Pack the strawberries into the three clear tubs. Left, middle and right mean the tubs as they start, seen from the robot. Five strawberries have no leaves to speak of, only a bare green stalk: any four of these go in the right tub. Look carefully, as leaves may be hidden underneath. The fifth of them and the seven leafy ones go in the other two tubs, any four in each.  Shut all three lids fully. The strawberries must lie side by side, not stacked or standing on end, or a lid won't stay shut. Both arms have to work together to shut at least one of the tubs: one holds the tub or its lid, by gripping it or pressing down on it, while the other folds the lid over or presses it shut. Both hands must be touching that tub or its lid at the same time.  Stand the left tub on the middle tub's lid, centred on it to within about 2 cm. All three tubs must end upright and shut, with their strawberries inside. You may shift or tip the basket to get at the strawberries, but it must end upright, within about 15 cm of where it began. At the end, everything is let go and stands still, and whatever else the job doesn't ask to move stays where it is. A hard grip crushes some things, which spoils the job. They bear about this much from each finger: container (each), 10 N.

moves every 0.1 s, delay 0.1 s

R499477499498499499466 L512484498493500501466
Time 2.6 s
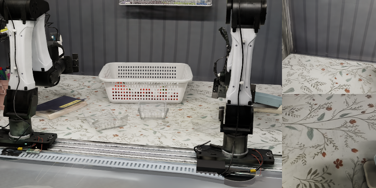C518 R586609576520551583596507472092 L429584613503498600600494497092

R498453498495498498466 L524467497486500501466
R493441495494497497481 L531462497484500501481
R489443492493496496500 L528475498483499502500
R485469481486496497500 L521513499475497504500
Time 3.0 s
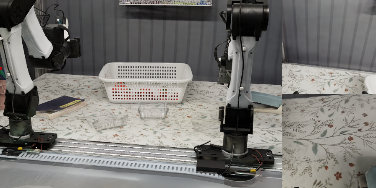C518 R586592578521548585596505474059 L438567612507498600599492493059

R477490472479496497500 L523532497471496506500
R474492468480496496500 L527520495474496504500
R480493474485497496500 L519506495484496502500
R482493472487498496500 L518502495485496501500
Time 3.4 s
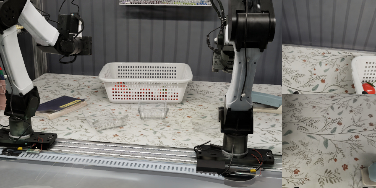C518 R577584572516558580598500480059 L448571611508522597600496493059

R480494471487498496500 L521506494484495502500
R473489469487497495500 L531502494483496502500
R473484469489497496500 L535502494483497502500
R475483468489498496500 L531507493482496503500
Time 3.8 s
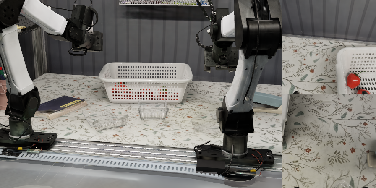C518 R568582565514566574599494487059 L459570610508535593600496492059

R477486466489499496500 L529509492481496503500
R477487466488499496500 L530509491481496503500
R478487466489499495500 L530507491481496503500
R479486466489500495500 L530506490482496504500
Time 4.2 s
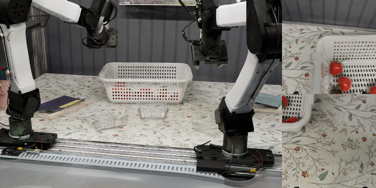C518 R557578557510572568599490496059 L472571609509550586600496492059

R480487465489500495500 L529506489482496504500
R481487466489500495500 L529507488482496504500
R482489466488500495500 L528507488481496504500
R482489467489500495500 L529507488481497505500
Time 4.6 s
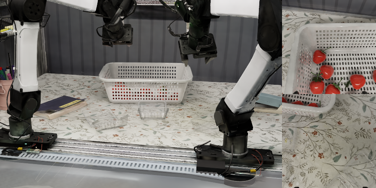C518 R546573549507578562599488504059 L485570607508563578600496493059

R482488467489500495500 L530508486481498504500
R493491476492502495500 L517509486485498504500
R496492478493502495500 L514510485485499504500
R497492480494502495500 L512509486486499505500
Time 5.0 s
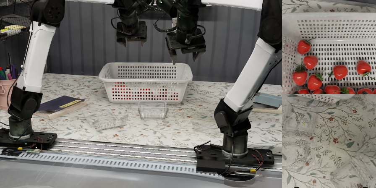C518 R537570541505584555598487511059 L496570606507573568600496494059

R494490480495501495500 L517505489487499503500
R497491486496501496500 L511506489490499503500
R505494491498503496500 L507508488490499504500
R509496495499503497500 L505507489491499504500
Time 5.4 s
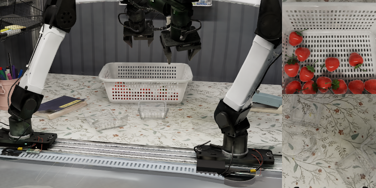C518 R532568536505586550598486514059 L502571605506579561600496494059

R508496497500502497500 L507504491492500503500
R507495498501502497500 L506506490492500503500
R506495498501502497500 L505506490492500504500
R505495499 L505506491493499504500
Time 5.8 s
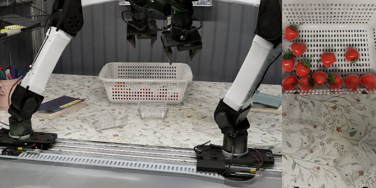C518 R533568536507587549598485512059 L505570604506582557600496494059

R504497500 L505506491493499504500
R503499500 L503507490494499504500
L499507491495500504500
L496507491495499504500
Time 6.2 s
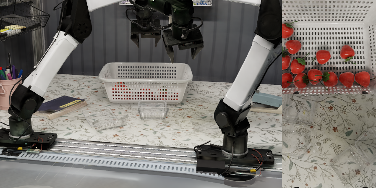C518 R535567535509586550598483511059 L509570604506584554600496494059

L496506493496499503500
L497504495497499502500
L497505495498499503500
L497505496498499503500
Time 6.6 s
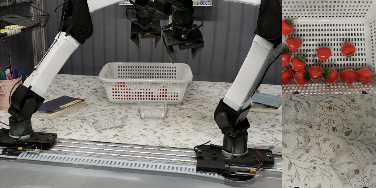C518 R535567535510586550598483511059 L508571603506585552600497494059

L498504497
L498503498
L498501499
hold
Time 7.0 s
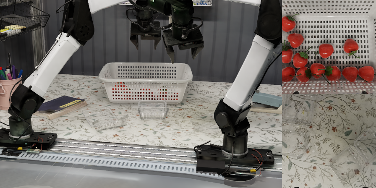C518 R535567535510586550598483511059 L508572602504586551600499495059

hold
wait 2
R498504513499498501500 L489497492499499499500
R496508525498497501500 L478495484498498497500
R494512536497495502500 L469490476497497496500
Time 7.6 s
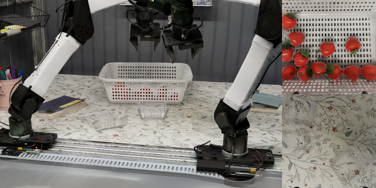C518 R535567537510586550598482511059 L506575601501588548600502495059

R492514539496493502500 L470474475499497490500
R489513540496491504500 L474467476500496487500
R487511540497491504500 L474474474498496488500
R487510541498491505500 L475483472496496490500
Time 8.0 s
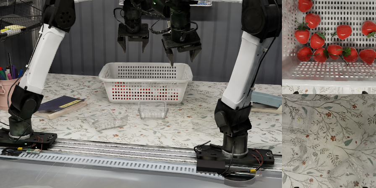C518 R535573548510589545597482513059 L495572591501589545600500498059

R487509541498491505500 L475488470495496491500
R488510541498491505500 L476488468495496491500
R489509541498491505500 L476486467495496491500
R489510541498491505500 L477485465495496491500
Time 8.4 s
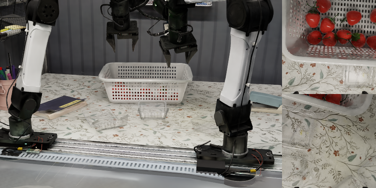C518 R533577560507591542597484518059 L487570582503591541600495502059

R490510541498491505500 L478487462494496492500
R490510541498492505500 L479489458493497493500
R490511541498492504500 L480491457492497494500
R491511540498492504500 L480492456492496494500
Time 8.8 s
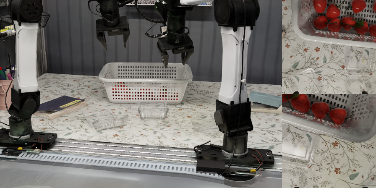C518 R532581573503592539596487524059 L481566572508592538599489506059

R492511540498492504500 L481492455492496494500
R493512539497492505500 L482493454492495495500
R493512540497492505500 L482493453491495495500
R493513539497492505500 L483494453491495496500
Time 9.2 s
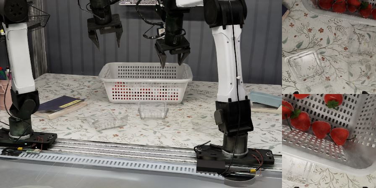C518 R530584586499593537595489529059 L476563560511594533598485510059

R493514537496492504500 L482495453491494496500
R494515535496492504500 L486497466493495497500
R495516534495493504500 L489499480495496498500
R497516530494493503500 L492501492496497499500
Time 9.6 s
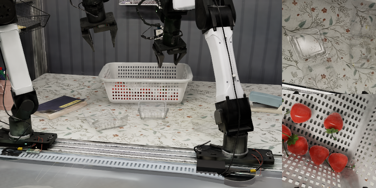C518 R528588600496593536594491534059 L473561548514595529597482514059

R498515525494494503500 L494502494497498500500
R499515518493494503500 L495502495497499500500
R500512507494495502500 L495501495
R500511504494496502500 L496501496
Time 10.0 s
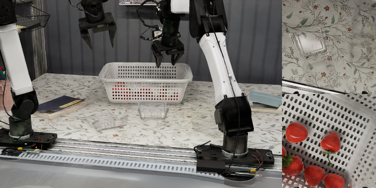C518 R527591610493594534592493538059 L472561547513595527597482516059

R500511503494496502500 L496499497
R500511507495497503500 L497499498
R501513506495497503500
R502514504494497502500
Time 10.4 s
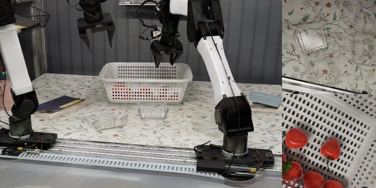C518 R526591614492594533592494540059 L471561546514596526597482516059

R502512504494497502500
R501511504495497503500
R502511501495498503500
R503511498494498502500
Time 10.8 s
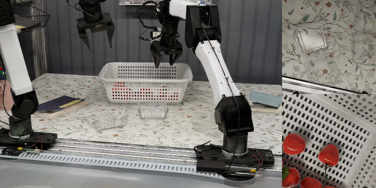C518 R526592617491594532591495541059 L471561546514596526597482516059

R502510498495498502500
R501509497496498502500
R502510495495498502500
R502510495495499502500
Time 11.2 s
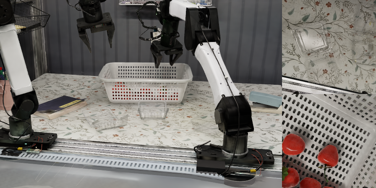C518 R526592617491594532591495542059 L471561546514596526597482516059

R502510495495499502500
R502509497496499502500
R501508498
R500506499
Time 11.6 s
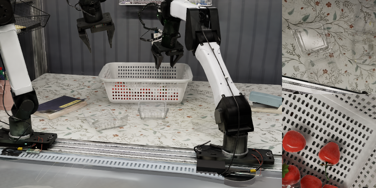C518 R527594616489595529591497542059 L471561546514596526597482516059

R499503499
R499502499
hold
hold
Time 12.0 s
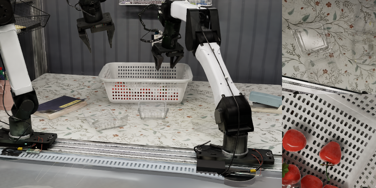C518 R527595616488595528590499543059 L471561546514596526597482516059

hold
R499514502498506500500 L501505510501507503495
R499526504497512500500 L502509519501514506495
R498538507495518500500 L503514527502520509494
R498542510496521500500 L505516529501524510500
R498540513498522500500 L506516528501527510500
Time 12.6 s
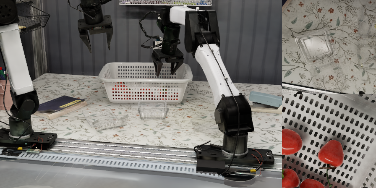C518 R527603616490597522594501534059 L470564552510596526599488508052

R497533514500521500500 L506514528501528510500
R495527515502516500500 L506513528501529509500
R495526514503511500500 L507513528501529509500
R494518515505506500500 L508511530501529508500
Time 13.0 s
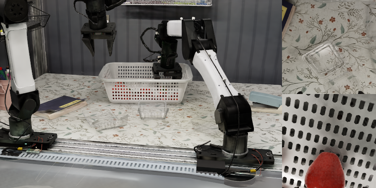C518 R528617617495598518598502517059 L471569561504597523599499485051

R495511515506504500500 L508510530501529508500
R496505512505503500500 L509508531501529507500
R497503508504502499500 L509507532501529506500
R497501506503502499495 L509507532500529506500
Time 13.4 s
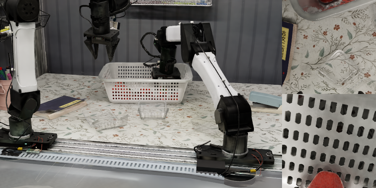C518 R527622620494598520599503514059 L471575569500598521592509461051

R497499505503501499495 L508508532500529506500
R497499504503501499494 L508509532500529506500
R498499504503501499494 L508509531500529507500
R498499503502501499494 L508509532499529506500
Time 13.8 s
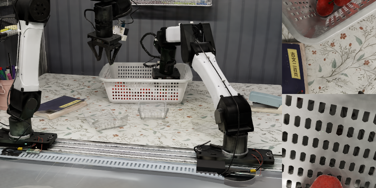C518 R527622620495598521599502514052 L471579579496598520578515440051

R498498502501501499494 L508509533499528506500
R498489500505500501494 L506509533499528507500
R499480499509500502494 L506510533499528507500
R500466499509499503494 L506510532499528507500
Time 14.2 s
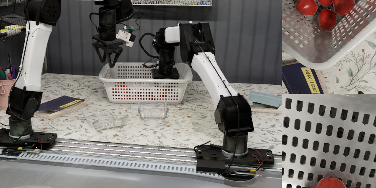C518 R527622620496597524599501513044 L473584588494598519560519422051

R499452501508499503494 L504511532498528508500
R497439506511497504494 L503509530498525507500
R497428506513496504494 L501508526498523507500
R498420504515495504494 L500507522498521507500
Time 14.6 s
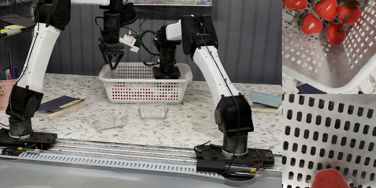C518 R527618619496596527599501513039 L475588598492598518538520410051

R499420500514494503507 L499507520498520507500
R500426495512493502500 L500507521498519506500
R501433492510493502500 L499508521497518506500
R502442480505492500500 L499509522496519507500
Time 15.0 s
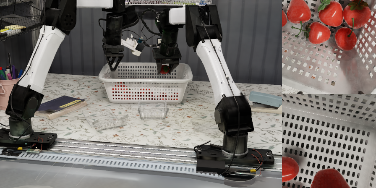C518 R527599621492592539599501517038 L475590604490598518520520404051

R503445470501490498500 L499511523496521508500
R503453469499491498500 L498510518496518507500
R503463461494490497500 L496507509496513505500
R503472456490490496500 L495503503497508503500
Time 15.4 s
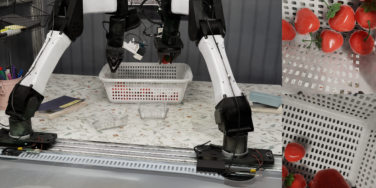C518 R527589615492592538597499523038 L476594611488598518503518402051

R503477450487489495500 L497499501498505502500
R502476447487489496500 L498499501499503501500
R501475445487489496500 L499499502
R500476444487489496500
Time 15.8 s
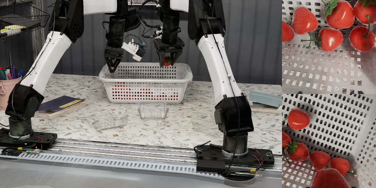C518 R528588603495597524595497531038 L476594612487598517498517401051

R499483443488489497500
R499489442490489498500 L499502501
R498492443493489499500 L499502500
R495489449497489501500
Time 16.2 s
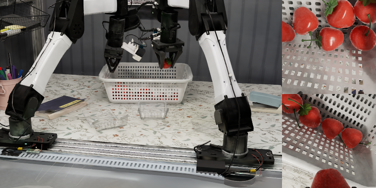C518 R527588588498599510592498540038 L475594612487598517497517401051

R491488455500489503500
R488490460502490504500
R487494461502490504500
R486496461501490503500
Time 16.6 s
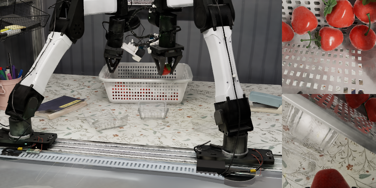C518 R524589572499600505587499549038 L475594612487598517497516401051

R485497462501491503500
R484498463501491504500
R484500463500492504500
R483501464500492504500
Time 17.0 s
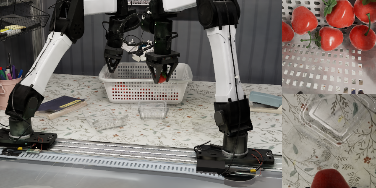C518 R520593560499600503582499558038 L475594612487598517497516401051

R488496476501495504500
R488496478501496504500
R489496480501497504500
R490497477500497504500
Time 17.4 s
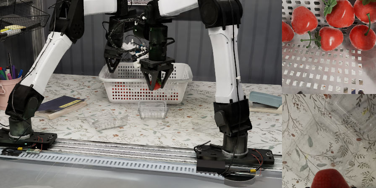C518 R515596551498600502578500563038 L475594612487598517497516401051

R492495482500497504500
R494494486501498504500
R495493488501499504500
R494493486500498503500
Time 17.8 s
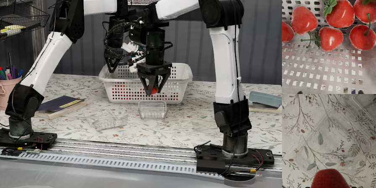C518 R513598547498600501575501566038 L475594612487598517497516401051

R494493487500498503500
R495493488500499503500
R497494488500499503500
R497493488500499503500
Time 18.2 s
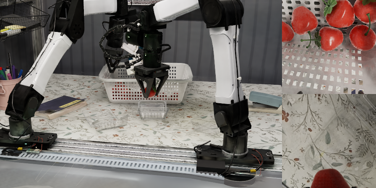C518 R511599544498600500574501567038 L475594612487598517497516401051

R497492489500499504500
R498490492500499504500
R499490494500499503500
R500489495500500503500
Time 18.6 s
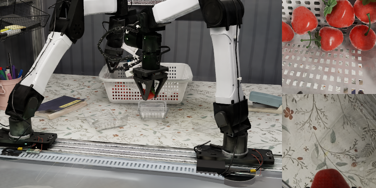C518 R510600542498600500573502568038 L475594612487598517497516401051

R500489495501500503500
R500489495501500503500
R500489495500499503500
R501491496
R501495496
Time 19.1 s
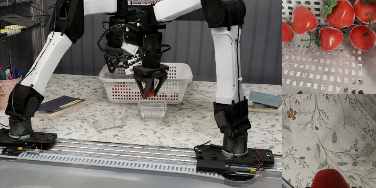C518 R509598541496600501573502568038 L475594612487598517497516401051

R502498497
R502500498
hold
hold
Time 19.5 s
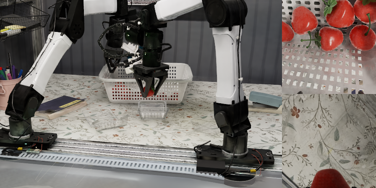C518 R509598540495600500573504568038 L475594612487598517497516401051

hold
hold
hold
R500510507501500502500 L502512503498500500500
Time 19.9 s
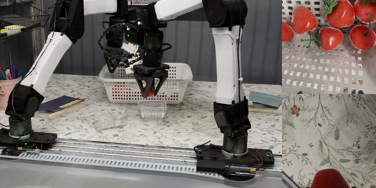C518 R510598540495600500573504568038 L475594612487598517497516401051

R499520514502500504500 L505525506495500500500
R499530519502499505500 L507536508496500498500
R498535524503499506500 L507542509498500496500
R495536522503499506500 L506542507498500496500
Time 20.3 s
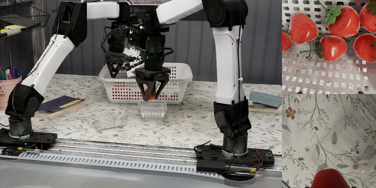C518 R511602542493600500572505569038 L477601614486598514497514401051

R494538519502499505500 L508539509498500496500
R493536512502499504500 L507535509495500498500
R494534508502499503500 L502537505491500502500
R495529502 L498531502491500503500
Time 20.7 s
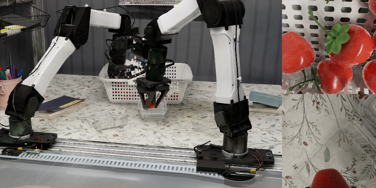C518 R510611546489599502572507570038 L478613616488599511498511401051

R495526500 L495523496493500502500
R494522497 L494510492495500502500
R494521495 L496503493496500501500
R493520491 L497501494497500500495
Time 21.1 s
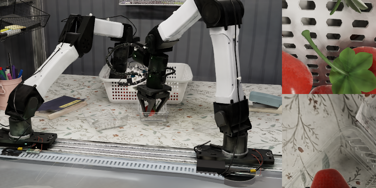C518 R510616545488599503571507570038 L478621618486599507498507400051

R492520489 L497501494497500500495
R494516492 L497501494497500500494
R496512497 L497501495497500500494
R497508501500503501514 L496501495497500500494
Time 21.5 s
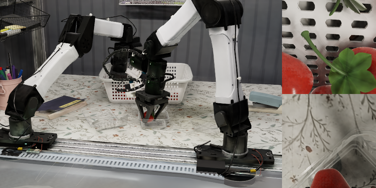C518 R509620542488599502570507571038 L478621617486599506498506400046

R498508501500502500510 L496501495498500501494
R498508500499502500505 L497500496498500501494
R499508499 L499498497499500501495
R500507499 L499498498499500500495
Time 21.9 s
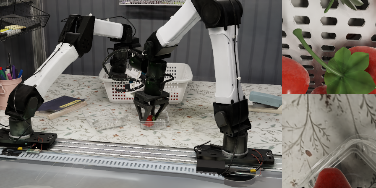C518 R509620542487599503571507570049 L478621617486599505498505400043

R500504499 L499498498499500500507
L500487498502501499500
L501477498505501497500
R501490499 L502462499507501495500
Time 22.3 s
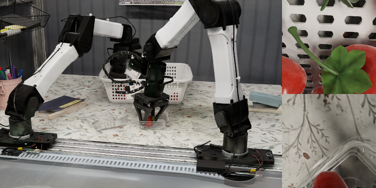C518 R509622542488599502572507569049 L477621616485599504498503400043

R502480499 L505447504511502493500
R501459500501500500500 L508431509516503491500
R500438501503500501500 L507423507517503490500
R499419503505502503507 L504421503516504490500
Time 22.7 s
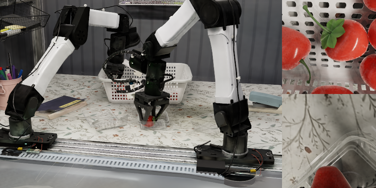C518 R509618542489599501572508569049 L477608615490599510497510401043

R502412501506503503507 L500421500515504491500
R509425504505504501505 L495441493510504494500
R514440507504504499500 L491458487507504496500
R518453510503504498500 L488472485504503498500
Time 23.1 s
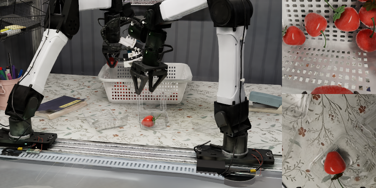C518 R506594545482598509573508568055 L475588613497598521495521402043

R520463521504505498500 L483484480501503500500
R522470532506505499500 L481489479500502500500
R522480539507505500500 L478493476498502501500
R519489542506503499500 L479492476497502501500
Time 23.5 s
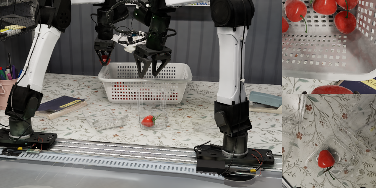C518 R509584552481597513576506564055 L468586604495599516491515402043

R515494544506502500500 L481492475497503501500
R511493546507502500500 L481494472497503501500
R507492548509502502500 L482495468496503501500
R504491550510502503500 L483495468496503501500
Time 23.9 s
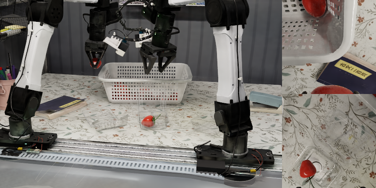C518 R514584563482597516579505561055 L461586594491599508489507401043

R500492551511502503500 L485496468497503501500
R497493552511502503500 L487498466496503501500
R493494551511503504500 L491499465498503499500
R492494551511503504500 L494499464500503498500
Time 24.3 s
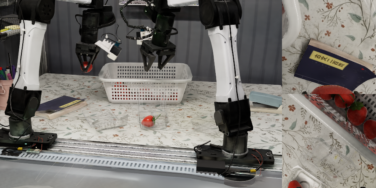C518 R513585577481596522581503558055 L454587582487599500487498401043

R490495551511504504500 L499500463502504497500
R487495551511504504500 L504501465504504496500
R485496550511505504500 L509503467505503495500
R484497548510505504500 L511504468505501495500
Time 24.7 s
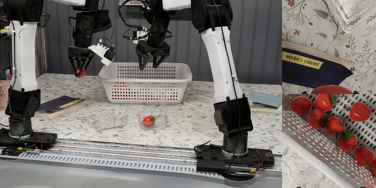C518 R509587590478593529582502557055 L450588568486599497481494402043

R482498547510506504500 L515505468504500495500
R479498545510506505500 L517505469504500495500
R477499544510506504500 L520506469504499495500
R476499542510505504500 L522506469504499495500
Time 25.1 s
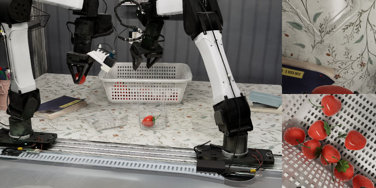C518 R503591602476591534585502553055 L452590555487599497476494403043

R472499540510505504500 L525506470504498494500
R471499538510505504500 L527506471503497494500
R471500537510505504500 L529506471503497494500
R472500537509505504500 L531506472503497494500
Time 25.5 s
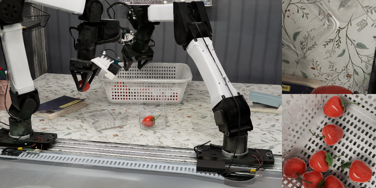C518 R494594612474588540586502551055 L457593543487599498472495404043

R483498527507505503500 L533507472502497494500
R494495516505504501500 L534507472502496494500
R504495505502503499500 L533508474502496495500
R504491506503503499500 L531509477501496496500
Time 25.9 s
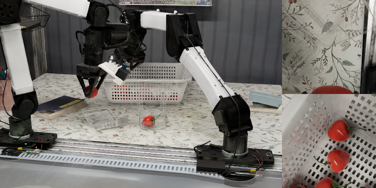C518 R487596619472585545587503549055 L465595532489599499469496405043

R504491506503502499500 L528508482501495496500
R504491506504502500500 L523504491501495495500
R503495505503502500500 L522502493502496495500
R502498503 L522501493502497495500
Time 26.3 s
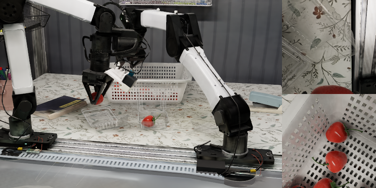C518 R488595620473584546588502548055 L469597526488599498470495405043

R501493503 L523501492502498495500
R501493503 L523500493502498494500
R500493502 L522499495501498494500
R500494501 L522499495501498494500
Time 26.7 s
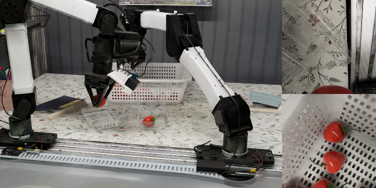C518 R488596620474584547588501547055 L471598523488599499470495405043

R500493500 L522499494501498494500
R500493500 L521499494502498494500
R500493499 L519499496502498494500
R500493499 L518498499502498495500
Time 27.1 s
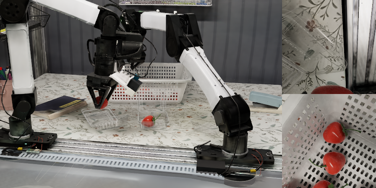C518 R488596621474584547588501547055 L473599521488599498470495405043

R500493499 L517498501501498495500
R500495500 L516498501501499495500
R500498500 L515498501501499495500
L515497501502499495500
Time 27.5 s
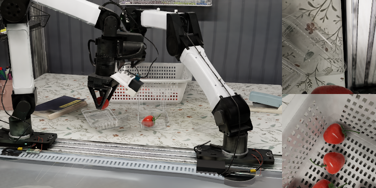C518 R488594620474584548588501547055 L474599521489599498470495405043

L513498501502499495500
L509499500501499497500
L504500501
hold
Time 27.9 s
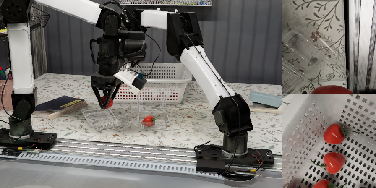C518 R488594620474584548588501547055 L477598521493600499471497404043

hold
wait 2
R499514502 L498512505
R500527505499500499500 L497524510500502501500
R500539506 L495535512500503501500
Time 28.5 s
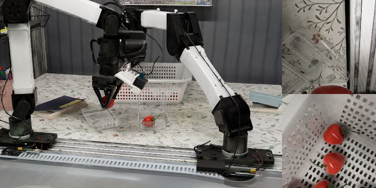C518 R488596620474584548588501547055 L478599521494600499472498404043

R499542508499501499500 L493540513500504502500
R498546511 L496537509500504501500
R497548513500501499500 L500534505500504499500
R496553516 L501529500500503499500
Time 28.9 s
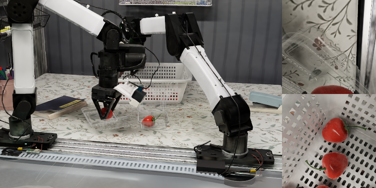C518 R487603622473583548588501547055 L476610524492600498471496404043

R496561515497501497500 L501525497
R497557514496501497500 L501520494
R497544513497501497500 L500518491
R500528509 L498517488
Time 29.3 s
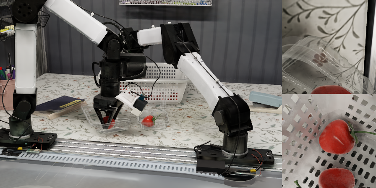C518 R485615626474584548588501547055 L478616523493600499469497405043

R503521503498501498500 L496517487
R506522498497501497495 L495513491
R506524497496501497495 L494509495
R505518499497501497494 L493506498
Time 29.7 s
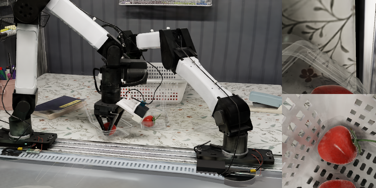C518 R484617627474583549588501547052 L479619520494600499468497405043

R504513501498501498494 L492506499
R504513501498501498494 L491506499
R504516499497501498494 L491505499
R505518497497500498494 L492504499
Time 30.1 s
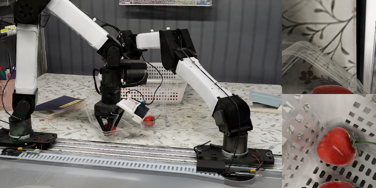C518 R484617628474583549589500546044 L478620520494600499469497405043

R504513497497500498494 L496502499
R503508498498500499494 L498501500
R503508498498500499494
R503508497498500499494
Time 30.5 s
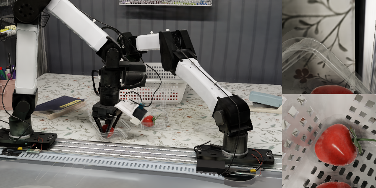C518 R484619628474583549589500546039 L477621520492600499469497405043

R503508497498500499494
R503508497498500499495
R503508497498500499507
R503508497 L500500500500501500514
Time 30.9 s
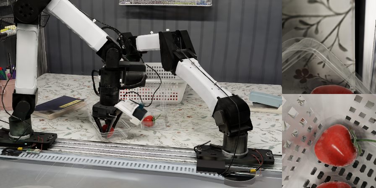C518 R484619628474583549589500546038 L477621520492600499469497405043

R503508496 L500500500500501500510
R503508496497500498500 L500500500500500500505
R503508496497500498500
R503508496497500498500
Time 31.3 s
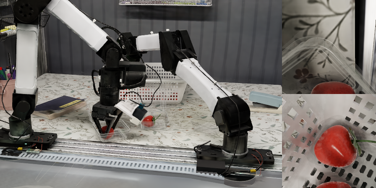C518 R484619628474583549589500546038 L477621520492600499469497405053

R503508496
R503508496
R503508497
R502507497
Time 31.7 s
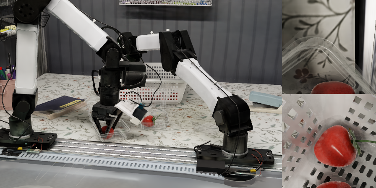C518 R484619628474583549589500546038 L477621520492600499469497405053

R504497494499500499500 L500490500
R505486492 L500480500
R506470491502501502500 L501459500
R506454490505501504500 L503440500501500498500
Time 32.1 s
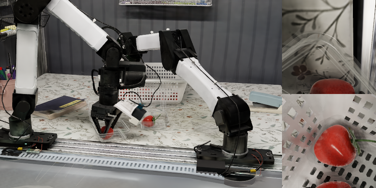C518 R485618628474583549589500546038 L476620520490600499469496405053

R504433491508502506500 L503423501503499497500
R497411498513502510500 L496418500504498499500
R491413506515502511500 L490443500503497502500
R488418510516501511507 L486469500502497505500
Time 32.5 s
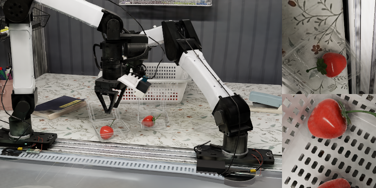C518 R489616623477586546590500544036 L481599520497600501469500405053

R488428510515501510500 L484489501501498506500
R493416505514502510500 L488474511503497503500
R493418505513501510500 L494474511503497501500
R493419505514501510500 L498477510502498499500
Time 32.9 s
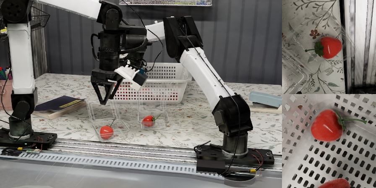C518 R490611622476585547590501543035 L478593520492600502470499405053

R491422509515501510500 L496487506
R489427510515500510500 L495492504
R494411505515501511500 L495473514503497499500
R494411506515501511500 L496473514503497498500
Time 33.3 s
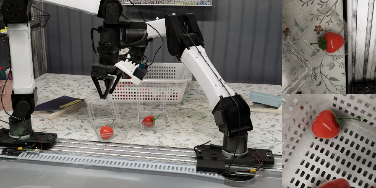C518 R490608621477585547591502542035 L477590521491600502471500404053

R494415506515501511500 L498476512503498498500
R493427507514501509500 L496489505
R503438496508502507500 L493490515502500500500
R513441486503503505500 L492486528504499499500
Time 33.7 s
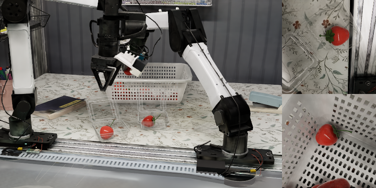C518 R491597622474582551591503541035 L477585524491600504474502403053

R513443487504502505500 L494486527504499498500
R518444482502502504500 L494487531505499497500
R520452478499503503500 L493490533505500497500
R524462471495503501500 L493490540505500497500
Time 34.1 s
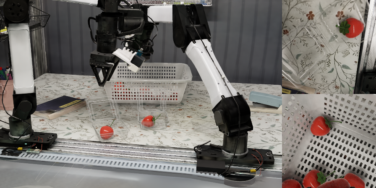C518 R497591618477585548593504537035 L474584532491599506478504403053

R526467467493503500500 L494491545506500497500
R526469465492503500500 L497491545507501496500
R525467465493503501500 L499493546507501496500
R524468464496503503500 L501496546507501497500
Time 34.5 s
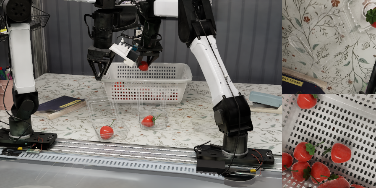C518 R506590609484591537595504532035 L471582545491599509482508402053

R524469463499503504500 L502498547507501497500
R522470464502503505500 L504500548507501498500
R520468469504503506500 L504500549507500498500
R517469473506504507500 L506499550507500497500
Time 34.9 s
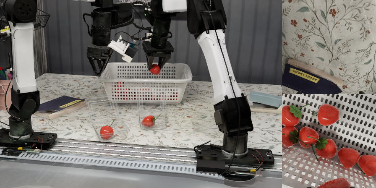C518 R517590595488596527596504528035 L469582559492599514485512402053

R516471475507504507500 L505499549507500497500
R515474474507504506500 L505500549507500497500
R515475474507503506500 L506500549507500497500
R514476474507503506500 L507501550507500497500
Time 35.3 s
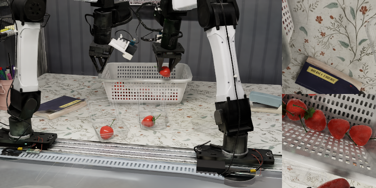C518 R525590584490597523597505523035 L469583572492598518488517402053

R515478474507504506500 L507502550507500497500
R515479473507504506500 L507502550507500497500
R514481472506504506500 L508502551508499497500
R513482472506504505500 L508502551508499497500
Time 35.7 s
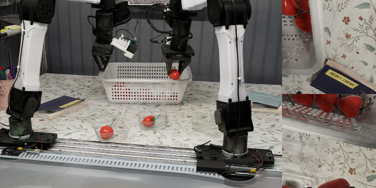C518 R533589573491597521598506518035 L470585586493597521491521403053

R513484471506503505500 L508503551508499497500
R513487470505503505500 L508503551507499498500
R514488468505504504500 L509504551507498498500
R513490468504504504500 L509504550507498498500
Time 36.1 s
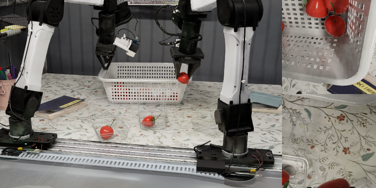C518 R539590562491598520599506513035 L471587600494596526494525403053

R513491466504504504500 L508506549507498498500
R514493465503504504500 L508506549507498498500
R514494464503504503500 L508506549507498497500
R511494467503503503500 L508506546507498498500
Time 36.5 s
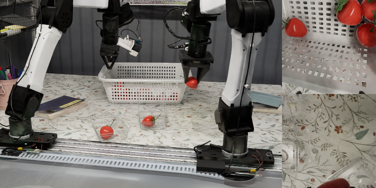C518 R545591551492598519599507508035 L474590613494595530497530404053

R509495471503502503500 L507505541506498498500
R507495476503502503500 L506504535505499498500
R503495485503501503500 L504503524504499499500
R501494488504501503500 L502503520503500499500
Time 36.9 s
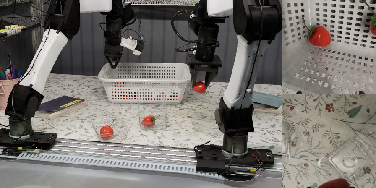C518 R550591541493598517600507504035 L476592624496594534500534406053

R500494489504501503500 L502502518
R501495489505501503500 L502503519503499499500
R500494490505501503500 L501504518
R500494491505501503500 L500505515
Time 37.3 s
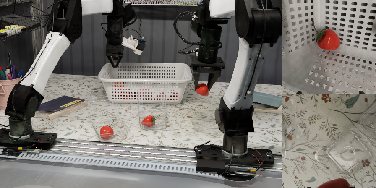C518 R551592538493599515600506503035 L477592628496593536501536407053

R500494492504500503500 L501504516
R500495492504500503500 L500504515
R500495493505500503500 L499504514502499500500
R498495495505500503500 L498504510
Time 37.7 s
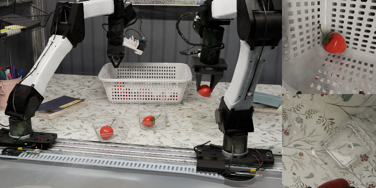C518 R552592535493599515600506501035 L478593631496593536502536407053

R497494498505499503500 L498503508
R496493500505499503500 L499502508
R496493500505499503500 L499502508
R496493501506499503500 L499503507
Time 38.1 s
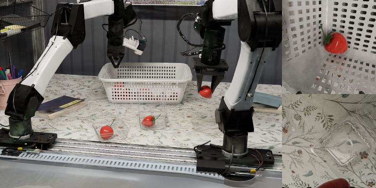C518 R553593534494599514600506501035 L478593632496593536502536407053

R496493501506499503500 L499503507
R496494501505499503500 L499503507
R497497502503499502500 L500502506
R498499502 L500500504
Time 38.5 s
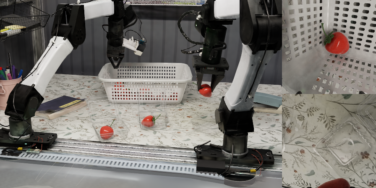C518 R552591533492598517600508501035 L477594632495593536502536407053

R498501502 L501498503
R499500502 L501497501
L501498500
hold
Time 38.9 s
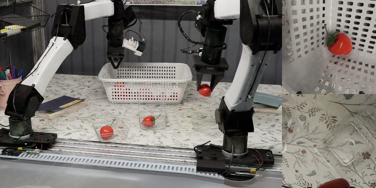C518 R552591533491598518600509501035 L478594633496593537502537407053

L500498499
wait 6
L501511502498501500500
L502524505496501499500
L503535507495501498500
L503547509494501498500
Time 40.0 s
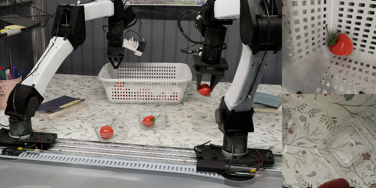C518 R552591534491598518600509502035 L478595634496593538502538407053

L504553509497502497500
L505554508500502495500
L506547509498502496500
L509526515498501496500
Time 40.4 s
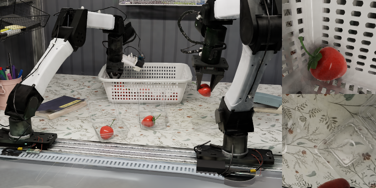C518 R552591534491598518600509502035 L476613634495595531501531405053

L511509520500500496500
L506518512497500499500
L499524497493501501500
L498522493492501501500
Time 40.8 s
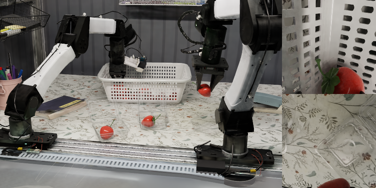C518 R552591534491598518600509502035 L479615641498594535502535406053

L498514493494501500495
L500509495496500500495
L500509496496500500494
L500509496496500500494
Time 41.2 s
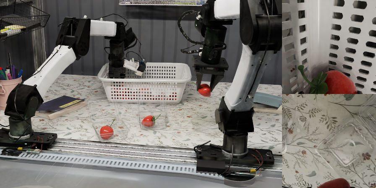C518 R552591534491598518600509502035 L478617641497595533502533405048

L501508497497500499494
L500508496497500500494
L499505497498500500494
L499505498499500500494
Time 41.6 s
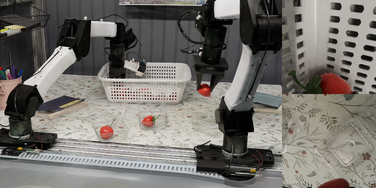C518 R552591534491598518600509502035 L479618640498595531502531405041

L499504499499500500494
L499504499499500500494
L499501499500500500495
L500501499500500500507
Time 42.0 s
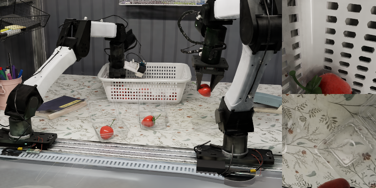C518 R552591534491598518600509502035 L479619640498595530502530405038

R500512501502500500500
R500524503504500501500 L499501499
R499536503506500501500 L499501498
R499538504507500502500 L499501498
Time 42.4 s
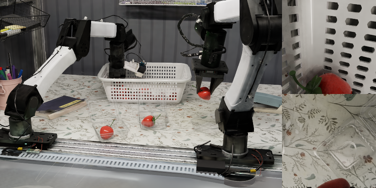C518 R552595533491598518600509502035 L479619640498595530502530405038

R498535509510500502500 L499493498503500499500
R498533512511501503500 L500485498507501497500
R498534512510501502500 L500474497507501497500
R498534512509500502500 L501462497506501497500
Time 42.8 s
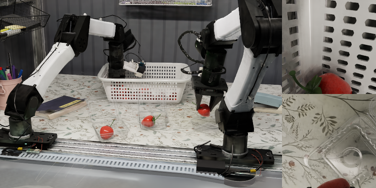C518 R552608532490597522599510502035 L478619639499595532502532405038

R498526512508501502500 L504448503509502496500
R498521511506500502500 L505434504511502495500
R499516509505501502500 L505422505513503494500
R499514506504501501500 L506417504514503494500
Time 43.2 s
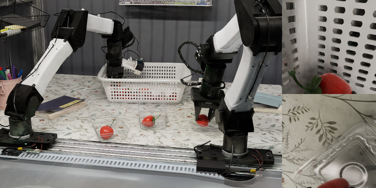C518 R552616534489596526599511503035 L477614637500594533501533406038

R500514503 L506418502515503494500
R500513502 L507420500515504494500
R500510501 L507425490511504496500
R500507500 L506431479507504498500
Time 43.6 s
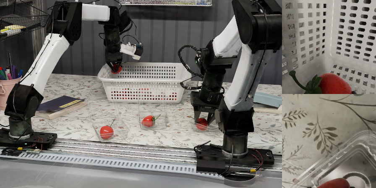C518 R551619536489595529599511503035 L477598637504591540501540409038

R501507498 L507444477504504499500
R501508496499500500514 L508453470502504500500
R501508495499500500510 L508459465501503501500
R501507495499500500505 L506464459498503502500
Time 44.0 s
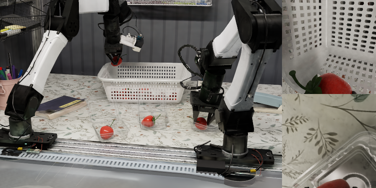C518 R551620536488595530599511503043 L478590630504592538497538408038

R501504497 L505469456496502503500
R501491498 L504474455496501503500
R501480497 L502478454496501503500
R501466497 L501479458497500503500
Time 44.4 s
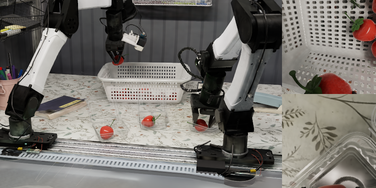C518 R552621535489595529599511503046 L480587617501595530491530405038

R501454499500500501500 L502476464499500502500
R501451499 L503476470500499501500
R502453494496500501504 L502478472500499501500
R501455490493499501500 L501479472500499501500
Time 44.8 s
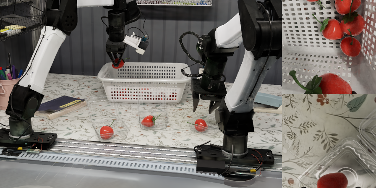C518 R551608537488594533599512503046 L481587606497597523488523403038

R501454489493499501500 L501480472501499501500
R500464489494499501500 L501479478
R497468493493499501500 L502478477503499499500
R495468498491499501500 L502479477504500499500
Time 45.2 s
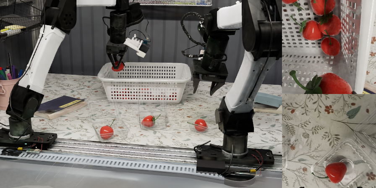C518 R551594538487594531599513503049 L481588598494598518486517403038

R492461506492499502500 L502480473504500499500
R486466516493499503500 L503481468505501498500
R482476520493499503500 L504482465505501498500
R479489523492499503500 L505483464506501497500
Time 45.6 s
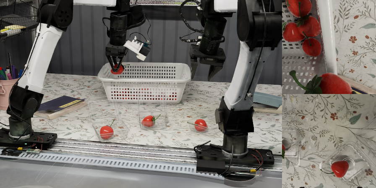C518 R549584543486595526599514503049 L481588588492599515483514402038

R477494526493499503500 L507483465506500497500
R476495528494500504500 L507486465506500497500
R476495531495500504500 L507487465506500496500
R476496532495500504500 L506488465505500496500
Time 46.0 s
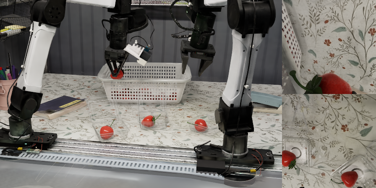C518 R543583553483597519599516504049 L481589574491599514479512403038

R476498532495500504500 L506488466505500496500
R475500531495500504500 L507489466505499496500
R475501530495499504500 L507491465505499496500
R475502530495499504500 L507492465504500496500
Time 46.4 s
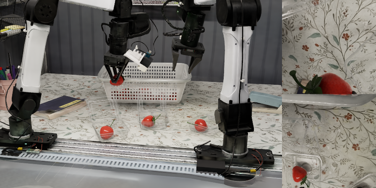C518 R536584566481597515598519503049 L482591561490599513476511404038

R475503530495499504500 L507492465504500496500
R475505529494499504500 L508492465504499495500
R475507528493499504500 L508494464504499495500
R476508527493499504500 L507494464503499495500
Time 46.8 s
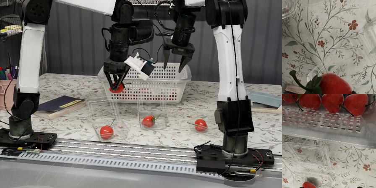C518 R530587579478597513597522504049 L483593548489599513473510404038

R476509526493500504500 L507495464503499495500
R477509522493500503500 L508495467502499495500
R479508518493499503500 L508494471502498495500
R482507512493499502500 L508493476502498494500
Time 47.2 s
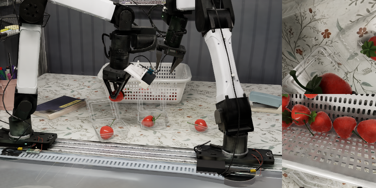C518 R523590590474596510597525504049 L483596536488598514469510405038

R488505503493499502500 L507491485502497494500
R490504500494500501500 L506490487502498494500
R491504499494500501500 L506489489502498494500
R490503501495500501500 L506490487502499494500
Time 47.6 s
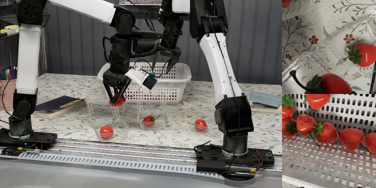C518 R520592595473596507596527504049 L484598531488598514470509405038

R490505501495499501500 L506489488502499494500
R491506499494499501500 L506489490502499494500
R491505498494499501500 L506489491501499494500
R491505498494500501500 L506489491501499495500
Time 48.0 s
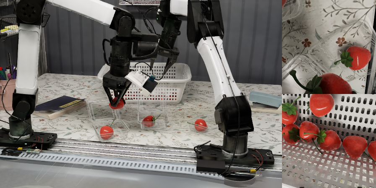C518 R519593599472596506596527503049 L484599527488598514469509405038

R491505497494500501500 L506489491501499495500
R493504494495500501500 L506488493502499495500
R494503492495500500500 L505488495502499495500
R495502490495500500500 L505488498502499495500
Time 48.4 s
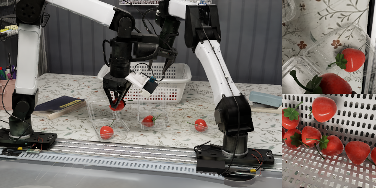C518 R518594600472596506596528503049 L484599525488598513470509405038

R495502491495499500500 L505488499502499495500
R495502492496499500500 L505488499502500495500
R495502493497500500500 L504488499502500495500
R496503493497500500500 L504489499502500495500
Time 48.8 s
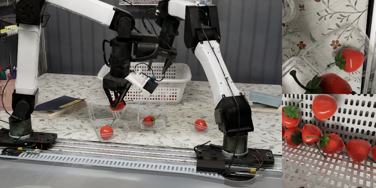C518 R517594600472596504596528503049 L484599525489598513470510405038

R498503495 L504491500501500496500
R500502496 L503495501
R501502498 L503497501
R501502499 L503498501
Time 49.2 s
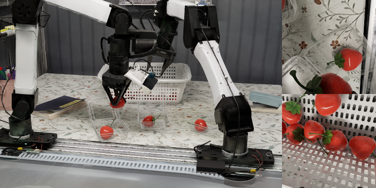C518 R516594598472596502596528503049 L484597524492599514470511405038

L503498501
L502499501
hold
hold
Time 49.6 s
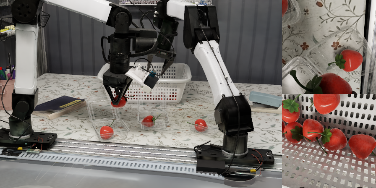C518 R516595598472596501596528502049 L485596524493599514470511405038

R501499501
hold
R501499501
R500498502
R500497502
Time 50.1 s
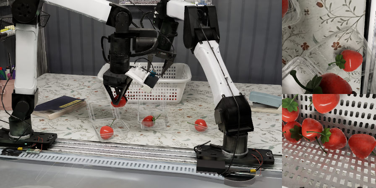C518 R516595598472596501596528502049 L485596524493599514470511405038

R500497502
R497509505500500499500 L500513498500503498500
R495522507499501497500 L501525496500507495500
R493533510501502497500 L500536494500510492500
R491542511503503496500 L502537493499513490500
R491545511503503496500 L508534494500512488500
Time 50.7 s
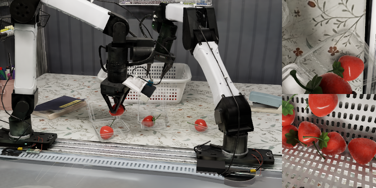C518 R516601598473596500596527501049 L483604523495599514467511406038

R490537515506503497500 L513533495500510488500
R490528517504502497500 L512530495499507490500
R492531513499501495500 L511526496499505493500
R494530508496500495500 L509522497499504495500
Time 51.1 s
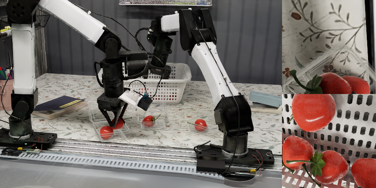C518 R513612601476597501597524499049 L484614523503599515461515409038

R497528501495500495500 L506522497499503497500
R500517495496500496500 L501518497499503499500
R501506496498500497500 L499513497
R501502498499500497495 L499509497499502500514
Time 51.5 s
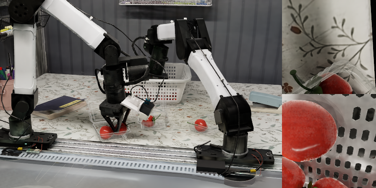C518 R511620602478597498597522498049 L486618523507599515461516410038

R501502498499500497495 L497508496499502501510
R501502498499500497494 L496508496498502502505
R501503498499499497494 L495507497498502502500
R501505498499499498494 L497505497
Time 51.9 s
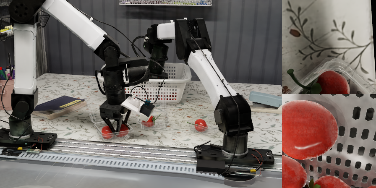C518 R511619602478598498598522498042 L486619523508599515460517410048

R501505498499500498494 L498503498
R501504498499500499494
R501503499499500499494
R501503499499500500494
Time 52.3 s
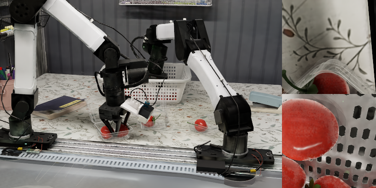C518 R511620602479598498598521499038 L486620522507599514459516410048

R501502499500500500495
R501502499500500500495
R501502499500500500507
R501502499
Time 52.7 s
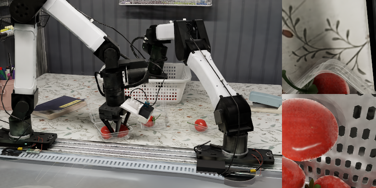C518 R511620602480598497598520499037 L486620522507599514459515410048

R501502499 L499490500
R501502499 L499480499
R502491499503500501500 L499460499500497500500
R503480499506501503500 L502440499500495498500
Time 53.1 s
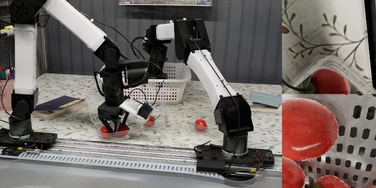C518 R511620602479598498598521499037 L485619522505599513458514410048

R503465500509500504500 L503424500499487495504
R503451502510499504500 L498419500498481496500
R500430506514496505500 L490428504497475498500
R499414508517494506500 L484438509497472500500
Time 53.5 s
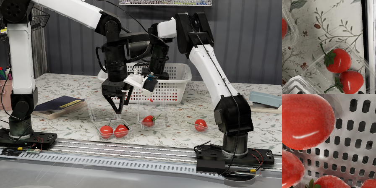C518 R512617599479598500598521499037 L489598522510599513468516407051

R499424507515495506500 L482460507497479502500
R502426504516494506500 L482470513498479501500
R505433499515493505500 L483476516498480500500
R506438495514492504500 L487475519498480498500
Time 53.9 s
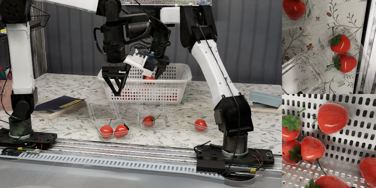C518 R511601601476597509597524506037 L486588524505599512486513402051

R514441489511489502500 L489475526498478496500
R522446483507487499500 L489478530498477495500
R522457484504489499500 L490482525499481495500
R525465479503488498500 L490484527500480495500
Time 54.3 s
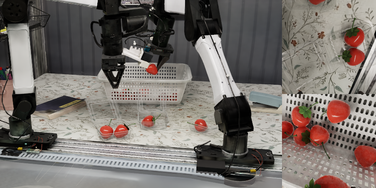C518 R515590597475596512596523517037 L482585533503599510507510401051

R527468475504487498500 L491484530499479494500
R529470468505485498500 L492485537499475494500
R530471466505484498500 L492486542499473494500
R526476466503482498500 L495489541500473494500
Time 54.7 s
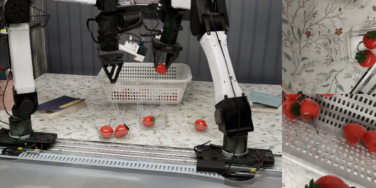C518 R522588588478597505594520527037 L479583543503600509528508404051

R522481466501481497500 L496494540499474496500
R516489463499480497500 L498497541498473496500
R512493459498480498500 L501497543499473496500
R506494458499481499500 L503497543499473495500
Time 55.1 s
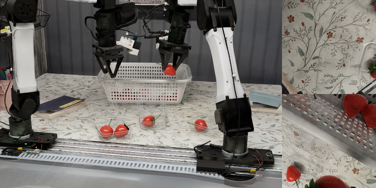C518 R528588577482598497589518542037 L477584555502600507552505415051

R499494459500481500500 L504497543500473495500
R492496462503482501500 L505498544500472495500
R485498465505482502500 L505499544500472495500
R481501469507484503500 L506500545500472496500
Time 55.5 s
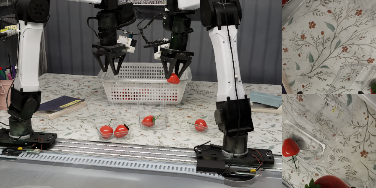C518 R529591563486598487581519555037 L477586568503600506572502431051

R479501474509485504500 L506500544500472496500
R477502477510487505500 L507501544500472496500
R475503479509487506500 L506502543499472497500
R473503480509488506500 L506503542499472497500
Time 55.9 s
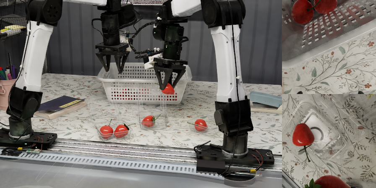C518 R523597550488598485572519567037 L479588581504600505587499452051

R473504481509488506500 L506504541499472498500
R480498489508492506500 L502501526499479499500
R487492499508497506500 L502500523499480499500
R492487507507500506500 L501499521498481499500
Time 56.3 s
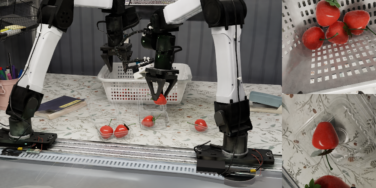C518 R517602542489598485563518576037 L482592593505600505596497472051

R495487507506501505500 L502500525499481499500
R497487505505501504500 L499501518499485500500
R497487505505500504500 L497501513498487501500
R497488504504500504500 L498499511499489500500
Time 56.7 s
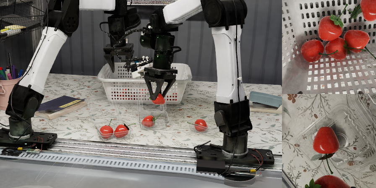C518 R516601543488598488562517577037 L484593599506600504599495486051

R498492503503500503500 L500498514500489500500
R498496502 L498499513499489500500
R499498502 L497499512499490501500
L496499510499491501500
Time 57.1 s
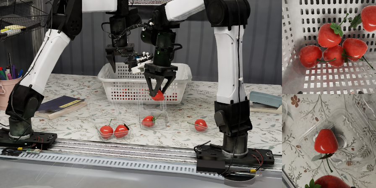C518 R515599544486599491562516577037 L485594602506600504600494493051

L496499509499491501500
L496499509499491501500
L496498507500493501500
L495498504500494501500
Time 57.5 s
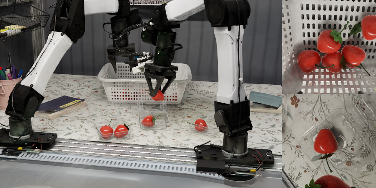C518 R515599544485598491562516577037 L486595605506600503600494498051

L494497502500496501500
L494497502500496501500
L494497502500496501500
L494497502500496501500
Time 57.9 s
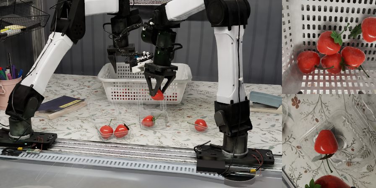C518 R515598544485598491562517577037 L486595605506600503600494500051

L495497502
L497497502
L499497502
L500498502
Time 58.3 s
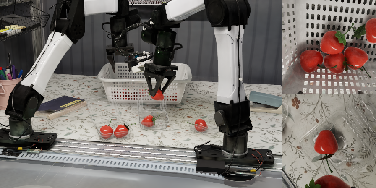C518 R515598544485598491562517577037 L485594605505600502600495503051

hold
hold
hold
hold
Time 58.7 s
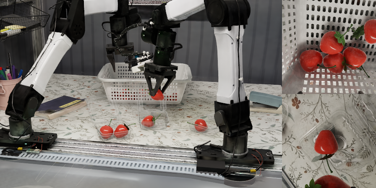C518 R515598544485598491562517577037 L485594605506600503600494503051

hold
hold
R502512496499501497500 L502514503499499502500
R505523492498501495500 L504526505497498503500
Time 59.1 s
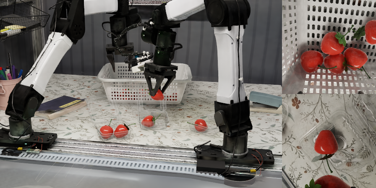C518 R515598544485598491562517577037 L485594605505600503600495504051

R507533489497501492500 L506536508500496502500
R510541486496501490500 L508540509503495500500
R508543490498501491500 L508539509503495501500
R506546492498501492500 L509534512503495501500
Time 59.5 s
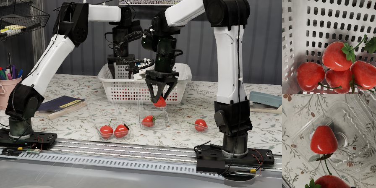C518 R517605542488599489563516576037 L484606606500600499600500507051

R504542495499501494500 L510529512501497502500
R502536498500501496500 L507532506496498504500
R501530499501501497500 L505527502496499504500
R501527498500500497500 L502520497496500503500
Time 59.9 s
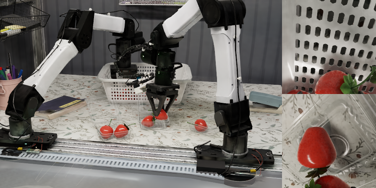C518 R518614540491599488564515576037 L486617610498600499599503511051

R501522497500500496500 L500509494
R502518496499500496500 L501502496
R503514494499500496514 L501501496500500501495
R504513493498500496510 L501501496500500501495
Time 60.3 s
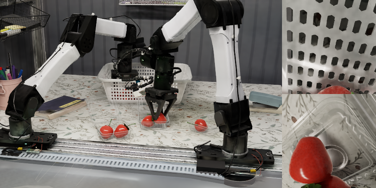C518 R517618542491599490564514576039 L486621610496600497599505511051

R505513492498500496505 L501500496500500500494
R505512492497500496500 L501501496499501500494
R505511493497500496500 L502500496499501500494
R503506496499501497500 L502497498500501500494
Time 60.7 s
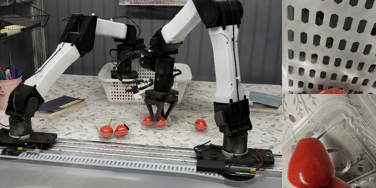C518 R518620541492599489564514576047 L486622610495600496599505512043

R502503498 L502497498500501500494
L501497498500500500494
L500498499500500500494
L500498500500500500494
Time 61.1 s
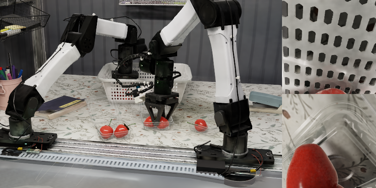C518 R518621540495599488564513575047 L487622609495600496599505511038

L499498500500500500495
L499498500500500500507
L500498500
L500498500
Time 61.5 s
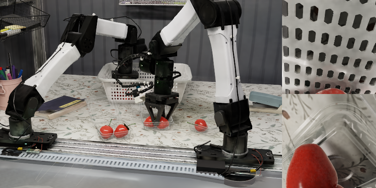C518 R518621540495599488565513575047 L487622609495600496599506511038

R500489501 L500498500
R501479501 L500498501
R501460501 L500487501503500498500
R500442502501502501500 L501477501505500496500
R501427504502507501504 L501462501508501494500
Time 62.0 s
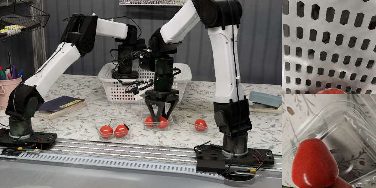C518 R518616540495599488565513575047 L486621608494600496599506511038

R505422501500512500500 L503449504511501492500
R515431506499517498500 L505437506514503490500
R522441512497521497500 L505433506515505490500
R526462516497520496500 L504439501513506492500
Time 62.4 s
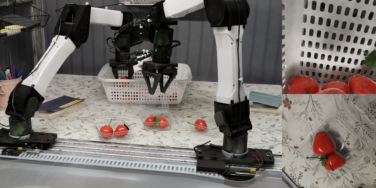C518 R517594545490599494571511569050 L486607609501600505599498511038

R525478517497518497500 L503446498511507493500
R521492515496514497500 L502454494509507495500
R519499521496514497500 L500461483507508497500
R517498529498514498500 L499465474506509499500
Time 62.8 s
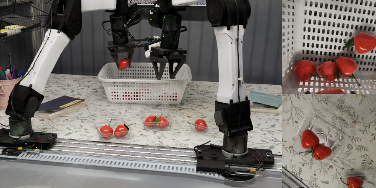C518 R523587551491599495583510555050 L487590608509598515599490506038

R512497525499512499500 L500474476504509500500
R510498527500513500500 L500482473502509501500
R509499530500514500500 L499493470499508503500
R508501538500517500500 L496500463496508506500
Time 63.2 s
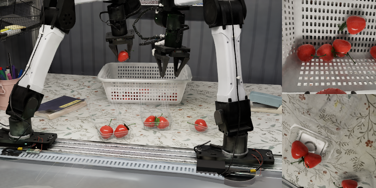C518 R527587560491600496589510544050 L487582599510598517599490499038

R507503542500518500500 L497499460495509506500
R504505541500518500500 L497498459495509506500
R502506540500518501500 L495499459495508506500
R500507539500519501500 L495501458496508504500
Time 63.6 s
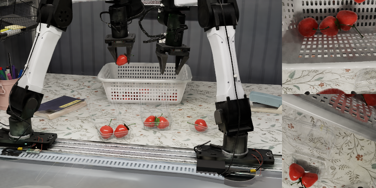C518 R528588573490599499595510528050 L486582586505599509600496491038

R499508540500519501500 L495502458498508503500
R497509539500519501500 L495504459498508503500
R496510539500519501500 L498503462497507503500
R495511537499519502500 L499506464497506504500
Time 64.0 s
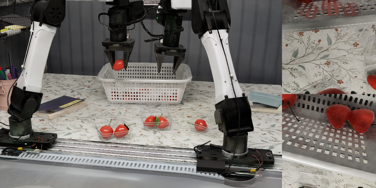C518 R526591586489599503599511512050 L484583571500600504598501482038

R494511537499519502500 L498509463496505505500
R498508524498514501500 L495511460494505508500
R502506510497509500500 L494510459493505510500
R506503499496505500500 L494510460494505508500
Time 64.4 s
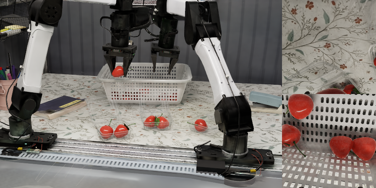C518 R523594597488599506599513497050 L484586559493600499596506474038

R506500498498503500500 L493512459495505506500
R505500501 L492514458497504504500
R504500502 L495512459498504501500
R503500501 L500507474
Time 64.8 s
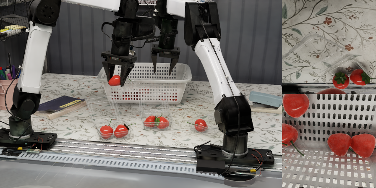C518 R524595597488599505599512495050 L482590546484599495593514466038

R502500501 L502508478499501497500
L503509480499501497500
L501511477
L503507481499501497500
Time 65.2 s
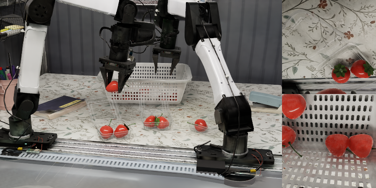C518 R524595597488599505599512493050 L481593538483598496592514463038

L503506485499500497500
L503505488498500497500
L502506486
L502505487498501498500
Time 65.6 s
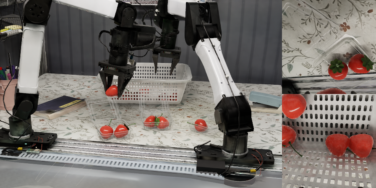C518 R524595597488599505599512493050 L481595534483599496591514461038

L502505487
L502504488
L501505488498500499500
L500504489
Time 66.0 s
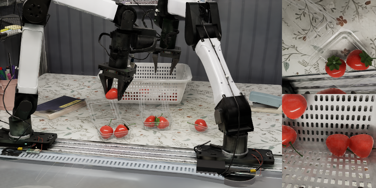C518 R524595597488599505599512494050 L481596531483598496590514459038

L501503492
L500502495
L501502496
L501502496
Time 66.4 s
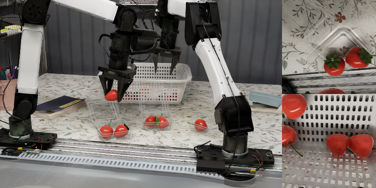C518 R524595597488599505599512494050 L481597529483598496590514459038

L500502496
L500501497
L501500498
hold
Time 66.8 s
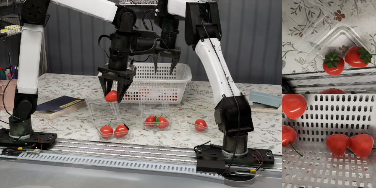C518 R524595597488599505599512494050 L481597528484598495590513459038

hold
hold
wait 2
R500512502498499499496 L500507501505496498500
R501525505496498498500 L501515502510491496500
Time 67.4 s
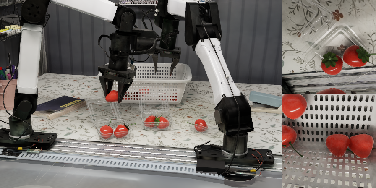C518 R524595597488599505599512493050 L481597528484599494591512460038

R501536507498497498500 L502520504515487494500
R502542507501496499500 L506521508518484492500
R502541508501496499500 L509521512519482490500
R501534513503496499500 L510521514520481489500
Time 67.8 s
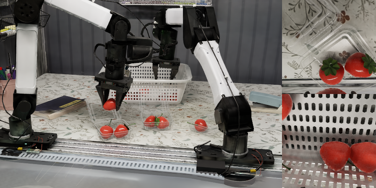C518 R525608596490599497599510495047 L479604526487599503594513470038

R498524516502497499500 L511525514518482489500
R499529510497497497500 L512529514517484489500
R500529505495498497500 L511528513513488491500
R501523498495498497500 L511525512510492493500
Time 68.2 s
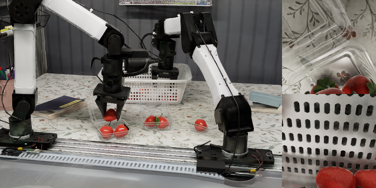C518 R524617600490599497599509496047 L479613527493599515599509486038

R502511495496498497500 L511521511507495495500
R501501497 L509521509505498498500
R501498498500498499495 L505517508504499500500
R501500497499498499495 L503511507504499501500
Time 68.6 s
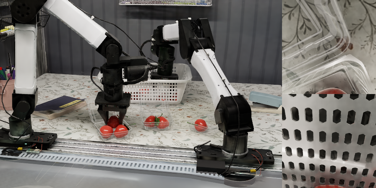C518 R524622600492599493600508496046 L482618528498598519600504491038

R502501496499498498494 L502507507504499501500
R501500496499499498494 L500505506504499502500
R501500497499499499494 L499505506503500502500
R502500497499499499494 L498506506503500503500
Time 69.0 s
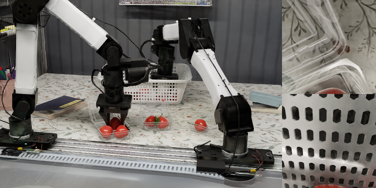C518 R524622600492599493600508497040 L482619528499598519600503492038

R502500498500499499494 L499505505503500502500
R501500498500500499495 L499503504
R500500499500500499507 L500501503
R500498501 L500500501500500500514
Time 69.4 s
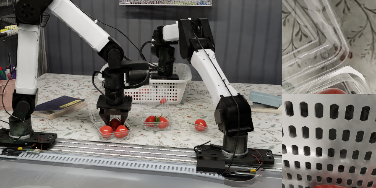C518 R524622599493599492600507498038 L482620530497598522600505492038

R500498501 L499500500500500500510
R501498501 L499500500500500501505
R501498501
R501498501
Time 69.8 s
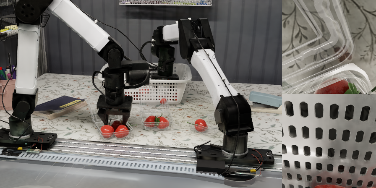C518 R524622599493599492600507498038 L482620530497597522600505492048

R500498501
R500498501
R501498501
R501498501
R501487502504500501500 L500489498
R501477502507500503500 L500479497
R500461502509500504500 L502458497499502499500
R497447505511500505500 L503441497500503498500
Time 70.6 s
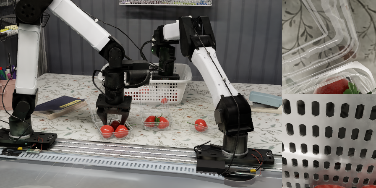C518 R525621598494600493600506498038 L481619530494597522599508492048

R495433508514500506500 L503425500499508497510
R495427505515499507500 L499419503499512499510
R498423499516499507500 L496432515499517502507
R500422494516499508500 L495446526498519504500
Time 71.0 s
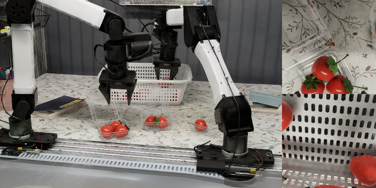C518 R525604599491599506600509499038 L486597531501597523599502486057

R505437483510498505500 L495468533498519505500
R510453475504497503500 L499482533498519504500
R509476478499497501500 L503493521497517503500
R513491473495497500500 L508498522497517501500
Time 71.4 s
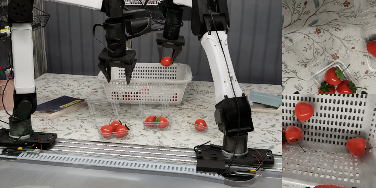C518 R527583594487598517599513501038 L485587543500597524596506473058

R515496469494497499500 L512497527497517499500
R518497463494497499500 L516495535498518497500
R518492463496496500500 L520495540499518496500
R518492464495496500500 L522496540499519495500
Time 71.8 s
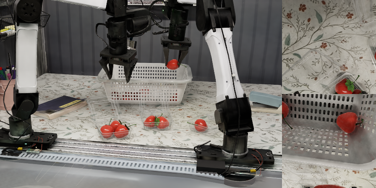C518 R532585583491599508600509502038 L485587552499598521592509462058

R518495465494496500500 L522496539500520495500
R517500465493496500500 L522497540500520495500
R518504463493496500500 L522497540500520495500
R517504463496496501500 L523497541500520494500
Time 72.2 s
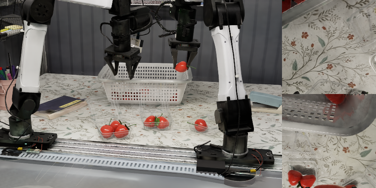C518 R539585571493600501600507504038 L488588566501598520586510449058

R517503464500497502500 L523498541501519494500
R516504467503497503500 L522498541501519494500
R514505471505497503500 L523499542502519494500
R513507475506497503500 L522499542502519494500
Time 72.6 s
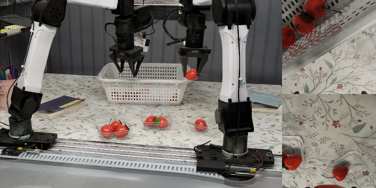C518 R546587557495600496600506505038 L492590579504598520577509437058

R513510476506496504500 L522500542502519494500
R513511476506496504500 L521500542502519494500
R513512476506496504500 L521501542502519494500
R506506488505497504500 L517499528501515495500
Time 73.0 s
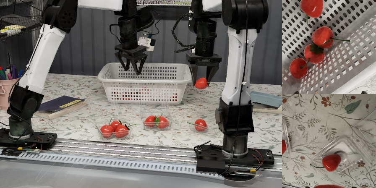C518 R552592545495600498600506507038 L496592593508598520568509427058

R505506491504497504500 L515499524501514495500
R504506493504497504500 L514499521500513496500
R506509487503497503500 L516498523501512495500
R502504492503497503500 L512499519500509495500
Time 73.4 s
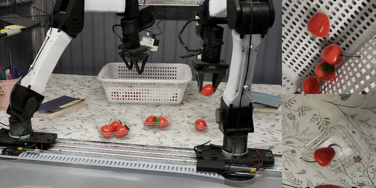C518 R555595538494600499599506509038 L498593601510597520559510420058

R500502496504497503500 L509500514500508496500
R500503498503498504500 L510498512500508495500
R501505496503499504500 L512497513500507495500
R501503497503499504500 L511498513500507495500
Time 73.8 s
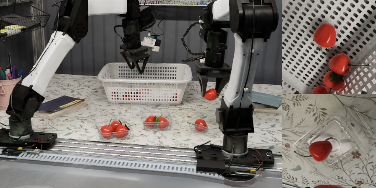C518 R557597534494600501599506510038 L499594606511597520555511417058

R500502498503498503500 L510499512500506495500
R499501499502498503500 L508500510500506495500
R499502498502498503500 L509499510500506495500
R499502498502499503500 L510498511500505495500
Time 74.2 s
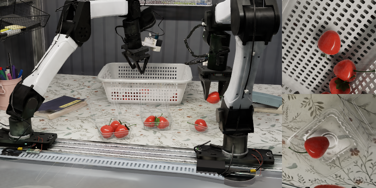C518 R558598532494600501599505511038 L500595609512597519552511415058

R498500500502499503500 L510497509500504495500
R497498503502499504500 L508497505500503495500
R497498505502499504500 L507497502499503495500
R496498505502499504500 L507497502500503495500
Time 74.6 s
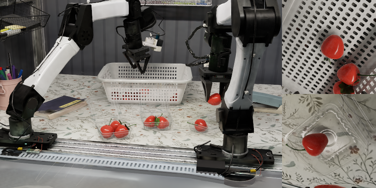C518 R559599530494600502599505511038 L501595611512597520550511414058

R496498505502499503500 L507497502500502495500
R495498505502499503500 L507496503500502495500
R495498504501499503500 L506497502500502495500
R496498503501499503500 L505497502500501496500
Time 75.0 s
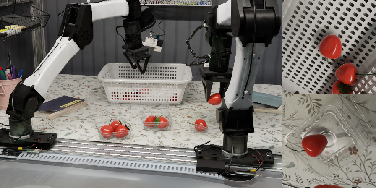C518 R559599531494600502599506512038 L501595611514597518549509413058

R497499503 L505497503501501497500
R498499503 L503498501
R499499502 L502498501
L501498500
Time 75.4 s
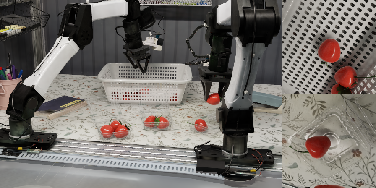C518 R558599531492600503599508512038 L502595611517597518548508413058

hold
hold
hold
hold
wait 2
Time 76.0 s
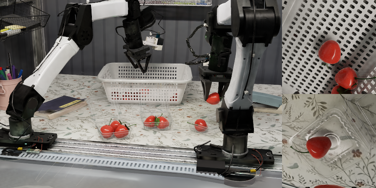C518 R558599532491600503599508512038 L502595611517597518548508413058

hold
L499498500
L499498500
L499497500
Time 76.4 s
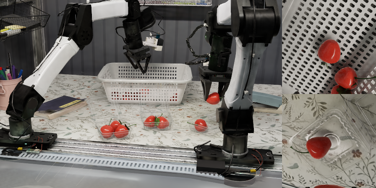C518 R558599532491600503599508512038 L502595611517597518548508413058

L500497500
L500495501
L500495501
R500511495499496500500 L502508504499499500500
R499522491497491499500 L504521506498498500500
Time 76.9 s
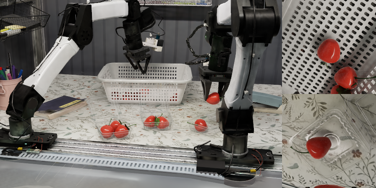C518 R558599532491600503599508513038 L502596611517597517548507413058

R498533487496487499500 L506533508497498501500
R498539483495485499500 L507546509495497501500
R498540487497486500500 L507558509493497503500
R498539492499488500500 L507564509492496503500
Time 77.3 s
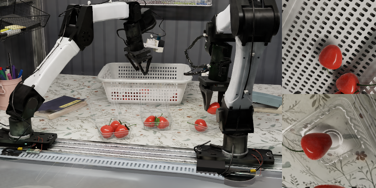C518 R558607528492600498597509521038 L504599613517597518548508413058

R498534497500492500500 L506560507493497502500
R498529500501495500500 L506551508495497500500
R497524501502497501500 L506540507497497499500
R498522500501497500500 L505538505497497500500
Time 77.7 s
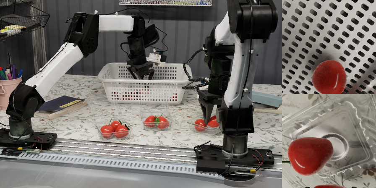C518 R558617527492600496596509527038 L505612615515598515549506413058

R498516498 L502536502495498501500
R498510497 L499533499495498502500
R498506496500498500514 L498528498495498502495
R498506494499498500510 L499523498496498501495
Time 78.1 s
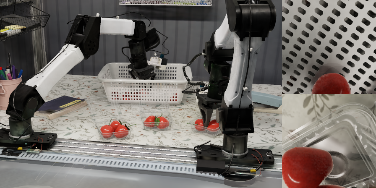C518 R558620528492600497596509528040 L507615616516598515550506413057

R498506493499498500505 L498522498496498501494
R498506492 L498522498495498501494
R499505493 L498519498496498501494
R499502496 L498515499497499501494
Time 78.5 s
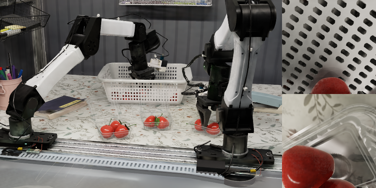C518 R558621527492600497595509529049 L507618616515598514550505414049

L499506500498499500494
L500500500499500500494
L500499500500500500494
L501498500500500500494
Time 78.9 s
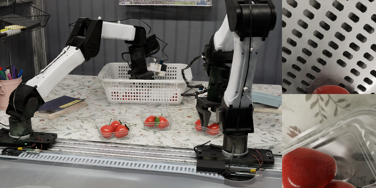C518 R558622526492600496595509530049 L506621615515598512551503414041

L501497500501500500494
L501497500500500500494
L501498500501500500495
L501498500501500500507
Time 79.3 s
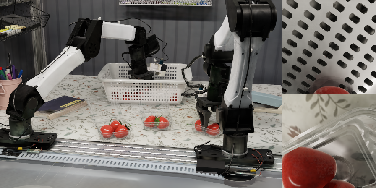C518 R558621527492600497595509530049 L506621616515598512551503414038

hold
hold
R501490500 L499500498
R501481500 L498500499
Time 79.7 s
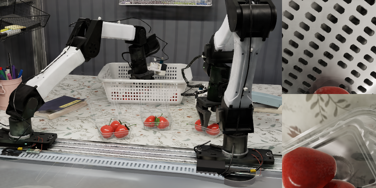C518 R558621527492600497595509530049 L506621616515598512552503414038

R501466500 L498492499502500498500
R501455501500501500500 L498482500505500496500
R501456499 L499476500507500494500
R501448496497503499515 L501462502508499494500
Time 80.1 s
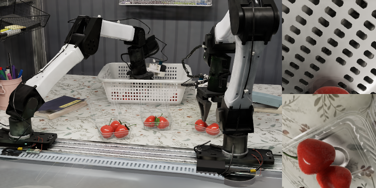C518 R558612529492600501595508530049 L505622614515598512552503414038

R501440494495505498515 L504449505508498493500
R497438506496508498509 L506431508510496491500
R494443515496510497500 L505418507510494489500
R493466517494510496500 L503415503511493488500
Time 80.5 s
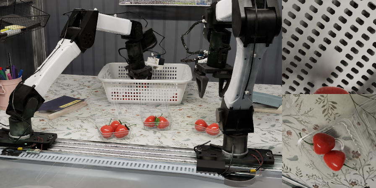C518 R556593533492600504596507528063 L505613614518597516554504416038

R494485518493509496500 L501419499511492488500
R496495516494509496500 L499431496509493489500
R496496522497509497500 L495446486503491494500
R494495529499508497500 L493458476498490497500
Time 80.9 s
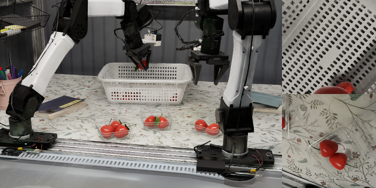C518 R553587539493600500597507522063 L505592614527593526560505420038

R495496526500507497500 L493469475496492500500
R493498530500507497500 L491472469494492502500
R492499535501508497500 L488474465493491503500
R490499542502508497500 L485476460493490504500
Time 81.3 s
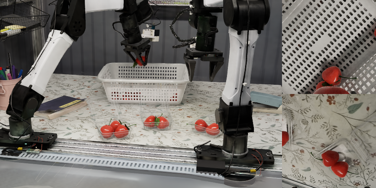C518 R550587546495600499598505517063 L503588606523595521566500425038

R490501544502509497500 L483478457494490504500
R490502545503509496500 L482483455494490505500
R490503545503509496500 L482487456493489505500
R489504545503509497500 L482490458493489506500
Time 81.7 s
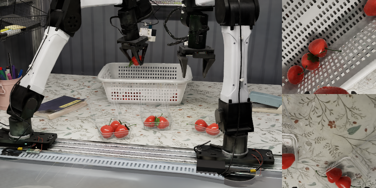C518 R546587559497600500599503512063 L499584593516598514573498431038

R490505545503509497500 L482492458493488507500
R490506545503509497500 L481494458496488505500
R490506545502509496500 L481494458498488503500
R490508543502509496500 L481493459500489501500
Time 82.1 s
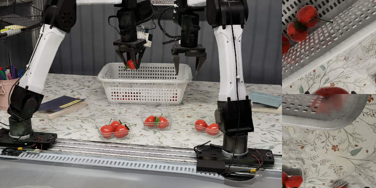C518 R542589572498600503600502506063 L494586580508599506579497439038

R491509541501509496500 L486491463503489499500
R492511538500509496500 L488493465503488498500
R493511538500509496500 L489497466503488498500
R492513537499508496500 L489498467503488499500
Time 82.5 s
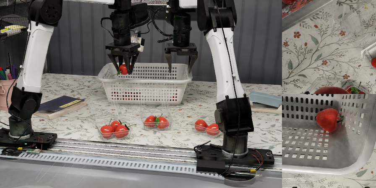C518 R538591586500600506600501499063 L488586565505600504585498447038

R493514535499508496500 L488499467503488499500
R497512522498507496500 L488500467503488499500
R502510508497505496500 L487501466503488499500
R505507497496504496500 L487501467503487499500
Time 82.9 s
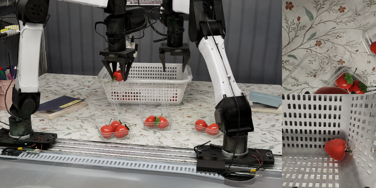C518 R534593597501600508600500494063 L484588552503600504589499455038

R505504498497503496500 L488502467503487499500
R504504501499502497500 L488503467502487499500
R504504502499502497500 L487505467502487499500
R503507501498502497500 L491501480503490499500
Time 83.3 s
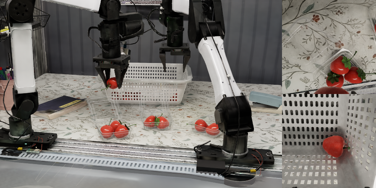C518 R535593596502600507600498493063 L480591540502600504593499464038

R502506501 L491501482503490499500
R502503500 L493501484503491499500
L490503481503492499500
L493500488503494499500
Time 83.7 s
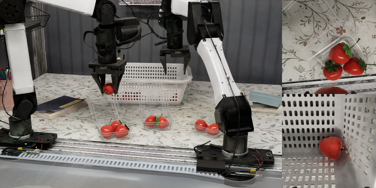C518 R536595597505600504600496491063 L478593532501600504596500471038

L494499492503494499500
L495499494503495499500
L494500492503496500500
L494499492502496500500
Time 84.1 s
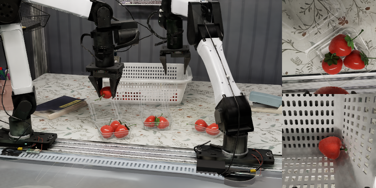C518 R536595597505600504600496491063 L476594528501600504597500476038

L495498494503496500500
L494499495503497500500
L494499494503497500500
L494499495503498500500
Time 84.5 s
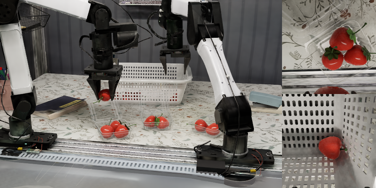C518 R536595597505600504600496491063 L475595524501600503598500479038

L495498498503498499500
L496497501
L497496503
L497496503
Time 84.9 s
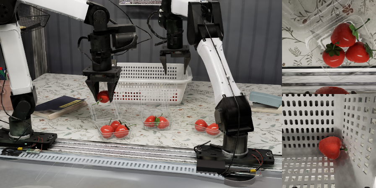C518 R536595597505600504600496491063 L475595523501600504598500481038

L497497503
L497497503
L497497502
L498498501
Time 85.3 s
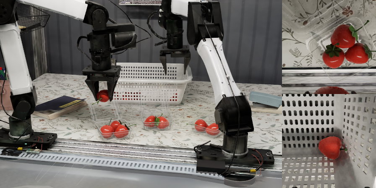C518 R536595597505600504600496491063 L475595523502600505598499481038

L498500501
hold
L498500500
hold
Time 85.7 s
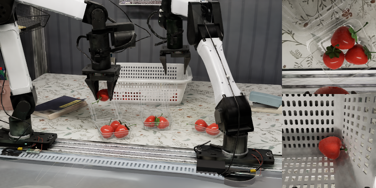C518 R536595597505600504600496491063 L474595524502600506598499481038

hold
hold
hold
hold
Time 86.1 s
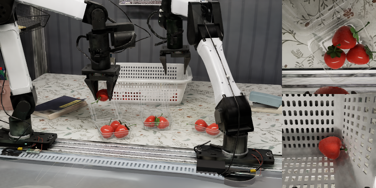C518 R536595597505600504600496491063 L474595524502600506598500481038

hold
R498509501503500500495 L500507503501504495500
R497518503506500499495 L499514506503508489500
R495529506504500496500 L500519509505512484500
R492534515504501493500 L506517512507514479500
R493539519502502492500 L513517514509515477500
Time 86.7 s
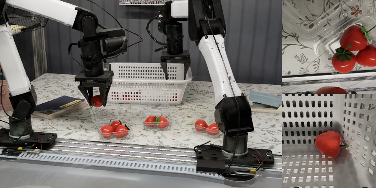C518 R535599594507600504599494492059 L469600524508599508597494475038

R496551515497503490500 L516518514510516477500
R501557511494503491500 L518520512508513482500
R505553508493503492500 L520520509506510485500
R506542506493502494500 L522515506504507489500
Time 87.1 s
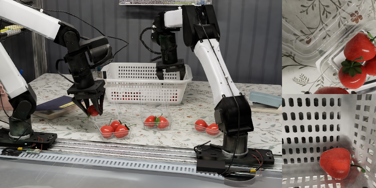C518 R534610596513599501599487491059 L467609527523597512592483464038

R506534506494502495500 L521511504503505491500
R506526504495501496500 L521507502502503492500
R506521499495501496500 L518508500501503494500
R505517498496501497495 L515510499501502495500
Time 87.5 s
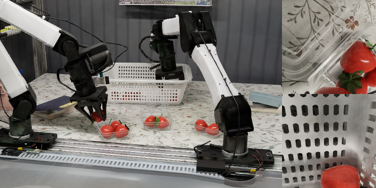C518 R534616598515599499598485492059 L470613527528595513589479461038

R505516499496501497495 L514510498501502496500
R505516499496501497494 L514510498501502496500
R505516499497501497494 L513511498501501496500
R504515498497501497494 L510509499500500497500
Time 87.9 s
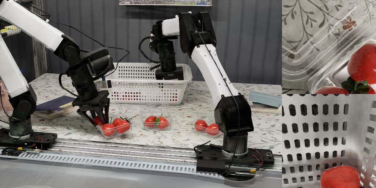C518 R534617598516599498598484492052 L472617527530595513588478459038

R503511498497501498494 L508506499
R501496499502500500494 L508501500500500497500
R498484500506500502494 L508500500500500497500
R497470500509499504494 L508500500500500497500
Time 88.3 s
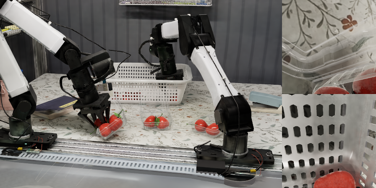C518 R535619598519598496598481492044 L472618527530595513588478459038

R495457501511499505494 L508500500500500497500
R495443504513499505494 L506500500
R495434506514499506494 L504501500
R497432505513499506494 L502501500
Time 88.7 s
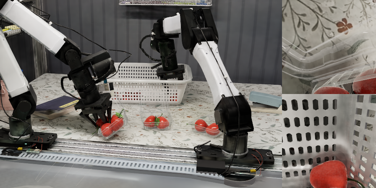C518 R535613597518598501598483491035 L474618527532594514588476459038

R500432501513499506494 L501501499500500500514
R502432497513499506494 L500500499500500500510
R503435493513498505495 L499500499500500500505
R510441485510498504500
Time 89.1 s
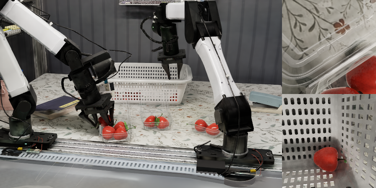C518 R535597598514598511599487489027 L474618527532594514588476459049

R518451478506498503500
R518465480503499502500
R522475478501499502500 L498489500
R523481475499499501500 L496480499
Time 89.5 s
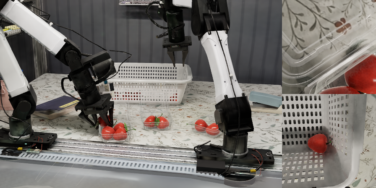C518 R539586593513598515599489488026 L474619526532594514588476459048

R523485471497499501500 L497465499
R520483474499499502500 L500453500499499500500
R517484476499498502500 L501450500
R514486476500498502500 L497452502498498504500
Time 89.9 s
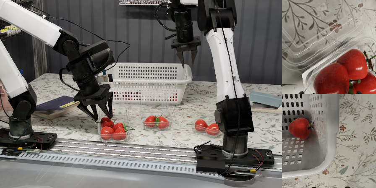C518 R547586585515598509598486488026 L474609526534593514588474459048

R513488477501498503500 L492456504496497506500
R513489476501498503500 L492455506495496507500
R509488484503498503500 L492468504495497507500
R509489483503499503500 L491476512494497508500
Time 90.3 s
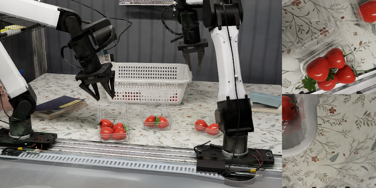C518 R552586576516599503598485489026 L476594528532594514589475462048

R510493478500499503500 L491480522493496510500
R509493480500499503500 L493482522494497508500
R510494476498499503500 L498486525495499506500
R511496470494499503500 L498492526495501505500
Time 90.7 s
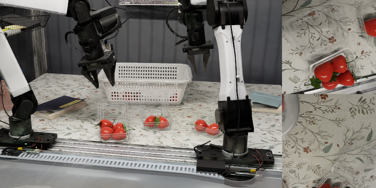C518 R555587571516599499598484489026 L475588536525596512593479471048

R512500462494499503500 L498496534494500506500
R512501459496499503500 L501496538495499505500
R510502457499499504500 L502496537495500505500
R507502461503499504500 L503496536495500505500
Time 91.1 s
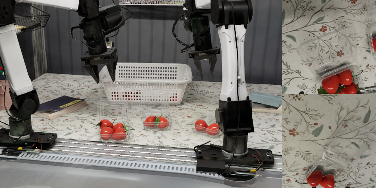C518 R560590559516598489598483490026 L475587548518598509596484478048

R505505466505499505500 L502497537495500505500
R504508469506499505500 L502499537495500505500
R503511470506499505500 L501500538495499505500
R502512471506499504500 L500501538495499505500
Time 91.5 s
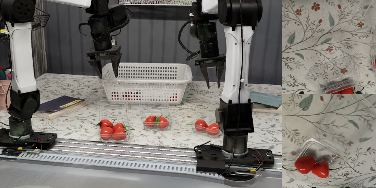C518 R562594545515598486598484490026 L476588561512599506598489483048

R501512471506499504500 L500502537495498505500
R500513471506499504500 L499503537495498505500
R499508483506499504500 L499505537494498506500
R498502494506499504500 L498506537494498506500
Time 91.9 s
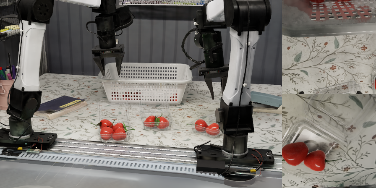C518 R564599534514598486598484490026 L477589575507600503599493488048

R497499504506499504500 L497504524496499505500
R497499504506499504500 L495504520496499505500
R497498502505499503500 L494502518496499505500
R497498501504499503500 L496502523497499505500
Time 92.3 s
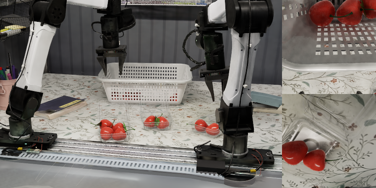C518 R564599533513598489598486490026 L478591584504600500600496492048

R498498501504500502500 L493504517497499505500
R498499501 L492504512496500505500
L493503509497500505500
L494502512497500504500
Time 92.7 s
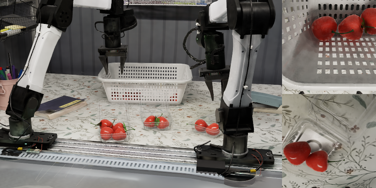C518 R563599533511599492599488490026 L479592590501600499600498494048

L493503511497500504500
L493503510497500504500
L493503509497500504500
L493503508497500504500
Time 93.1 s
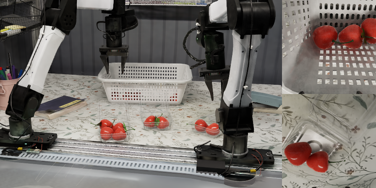C518 R563599533511599492599488490026 L479593594500600498600500496048

L493503507498500504500
L492503505498500504500
L492502502498500503500
L493501502498501503500
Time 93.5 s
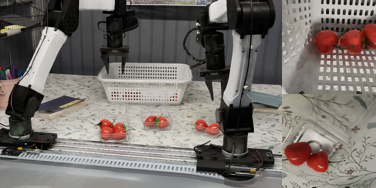C518 R563599533511599492599488490026 L479594595499600498600501496048

L493501502498501502500
L494501502498501502500
L494502501498501502500
L495502501
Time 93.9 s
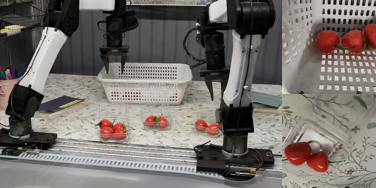C518 R563599533511599492599488490026 L478594596498600497600502496048

L496501500
L498500500
hold
hold
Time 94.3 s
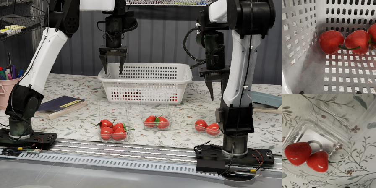C518 R563599533511599492599488490026 L477594596497600496600503495048

hold
hold
L501510503502500499500
L502519506504501498500
L502531508502502500500
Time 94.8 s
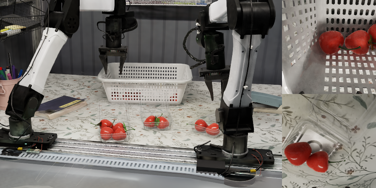C518 R563599533511599492599488490026 L477596596496600496600504495048

L503534512500503502500
L505534516500504503500
L504542515497504505500
L501541509495503505500
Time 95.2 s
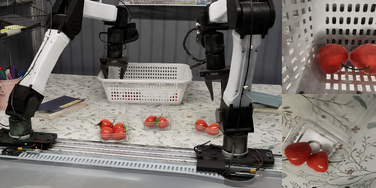C518 R563599533511599492599488490026 L477606598492600494599507492048

L500535505495502504500
L498525502496501503500
L498520500497500503500
L498512500498500502500
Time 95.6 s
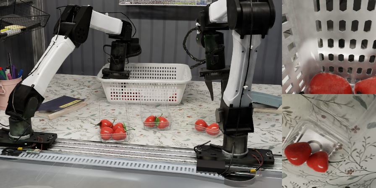C518 R563599533511599492599488490026 L477618599487598488599511489048

L498507499
L498503500499500501495
L498502499499499501495
L499502499499499501494
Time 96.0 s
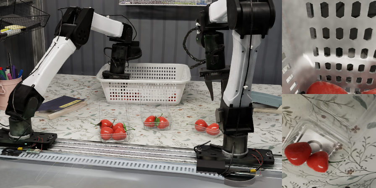C518 R563599533511599492599488490026 L477620599486598487599512489045

L499502498499500501494
L499502498499500501494
L499501499499500500494
L499500499500500500494
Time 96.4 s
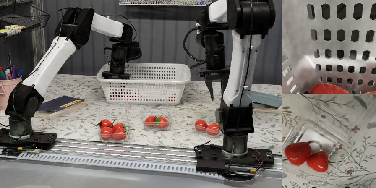C518 R563599533511599492599488490026 L477620599486598487599513489039

L500500499500500500494
L500500499500500500494
L500500499500500500495
L500500499500500500507
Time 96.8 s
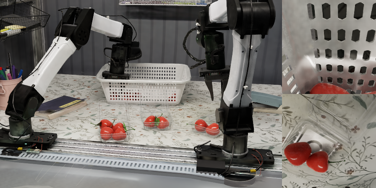C518 R563599533511599492599488490026 L477620599486598486599513489036

hold
hold
hold
hold
L501490500502500498500
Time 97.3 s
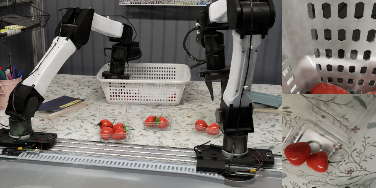C518 R563599533511599492599488490026 L477620599486598486599513489036

L502478502505500497500
L503463503507503494500
L504449504509506492500
L504439504512510489500
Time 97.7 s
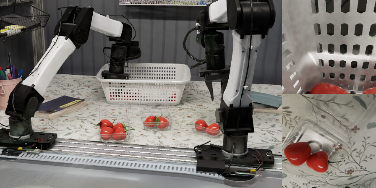C518 R563599533511599492599488490026 L476618599486598487599512488036

L504436503513514488500
L503449501510512490500
L504452503510513490500
L504454503509515491500
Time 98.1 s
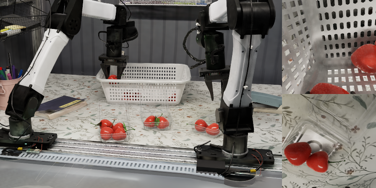C518 R563599533511599492599488490026 L476602599494600498598505479036

L504457502508514492500
L505453497508518491500
L506449493508521491500
L508454486507525491500
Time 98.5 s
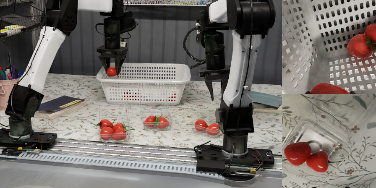C518 R563599533511599492599488490026 L476594599498600503594503466036

L509461481506527492500
L510474475502528494500
L512485470499529497500
L514492468497529498500
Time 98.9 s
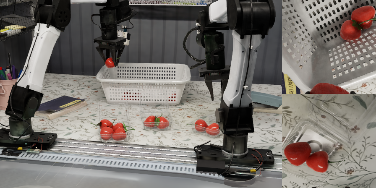C518 R563599533511599492599488490026 L476586595502600507584502445036

L514494468496528499500
R499485502500500500527 L512491471497525497500
R498470505501500500527 L512488475499522495500
R497456508502500500516 L511488477500520494500
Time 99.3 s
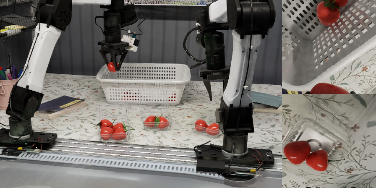C518 R563597533511599492599488490044 L478588587500600500567500426036

R497462509 L510487483501515494500
R492470513501500499500 L513488482503517492500
R487476518500500499500 L515490480505520491500
R487481520 L515490482505518491500
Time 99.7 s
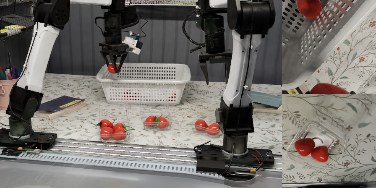C518 R562586537511599496599488489052 L479589581499600498555499416036

R486488527 L520489483507520489500
R484494530501501499500 L523490483508522488500
R480498538502501499500 L523493479508525488500
R478500541503501499500 L526492478509527487500
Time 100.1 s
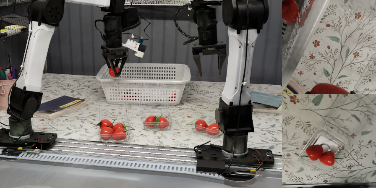C518 R557582545512599496599488489052 L481590574502600501538500408036

R479501543504501499500 L528492480510527487500
R479502544505501499500 L529492481510527486500
R478504545506501499500 L530492482510527487500
R478506546506501499500 L531493482510527487500
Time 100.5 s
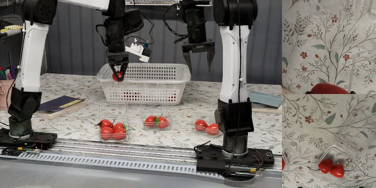C518 R551582556513599497599487489052 L485592566508600505513504401036

R477507547506501500500 L532493483511527488500
R477509547506501500500 L532493482511527488500
R477511546506501500500 L532493483512527488500
R477512546506501500500 L532492484512527488500
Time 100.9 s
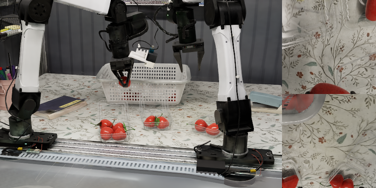C518 R545585568514599500598486488052 L491594559514599508488510401036

R477513546506501499500 L533492485513526489500
R477514546506501499500 L534492485513526489500
R484511533505501500500 L528490491511519490500
R486511529504501500500 L526489492510517490500
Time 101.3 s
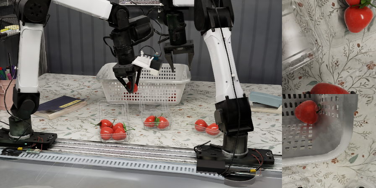C518 R539588581515599504598486487052 L497597553520597511464518409036

R487510526504500500500 L525488494510516490500
R485510530504500499500 L526489492509516490500
R488511521 L522488493507513491500
R490511517 L521487495507511491500
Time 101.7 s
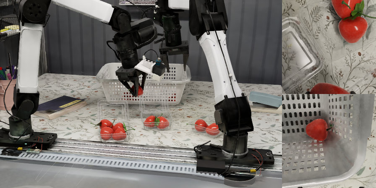C518 R535590588515599508598486487052 L501598551524596514451524416036

R492510514 L519488495506510492500
R492508516502500499500 L518489494506509492500
R492510514 L518489494505508492500
R492510512 L517489495504508493500
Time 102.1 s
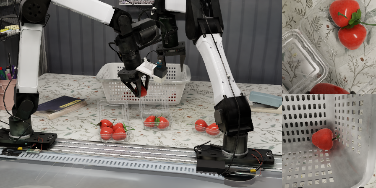C518 R534592592515598509598486486052 L504598549526595516445528422036

R492510513 L517488495504508493500
R492510513 L517489495504507493500
R493510511 L517490495504507493500
R494509508 L515490496503505493500
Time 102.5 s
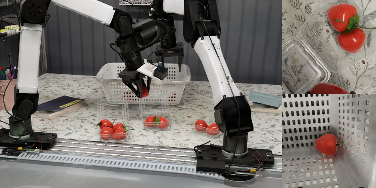C518 R532593594515598509598486486052 L506598548528594517441531426036

R495508506 L513491498502504493500
R497507504 L511491498501503494500
R497506505 L511491498501503494500
R496506506 L511490498501502494500
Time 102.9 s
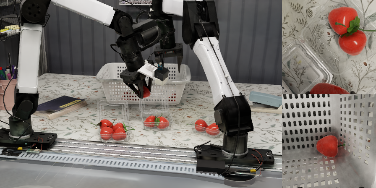C518 R532593595516598509598486486052 L507598548529594518439532427037

R496506506 L510491498501502494500
R497507504 L507492498501501495500
R498505502 L505493499500501497500
R499502502 L502495499
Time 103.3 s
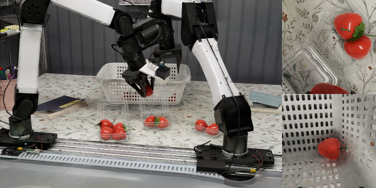C518 R531594596516598509598485487052 L509597548533593519440536429037

R500501502 L501497499
L501498499
L500498499
L500498499
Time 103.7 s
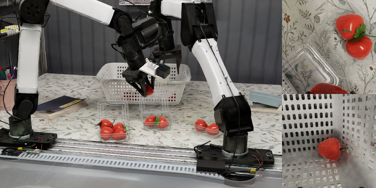C518 R531595596516598508598485487052 L509596548533592519440536429037

L500498500
L500498500
L500498500
L501498501
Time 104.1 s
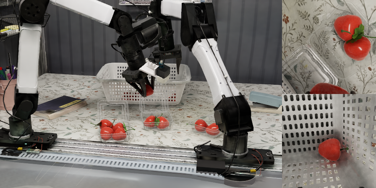C518 R531595596516598509598485487052 L509596547533593518439536429037

L501498501
hold
hold
hold
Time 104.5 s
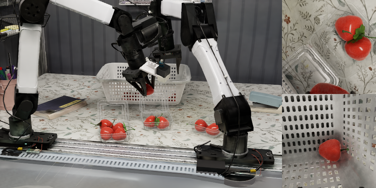C518 R531595596516598509598485487052 L509596547534592518439536429037

hold
R501510501502499502508 L509511502499502498500
R501520502503498503508 L519521504498505497500
R502531502499497504500 L527532505496507495500
R499527508497496505500 L530543506495508496500
R499521512498496506500 L528548506495507497500
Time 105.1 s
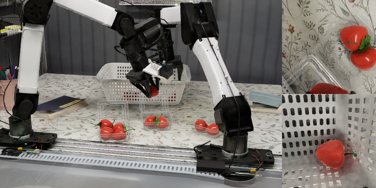C518 R531605594517598505598484489060 L514599548538591515438537431037

R501530508495497505500 L524548505496507497500
R502535501491498502500 L517545502497505497500
R502535498490498501500 L509543501498503498500
R502528496491498501500 L502540500
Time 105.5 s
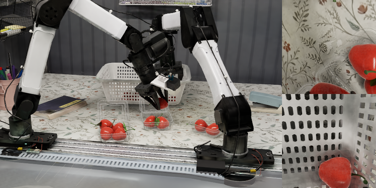C518 R532613598514599503599486491060 L521609549542590510435537434037

R503520495491499501500 L500537500
R504514495494499501500 L499530501
R504513495495500501500 L498524501
R504511493495500501500 L496521500
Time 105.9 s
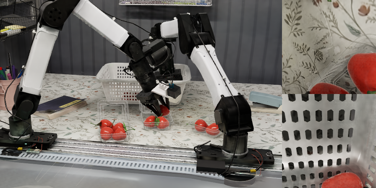C518 R532619598515599498599485492060 L522615549544589509435539434037

R504510493495500501500 L495520500498500503500
R504510493495500501500 L493521499498500504500
R504510493495500501500 L493521499498500504500
R504510493495500501495 L493519499498500504500
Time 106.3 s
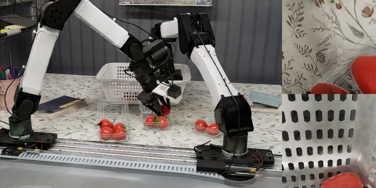C518 R532619598515599498599485492060 L523616549545589509436539434037

R504510493495500501495 L495513499
R503509493496499501494 L499504500
R502509493496499500494
R502508494496500500494
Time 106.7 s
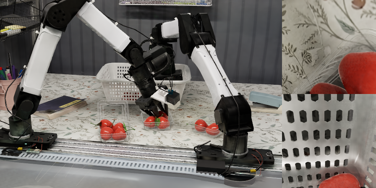C518 R533619598515599498599485492053 L521620549542590508434536434037

R501508494497500501494
R500508494497500501494
R499508494497500501494
R498508494497500501494
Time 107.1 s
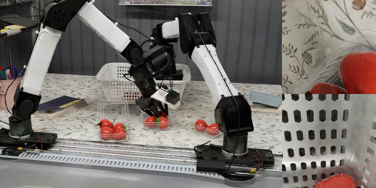C518 R534619598515599497599485493045 L521620549542590508434536434037

R497508494497500501494
R496508495497500502494
R495508495497500502494
R495508495497500502494
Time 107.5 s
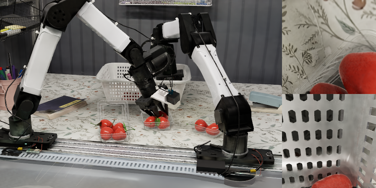C518 R534619598516599497598484492038 L521620549542590508434536434037

R494508495497500502494
R494508495497500502494
R495508495497500502495
R495507495497500502495
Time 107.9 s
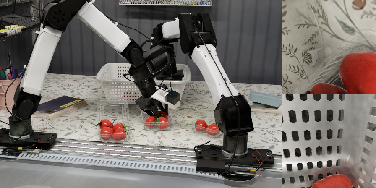C518 R534619598516599497598484492036 L521620549542590508434536434037

R495507495497500502507
R496507495497500502500
R496507495497500502500
R496507495497500502500
R496504495498500502500 L500499500500500500514
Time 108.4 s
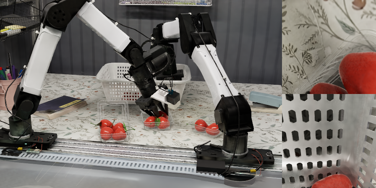C518 R534619598516599497598484492035 L521620549542590508434536434036

R496502495 L500500500500500500510
R495493495499500503500 L499497500500500500505
R495484496501500503500 L498494500
R495471496505500504500 L496481500
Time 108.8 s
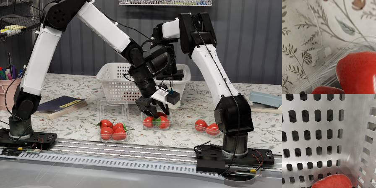C518 R534619598516599497598484492035 L521620549542590507434536434047

R495458496508499505500 L495468499500498500500
R496436497513500506500 L497445500498494499506
R498415503518500506500 L501426501496490497506
R500419509519500504500 L502437502497491497500
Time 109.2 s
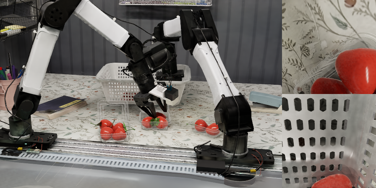C518 R533617594511599496599489492035 L520614549539592506434533432050

R506413505520500503500 L496441500493486499500
R512413498518501501500 L489448498488482502500
R512429497514501500500 L490461498490484503500
R519433488511501499500 L488460500489482501500
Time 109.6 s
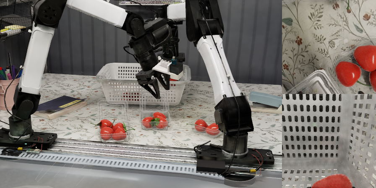C518 R532600595506599508599495491035 L521596550541591507443531424052

R527438482509501498500 L483464500487479502500
R535446474506502497500 L479464504486476502500
R541452469504502496500 L479462507486474500500
R540460467503502496500 L476470508486473501500
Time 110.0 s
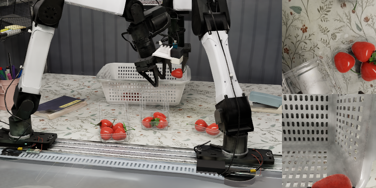C518 R538591589506600508599495490035 L518588552537593504458520412052

R537468466502501495500 L473476507486473501500
R534474465502501496500 L474480509487473501500
R532475464502501496500 L474482510487473500500
R530477464501501496500 L476484512488473500500
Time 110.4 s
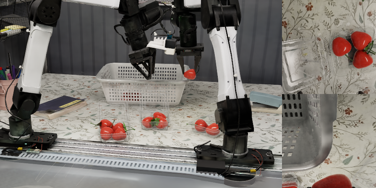C518 R547590577508600500599492488035 L510585556532595501482507402052

R528478466500501496500 L478485513488473500500
R526482464498501496500 L479486513489474500500
R525485461498501496500 L481487514489474500500
R523488459500501496500 L483489516489474500500
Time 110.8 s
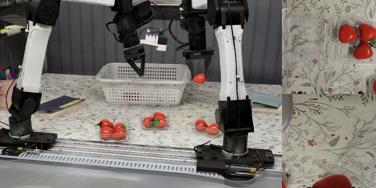C518 R554592566509599491599490487035 L502585562529596498508495400052

R521488460503500497500 L484490517489474501500
R519490463506500497500 L485494518489473502500
R518492467509500497500 L486499518488473503500
R516496470510500497500 L487506518488473505500
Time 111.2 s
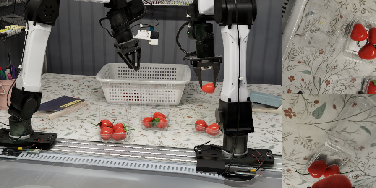C518 R559595550510598482598488486035 L497582568530595496533486407052

R514498472511500497500 L488508519488474505500
R513500473511500497500 L489507520488474505500
R512501474511501497500 L489506521489473505500
R511497485511501497500 L490506523489473505500
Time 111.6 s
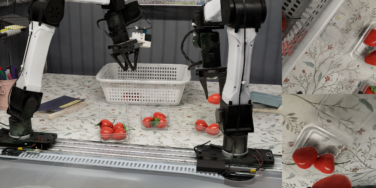C518 R561600536509598482598488486035 L493585575526596493556479420052

R509492496510501497500 L490508522489473506500
R508488506510500497500 L491509523489473506500
R507487508510500497500 L491510522489473507500
R507487507509500497500 L491510521489474507500
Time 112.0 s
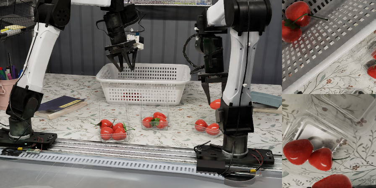C518 R562602532509598484598488485035 L490588584524597490575475439052

R507486506509500497500 L492509518490477506500
R507486506509500497500 L493508514491480506500
R507486506508500497500 L495505506494486504500
R507487505507500497500 L496504504495488504500
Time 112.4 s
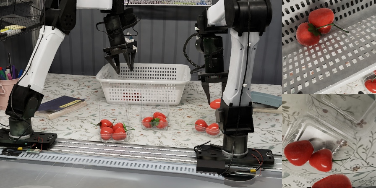C518 R562601532509599486598489485035 L488591591522597487587475459052

R506491504505500497500 L496503503495490504500
R504494503503500498500 L496504506495490504500
R503496503 L496505507495490504500
R501497503 L495506506495490504500
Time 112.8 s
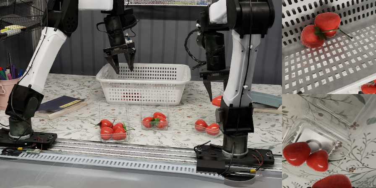C518 R563599533511599491598488484035 L488592593522597486591475467052

R500498502 L496505505495490504500
L496504504496491504500
L497502501497494503500
L497501499498496503500
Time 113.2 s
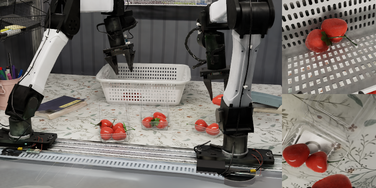C518 R564599533511599492598487484035 L487593596521597485594476475052

L497501498498497503500
L498501498498498502500
L498501499498498502500
L498501499
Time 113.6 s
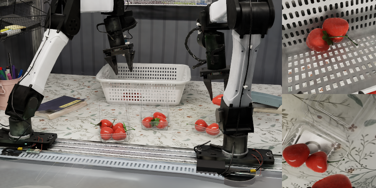C518 R564599533511599492598487484035 L487593595520597485594476476052

L498502499
L498501499
hold
hold
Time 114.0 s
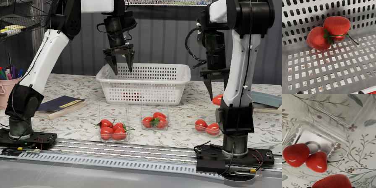C518 R564599533511599492598487484035 L487594595520597484595477478052

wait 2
R495509504501498500500 L500513504501503500500
R491519508502497500500 L501525506501505499500
R489529512503496500500 L501537509500508498500
R487537513503496500500 L502544510500510498500
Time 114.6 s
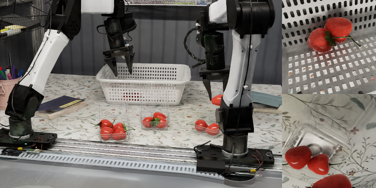C518 R563600535511599494598488485035 L486597595519597483595477477052

R490541512503497500500 L505544511499511498500
R492541512503498500500 L506542508498511498500
R495536510503500500500 L508537503496510499500
R497531508 L508531499495508501500
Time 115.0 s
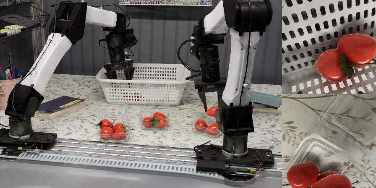C518 R560610536511599495599488490035 L486611597516596477593478471052

R498526506 L509521497496506500500
R499524503 L508514494497505500500
R499519502 L505506493498504499500
R499514500 L506502494499503499500
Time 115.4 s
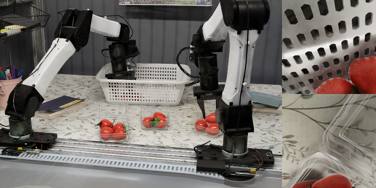C518 R560616538511599497599489489036 L486619598513595473593479470052

R499510500500501500514 L506501494499503498495
R500509498499501499510 L506501494499503498495
R500509497499501499505 L506501494499503498494
R500509496 L506501494499503498494
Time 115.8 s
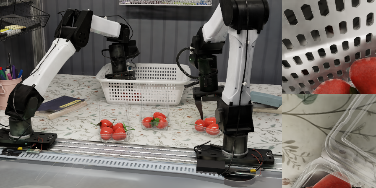C518 R559617539511599498599489489046 L486619598513595473593479470047

R500508496 L505501495499503499494
R500500500500500500500 L500500500500500500494
R500500500500500500500 L500500500500500500494
L499500501500499500494
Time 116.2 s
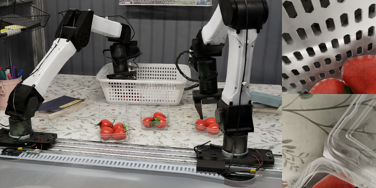C518 R559619538511599497599489489046 L488619597513595473592478468040

L499500501500499500494
L499500501500499500494
L499500501500499500495
L499500501500499500495
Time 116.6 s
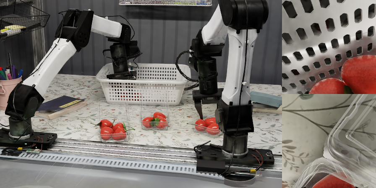C518 R559619538511599497599489489046 L488619597513595473592478468038

R500489500 L499489501502499499507
R499480500 L499478501503499497500
R502461501502500500500 L499462501506497496500
R506445503504501501500 L500444502509495494500
R517434503508502502504 L501425504513492491500
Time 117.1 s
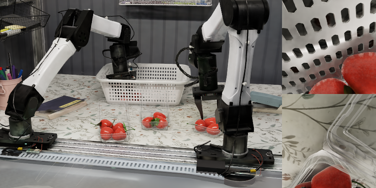C518 R559614539511599498599489489046 L488618596514595473592477468037

R528432499510503502500 L501416504514489490500
R524454494506502501500 L500422502513488491500
R512475491 L499432500511488492500
R502493491497497501500 L498444500508488493500
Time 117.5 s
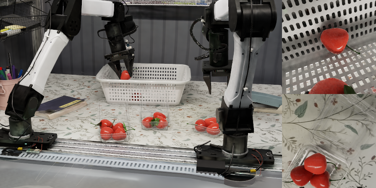C518 R566596541510599510598492482049 L489596598524596487592473472037

R500497494497497501500 L502449492505485494500
R500497498 L506449485503482495500
R499497499 L507454484502484496500
R499496500 L511465475499482499500
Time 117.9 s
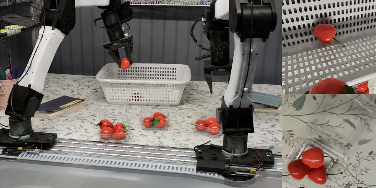C518 R566595539510599507598492485049 L490585595529595493594470482037

R499496501 L512476471496480501500
R500497502 L514486466494477503500
L513492463493476504500
L512495464493475506500
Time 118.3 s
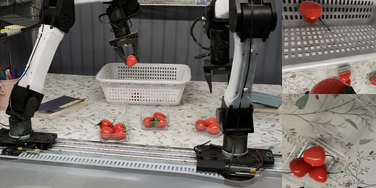C518 R566594540509599507599492486049 L495582585529595491596471498037

L512496468494474508500
L512498470495474509500
L510502469495474511500
L508506470495474514500
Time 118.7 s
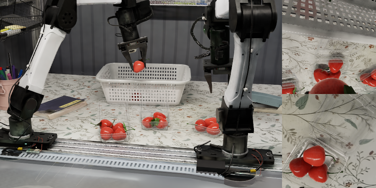C518 R566594540509599507599493486049 L502584572523596486596480519037

L506509471494475517500
L507514473496475515500
L508518474499475511500
L506517475502475508500
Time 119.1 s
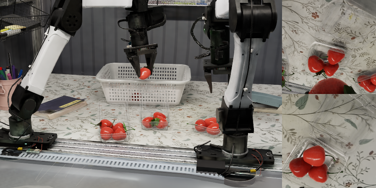C518 R566594540509599507599493486049 L506588561513598483592494538037

L507514480504477505500
L509502488506480501500
L508491498507485498500
L506489500507487497500
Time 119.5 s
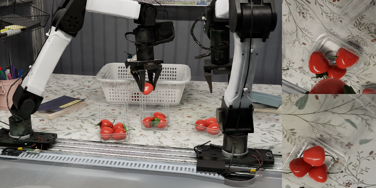C518 R566594540509599507599493486049 L509597551506598482585505553037

L504491499507489498500
L503493496506490499500
L503492496506491499500
L503491498506492498500
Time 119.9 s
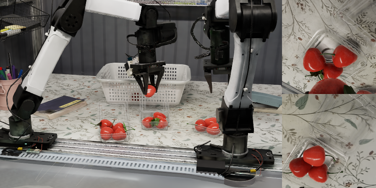C518 R566594540509599507599493486049 L511598549507598484580504560037

L501491499505492499500
L501491499505492498500
L501490499505493498500
L500490501505494499500
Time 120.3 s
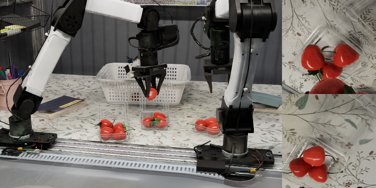C518 R566594540509599507599493486049 L512600547507599485577504564037

L500487503505496498500
L499486505505497498500
L499486505505497498500
L499486505505497498500
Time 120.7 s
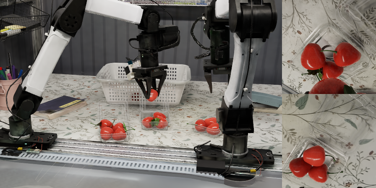C518 R566594540509599507599493486049 L512600546507599486576504565037

L499486505505497498500
L499487504504498498500
L499491502503499499500
L499496501
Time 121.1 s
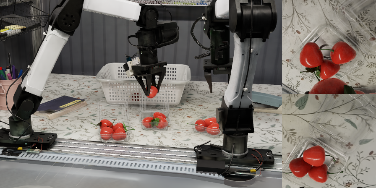C518 R566594540509599507599493486049 L512597547509599489574500567037

hold
hold
hold
hold
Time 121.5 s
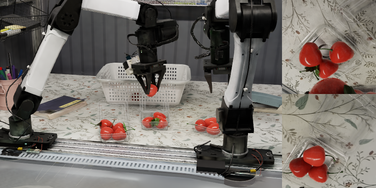C518 R566594540509599507599493486049 L512597547510599491574499567037

R499486506501500501505 L499509501500499499500
R498472512501500502505 L498517501500498498500
R498464515 L497523502500497497500
R496471519498499503500 L498527504501495495500
R495482521496498503500 L501529507502494492500
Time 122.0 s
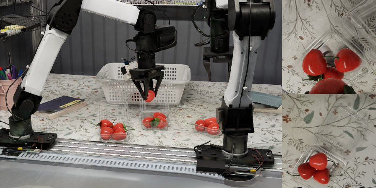C518 R566585547508599514599494485053 L510602547508599490573501568037

R494493525495498504500 L504531507502495491500
R493498529495498504500 L506532509502495491500
R492501531496498504500 L509527510502496492500
R491501533497498504500 L509522509502497493500
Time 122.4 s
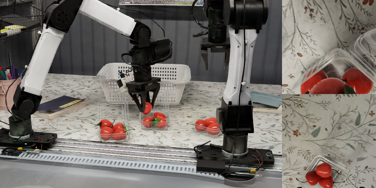C518 R565580557505599512599496485053 L508613546512599491571498571037

R489502533498498504500 L509518508501498495500
R487502533498498504500 L506520506500499497500
R484503532498498504500 L503517504
R481505532498498504500 L500517503
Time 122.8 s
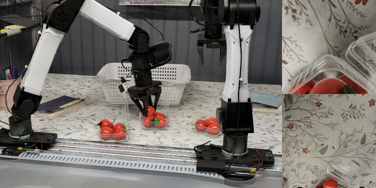C518 R563580571503599513599499486053 L510615548517598494570492571037

R477506529498498504500 L498516502498499501514
R473507528498498505500 L497516502498499501510
R469508526497498505500 L496516501498499502505
R467508525497499505500 L496515501498499502500
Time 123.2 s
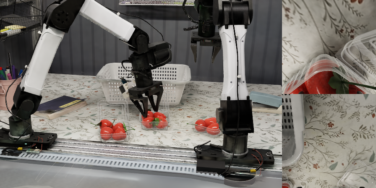C518 R558580583500599515599502487053 L511616548518598494570491571048

R464510522497499505500 L496503501
R462512519497499505500 L496489501
R462512514497500505500 L489476498500502502500
R462512512497500505500 L482463496501504502500
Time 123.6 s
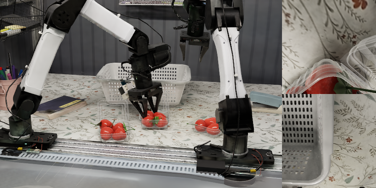C518 R549582592496599517599506489053 L510617548517598493569493572048

R470511506496500504500 L484461496502504500500
R468512505496500503500 L477460496505508499500
R464514504496500503500 L468467495506511499500
R457516504497500504500 L457474495507515501500
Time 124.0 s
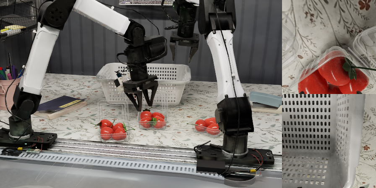C518 R540583597493598517599509489053 L505609547516598493571493570048

R453518502497499504500 L451478497508516502500
R454518500497500504500 L453478503509517502500
R455516501498500504500 L455478507510518502500
R455516500498501504500 L457478512510519503500
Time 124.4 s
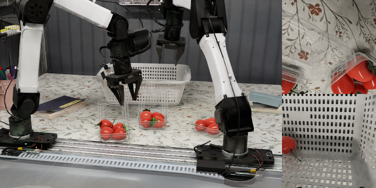C518 R527586598490598516599512491053 L491604546515599497579490560048

R454516500499501504500 L457479515510520503500
R466514500499501503500 L469485511508516503500
R469514500 L471486512507515503500
R471513500499501502500 L475488512506515503500
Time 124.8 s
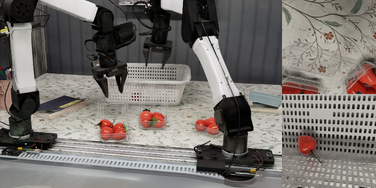C518 R515589598487598516599514492053 L480599550513599502586488549048

R470513500 L474487514506514503500
R477513498 L480488510506511502500
R479512498498500502500 L484489508505510502500
R482512497 L486490507505509502500
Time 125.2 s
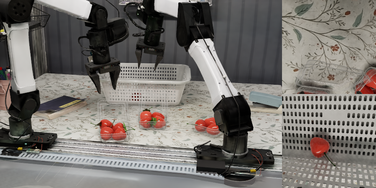C518 R509590599486597517598516491053 L474598554512599504590488541048

R483511498 L485490509505508502500
R482511498 L487489508505508501500
R482512497 L489489507505507501500
R484512495 L490489506504507501500
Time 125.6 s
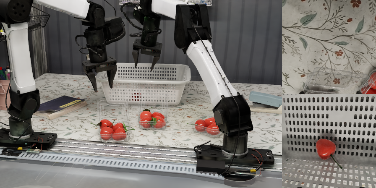C518 R506591600485597518598517490053 L471597557510599505593489536048

R485513495497499500500 L490489507504506501500
R486512495 L490488507504506500500
R489512495497499500500 L493488506505505500500
R491511494497499500500 L496488504505505499500
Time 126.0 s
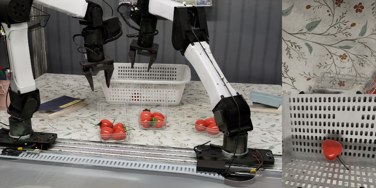C518 R503591600484597519598518491053 L469597558509599505594490533048

R493510495497499500500 L498489503504504499500
R493511495497499500500 L498490502504503499500
R493511495497499500500 L498490502504503499500
R493511495497499500500 L498490502504502499500
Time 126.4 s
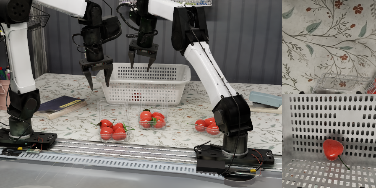C518 R503591600484597518598518491053 L468596559509599505594489532048

R494510496 L498491502503502499500
R496510497 L499494502
R498508498 L500497502
R500504499 L501498502
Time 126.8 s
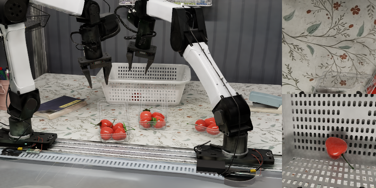C518 R501594598483597516598518491053 L467595559510599507595488529048

L502498502
L502498502
hold
hold
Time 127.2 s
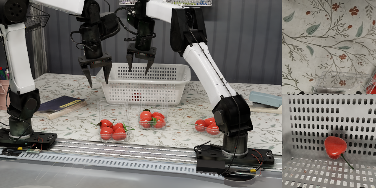C518 R501594598484597515598518491053 L468594559510599508595488529048

hold
hold
R499512502499500499500
R499524504498499498500
R498535506499499498500
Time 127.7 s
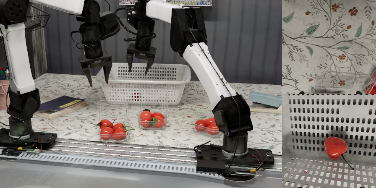C518 R501595598484597515598518491053 L468594559511599508595487529048

R497542507501499499500
R496543508
R493533512505498501500
R490517517505498501500
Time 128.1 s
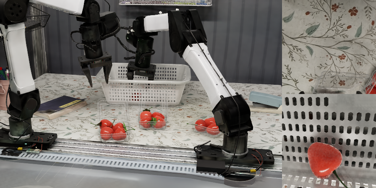C518 R501612597487599509599513490053 L468594559511599508595487529048

R490516516500498499500
R493519511498498498500
R498521504497498497500
R503513493496498496500
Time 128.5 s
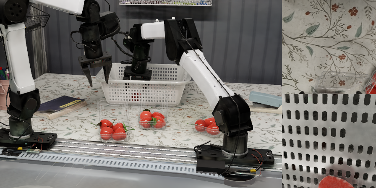C518 R498619603486598512598516491053 L468594559511599508595487529048

R502502496498498498500
R502499497499498498495
R502499498499498498495
R502499498500499498494
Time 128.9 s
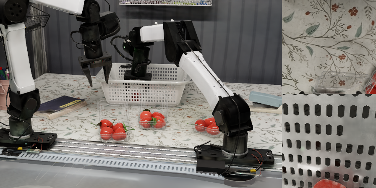C518 R498621602487599510599514491051 L468594559511599508595487529048

R502499499500499499494
R502499499500499499494
R502499499500499499494
R502499499500499499494
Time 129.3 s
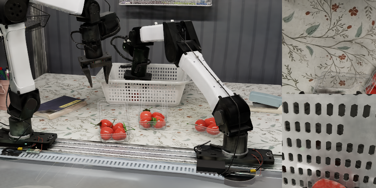C518 R498621602487599510599514492043 L468594559510599508595488529048

R501499500500500499494
R501499500500500499494
R500498500500500500494
R499499501500500500494
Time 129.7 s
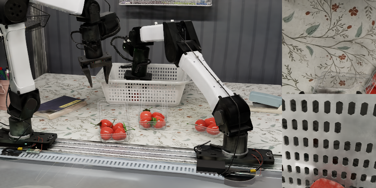C518 R499621601488599509599513492038 L468594559510599508595488529048

R499499501501500500507
hold
hold
hold
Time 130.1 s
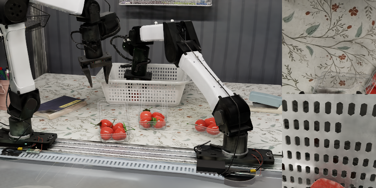C518 R498620602488599509599512492037 L468594559510599508595488529048

hold
hold
R501490500504500503500
R501478500508501505500
R500460501510501506500
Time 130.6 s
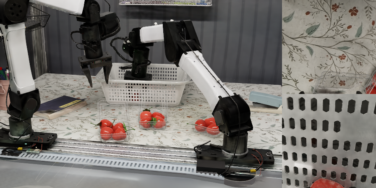C518 R499621601488599509599512492037 L468594559510599508595488529048

R499446505510501506500
R496428509512501508500
R497415508513501508500
R498427506511501507500
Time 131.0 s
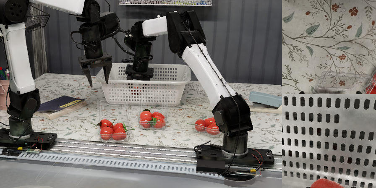C518 R499613600485598515599516493037 L468594559510599508595488529048

R504424499511501507500
R509425491510501507500
R519434481505501503500
R526444474500501501500
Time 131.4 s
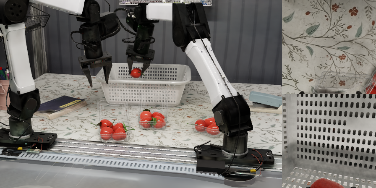C518 R499594600481595524598521495037 L468594559510599508595488529048

R522463478
R527480474493500497500
R531490472490501495500
R536491466489501495500
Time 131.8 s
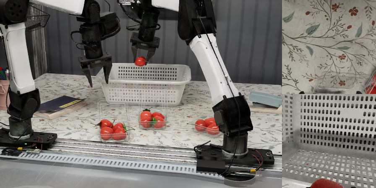C518 R504585594482596522598520495037 L468594559510599508595488529048

R537486464491500496500
R537483464492500496500
R536482465493500497500
R535486466493500497500
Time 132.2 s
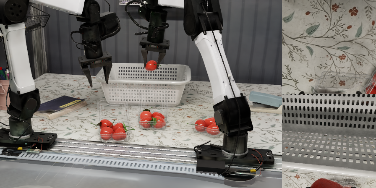C518 R514586584488599510599512492037 L468594559510599508595488529048

R536491465492500497500
R535492466495500498500
R534492466
R533492467500500501500
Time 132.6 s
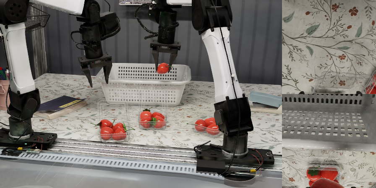C518 R524587573493600501599507491037 L468594559510599508595488529048

R531491472502500502500
R530494476503500502500
R529497476503500502500
R529500475502500502500
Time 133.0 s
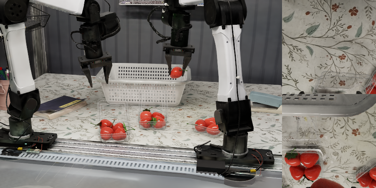C518 R534587562494600498599505491037 L468594559510599508595488529048

R528500475503500502500
R528500476503500502500
R528501475503499501500
R528502475502499501500
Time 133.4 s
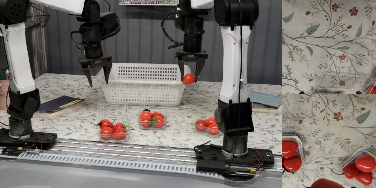C518 R544590553495600496599505490037 L468594559510599508595488529048

R528504475
R528505475
R528506475502499501500
R526506476
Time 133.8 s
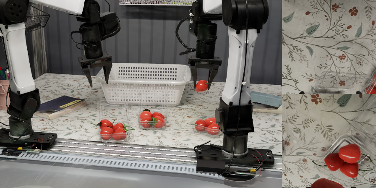C518 R553593543495600495599505490037 L468594559510599508595488529048

R522505480502499500500
R518504484
R511501491
R510500492
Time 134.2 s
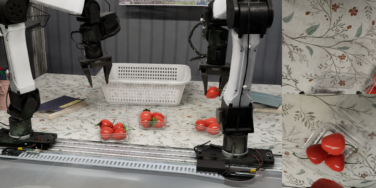C518 R560596536495600495599504490037 L468594559510599508595488529048

R509500492
R510500491
R509499492501500501500
R508499494
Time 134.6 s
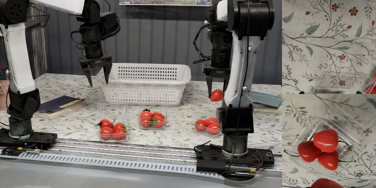C518 R562598534495600495599504490037 L468594559510599508595488529048

R507499493
R507500492
R506499493
R504498495
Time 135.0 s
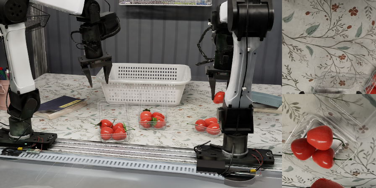C518 R564599532495600494599504490037 L468594559510599508595488529048

R502497497
R502497498
R502496499
R501496499
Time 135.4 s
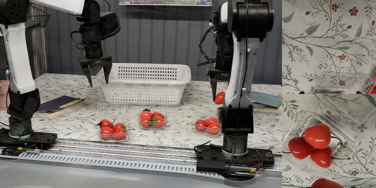C518 R565599531495600495599504491037 L468594559510599508595488529048

R500497499
R500498498
hold
hold
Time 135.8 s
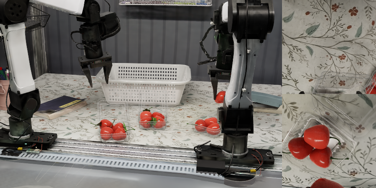C518 R566598532495600497599504490037 L468594559510599508595488529048

hold
hold
hold
hold
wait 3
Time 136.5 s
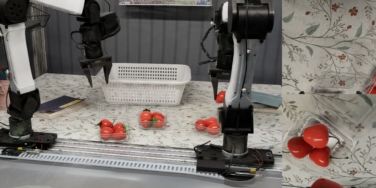C518 R566598531495600496599504490037 L468594559510599508595488529048

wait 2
R500502501500507499500
R500503501500515499500
R501504501500522498500
R502504503500525498500
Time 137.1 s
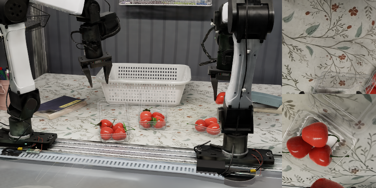C518 R566599530495600495599504484037 L468594559510599508595488529048

R502504505501527497500
R503505507502528497500
R503506507502528496500
R504505507503528496500
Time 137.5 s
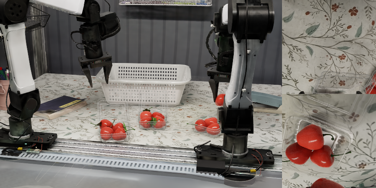C518 R566600529495600494592503461037 L468594559510599508595488529048

R504504508503529496500
R505504508503529496500
R505505508503529496500
R505505507503529495500
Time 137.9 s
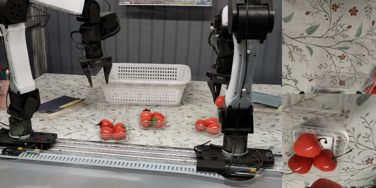C518 R566602529495600495579501438037 L468594559510599508595488529048

R506505507503529495500
R506504508503529495500
R506504508503529495500
R506505508503529495500
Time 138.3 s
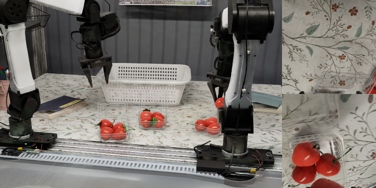C518 R567603529496600496559499420037 L468594559510599508595488529048

R506506507503529495500
R507506507503529495500
R507507507503528495500
R507508508504528495500
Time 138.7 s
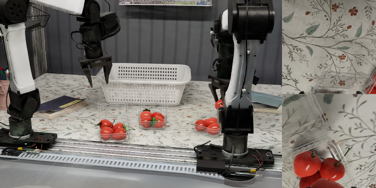C518 R567605529497600497536498407037 L468594559510599508595488529048

R506513508504526496500
R506518508504524496500
R505519508503517496500
R504518509503511496500
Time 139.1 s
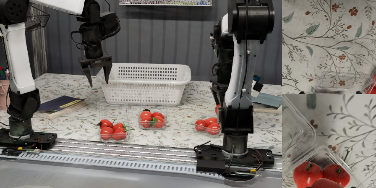C518 R567609529498600498514498401037 L468594559510599508595488529048

R503516510503506496500
R502516509503504496500
R501515509502503496500
R500515508502502496500
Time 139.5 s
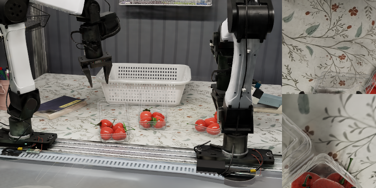C518 R567614529498600499507499400037 L468594559510599508595488529048

R501515508502501496500
R501515507502501496500
R502511507502501496500
R501510507501501497500
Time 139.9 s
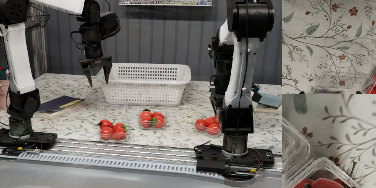C518 R566617529499600499507500400037 L468594559510599508595488529048

R501509506501501497500
R501509506501501497500
R501509506
R501509506
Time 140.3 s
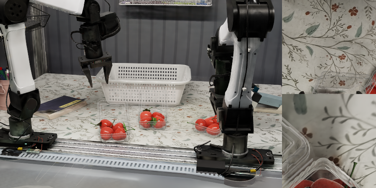C518 R566617529500600499506499400037 L468594559510599508595488529048

R501509506
R501509506
R501509506501500498514
R501509506501500498510
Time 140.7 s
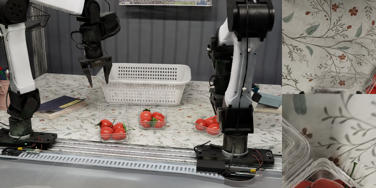C518 R567617529500600500506500400039 L468594559510599508595488529048

R501509505501500498505
R501508504
R501506504
R501505503
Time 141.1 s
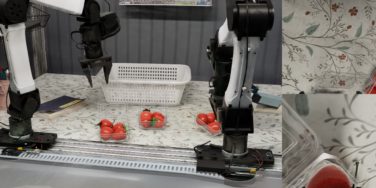C518 R567618530500600500506500400047 L468594559510599508595488529048

R501504503
R501504503
R501495503
R501486503
R501468503
R501451504
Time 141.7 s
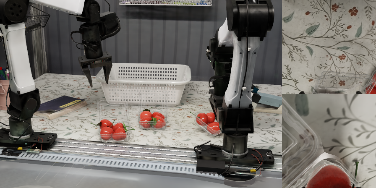C518 R567617530501600500506500400047 L468594559510599508595488529048

R501433503
R501426497
R501448489496500499500
R501471484494500499500
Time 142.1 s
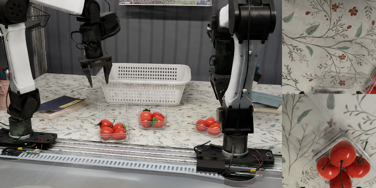C518 R567600535501600506506506400047 L468594559510599508595488529048

R501490482493500499500
R501493487495500499500
R501492493
R501492497
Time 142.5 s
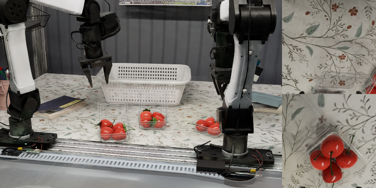C518 R567596532501600500506500400047 L468594559510599508595488529048

R501493500
R501496501
R501498501
R501499502
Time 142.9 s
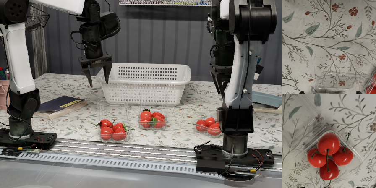C518 R566595531501600499506499400047 L468594559510599508595488529048

R501499502
R501499502
hold
hold
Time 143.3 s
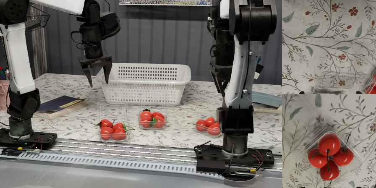C518 R567595531501600500506500400047 L468594559510599508595488529048

hold
L502494501501507501500
L504488502501515501500
L508486505501521501500
L509489505501525502500
L509495505500527503500
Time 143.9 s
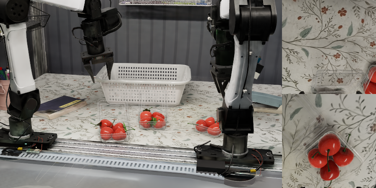C518 R567595531501600500506500400047 L470590561512599509597486518048

L509499505500528504500
L511500506501529503500
L512500506501529502500
L513500507501529502500
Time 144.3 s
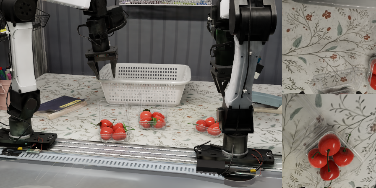C518 R567595531501600500506500400047 L474589564512599507599488493048

L514500508502529501500
L514501508502529501500
L514501508502528501500
L515501509502528501500
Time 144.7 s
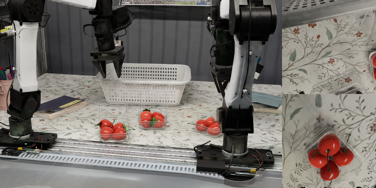C518 R567595531501600500506500400047 L478590567513599506594490467048

L515501509502528501500
L514501508502529501500
L514501507502529500500
L515501507502529500500
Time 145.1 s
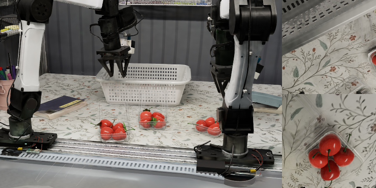C518 R567595531501600500506500400047 L483590571514599506582492444048

L515501507502529500500
L515501508502529500500
L515502507501529500500
L515502507501529500500
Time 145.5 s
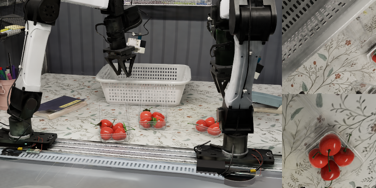C518 R567595531501600500506500400047 L488590575515599505565494424048

L515502507501529500500
L514502507502529500500
L514502506502528500500
L514502506502528499500
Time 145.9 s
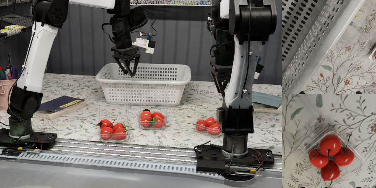C518 R567595531501600500506500400047 L493590579516599503543496410048

L515502506502528499500
L515503506501529499500
L515503506501529499500
L515503506501529499500
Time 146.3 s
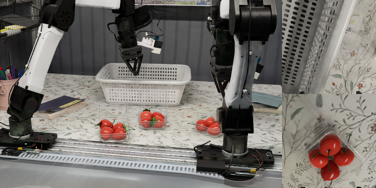C518 R567595531501600500506500400047 L498590582518598503519499402048

L514503505501529499500
L509503501500521499500
L504503497499514500500
L501513495498508500500
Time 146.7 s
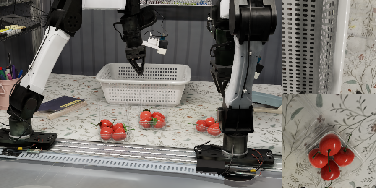C518 R567595531501600500506500400047 L502590585520598502496503400048

L501522496498505500500
L502532496497503500500
L502535496498502499500
L505525505500502497500
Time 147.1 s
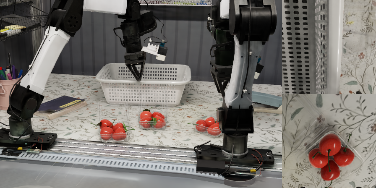C518 R567595531501600500506500400047 L501596584517599500492501400048

L507518513501502496500
L509507522502501495500
L508506526501501496500
L507504527501502496500
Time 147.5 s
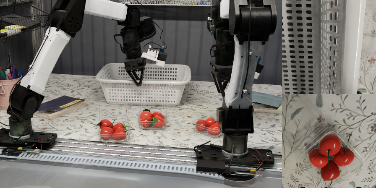C518 R567595531501600500506500400047 L502601588519598501492502400048

L506503526501502496500
L505503525501502497500
L505503524500502498500
L505503524500502498500
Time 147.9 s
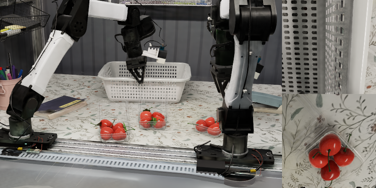C518 R567595531501600500506500400047 L504601598522597504493506400048

L503504523500502498500
L501504514
L500505505
L500500493498502499500
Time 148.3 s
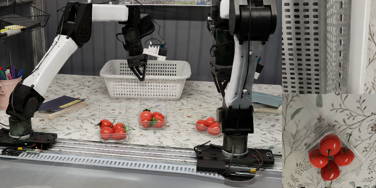C518 R567595531501600500506500400047 L504601606524597506493508401048

L501495485498502499500
L501481484498502499500
L502461487
L504451491501502497500
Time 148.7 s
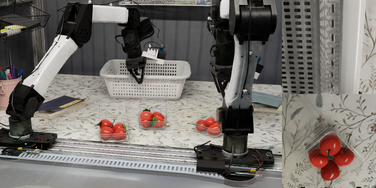C518 R567595531501600500506500400047 L503602604521598503493505400048

R504501509499508502495 L509463478501504496500
R508501519498515504495 L509490461497506498500
R510501527496521506494 L511508447495508500500
R511504529494524507494 L519498450499508495500
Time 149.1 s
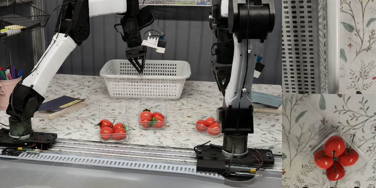C518 R568594535500600500499500400042 L503594599522598503490506401048

R509504526494523507494 L524486460504507490500
R507504522494521506494 L522481469505505489500
R504503516495518506494 L519483475504504490500
R501503507495513505494 L515488484502502492500
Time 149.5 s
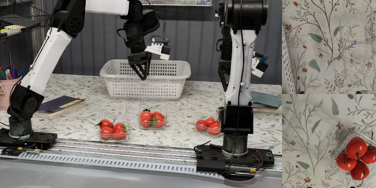C518 R572594544495600497478496402034 L507595586524597502481506402048

R499504499495508504494 L512492484501502493500
R498504495495505503494 L510492484500502494500
R498504494495503503494 L509491482500502494500
R498504494495503502494 L511487482501502494500
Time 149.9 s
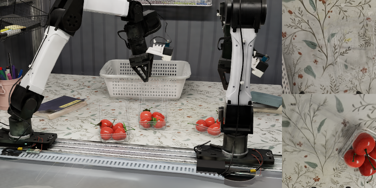C518 R573594547493600498472496404026 L509595582526597502480508402048

R498504494495502502494 L510487483501502494500
R499504495496502502494 L509488484501502494500
R499502496497501501494 L508490485500502495500
R500501498499501501494 L507491486500501495500
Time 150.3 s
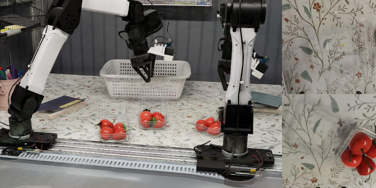C518 R572595546492599494470492405018 L511595579528596503478509403048

R500500499499500500494 L507490488500501495500
R500500500500500500495 L505490489500501496500
R500500500500500500495 L505489492500500496500
R500500500500500500495 L504489492500500496500
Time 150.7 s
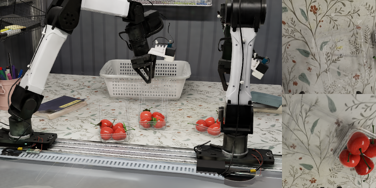C518 R572595545491599493469491405009 L511595578528596503477510403048

R500500500500500500495 L504489492500500496500
L504489492500501496500
L504490493500501496500
L503494496
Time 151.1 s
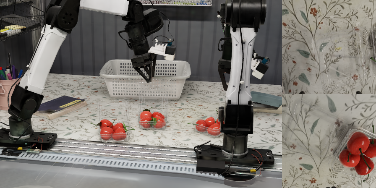C518 R572595545491599493469491405000 L512593576530595503477511403048

L501499498
L500503499
L500503500
L500502500
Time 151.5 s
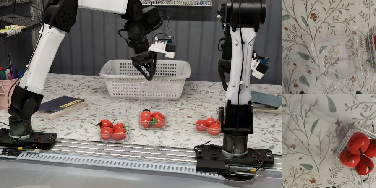C518 R572595545491599493469491405000 L512592576532595503477511403048

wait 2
L504502488500502499500
L509502475501504498500
L512502463501506497500
L516496460503506495500
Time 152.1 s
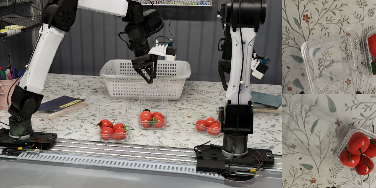C518 R572595545491599493469491405000 L513594571531595501475510404048

L517493463504506494500
L516494467504505494500
L516496468504504494500
L515498468505504495500
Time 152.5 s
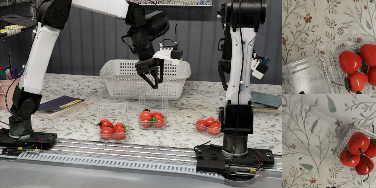C518 R572595545491599493469491405000 L518594556536593499466512407048

L515498468505504495500
L515497469506504494500
L515497470506503494500
L515497470506503494500
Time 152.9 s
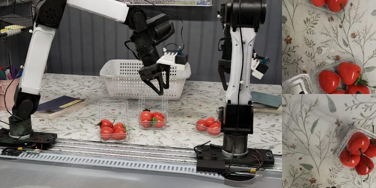C518 R572595545491599493469491405000 L522595542539592498460515410048

L513496483505501495500
L512496486505500496500
L511496488505500496500
L509497487505500496500
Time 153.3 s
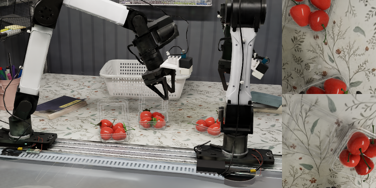C518 R572595545491599493469491405000 L525595533542591498456518412048

L507497490504500497500
L506496493504499497500
L506495497504499497500
L506496496504499497500
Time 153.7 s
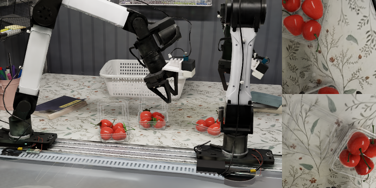C518 R572595545491599493469491405000 L527595528544590498454520413048

L506497495504500497500
L505497496504500497500
L505496497504499497500
L505496497504499497500
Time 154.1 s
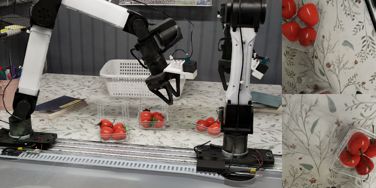C518 R572595545491599493469491405000 L528595525545589498453521414048

L505495498504499497500
L504496501504499498500
L503496504504498498500
L502496505503498498500
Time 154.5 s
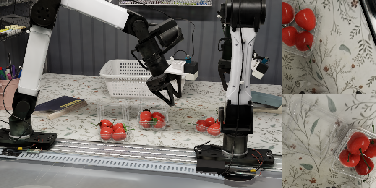C518 R572595545491599493469491405000 L529595522546589498452523415048

L502496505503498498500
L502496505503499499500
L502496505503499499500
L502496504503499499500
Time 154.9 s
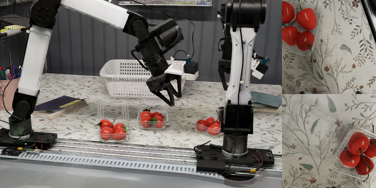C518 R572595545491599493469491405000 L529595523546589499453523415048

L502496503
L502496502
L502496501
L502497500
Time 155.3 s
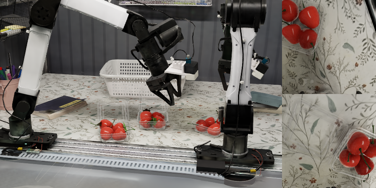C518 R572595545491599493469491405000 L529595524546589501454525415048

L502497500
L502497500
L502497499
L502498500
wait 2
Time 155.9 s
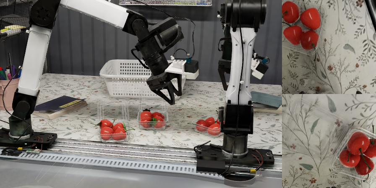C518 R572595545491599493469491405000 L529594524547588501454525415048

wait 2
R501513501503500498500
R503526503505500496500
R504538504508500494500
R506540508511500492500
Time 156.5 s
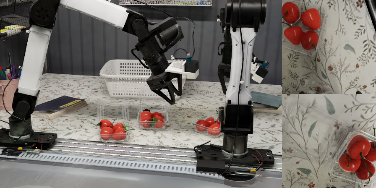C518 R572600544491599492469490406000 L530594524547588501454525415048

R507538514513500492500
R507536517514500492500
R506536517512499493500
R505536516510499494500
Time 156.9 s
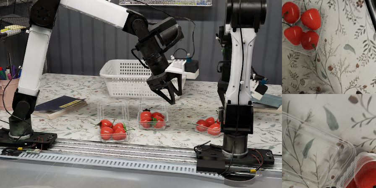C518 R573613543495600497468496405000 L530594524547588501454525415048

R504530514508499496500
R504526512506499496500
R503520510505499497500
R503519508504499497500
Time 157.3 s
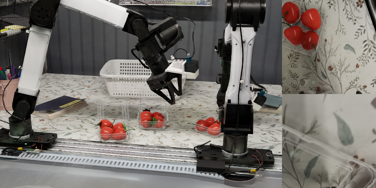C518 R574621545497600502468501405000 L530594524547588501454525415048

R502514505503499497500
R502511502502499497500
R501507500
R501507500
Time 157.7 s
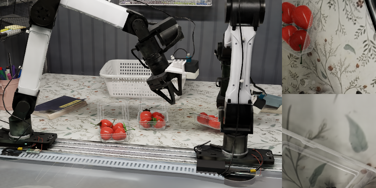C518 R574624547498600504468503405000 L530594524547588501454525415048

R501507500
R501507500
R501507500
R501507499
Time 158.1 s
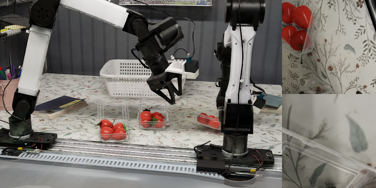C518 R574624547498600504468503405000 L530594524547588501454525415048

R501507499
R501507499
R501507499
R501507499
R498492495
R494478491
R491465489
R493466490
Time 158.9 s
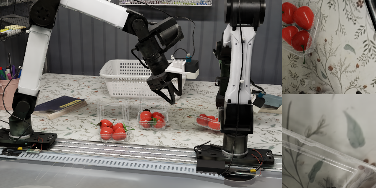C518 R573622546499600504468504405000 L530594524547588501454525415048

R494462490
R493461488
R491455485
R493462487
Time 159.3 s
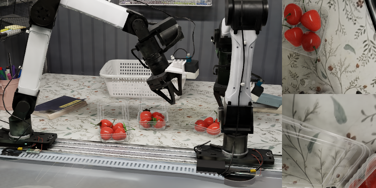C518 R570611544499600506469505405000 L530594524547588501454525415048

R497465489
R500469489
R504472492501495501540
R508475494504489503540
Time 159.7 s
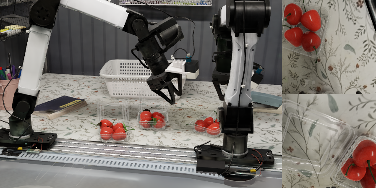C518 R569601543499600506468505405008 L530594524547588501454525415048

R511484493507483505540
R513490496510478506540
R512494498512475506534
R510498499513472506515
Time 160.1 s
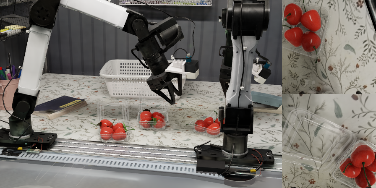C518 R574597541494599511478509403072 L530594524547588501454525415048

R509500502515471506500
R509499504517471506500
R509498505519471505500
R509497506521471504500
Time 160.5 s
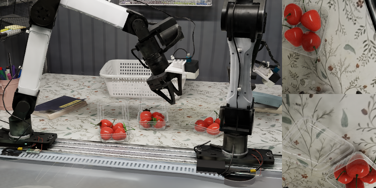C518 R579598539484597517498517402080 L530594524547588501454525415048

R509496507522470503500
R509496507522471502500
R509496507523471501500
R509498507523472501500
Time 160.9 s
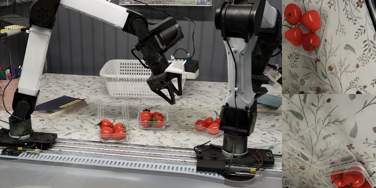C518 R584598539475593528518533407080 L530594524547588501454525415048

R509499506523472501500
R509499506524473500500
R509498507525473500500
R509497507526474499500
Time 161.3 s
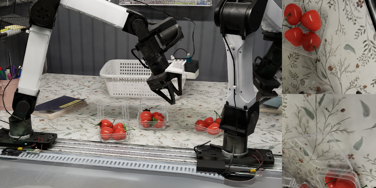C518 R588599539467587537535548420080 L530594524547588501454525415048

R508496507525476499500 L508504494501504498495
R507494507524478498500 L514506490503508497495
R505492507522481497500 L519509488504511497494
R503490507517486498500 L515510489503509499494
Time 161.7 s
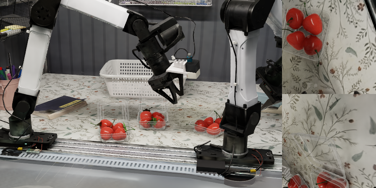C518 R592601539458579544549560437080 L532594523549587501452528417043

R503489507516489498500 L513509490503508499494
R503489507514491499500 L511507491503507498494
R503490506513492500500 L511506491503507498494
R502491506512493500500 L511507491502507499494
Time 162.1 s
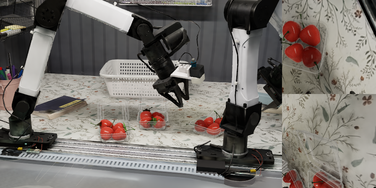C518 R593601539455576548556565449080 L535596521550586500447531421034

R502491506512494500500 L510507492502507499494
R502491506512494500500 L509507492502506499494
R502491506511495501500 L508507491502506499494
R502490506510496501500 L507507491502506499494
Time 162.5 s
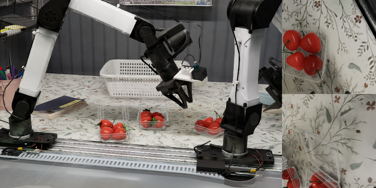C518 R594601540453573550559567456080 L538597519552586500443534425026

R501490505509497501500 L506506493501504500494
R500490505507498501500 L503505495500503500494
R499490505506499501500 L502504496500502501494
R499491505506499502500 L501505496500502501494
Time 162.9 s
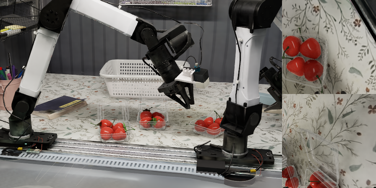C518 R595601540453572551560569459080 L540598518553585499442535427018

R499491505506499502500 L501505496500502501494
R499492504505499501500 L500506496499501501495
R499495503503500501500 L500504497499501501495
R499497502 L500502498499501500495
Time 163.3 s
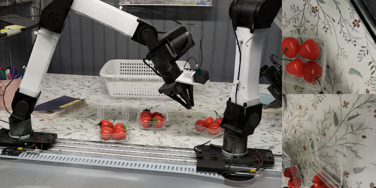C518 R595599541451569553560571463080 L540599518552585499441535428009

L500501498499500500495
hold
hold
hold
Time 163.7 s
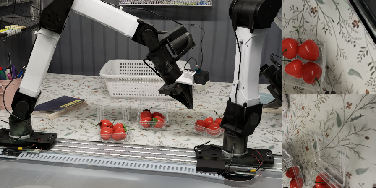C518 R595599541451568554559572463080 L540599518552585499440535428000

hold
hold
R496510507498500498500 L504511501
R492519514497500497500 L510521502
R489529521495500495500 L514530503
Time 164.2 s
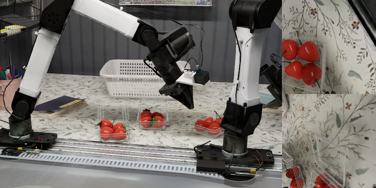C518 R594599542451569554559572463080 L541600517552585498440535428000

R487535522494500495500 L516533504
R490537522494501494500 L516531505
R493538522495502494500 L516528506
R495535518496503495500 L514526508501498497500
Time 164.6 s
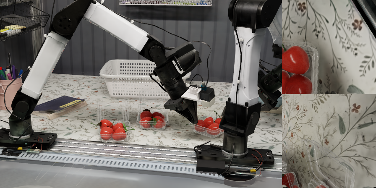C518 R588607549451572550562569462080 L544612517550587498439533428000

R497530515498503495500 L512526509501499497500
R497521515499503496500 L511518512
R495516516499503496500 L510512515
R492512516499502497500 L506506514
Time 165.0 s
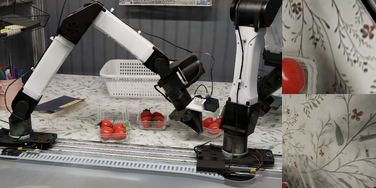C518 R585613554452573549563567461080 L548619518551586498440534428000

R490511515499502497500 L506499512
R495510509498502497500 L505495509
R498510504498502498500 L504495507
R498501496498503498500 L503497506
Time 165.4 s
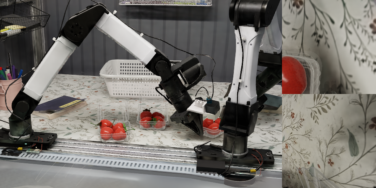C518 R582613558452573549563567460080 L549621520551586498440534428000

R494492491499502497500 L502498506
R490482488499501497500 L502498506
R487474488499501497500 L501498505
R483476485 L501499503
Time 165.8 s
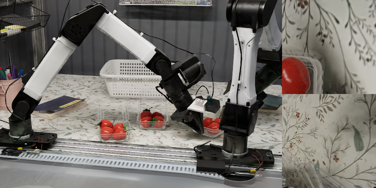C518 R581609557454573550563567460080 L549620521552585498440535428000

R481479483497501499500
R478484480497501499500
R476489477496501499500
R473497474496501499500
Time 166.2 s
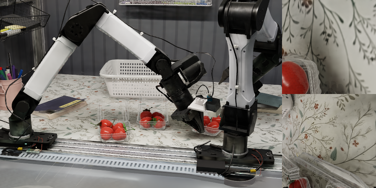C518 R575600553454573551564567462080 L550620521552585498441535428000

R473503472495501499500
R474508473496502499500
R475511475496502499500
R477516478497502498500 L493496493
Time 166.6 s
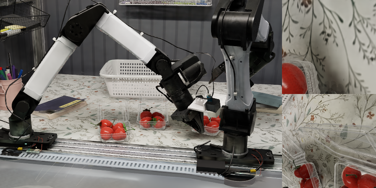C518 R565598545453573549563567461080 L550620521552585498441535428000

R479518480497503498500 L487492486
R485521486498503498500 L485478485
R490522492499504497500 L485461486
R495521497501504496500 L490445489
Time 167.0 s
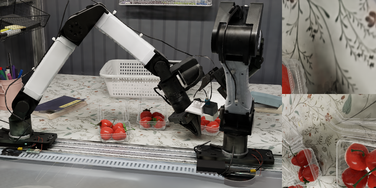C518 R556602537451574546563567459080 L547621519550587497439533428000

R499520501502503496500 L493452495500497497500
R504518505503503496500 L496466498500497498500
R506513508503503496500 L495481499500497499500
R506510507503502496500 L494489499
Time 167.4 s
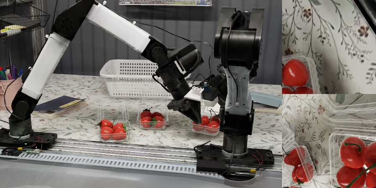C518 R554607535452574546562566458080 L546611517552586497439534428000

R507496505503502496500 L482484501
R507485503502501496500 L469478504
R503479501504498492500 L457475507
R500475501507494489500 L456473509
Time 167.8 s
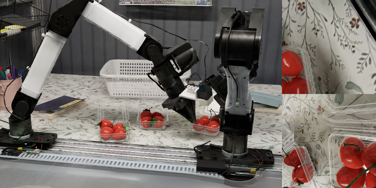C518 R554605536452574547562566458080 L541609517551586497439533428000

R494486498508490484495 L459477516498495498540
R490496496508487481495 L462482523494493499540
R490502497508486479494 L468487529489489499540
R493503501510486478494 L472489532484486499540
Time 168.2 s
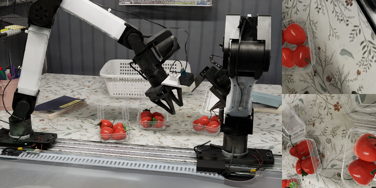C518 R550599534454576546573562471075 L529601523553585499444533424043

R494503503511487478494 L475491532480484498533
R494503504512487477494 L476491529478484498514
R494502506513487477494 L476492527477484498500
R495501508514487477494 L477491525477484498500
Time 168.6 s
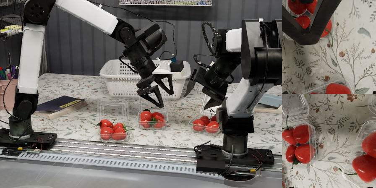C518 R544600531459581542587549491067 L523599537555583495460521411079

R495500510514487478494 L476492525477484498500
R495497511515487479494 L476493525476485499500
R493495512515487479494 L476495524476485499500
R492492514516486480494 L478495524475485499500
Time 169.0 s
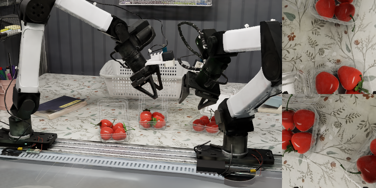C518 R540601529466585540594532512059 L516598549558581489478503402079

R490491515516486480494 L480496524475486499500
R490491516515486481494 L482497526475486499500
R488491515515486481494 L483501527474486500500
R488490515515485482494 L482503526474486501500
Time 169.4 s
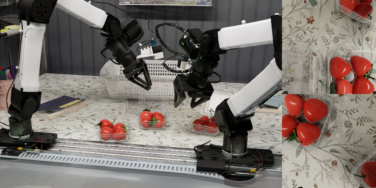C518 R535602528474588539593513533051 L509596561561577484496483402079

R487490514515485483494 L483504525474486501500
R488491514514486484494 L484503521475488501500
R492491514513490488494 L488502512479491501500
R493491513512492490494 L490502508481493501500
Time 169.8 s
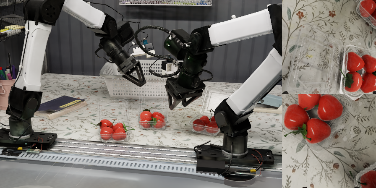C518 R530602528481590539586496551042 L504598572563574478512463408079

R494491512511493491494 L491502505483494501500
R493491511510493492494 L492502507485495500500
R494492511509495493494 L491503507486495500500
R496493511508496494494 L492503504488496500500
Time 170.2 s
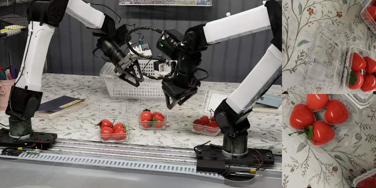C518 R528601528484590541580487559034 L502598577565572474518453414079

R497494510507497495494 L495502500489497500500
R495494509507496494494 L497501497492498500500
R493494508508494493494 L499500495493499500500
R491494508508492492494 L499500495494500500500
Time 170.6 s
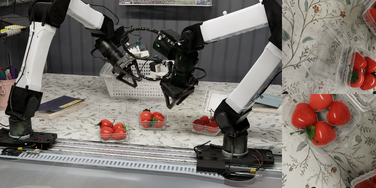C518 R527601528487590541575482563026 L500599579565571473521448417079

R491494509508492491494 L499500496495500500500
R494494510508495493494 L499501496495500499500
R497493510507498496494 L499502496496500500500
R500494510507500498494 L499501497497500500500
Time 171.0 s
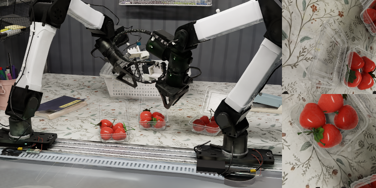C518 R524601528490591541568476569018 L500599578565570471521446418079

R500494509507501499494 L499501498
R499494510507501499495
R499494509507501500495
R498494508506501500495
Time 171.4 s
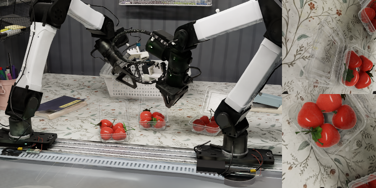C518 R525601528491590542567474569009 L500599578565569469521444420079

R497495507504501501495
R497496505503501501500
R497497503
R498499502
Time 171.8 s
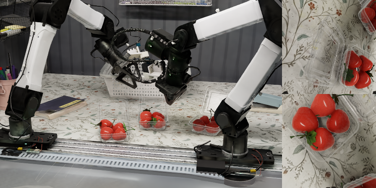C518 R524600530492588546568471568000 L500599578565569469521444420079

hold
hold
R494501498500494495500
R489501497500488490500
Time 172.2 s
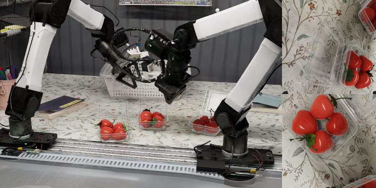C518 R524599530491588547568470568000 L500599578565569469521444420079

R485501495500483485500
R487501495500481483500
R490502494500481481500
R492502494500480480500
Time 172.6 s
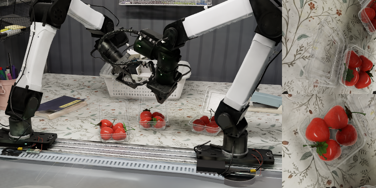C518 R517599530493588547552463577000 L500599578565569469521444420079

R494503494500481480500
R496503494499483482500
R499503495499486483500
R503503495499490487500
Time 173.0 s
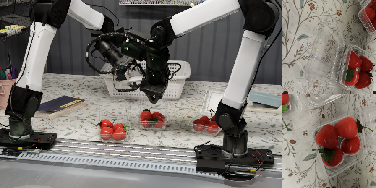C518 R512599529498588547531456584000 L500599578565569469521444420079

R504503495499491488500
R504503495498491488500
R501503495498490487500
R500503495498489487500
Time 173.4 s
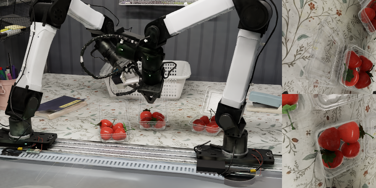C518 R509598528501588547520454587000 L500599578565569469521444420079

R504503495498492490500
R507503496498495492500
R509503496498498493500
R509503497498499494500
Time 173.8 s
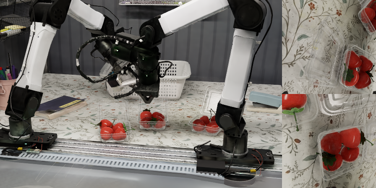C518 R508598528502588547511453588000 L500599578565569469521444420079

R508504497498499495500
R508504496498499495500
R507504497499499496500
R506503498499500497500
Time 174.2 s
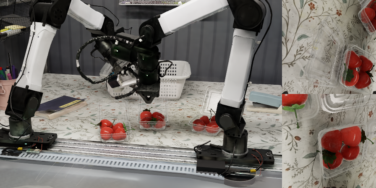C518 R508598528504589546509454588000 L500599578565569469521444420079

R504503498
R503502498
R502502499
R501502499
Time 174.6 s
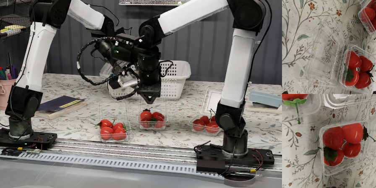C518 R509599527505589546508454588000 L500599578565569469521444420079

R501502500
R501502500
R501502500
R501502500
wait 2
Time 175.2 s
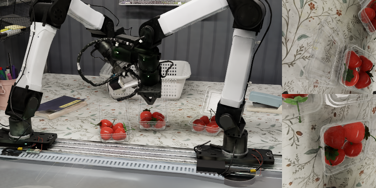C518 R510599527506589545508454589000 L500599578565569469521444420079

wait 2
R498513503503499500500 L502512497500499500500
R497527505507498500500 L504523493500498500500
R497537506508497500500 L505534489
R492538509509497502500 L506538486499497501500
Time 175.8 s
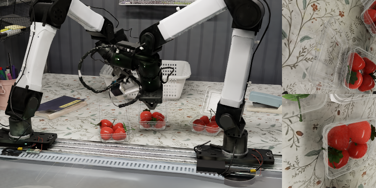C518 R511605527508588547506452588000 L500602578566569470522444420079

R488534512508498504500 L515534486
R485533514507499506500 L521531488
R486521518506499506500 L521525490
R488511522505499506500 L518520492
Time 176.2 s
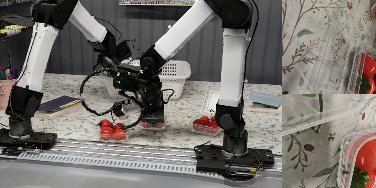C518 R512619528510585551502448586000 L503612574566569470524444421079

R488499519504500506500 L516514492
R491497514503500505500 L516510491
R493497507502500503500 L511499484
R495498505 L506489479
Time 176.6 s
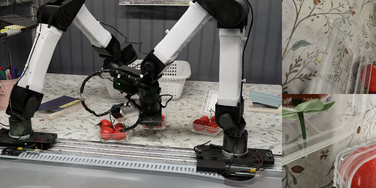C518 R510621532506584554503446584000 L509615572566569472524444421079

R497498504 L501479477
R497498504 L500468477
R498498504 L501461477
R498498503 L500463474
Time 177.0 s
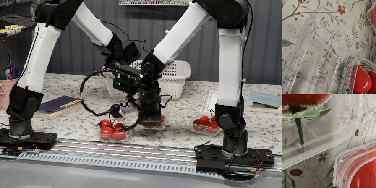C518 R510621532506584554503446584000 L510611568566570471525444421079

R498498502 L499471469
R498498501 L498477465
R498498501 L499483462
R498498501 L499485461
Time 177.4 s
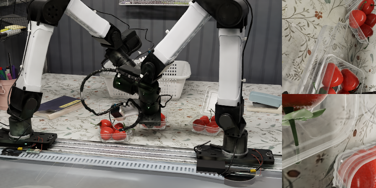C518 R510621533505584554504446584000 L511602560566569471524444420079

R498498501 L500491462
R498499501 L501495464
R499498488 L502502465
R499497475 L503506466
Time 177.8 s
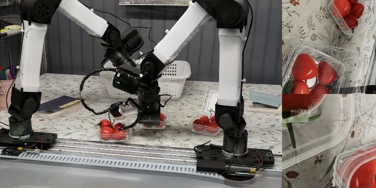C518 R509620533505584555504445584000 L512601549564570469524443421079

R500492464 L505512471502498497500
R501487456 L506515476503498497500
R505486469 L506509487503498496500
R506475476500504501500 L504507493503498497500
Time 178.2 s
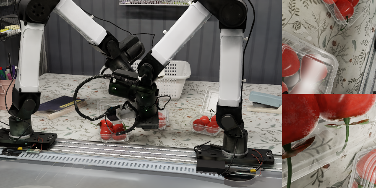C518 R507619523503584555501445584000 L512606539564570469524443421079

R508467480500504500500 L500509497
R508463479500503500500 L498511497
R508473483 L496511496
R513487490499503497500 L495511495
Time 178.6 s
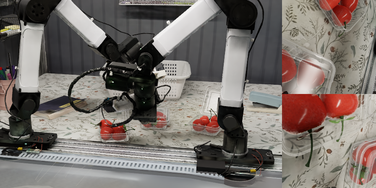C518 R505610517501583555504445583000 L514606539567568471523444421079

R515496495499503496500 L493501495
R511498497500502497500 L491490495500500503500
R520495501500507503540 L494482500499499503500
R531492505499512508540 L498474506498498502500
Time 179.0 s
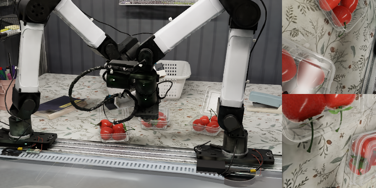C518 R507608516504584555505445583008 L514606539567569471524443421079

R542491509499517511537 L510471517496497499500
R547493510498519512514 L517472526494496497500
R545497508497519512508 L521479528491497497500
R544500506496519512500 L521488525488497498500
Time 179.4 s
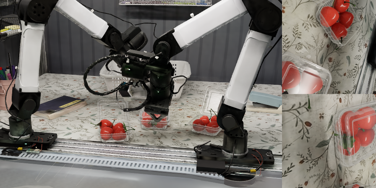C518 R517604520502583556526446580052 L518598547569567472526442423079

R543500506495519512500 L521490522487498499500
R543501505495518512500 L521486522487498498500
R542501505495517512500 L523483524487498497500
R541502503494516512500 L522483524487498497500
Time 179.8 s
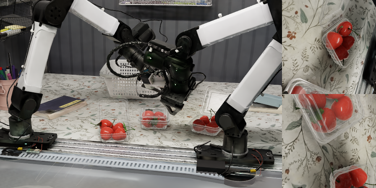C518 R531601525502583555551452571053 L526595557571563469529434431079

R539502503494515512500 L522484523486498498500
R536503502494514512500 L522485522486498498500
R534504502493512512500 L522485522486499498500
R532504502493511513500 L521485522486499498500
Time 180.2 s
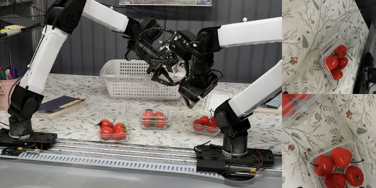C518 R546598529503584554574461556053 L535590568574558466529426439079

R517506499494504510500 L513490512488500499500
R511505498495501510500 L511492510488500500500
R507505499495500510500 L510493508489500500500
R512503501496503511500 L513491511490500499500
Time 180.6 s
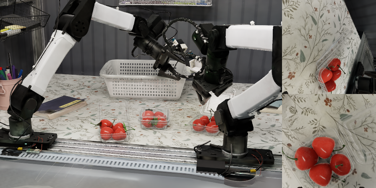C518 R556597530503586551585470544053 L541587575576553463530421446079

R504502501498500508500 L507495506492500500500
R499500501499498508500 L505496503492500500500
R498498502500498508500 L505496502493501500500
R502497504500500508500 L507495504493501500500
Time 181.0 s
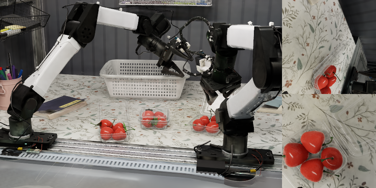C518 R562598531502587549589476538053 L544585579577551462530418451079

R501497504500500507500 L506496504494501500500
R499496505501498507500 L503498502494501500500
R498495505501498506500 L502499501494501500500
R499495505502499506500 L503498501494501500500
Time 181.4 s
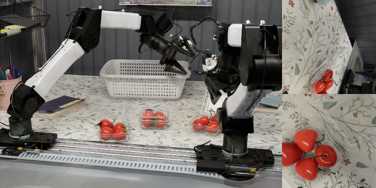C518 R565598531501588547592481534053 L547584582578549461530416454079

R498494506502499506500 L504497502495501500500
R496495505502498505500 L503499499495501500500
R494496504502497505500 L500500497496501500500
R493496504502496504500 L499502495496501500500
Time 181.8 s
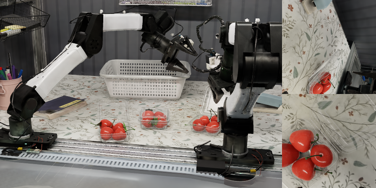C518 R567597531501588547593483531053 L548583584578548460530415456079

R494496503502497504500 L499501496497501500500
R493496503502497503500 L499502496497501500500
R493496503502497503500 L499501496
R494497503502497503500 L499501496
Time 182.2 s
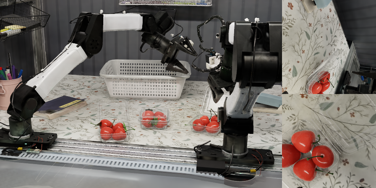C518 R566597532499588547593484532053 L548583584578548460530415457079

R496498502502498502500 L500499498
R497498502 L501496499
R500498502 L501494500
R500498502 L501495500
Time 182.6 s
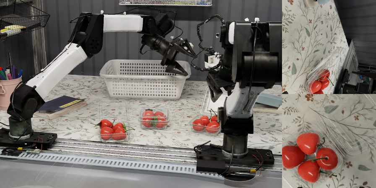C518 R565597532496588547593486534053 L548584583577548458531414459079

R501499502 L501495500
R501499502 L500496500
L500496500
L500496500
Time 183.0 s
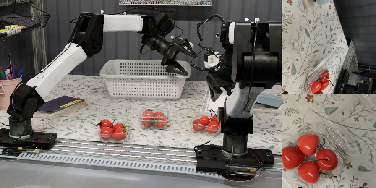C518 R565597532496588548593486534053 L548584583577547458530414459079

L500497500
L500497500
L500497500
L500497500
R500514504502505501496 L495497502
R499526509504509502500 L490497504
R499537511504511502500 L485497505
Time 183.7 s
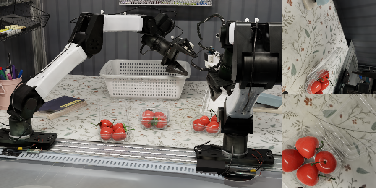C518 R565597533496587550594485532051 L548584583578547458530414459079

R499538512504511502500 L481498506
R501532514505510501500 L481496506
R502528514504507501500 L482496505
R503522511503505500500 L482496503
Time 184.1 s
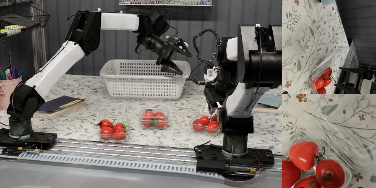C518 R564609535498586552596487525050 L543584586578547459531414460079

R502518509503503500500 L482498501
R502515506503502500500 L486498499
R502515504 L491497498
R501512501 L495497496
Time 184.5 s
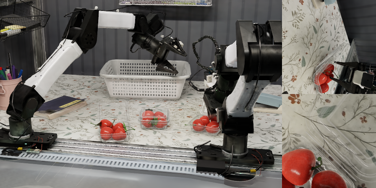C518 R564614538499584554596487523050 L539584588578547459531414459079

R501509500 L496498496
R501507498 L497498496
R501507497 L497498496
R501508496498501499495 L497498497
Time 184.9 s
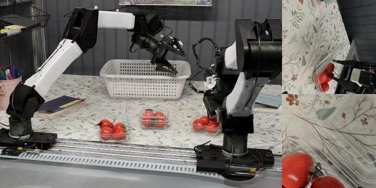C518 R564615539499584555596486523050 L539584588578547459530414459079

R501509495497501499495 L498498498
R501507495498501500495
R501504497499502500495
R500502499499501500495
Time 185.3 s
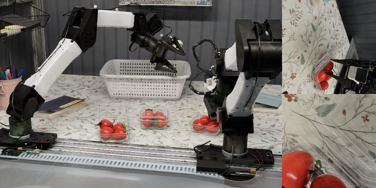C518 R565616538500584554597486522043 L538583587578547458530414458079

R499503498498500500495
R500502498499500500495
R499501498499500500495
R499501499499500500495
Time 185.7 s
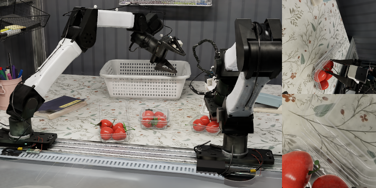C518 R565616538500584554597486521038 L538583587578547458530414458079

R500501499499500500495
R500500499500500500495
R500500499500500500508
hold
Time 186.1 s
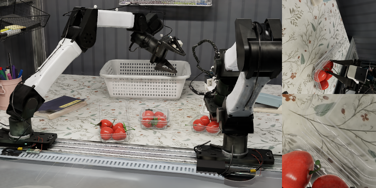C518 R565617538500584554597486521035 L538583587578547458530414458079

R500501499
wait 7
R500493500
R500487500
R500485500499500499500
R499483502494498495500
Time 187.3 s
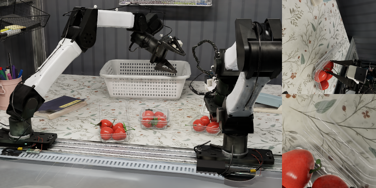C518 R565616537500585552597487521035 L538583587578547458530414458079

R499482504492497493500
R500483506492498492500
R502491502487498490500
R502495500484498488500
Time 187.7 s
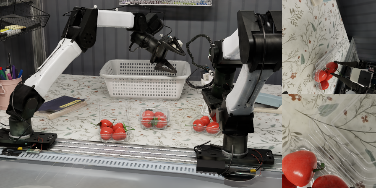C518 R564613538503589545595483526035 L538583587578547458530414458079

R502494502483497486500
R503494502483497486500
R504496501482496485500
R505497499481496485500
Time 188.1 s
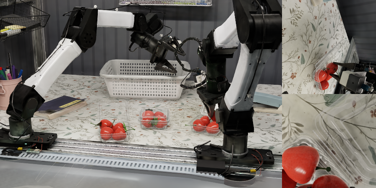C518 R563613538513596527591478535035 L538583587578547458530414458079

R504497498480496486500
R504496498479496486500
R504497496478496487500
R504497495478495487500
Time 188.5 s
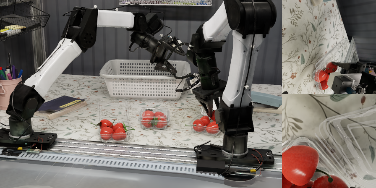C518 R562613540524597508586475544035 L538583587578547458530414458079

R505497493477495487500
R505496492476495487500
R505495492482496490500
R506495491488497494500
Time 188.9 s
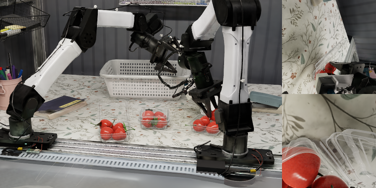C518 R562614541534593490581476553035 L538583587578547458530414458079

R506494490493498496500
R505494493495499497500
R504494495496499498500
R503495496497499498500
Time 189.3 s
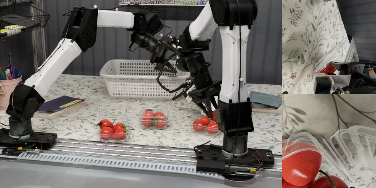C518 R563614539537592485580477555035 L538583587578547458530414458079

R503496497498499498500
R502497498
R501498499
hold
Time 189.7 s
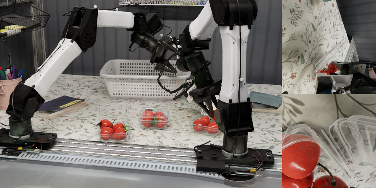C518 R564613538539591483580476556035 L538583587578547458530414459079

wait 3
R500506501
R500510501
R499514500
R499516499
R498515495
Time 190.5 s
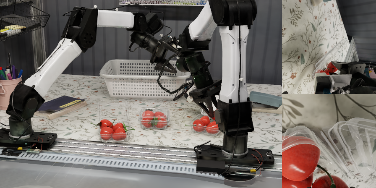C518 R564614539539590483579476556035 L538583587578547458530414458079

R497512493
R497509495
R498507497
R499505499
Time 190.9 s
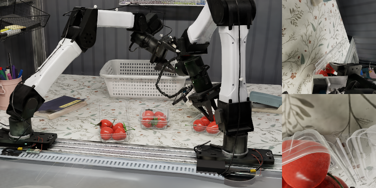C518 R563616537540590483578477558035 L538583587578547458530414458079

R499505499
R501506501
R502506504
R502505503
R501505502
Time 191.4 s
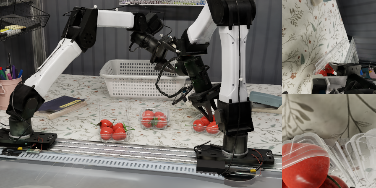C518 R563616538539590483578476558035 L538583587578547458530414458079

R501504502
R501503502
R501503501500501501514
R501503501500501501509
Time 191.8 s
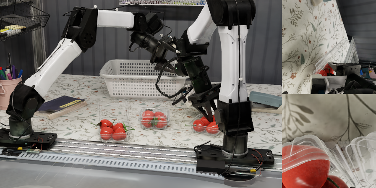C518 R563616538539590483578476558038 L538583587578547458530414458079

R501503501
R501502501
hold
hold
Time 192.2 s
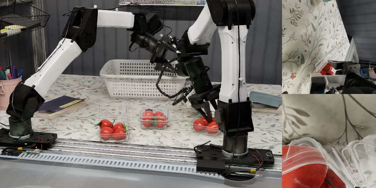C518 R563617538539591484579476557045 L538583587578547458530414458079

hold
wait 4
R499493499
R499486499
R499480499
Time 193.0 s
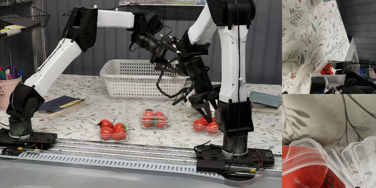C518 R563617538539591483579477557045 L538583587578547458530414458079

R499475500
R495470494501499500500
R491466487502498501500
R486467480505493503500 L510505492500499501500
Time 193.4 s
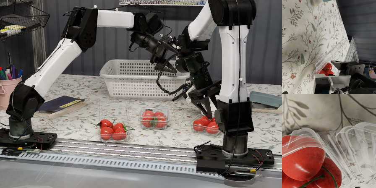C518 R563613538538591483579477557045 L538583587578547458530414458079

R481471477508488506500 L519509484500499502500
R481478476509485507500 L527513477500498503500
R482485474509483507500 L533507472502498503500
R482489477509482506495 L536503472503497502500
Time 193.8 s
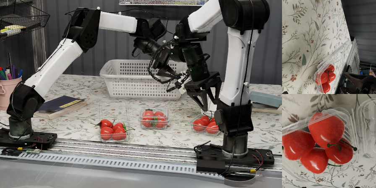C518 R557605533534594496573476564045 L542589583576548457533414462079

R482491480510482506495 L533499477504496501500
R486493488508487505494 L523495487504496500500
R488494492509489504494 L519495491504496500500
R488495494508490504494 L518494492504496500500
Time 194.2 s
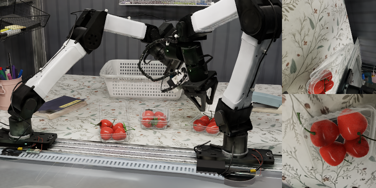C518 R552602526529595509562474574038 L551593574575551458536415462079

R488495493509490503494 L518497491504496501500
R490493496509492503494 L517498489503497501500
R494494499507495502494 L513498491503498501500
R495495500508496502494 L508498495503498500500
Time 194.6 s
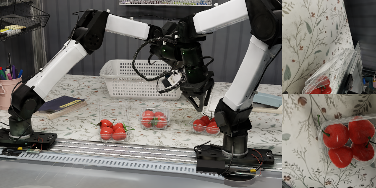C518 R549602523524596516555472579030 L555593572575552460538416461079

R495495499508496502494 L505498500503498500500
R493494498509494502494 L504498501
R493493498509495502494 L503497500
R493494498509495502494 L503497500
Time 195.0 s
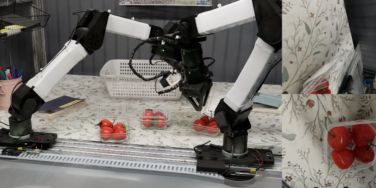C518 R547601521522595522550470581021 L556593572576553461539416461079

R494495499509496501494 L503497499
R497495501507498501494 L502496498
R498495503506500501494 L502496498
R500496504505502501495 L501496498
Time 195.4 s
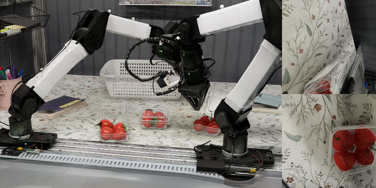C518 R545600520520594527545467583013 L556594572576554463539417460079

R500496504505501501495 L500496500
R499496503505501501495 L500496500
R499496503505501501495 L500496500
R499497503504501501500 L499496500
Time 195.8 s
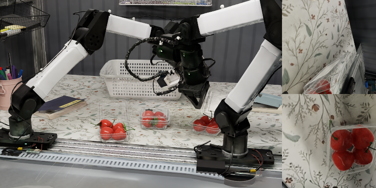C518 R545600520520594528546466582001 L556594572576554463539417460079

R500498503 L499496500
L500497500
hold
L500502500
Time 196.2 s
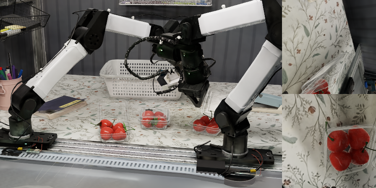C518 R545599521520593530546464581000 L556592572576553463538417460079

L500503500
L500503500
L500502500
L500502500
L500502500
L500502500
L500502500
R500514500500501500500 L507508494505505498500
R500528500500502501500 L514514487510511495500
R500539501500503501500 L523520481513514493500
R498540504500504502500 L530528478515515493500
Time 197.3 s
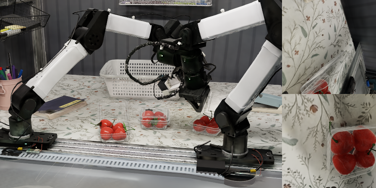C518 R546605520521593530546464581000 L558591570576553463534418454079

R495539509501503503500 L532538478510511496500
R495539511502503503500 L531541482506506499500
R497528515502501504500 L526536489504502500500
R499516520503500504500 L522530494
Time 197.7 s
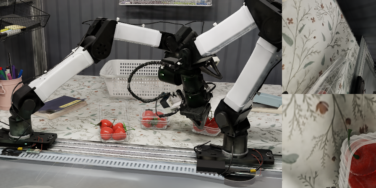C518 R548618520524593528549464580000 L567597562575552458524421444079

R496505518503499504500 L511515492
R494502511501497503500 L503505488
R495502504499497501500 L496498483
R497502501 L493485480
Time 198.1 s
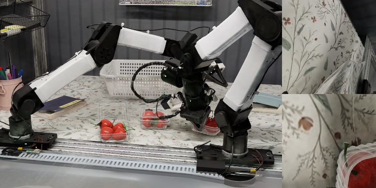C518 R548620525521593531550463578000 L570603558573554459525422443079

R498502500 L494469480502500497500
R498502500 L495464480503500495500
L493472477502500496500
L491484475
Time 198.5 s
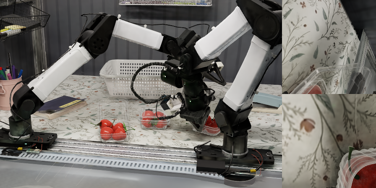C518 R548621525521593530550463579000 L567597551573554458525422443079

L491493474
L491497475
L491499476502498498500
R500498501 L492499477502498497500
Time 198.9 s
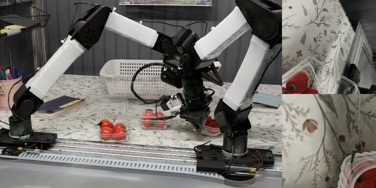C518 R548621524521593529549464579000 L562596542572555457526422444079

R495497492501500499500 L494500479502498497500
R491496484502500498500 L496502482502498496500
R497488481506501491500 L497506491505503499495
R509481484509504485500 L498509498507509503495
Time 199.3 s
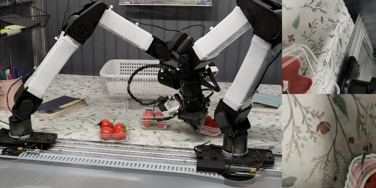C518 R545621522520593530547464581000 L559599534572555457526422443079

R520475488513508479500 L498510504509514505494
R527473490515509476500 L497517504510517507494
R530472490516508474500 L490534501508520512494
R532470491517508474500 L483546500506521516494
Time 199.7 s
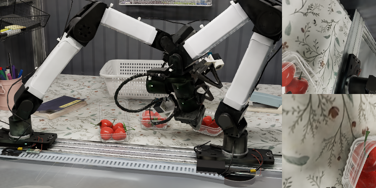C518 R546615517534586538541450577000 L561594534568558455518428433071

R531475502514507481500 L481547500504519515494
R530481513510505487500 L479543498502518514494
R528485521507503492500 L480538495500513511494
R525489523505500494500 L484534493498509507494
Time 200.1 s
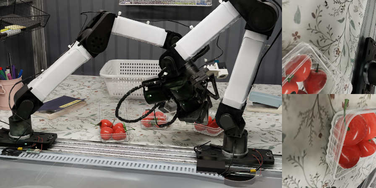C518 R552611517549576542537438569000 L560603535554568450514434426063

R522492523504497494500 L486529494497505506494
R519496521502495494500 L489524496497504505494
R514497516502494494500 L493518498498503504494
R509501510502494494500 L493521498498502504494
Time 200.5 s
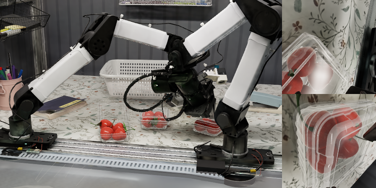C518 R557609524551575542539436566000 L557606534550569448512435425054

R506506505502495495500 L493524498497502504494
R506509502501497496500 L493526498497502504494
R507510501501498496500 L494526499497502504494
R506509501501499496500 L495525499498502503494
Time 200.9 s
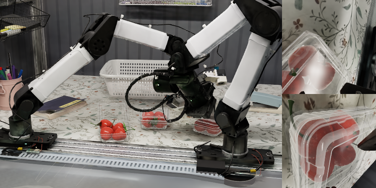C518 R557611525550574544536435567000 L557607534550569448512435425046

R506509500501499496500 L495526499498502503494
R506508500502499496500 L495528499497502503494
R506509499502499497500 L495528499497501503494
R506508498 L495526499497501503494
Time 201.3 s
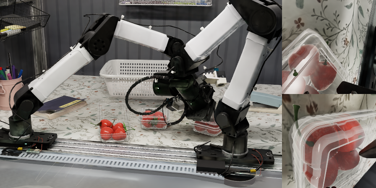C518 R558613526551573546534434567000 L557608534550569448512435425038

R505508496 L495525499497502504494
R505508495 L495522499498501504494
R504508494 L494522499497501504494
R504508494497500499500 L494521499497501504494
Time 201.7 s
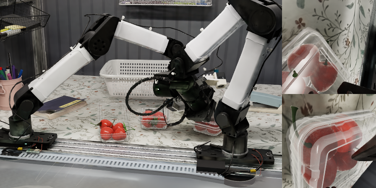C518 R558613527552571548533432565000 L557609534550569448511435425029

R504508494497500499500 L494521499498501504494
R504507494497500499500 L495519499498501504494
R504507494497500499500 L495518500498501504494
R503507493496500499500 L495517499499501504494
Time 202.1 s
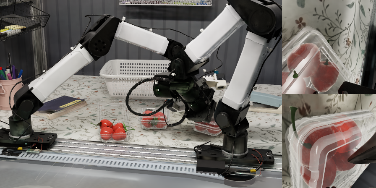C518 R558613527552570549533431564000 L557610534550568446510434426021

R503507493496500499500 L495515499500500505494
R503507493496501499500 L496514499501500505494
R503507493496501500500 L496512499501499505495
R503506493496501500500 L496511499501499505495
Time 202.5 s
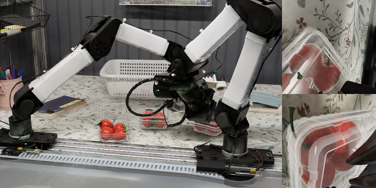C518 R559613528553569549532430564000 L557611534550566444509432427012

R502507492496501501500 L495511499501499504495
R502507492496501501500 L495510499501499504495
R502507492496501500500 L496508499501499504500
R503507492496501501500 L496507498501500503500
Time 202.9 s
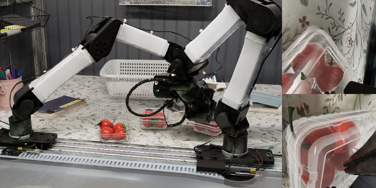C518 R559613528553569549532430564000 L557612535550567445510432427000

R503507492496501501500 L496506499501500503500
R503507492496501501500 L496506499501500503500
R502507492496501501500 L496506499501500503500
R502507492496501501500 L496506499501500503500
R502507492496501501500 L496506499501500503500
R502507492496501501500 L496506499501500503500
R502507492496501501500 L496506499501500503500
R502507492496501501500 L496506499501500503500
R502507492496501501500 L496506499501500503500
R501496491496501501500 L494496500501500503500
R500486489496501501500 L492486501501500503500
R492481486494499501500 L488476507501499503500
R484477485493497501500 L486466513
R476479487494495501500 L486458525
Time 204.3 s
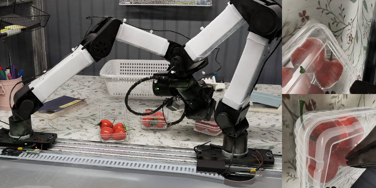C518 R556611525551573546533434567000 L555612534547568444512432427000

R474484487494495501500 L487449534
R482489489495496500500 L493448535501500493500
R483490490496497500500 L495439526500499491540
R482490491496497500500 L493433513499498490540
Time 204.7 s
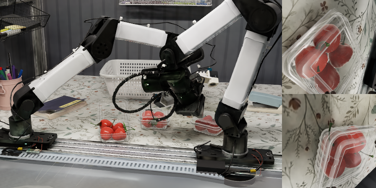C518 R547608522544577545531440574000 L550608543542574447520436426008

R478489492496495500500 L493425506498497490540
R486490494498497500500 L499428503499498488540
R495491497 L504428503500499485533
R502492498 L509430505501499483514
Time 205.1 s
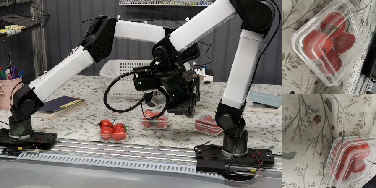C518 R540608520540580544529444577000 L545606544538575446525435428072

R490490496499497499500 L497428508501497482500
R490490496499497499500 L498429509502497482500
R478488494498494501500 L487426512501495482500
R486490496499496500500 L498429513503495480500
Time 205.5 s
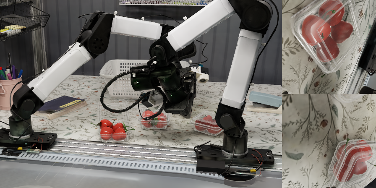C518 R537607519538582543527446579000 L541603543537575445528435429079

R478489494498494501500 L489437512501495482500
R473489492497493501500 L485441514501494481500
R464488490496491502500 L478445515501493481500
R462488490495490503500 L475444517501493481500
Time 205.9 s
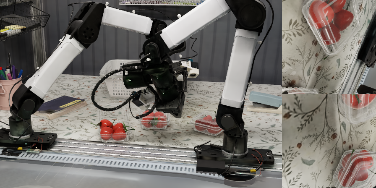C518 R529606517533584542524449583000 L532600545539575447532435431079

R463488489495489502500 L478442518502493479500
R463489489495489502500 L479444517502494479500
R461489488496488503500 L477448514502495479500
R461489489496488503500 L477450513502495479500
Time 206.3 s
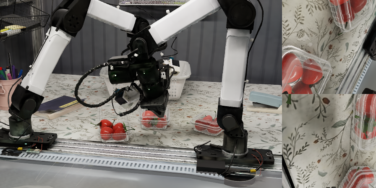C518 R516605514524588540518455587000 L518599549542575449539434435079

R461489489497488504500 L477452513503495479500
R459489489497488504500 L477453514503495479500
R458489489498488505500 L478454514503496479500
R457489489498487505500 L477457514503496480500
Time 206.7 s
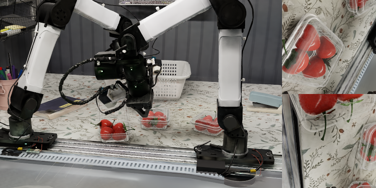C518 R504603511516591538510460591000 L505599552546574451543433440079

R456489489498487506500 L476459513503496480500
R456489489498487506500 L474461512503495481500
R456490489498487506500 L474463512503495481500
R456489489499487506500 L474464512504495482500
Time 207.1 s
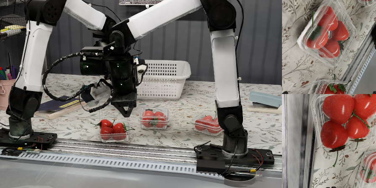C518 R490602507507593537501463593000 L493599555550572453546431444079

R469491492500491504500 L474466512504496482500
R481492495500494503500 L474468512504496482500
R492493498501497501500 L474470512505496483500
R495494499 L473471512505495483500
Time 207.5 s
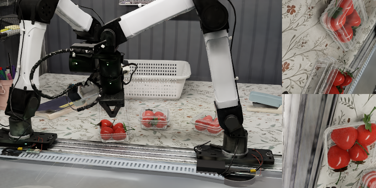C518 R482601505500594535495465594000 L480601558554570453548429449079

R495493500 L474472512506495483500
R496493500 L474473513506495484500
R497494500 L486471511507496484500
R500497500 L489473511507496485500
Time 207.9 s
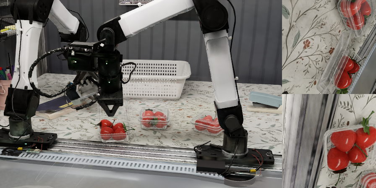C518 R481600505499594535495465594000 L468602560558567454550426454079

R502498501 L490475511507496486500
R503499502 L488477512507496487500
R502499502 L493477512507496487500
L496479511507496488500
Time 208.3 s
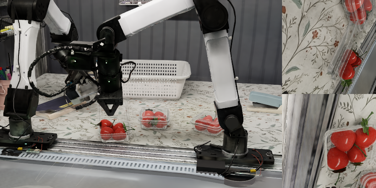C518 R481599505499593536494464593000 L461602562561566456548425455079

L498481510506496489500
L497482511506495490500
L497482512506495490500
L498483512506496491500
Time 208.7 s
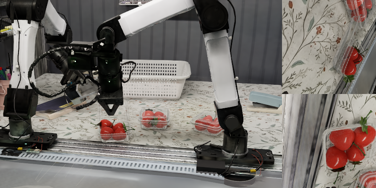C518 R481599505499593536494464593000 L458602562563564456547424456079

L498483511506496491500
L498483512506496492500
L498483512506495492500
L501482511506496492500
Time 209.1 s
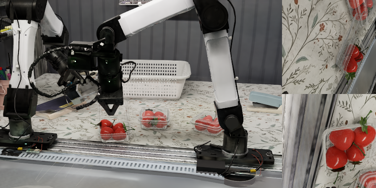C518 R481599505499593536494464593000 L456603562564563456547423457079

L503482511507496492500
L505481511507496492500
L505481511507496492500
L505481511507496493500
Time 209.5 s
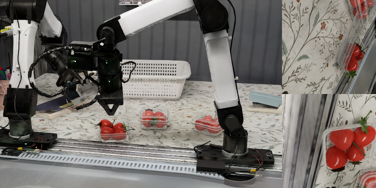C518 R481599505499593536494464593000 L455603562564563456546422457079

L505481511507496493500
L506482511507496493500
L506482510506496493500
L506485509506497494500
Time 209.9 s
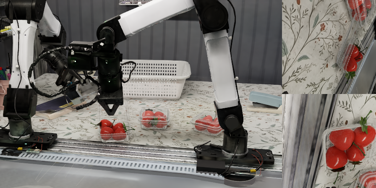C518 R481599505499593536494464593000 L455602563566562458546422457079

L505491507504498496500
L503496504
L502500502
hold
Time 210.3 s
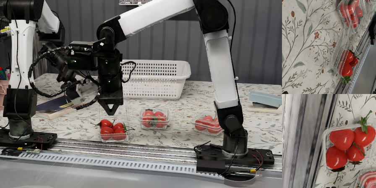C518 R481599505499593536494464593000 L456598565570561462543422455079

hold
hold
hold
hold
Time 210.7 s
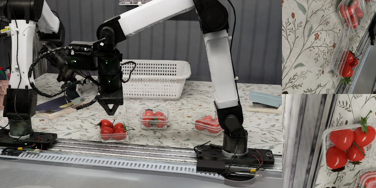C518 R481599505499593536494464593000 L456598565570561462543422454079

hold
hold
hold
R499514500 L509506494
R498528500 L519512488
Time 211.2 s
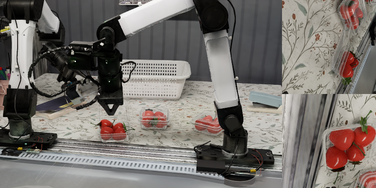C518 R481599505499593536494464593000 L456599566570561463543422454079

R499541500 L527517482
R501549501500499499500 L531519480
R499549503 L531520485
R496546505 L531521489500496499500
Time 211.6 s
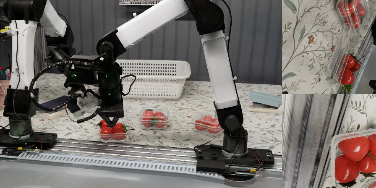C518 R482610505501593536493464593000 L464603559568562461543423453079

R494533511 L530521491500496499500
R494522516 L529521492500496498500
R496511515 L525518495501497498500
R499507509 L521515497501497498500
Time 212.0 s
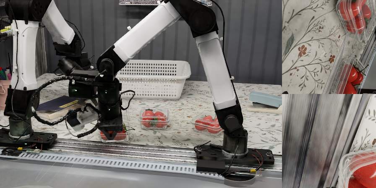C518 R480619507499593537492464593000 L472610554568562461544423454079

R502507503 L515501496501497498500
R504507501 L509488491
R505507501 L505478487
R506507501 L503473484
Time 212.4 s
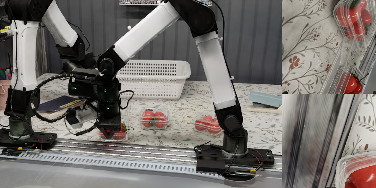C518 R479619509497593537493463593000 L476610553569562463544423454079

R506507501 L502474480
R505505501 L502477477495500501500
R502503500 L502479474495500502500
L503480473495500502500
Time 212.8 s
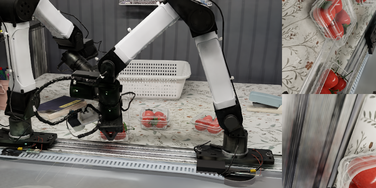C518 R480620509498593537492463593000 L478600549571562465543424452079

L504483471496499502500
L504487470496499502500
L503493468496498502500
L503497469496498503500
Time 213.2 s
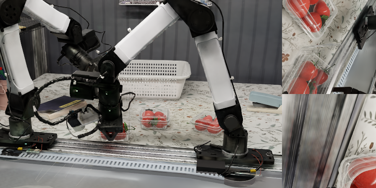C518 R480621509498593536492464593000 L480592540570561463541423452079

L504502470497497503500
L506506473499497503500
L507511475500496503500
L508513478501496502500
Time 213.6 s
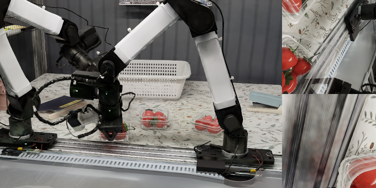C518 R480621509498593536492464593000 L480590527569560459541421454079

R502499491 L508515482501495502500
R503499482 L509516486502495501500
R512488483507500500500 L507519497503495502495
R521476487514500501500 L504520506505495503495
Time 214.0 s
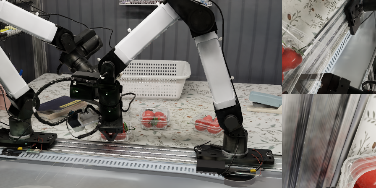C518 R480621507498593536492464593000 L481594518568561458543421455079

R528463496520501502500 L502521512506495503494
R528451504524503505500 L500524512506497504494
R518459507519503505500 L499527511505497505494
R512474508514503503500 L498527511506498505494
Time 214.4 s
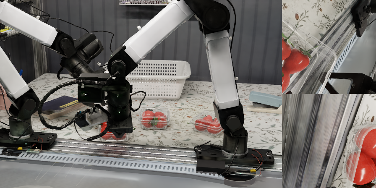C518 R487614503497587549490451587000 L481598519567563461547424455071

R507486516509503501500 L498527510507499504494
R504490522506502501500 L498526510507499504494
R502490526504501501500 L499527508507499503494
R499490529504501502500 L500526505506499501494
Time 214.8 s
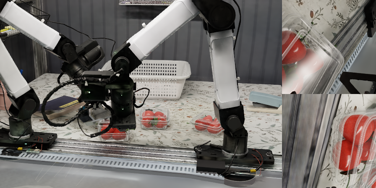C518 R489611506498584555492445583000 L480604519564567462550426455063

R496489528504499503500 L500521505506500501494
R494488526504498503500 L500516506505499501494
R495488519504498503500 L500513505505499502494
R495492512503498503500 L499516505505499502494
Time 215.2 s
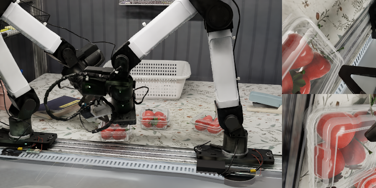C518 R489612514500583555493445583000 L481607520564567463550427454054

R496496506503498503500 L498518504504499502494
R497500504503499503500 L498519504504499502494
R498501504503500503500 L498520503503500502494
R497501504503500503500 L497520503503499503494
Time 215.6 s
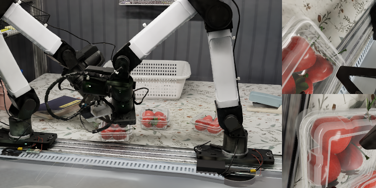C518 R489613515499583555492445583000 L481608520565567464549427453045

R498503504503500502500 L497521503503499503494
R498504504503500502500 L495521503503499503494
R499506504 L495521502503499504494
R500505503 L494521502503499505494
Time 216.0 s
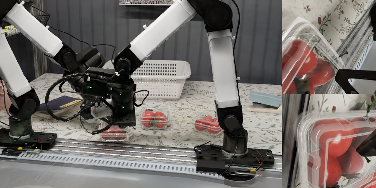C518 R488614516497582557493443582000 L482609520566566463548426453036

R501505501 L493520502503499505494
R501505500 L493519502503499505494
R501505500 L492518502503499505494
R501505500 L493517502503499506494
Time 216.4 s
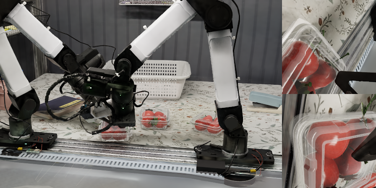C518 R488613516496582558493442581000 L482610520566565463547426453028

R502505500 L493517502503499505494
R502505500 L493515501502499505494
R502505499 L493514501502499505494
R502505499 L493512501502499505494
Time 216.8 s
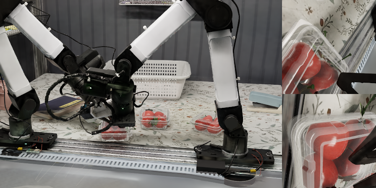C518 R488613517496581558493441581000 L482611520567565464546426452019

R502505499 L493511501501498505494
R502505499 L493510501501498505494
R502505498 L494509500501498505495
R502505498 L494508500500499505495
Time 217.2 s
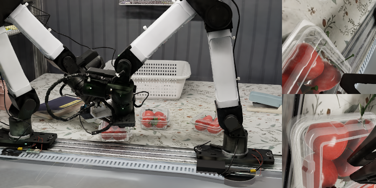C518 R488613517496581559493441581000 L482612521566566465547427451009

R502505498 L494507499500499505495
R502505498 L495506499500499504500
R502505498 L496504498499500503500
R502505498 L496504498499500503500
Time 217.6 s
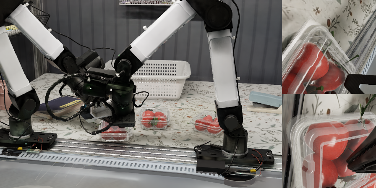C518 R488613517496581559493441581000 L482613521566567466548428451000

R502505498 L496504498499500503500
R502505498 L496504498499500503500
R502505499 L496504498499500503500
R502505498 L496504498499500503500
R502505498 L496504498499500503500
R502505498 L496504498499500503500
R502505498 L496504498499500503500
R502505498 L496504498499500503500
R503495496 L494494499499500503500
R503485494 L492484500499500503500
R509479490497499501500 L491477501499498506500
R515473486496499503500 L495470502499497507500
R525471483495498507500 L503470503500493509540
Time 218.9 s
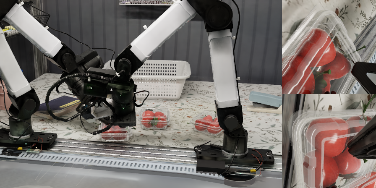C518 R489613516497582557492443582000 L477613520559573466556432452000

R531471481494497511500 L511470502500491510540
R536476482494496512500 L514474500500488512540
R535478483493496513500 L513478502499485514540
R533480486493495513500 L514480503499483514540
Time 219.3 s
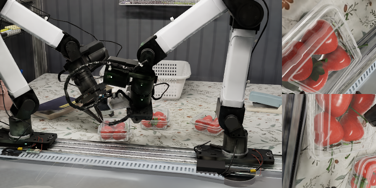C518 R500607511489584552495447585000 L477609520547583472569445453056

R533480489493494513500 L515480503500481513526
R534481494493494513500 L515479502501481512510
R536481497493494512500 L516479502501480512500
R536482501494493512500 L517479503502479511500
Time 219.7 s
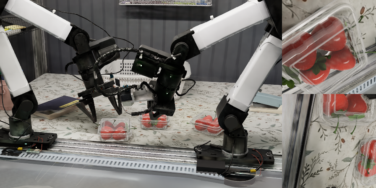C518 R512603508475586545498453588000 L477607519532592480584462462091

R536484501494492511500 L516480502502479511500
R535486503494491510500 L515481501503479510500
R530489502494490508500 L514482500503480509500
R522490499495488507500 L513483500502483506500
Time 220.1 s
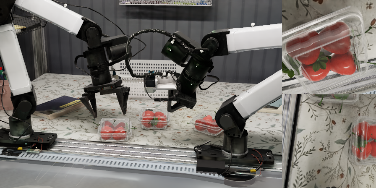C518 R525598512464583542506458590000 L479606519517598489595480474091

R514493495496486505500 L512484500502485504500
R508493493497485506500 L512484499501486502500
R505491493499487506500 L513484498500488500500
R503490494500488507500 L514485498500490498500
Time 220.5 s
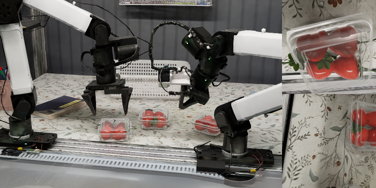C518 R532598514460584536505463593000 L479605520507600496598492484091

R501489494501489507500 L514485498499491498500
R501488496501490507500 L515486497499492497500
R500487496501491506500 L515485496499492497500
R497488495502492505500 L516485496501489500500
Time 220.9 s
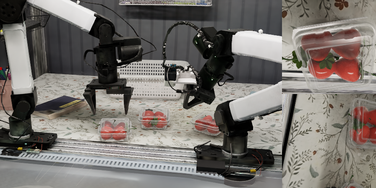C518 R535598515456584532503465594000 L479604520502600499599497489091

R495487495503493504500 L516484495503485504500
R494486496503494504500 L516485496502487502500
R495486497503496504500 L512487497501489500500
R495486498503497504500 L507488498499492497500
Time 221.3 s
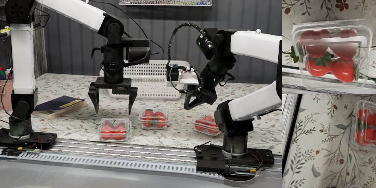C518 R535598514454584529499466594000 L482604519495600504600505497091

R496486499503498504500 L509488497498494496500
R497487500504499503500 L512488496497496494500
R498491500503499502500 L513488496497496494500
R499495499 L511490496497497494500
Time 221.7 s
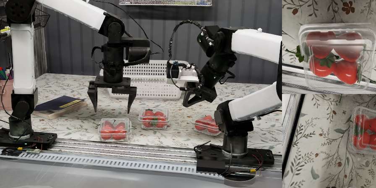C518 R534596514451582530498464593000 L481603520494600505600506501091

L507493495497498496500
L503497495497499498500
L503497497
L502497498
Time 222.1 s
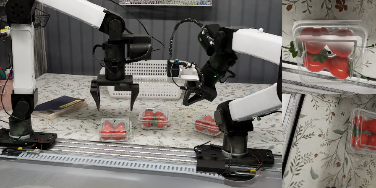C518 R534595513451581531498464593000 L483601519497600503600503503091

L501498499
hold
hold
hold
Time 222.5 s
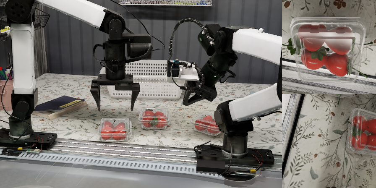C518 R534595513451581531498464593000 L484601518497600502600502503091

L495510501501501492500
L490521502501502486500
L490521502501502488500
L499523502501502490500
L510524504501502492500
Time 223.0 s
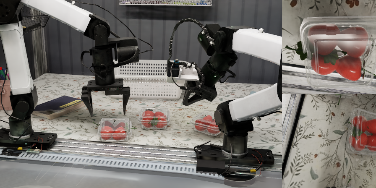C518 R534595513451581531498464593000 L479605518506600502600494503091

L506525503501502495500
L504521503501501496500
L505518503501501497500
L503515503
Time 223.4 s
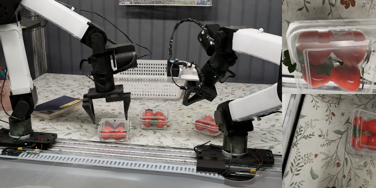C518 R534595513451581531498464593000 L480610518511599502599489502091

L502512503
L500510503
L498510503
L497510503
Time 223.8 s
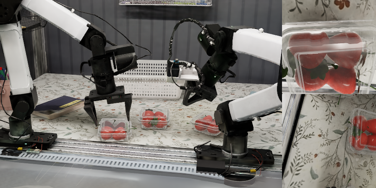C518 R534595513451581531498464593000 L481611518514599503599486502091

L500510503
L504509502
L505506502
L508502502
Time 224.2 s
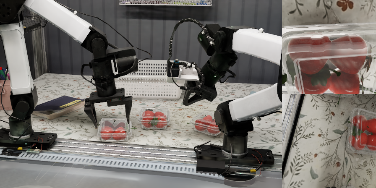C518 R534595513451581531498464593000 L481613518512599503599488502091

L511499502
L512498502
L511497502
L509497501
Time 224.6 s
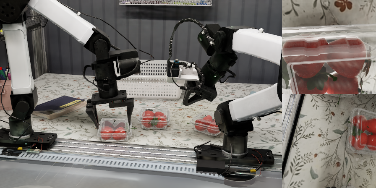C518 R534595513451581531498464593000 L482614518511599503599489502091

L507499501500501503500
L506500501500500507500
L505501501500500510500
L501502501500500512500
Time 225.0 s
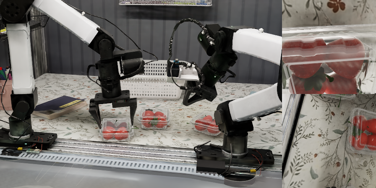C518 R534595513451581531498464593000 L484614519508600502600492502091

L498501500500500510500
L496500500501500507500
L495499500501500504500
L496499501501500503500
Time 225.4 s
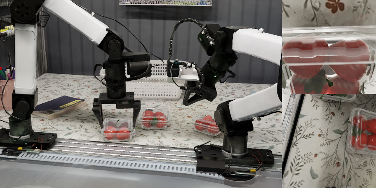C518 R534595513451581531498464593000 L485615519501600502600499502091

L497499501
L498499501
L499499502
hold
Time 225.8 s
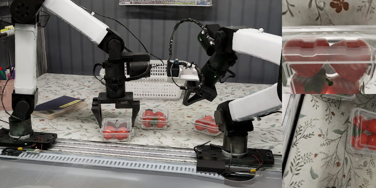C518 R534595513451581531498464593000 L484615519500600502600500502091

hold
hold
L500500501501500500495
L500500500500500500495
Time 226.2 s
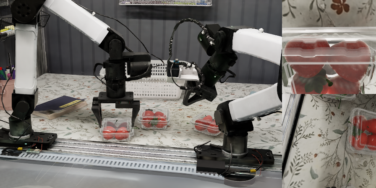C518 R534595513451581531498464593000 L484615519499600502600501502091

L500500500500500500495
L500500500500500500495
L501500499500500500495
L500500500500500500509
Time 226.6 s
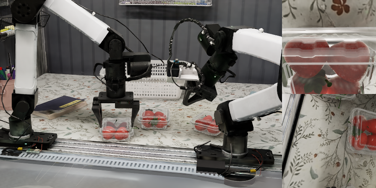C518 R534595514451581531498464593000 L484615519498600503600502502089

hold
hold
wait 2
L500489499
L500479500
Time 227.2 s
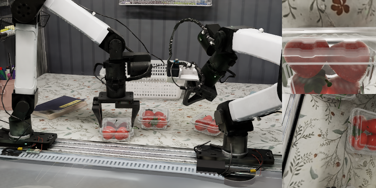C518 R534595514451581531498464593000 L484614519498600503600502502089

L500460500
L499446499
L496456499
L492473498
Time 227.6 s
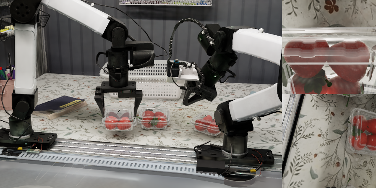C518 R534595514451581531498464593000 L487604519500600503600500502089

L488491498
L490497498
L494497499
L496497499
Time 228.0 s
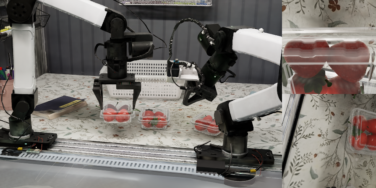C518 R534595514451581531498464593000 L485600519498600503600502502089

L498497499
L498498499
hold
hold
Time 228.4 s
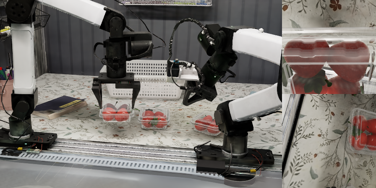C518 R534595514451581531498464593000 L485599519498600503600502501089

hold
L499502500
hold
hold
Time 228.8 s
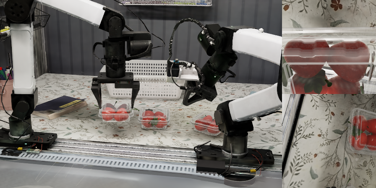C518 R534595514451581531498464593000 L484599519498600503600502501089

hold
L510499509
L519498517500501500500
L529496525500503500500
L534496529500504500500
L533498529500506500500
L530499528500506501500
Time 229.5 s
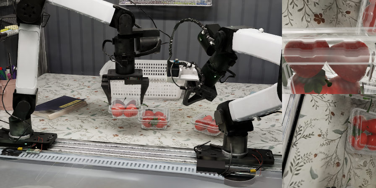C518 R534595514451581531498464593000 L492598526500600503600500502089

L529500528499507501500
L530501529499507501500
L530502529499507501500
L530504528499507502500
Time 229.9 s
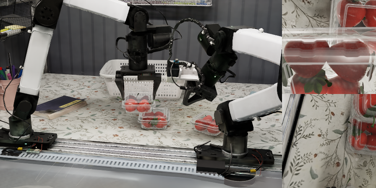C518 R534595514451581531498464593000 L502598534500600503600500499089

L528505527499506502500
L527505526499506502500
L518509519499505502500
L510513512499504502500
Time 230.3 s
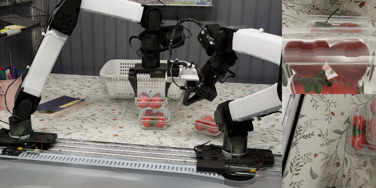C518 R534595514451581531498464593000 L512598542501600504600500495089

L503516506498504502500
L502517504499503502500
L502516504
L502515504
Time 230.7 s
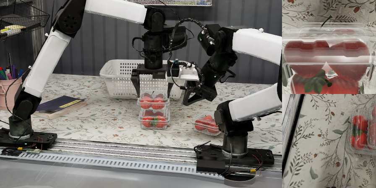C518 R534595514451581531498464593000 L512600543500600504600501493089

L504512505499501501514
L504511505
L503509504
L502504503
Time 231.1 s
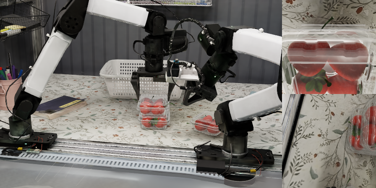C518 R534595514451581531498464593000 L513602544498600503600502492091

L502500501
L502498500
L501498499
L501498499
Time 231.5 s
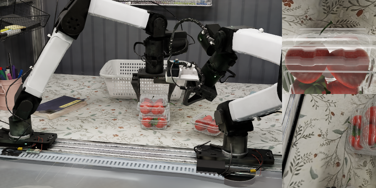C518 R534595514451581531498464593000 L513603545498600503600502492091

L501498499
L501498499
L501495499
L501491500
L499483499
L495477498
L489464496
L484453495
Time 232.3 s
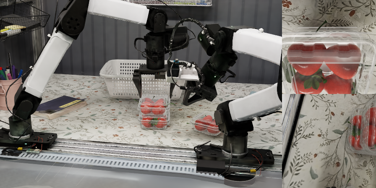C518 R534595514451581531498464593000 L514599545500600503600500492091

L485461495
L485474495
L486486495
L489489496
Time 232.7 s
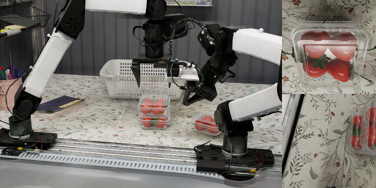C518 R534595514451581531498464593000 L513591544499600503600501492091

L492489497
L494489498
L495490498
L497492499
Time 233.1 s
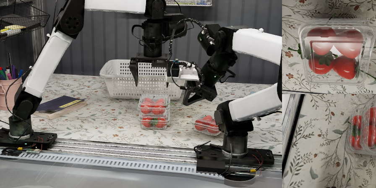C518 R534595514451581531498464593000 L511590544498600502600502492091

L498496499
hold
L500503500
L500503500
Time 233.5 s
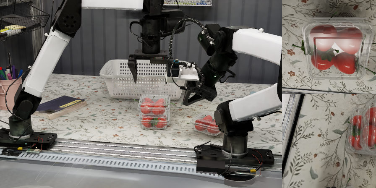C518 R534595514451581531498464593000 L510588544499600503600501492091

L500503500
L500503500
L500503500
L501502500
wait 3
R500500500500500500540
R500500500500500500540
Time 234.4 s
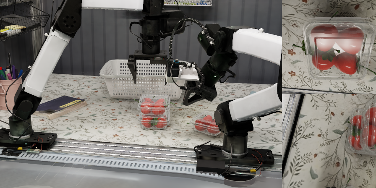C518 R534595514451581531498464593007 L510588544498600503600502492091

R500500500500500500540
R500501500500500500540
R500500500500500501540
R500501500500500500527
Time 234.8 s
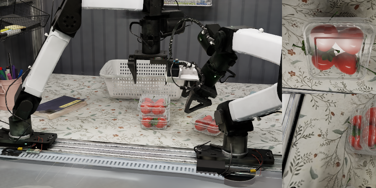C518 R534595514451581531498464593073 L510588544499600503600502492091

R500501500500500500511
hold
hold
hold
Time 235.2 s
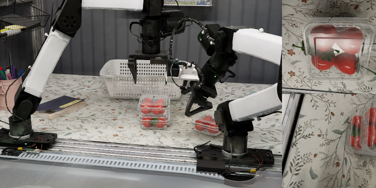C518 R534595514451581531498463593091 L510588544499600503600502492091

hold
hold
hold
hold
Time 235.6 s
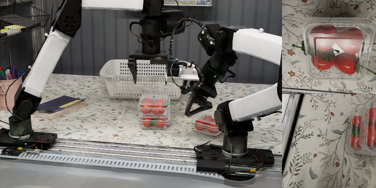C518 R534595514451581531498463593091 L510588544499600503600502492091

hold
hold
hold
hold
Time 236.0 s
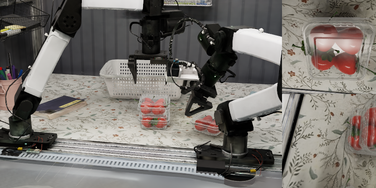C518 R534595514451581531498463593091 L510588544499600503600502492091

hold
hold
hold
hold
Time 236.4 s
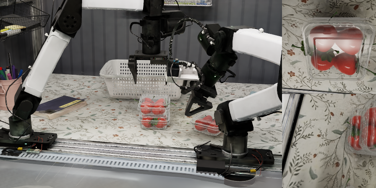C518 R534595514451581531498463593091 L510588544499600503600502492091

done
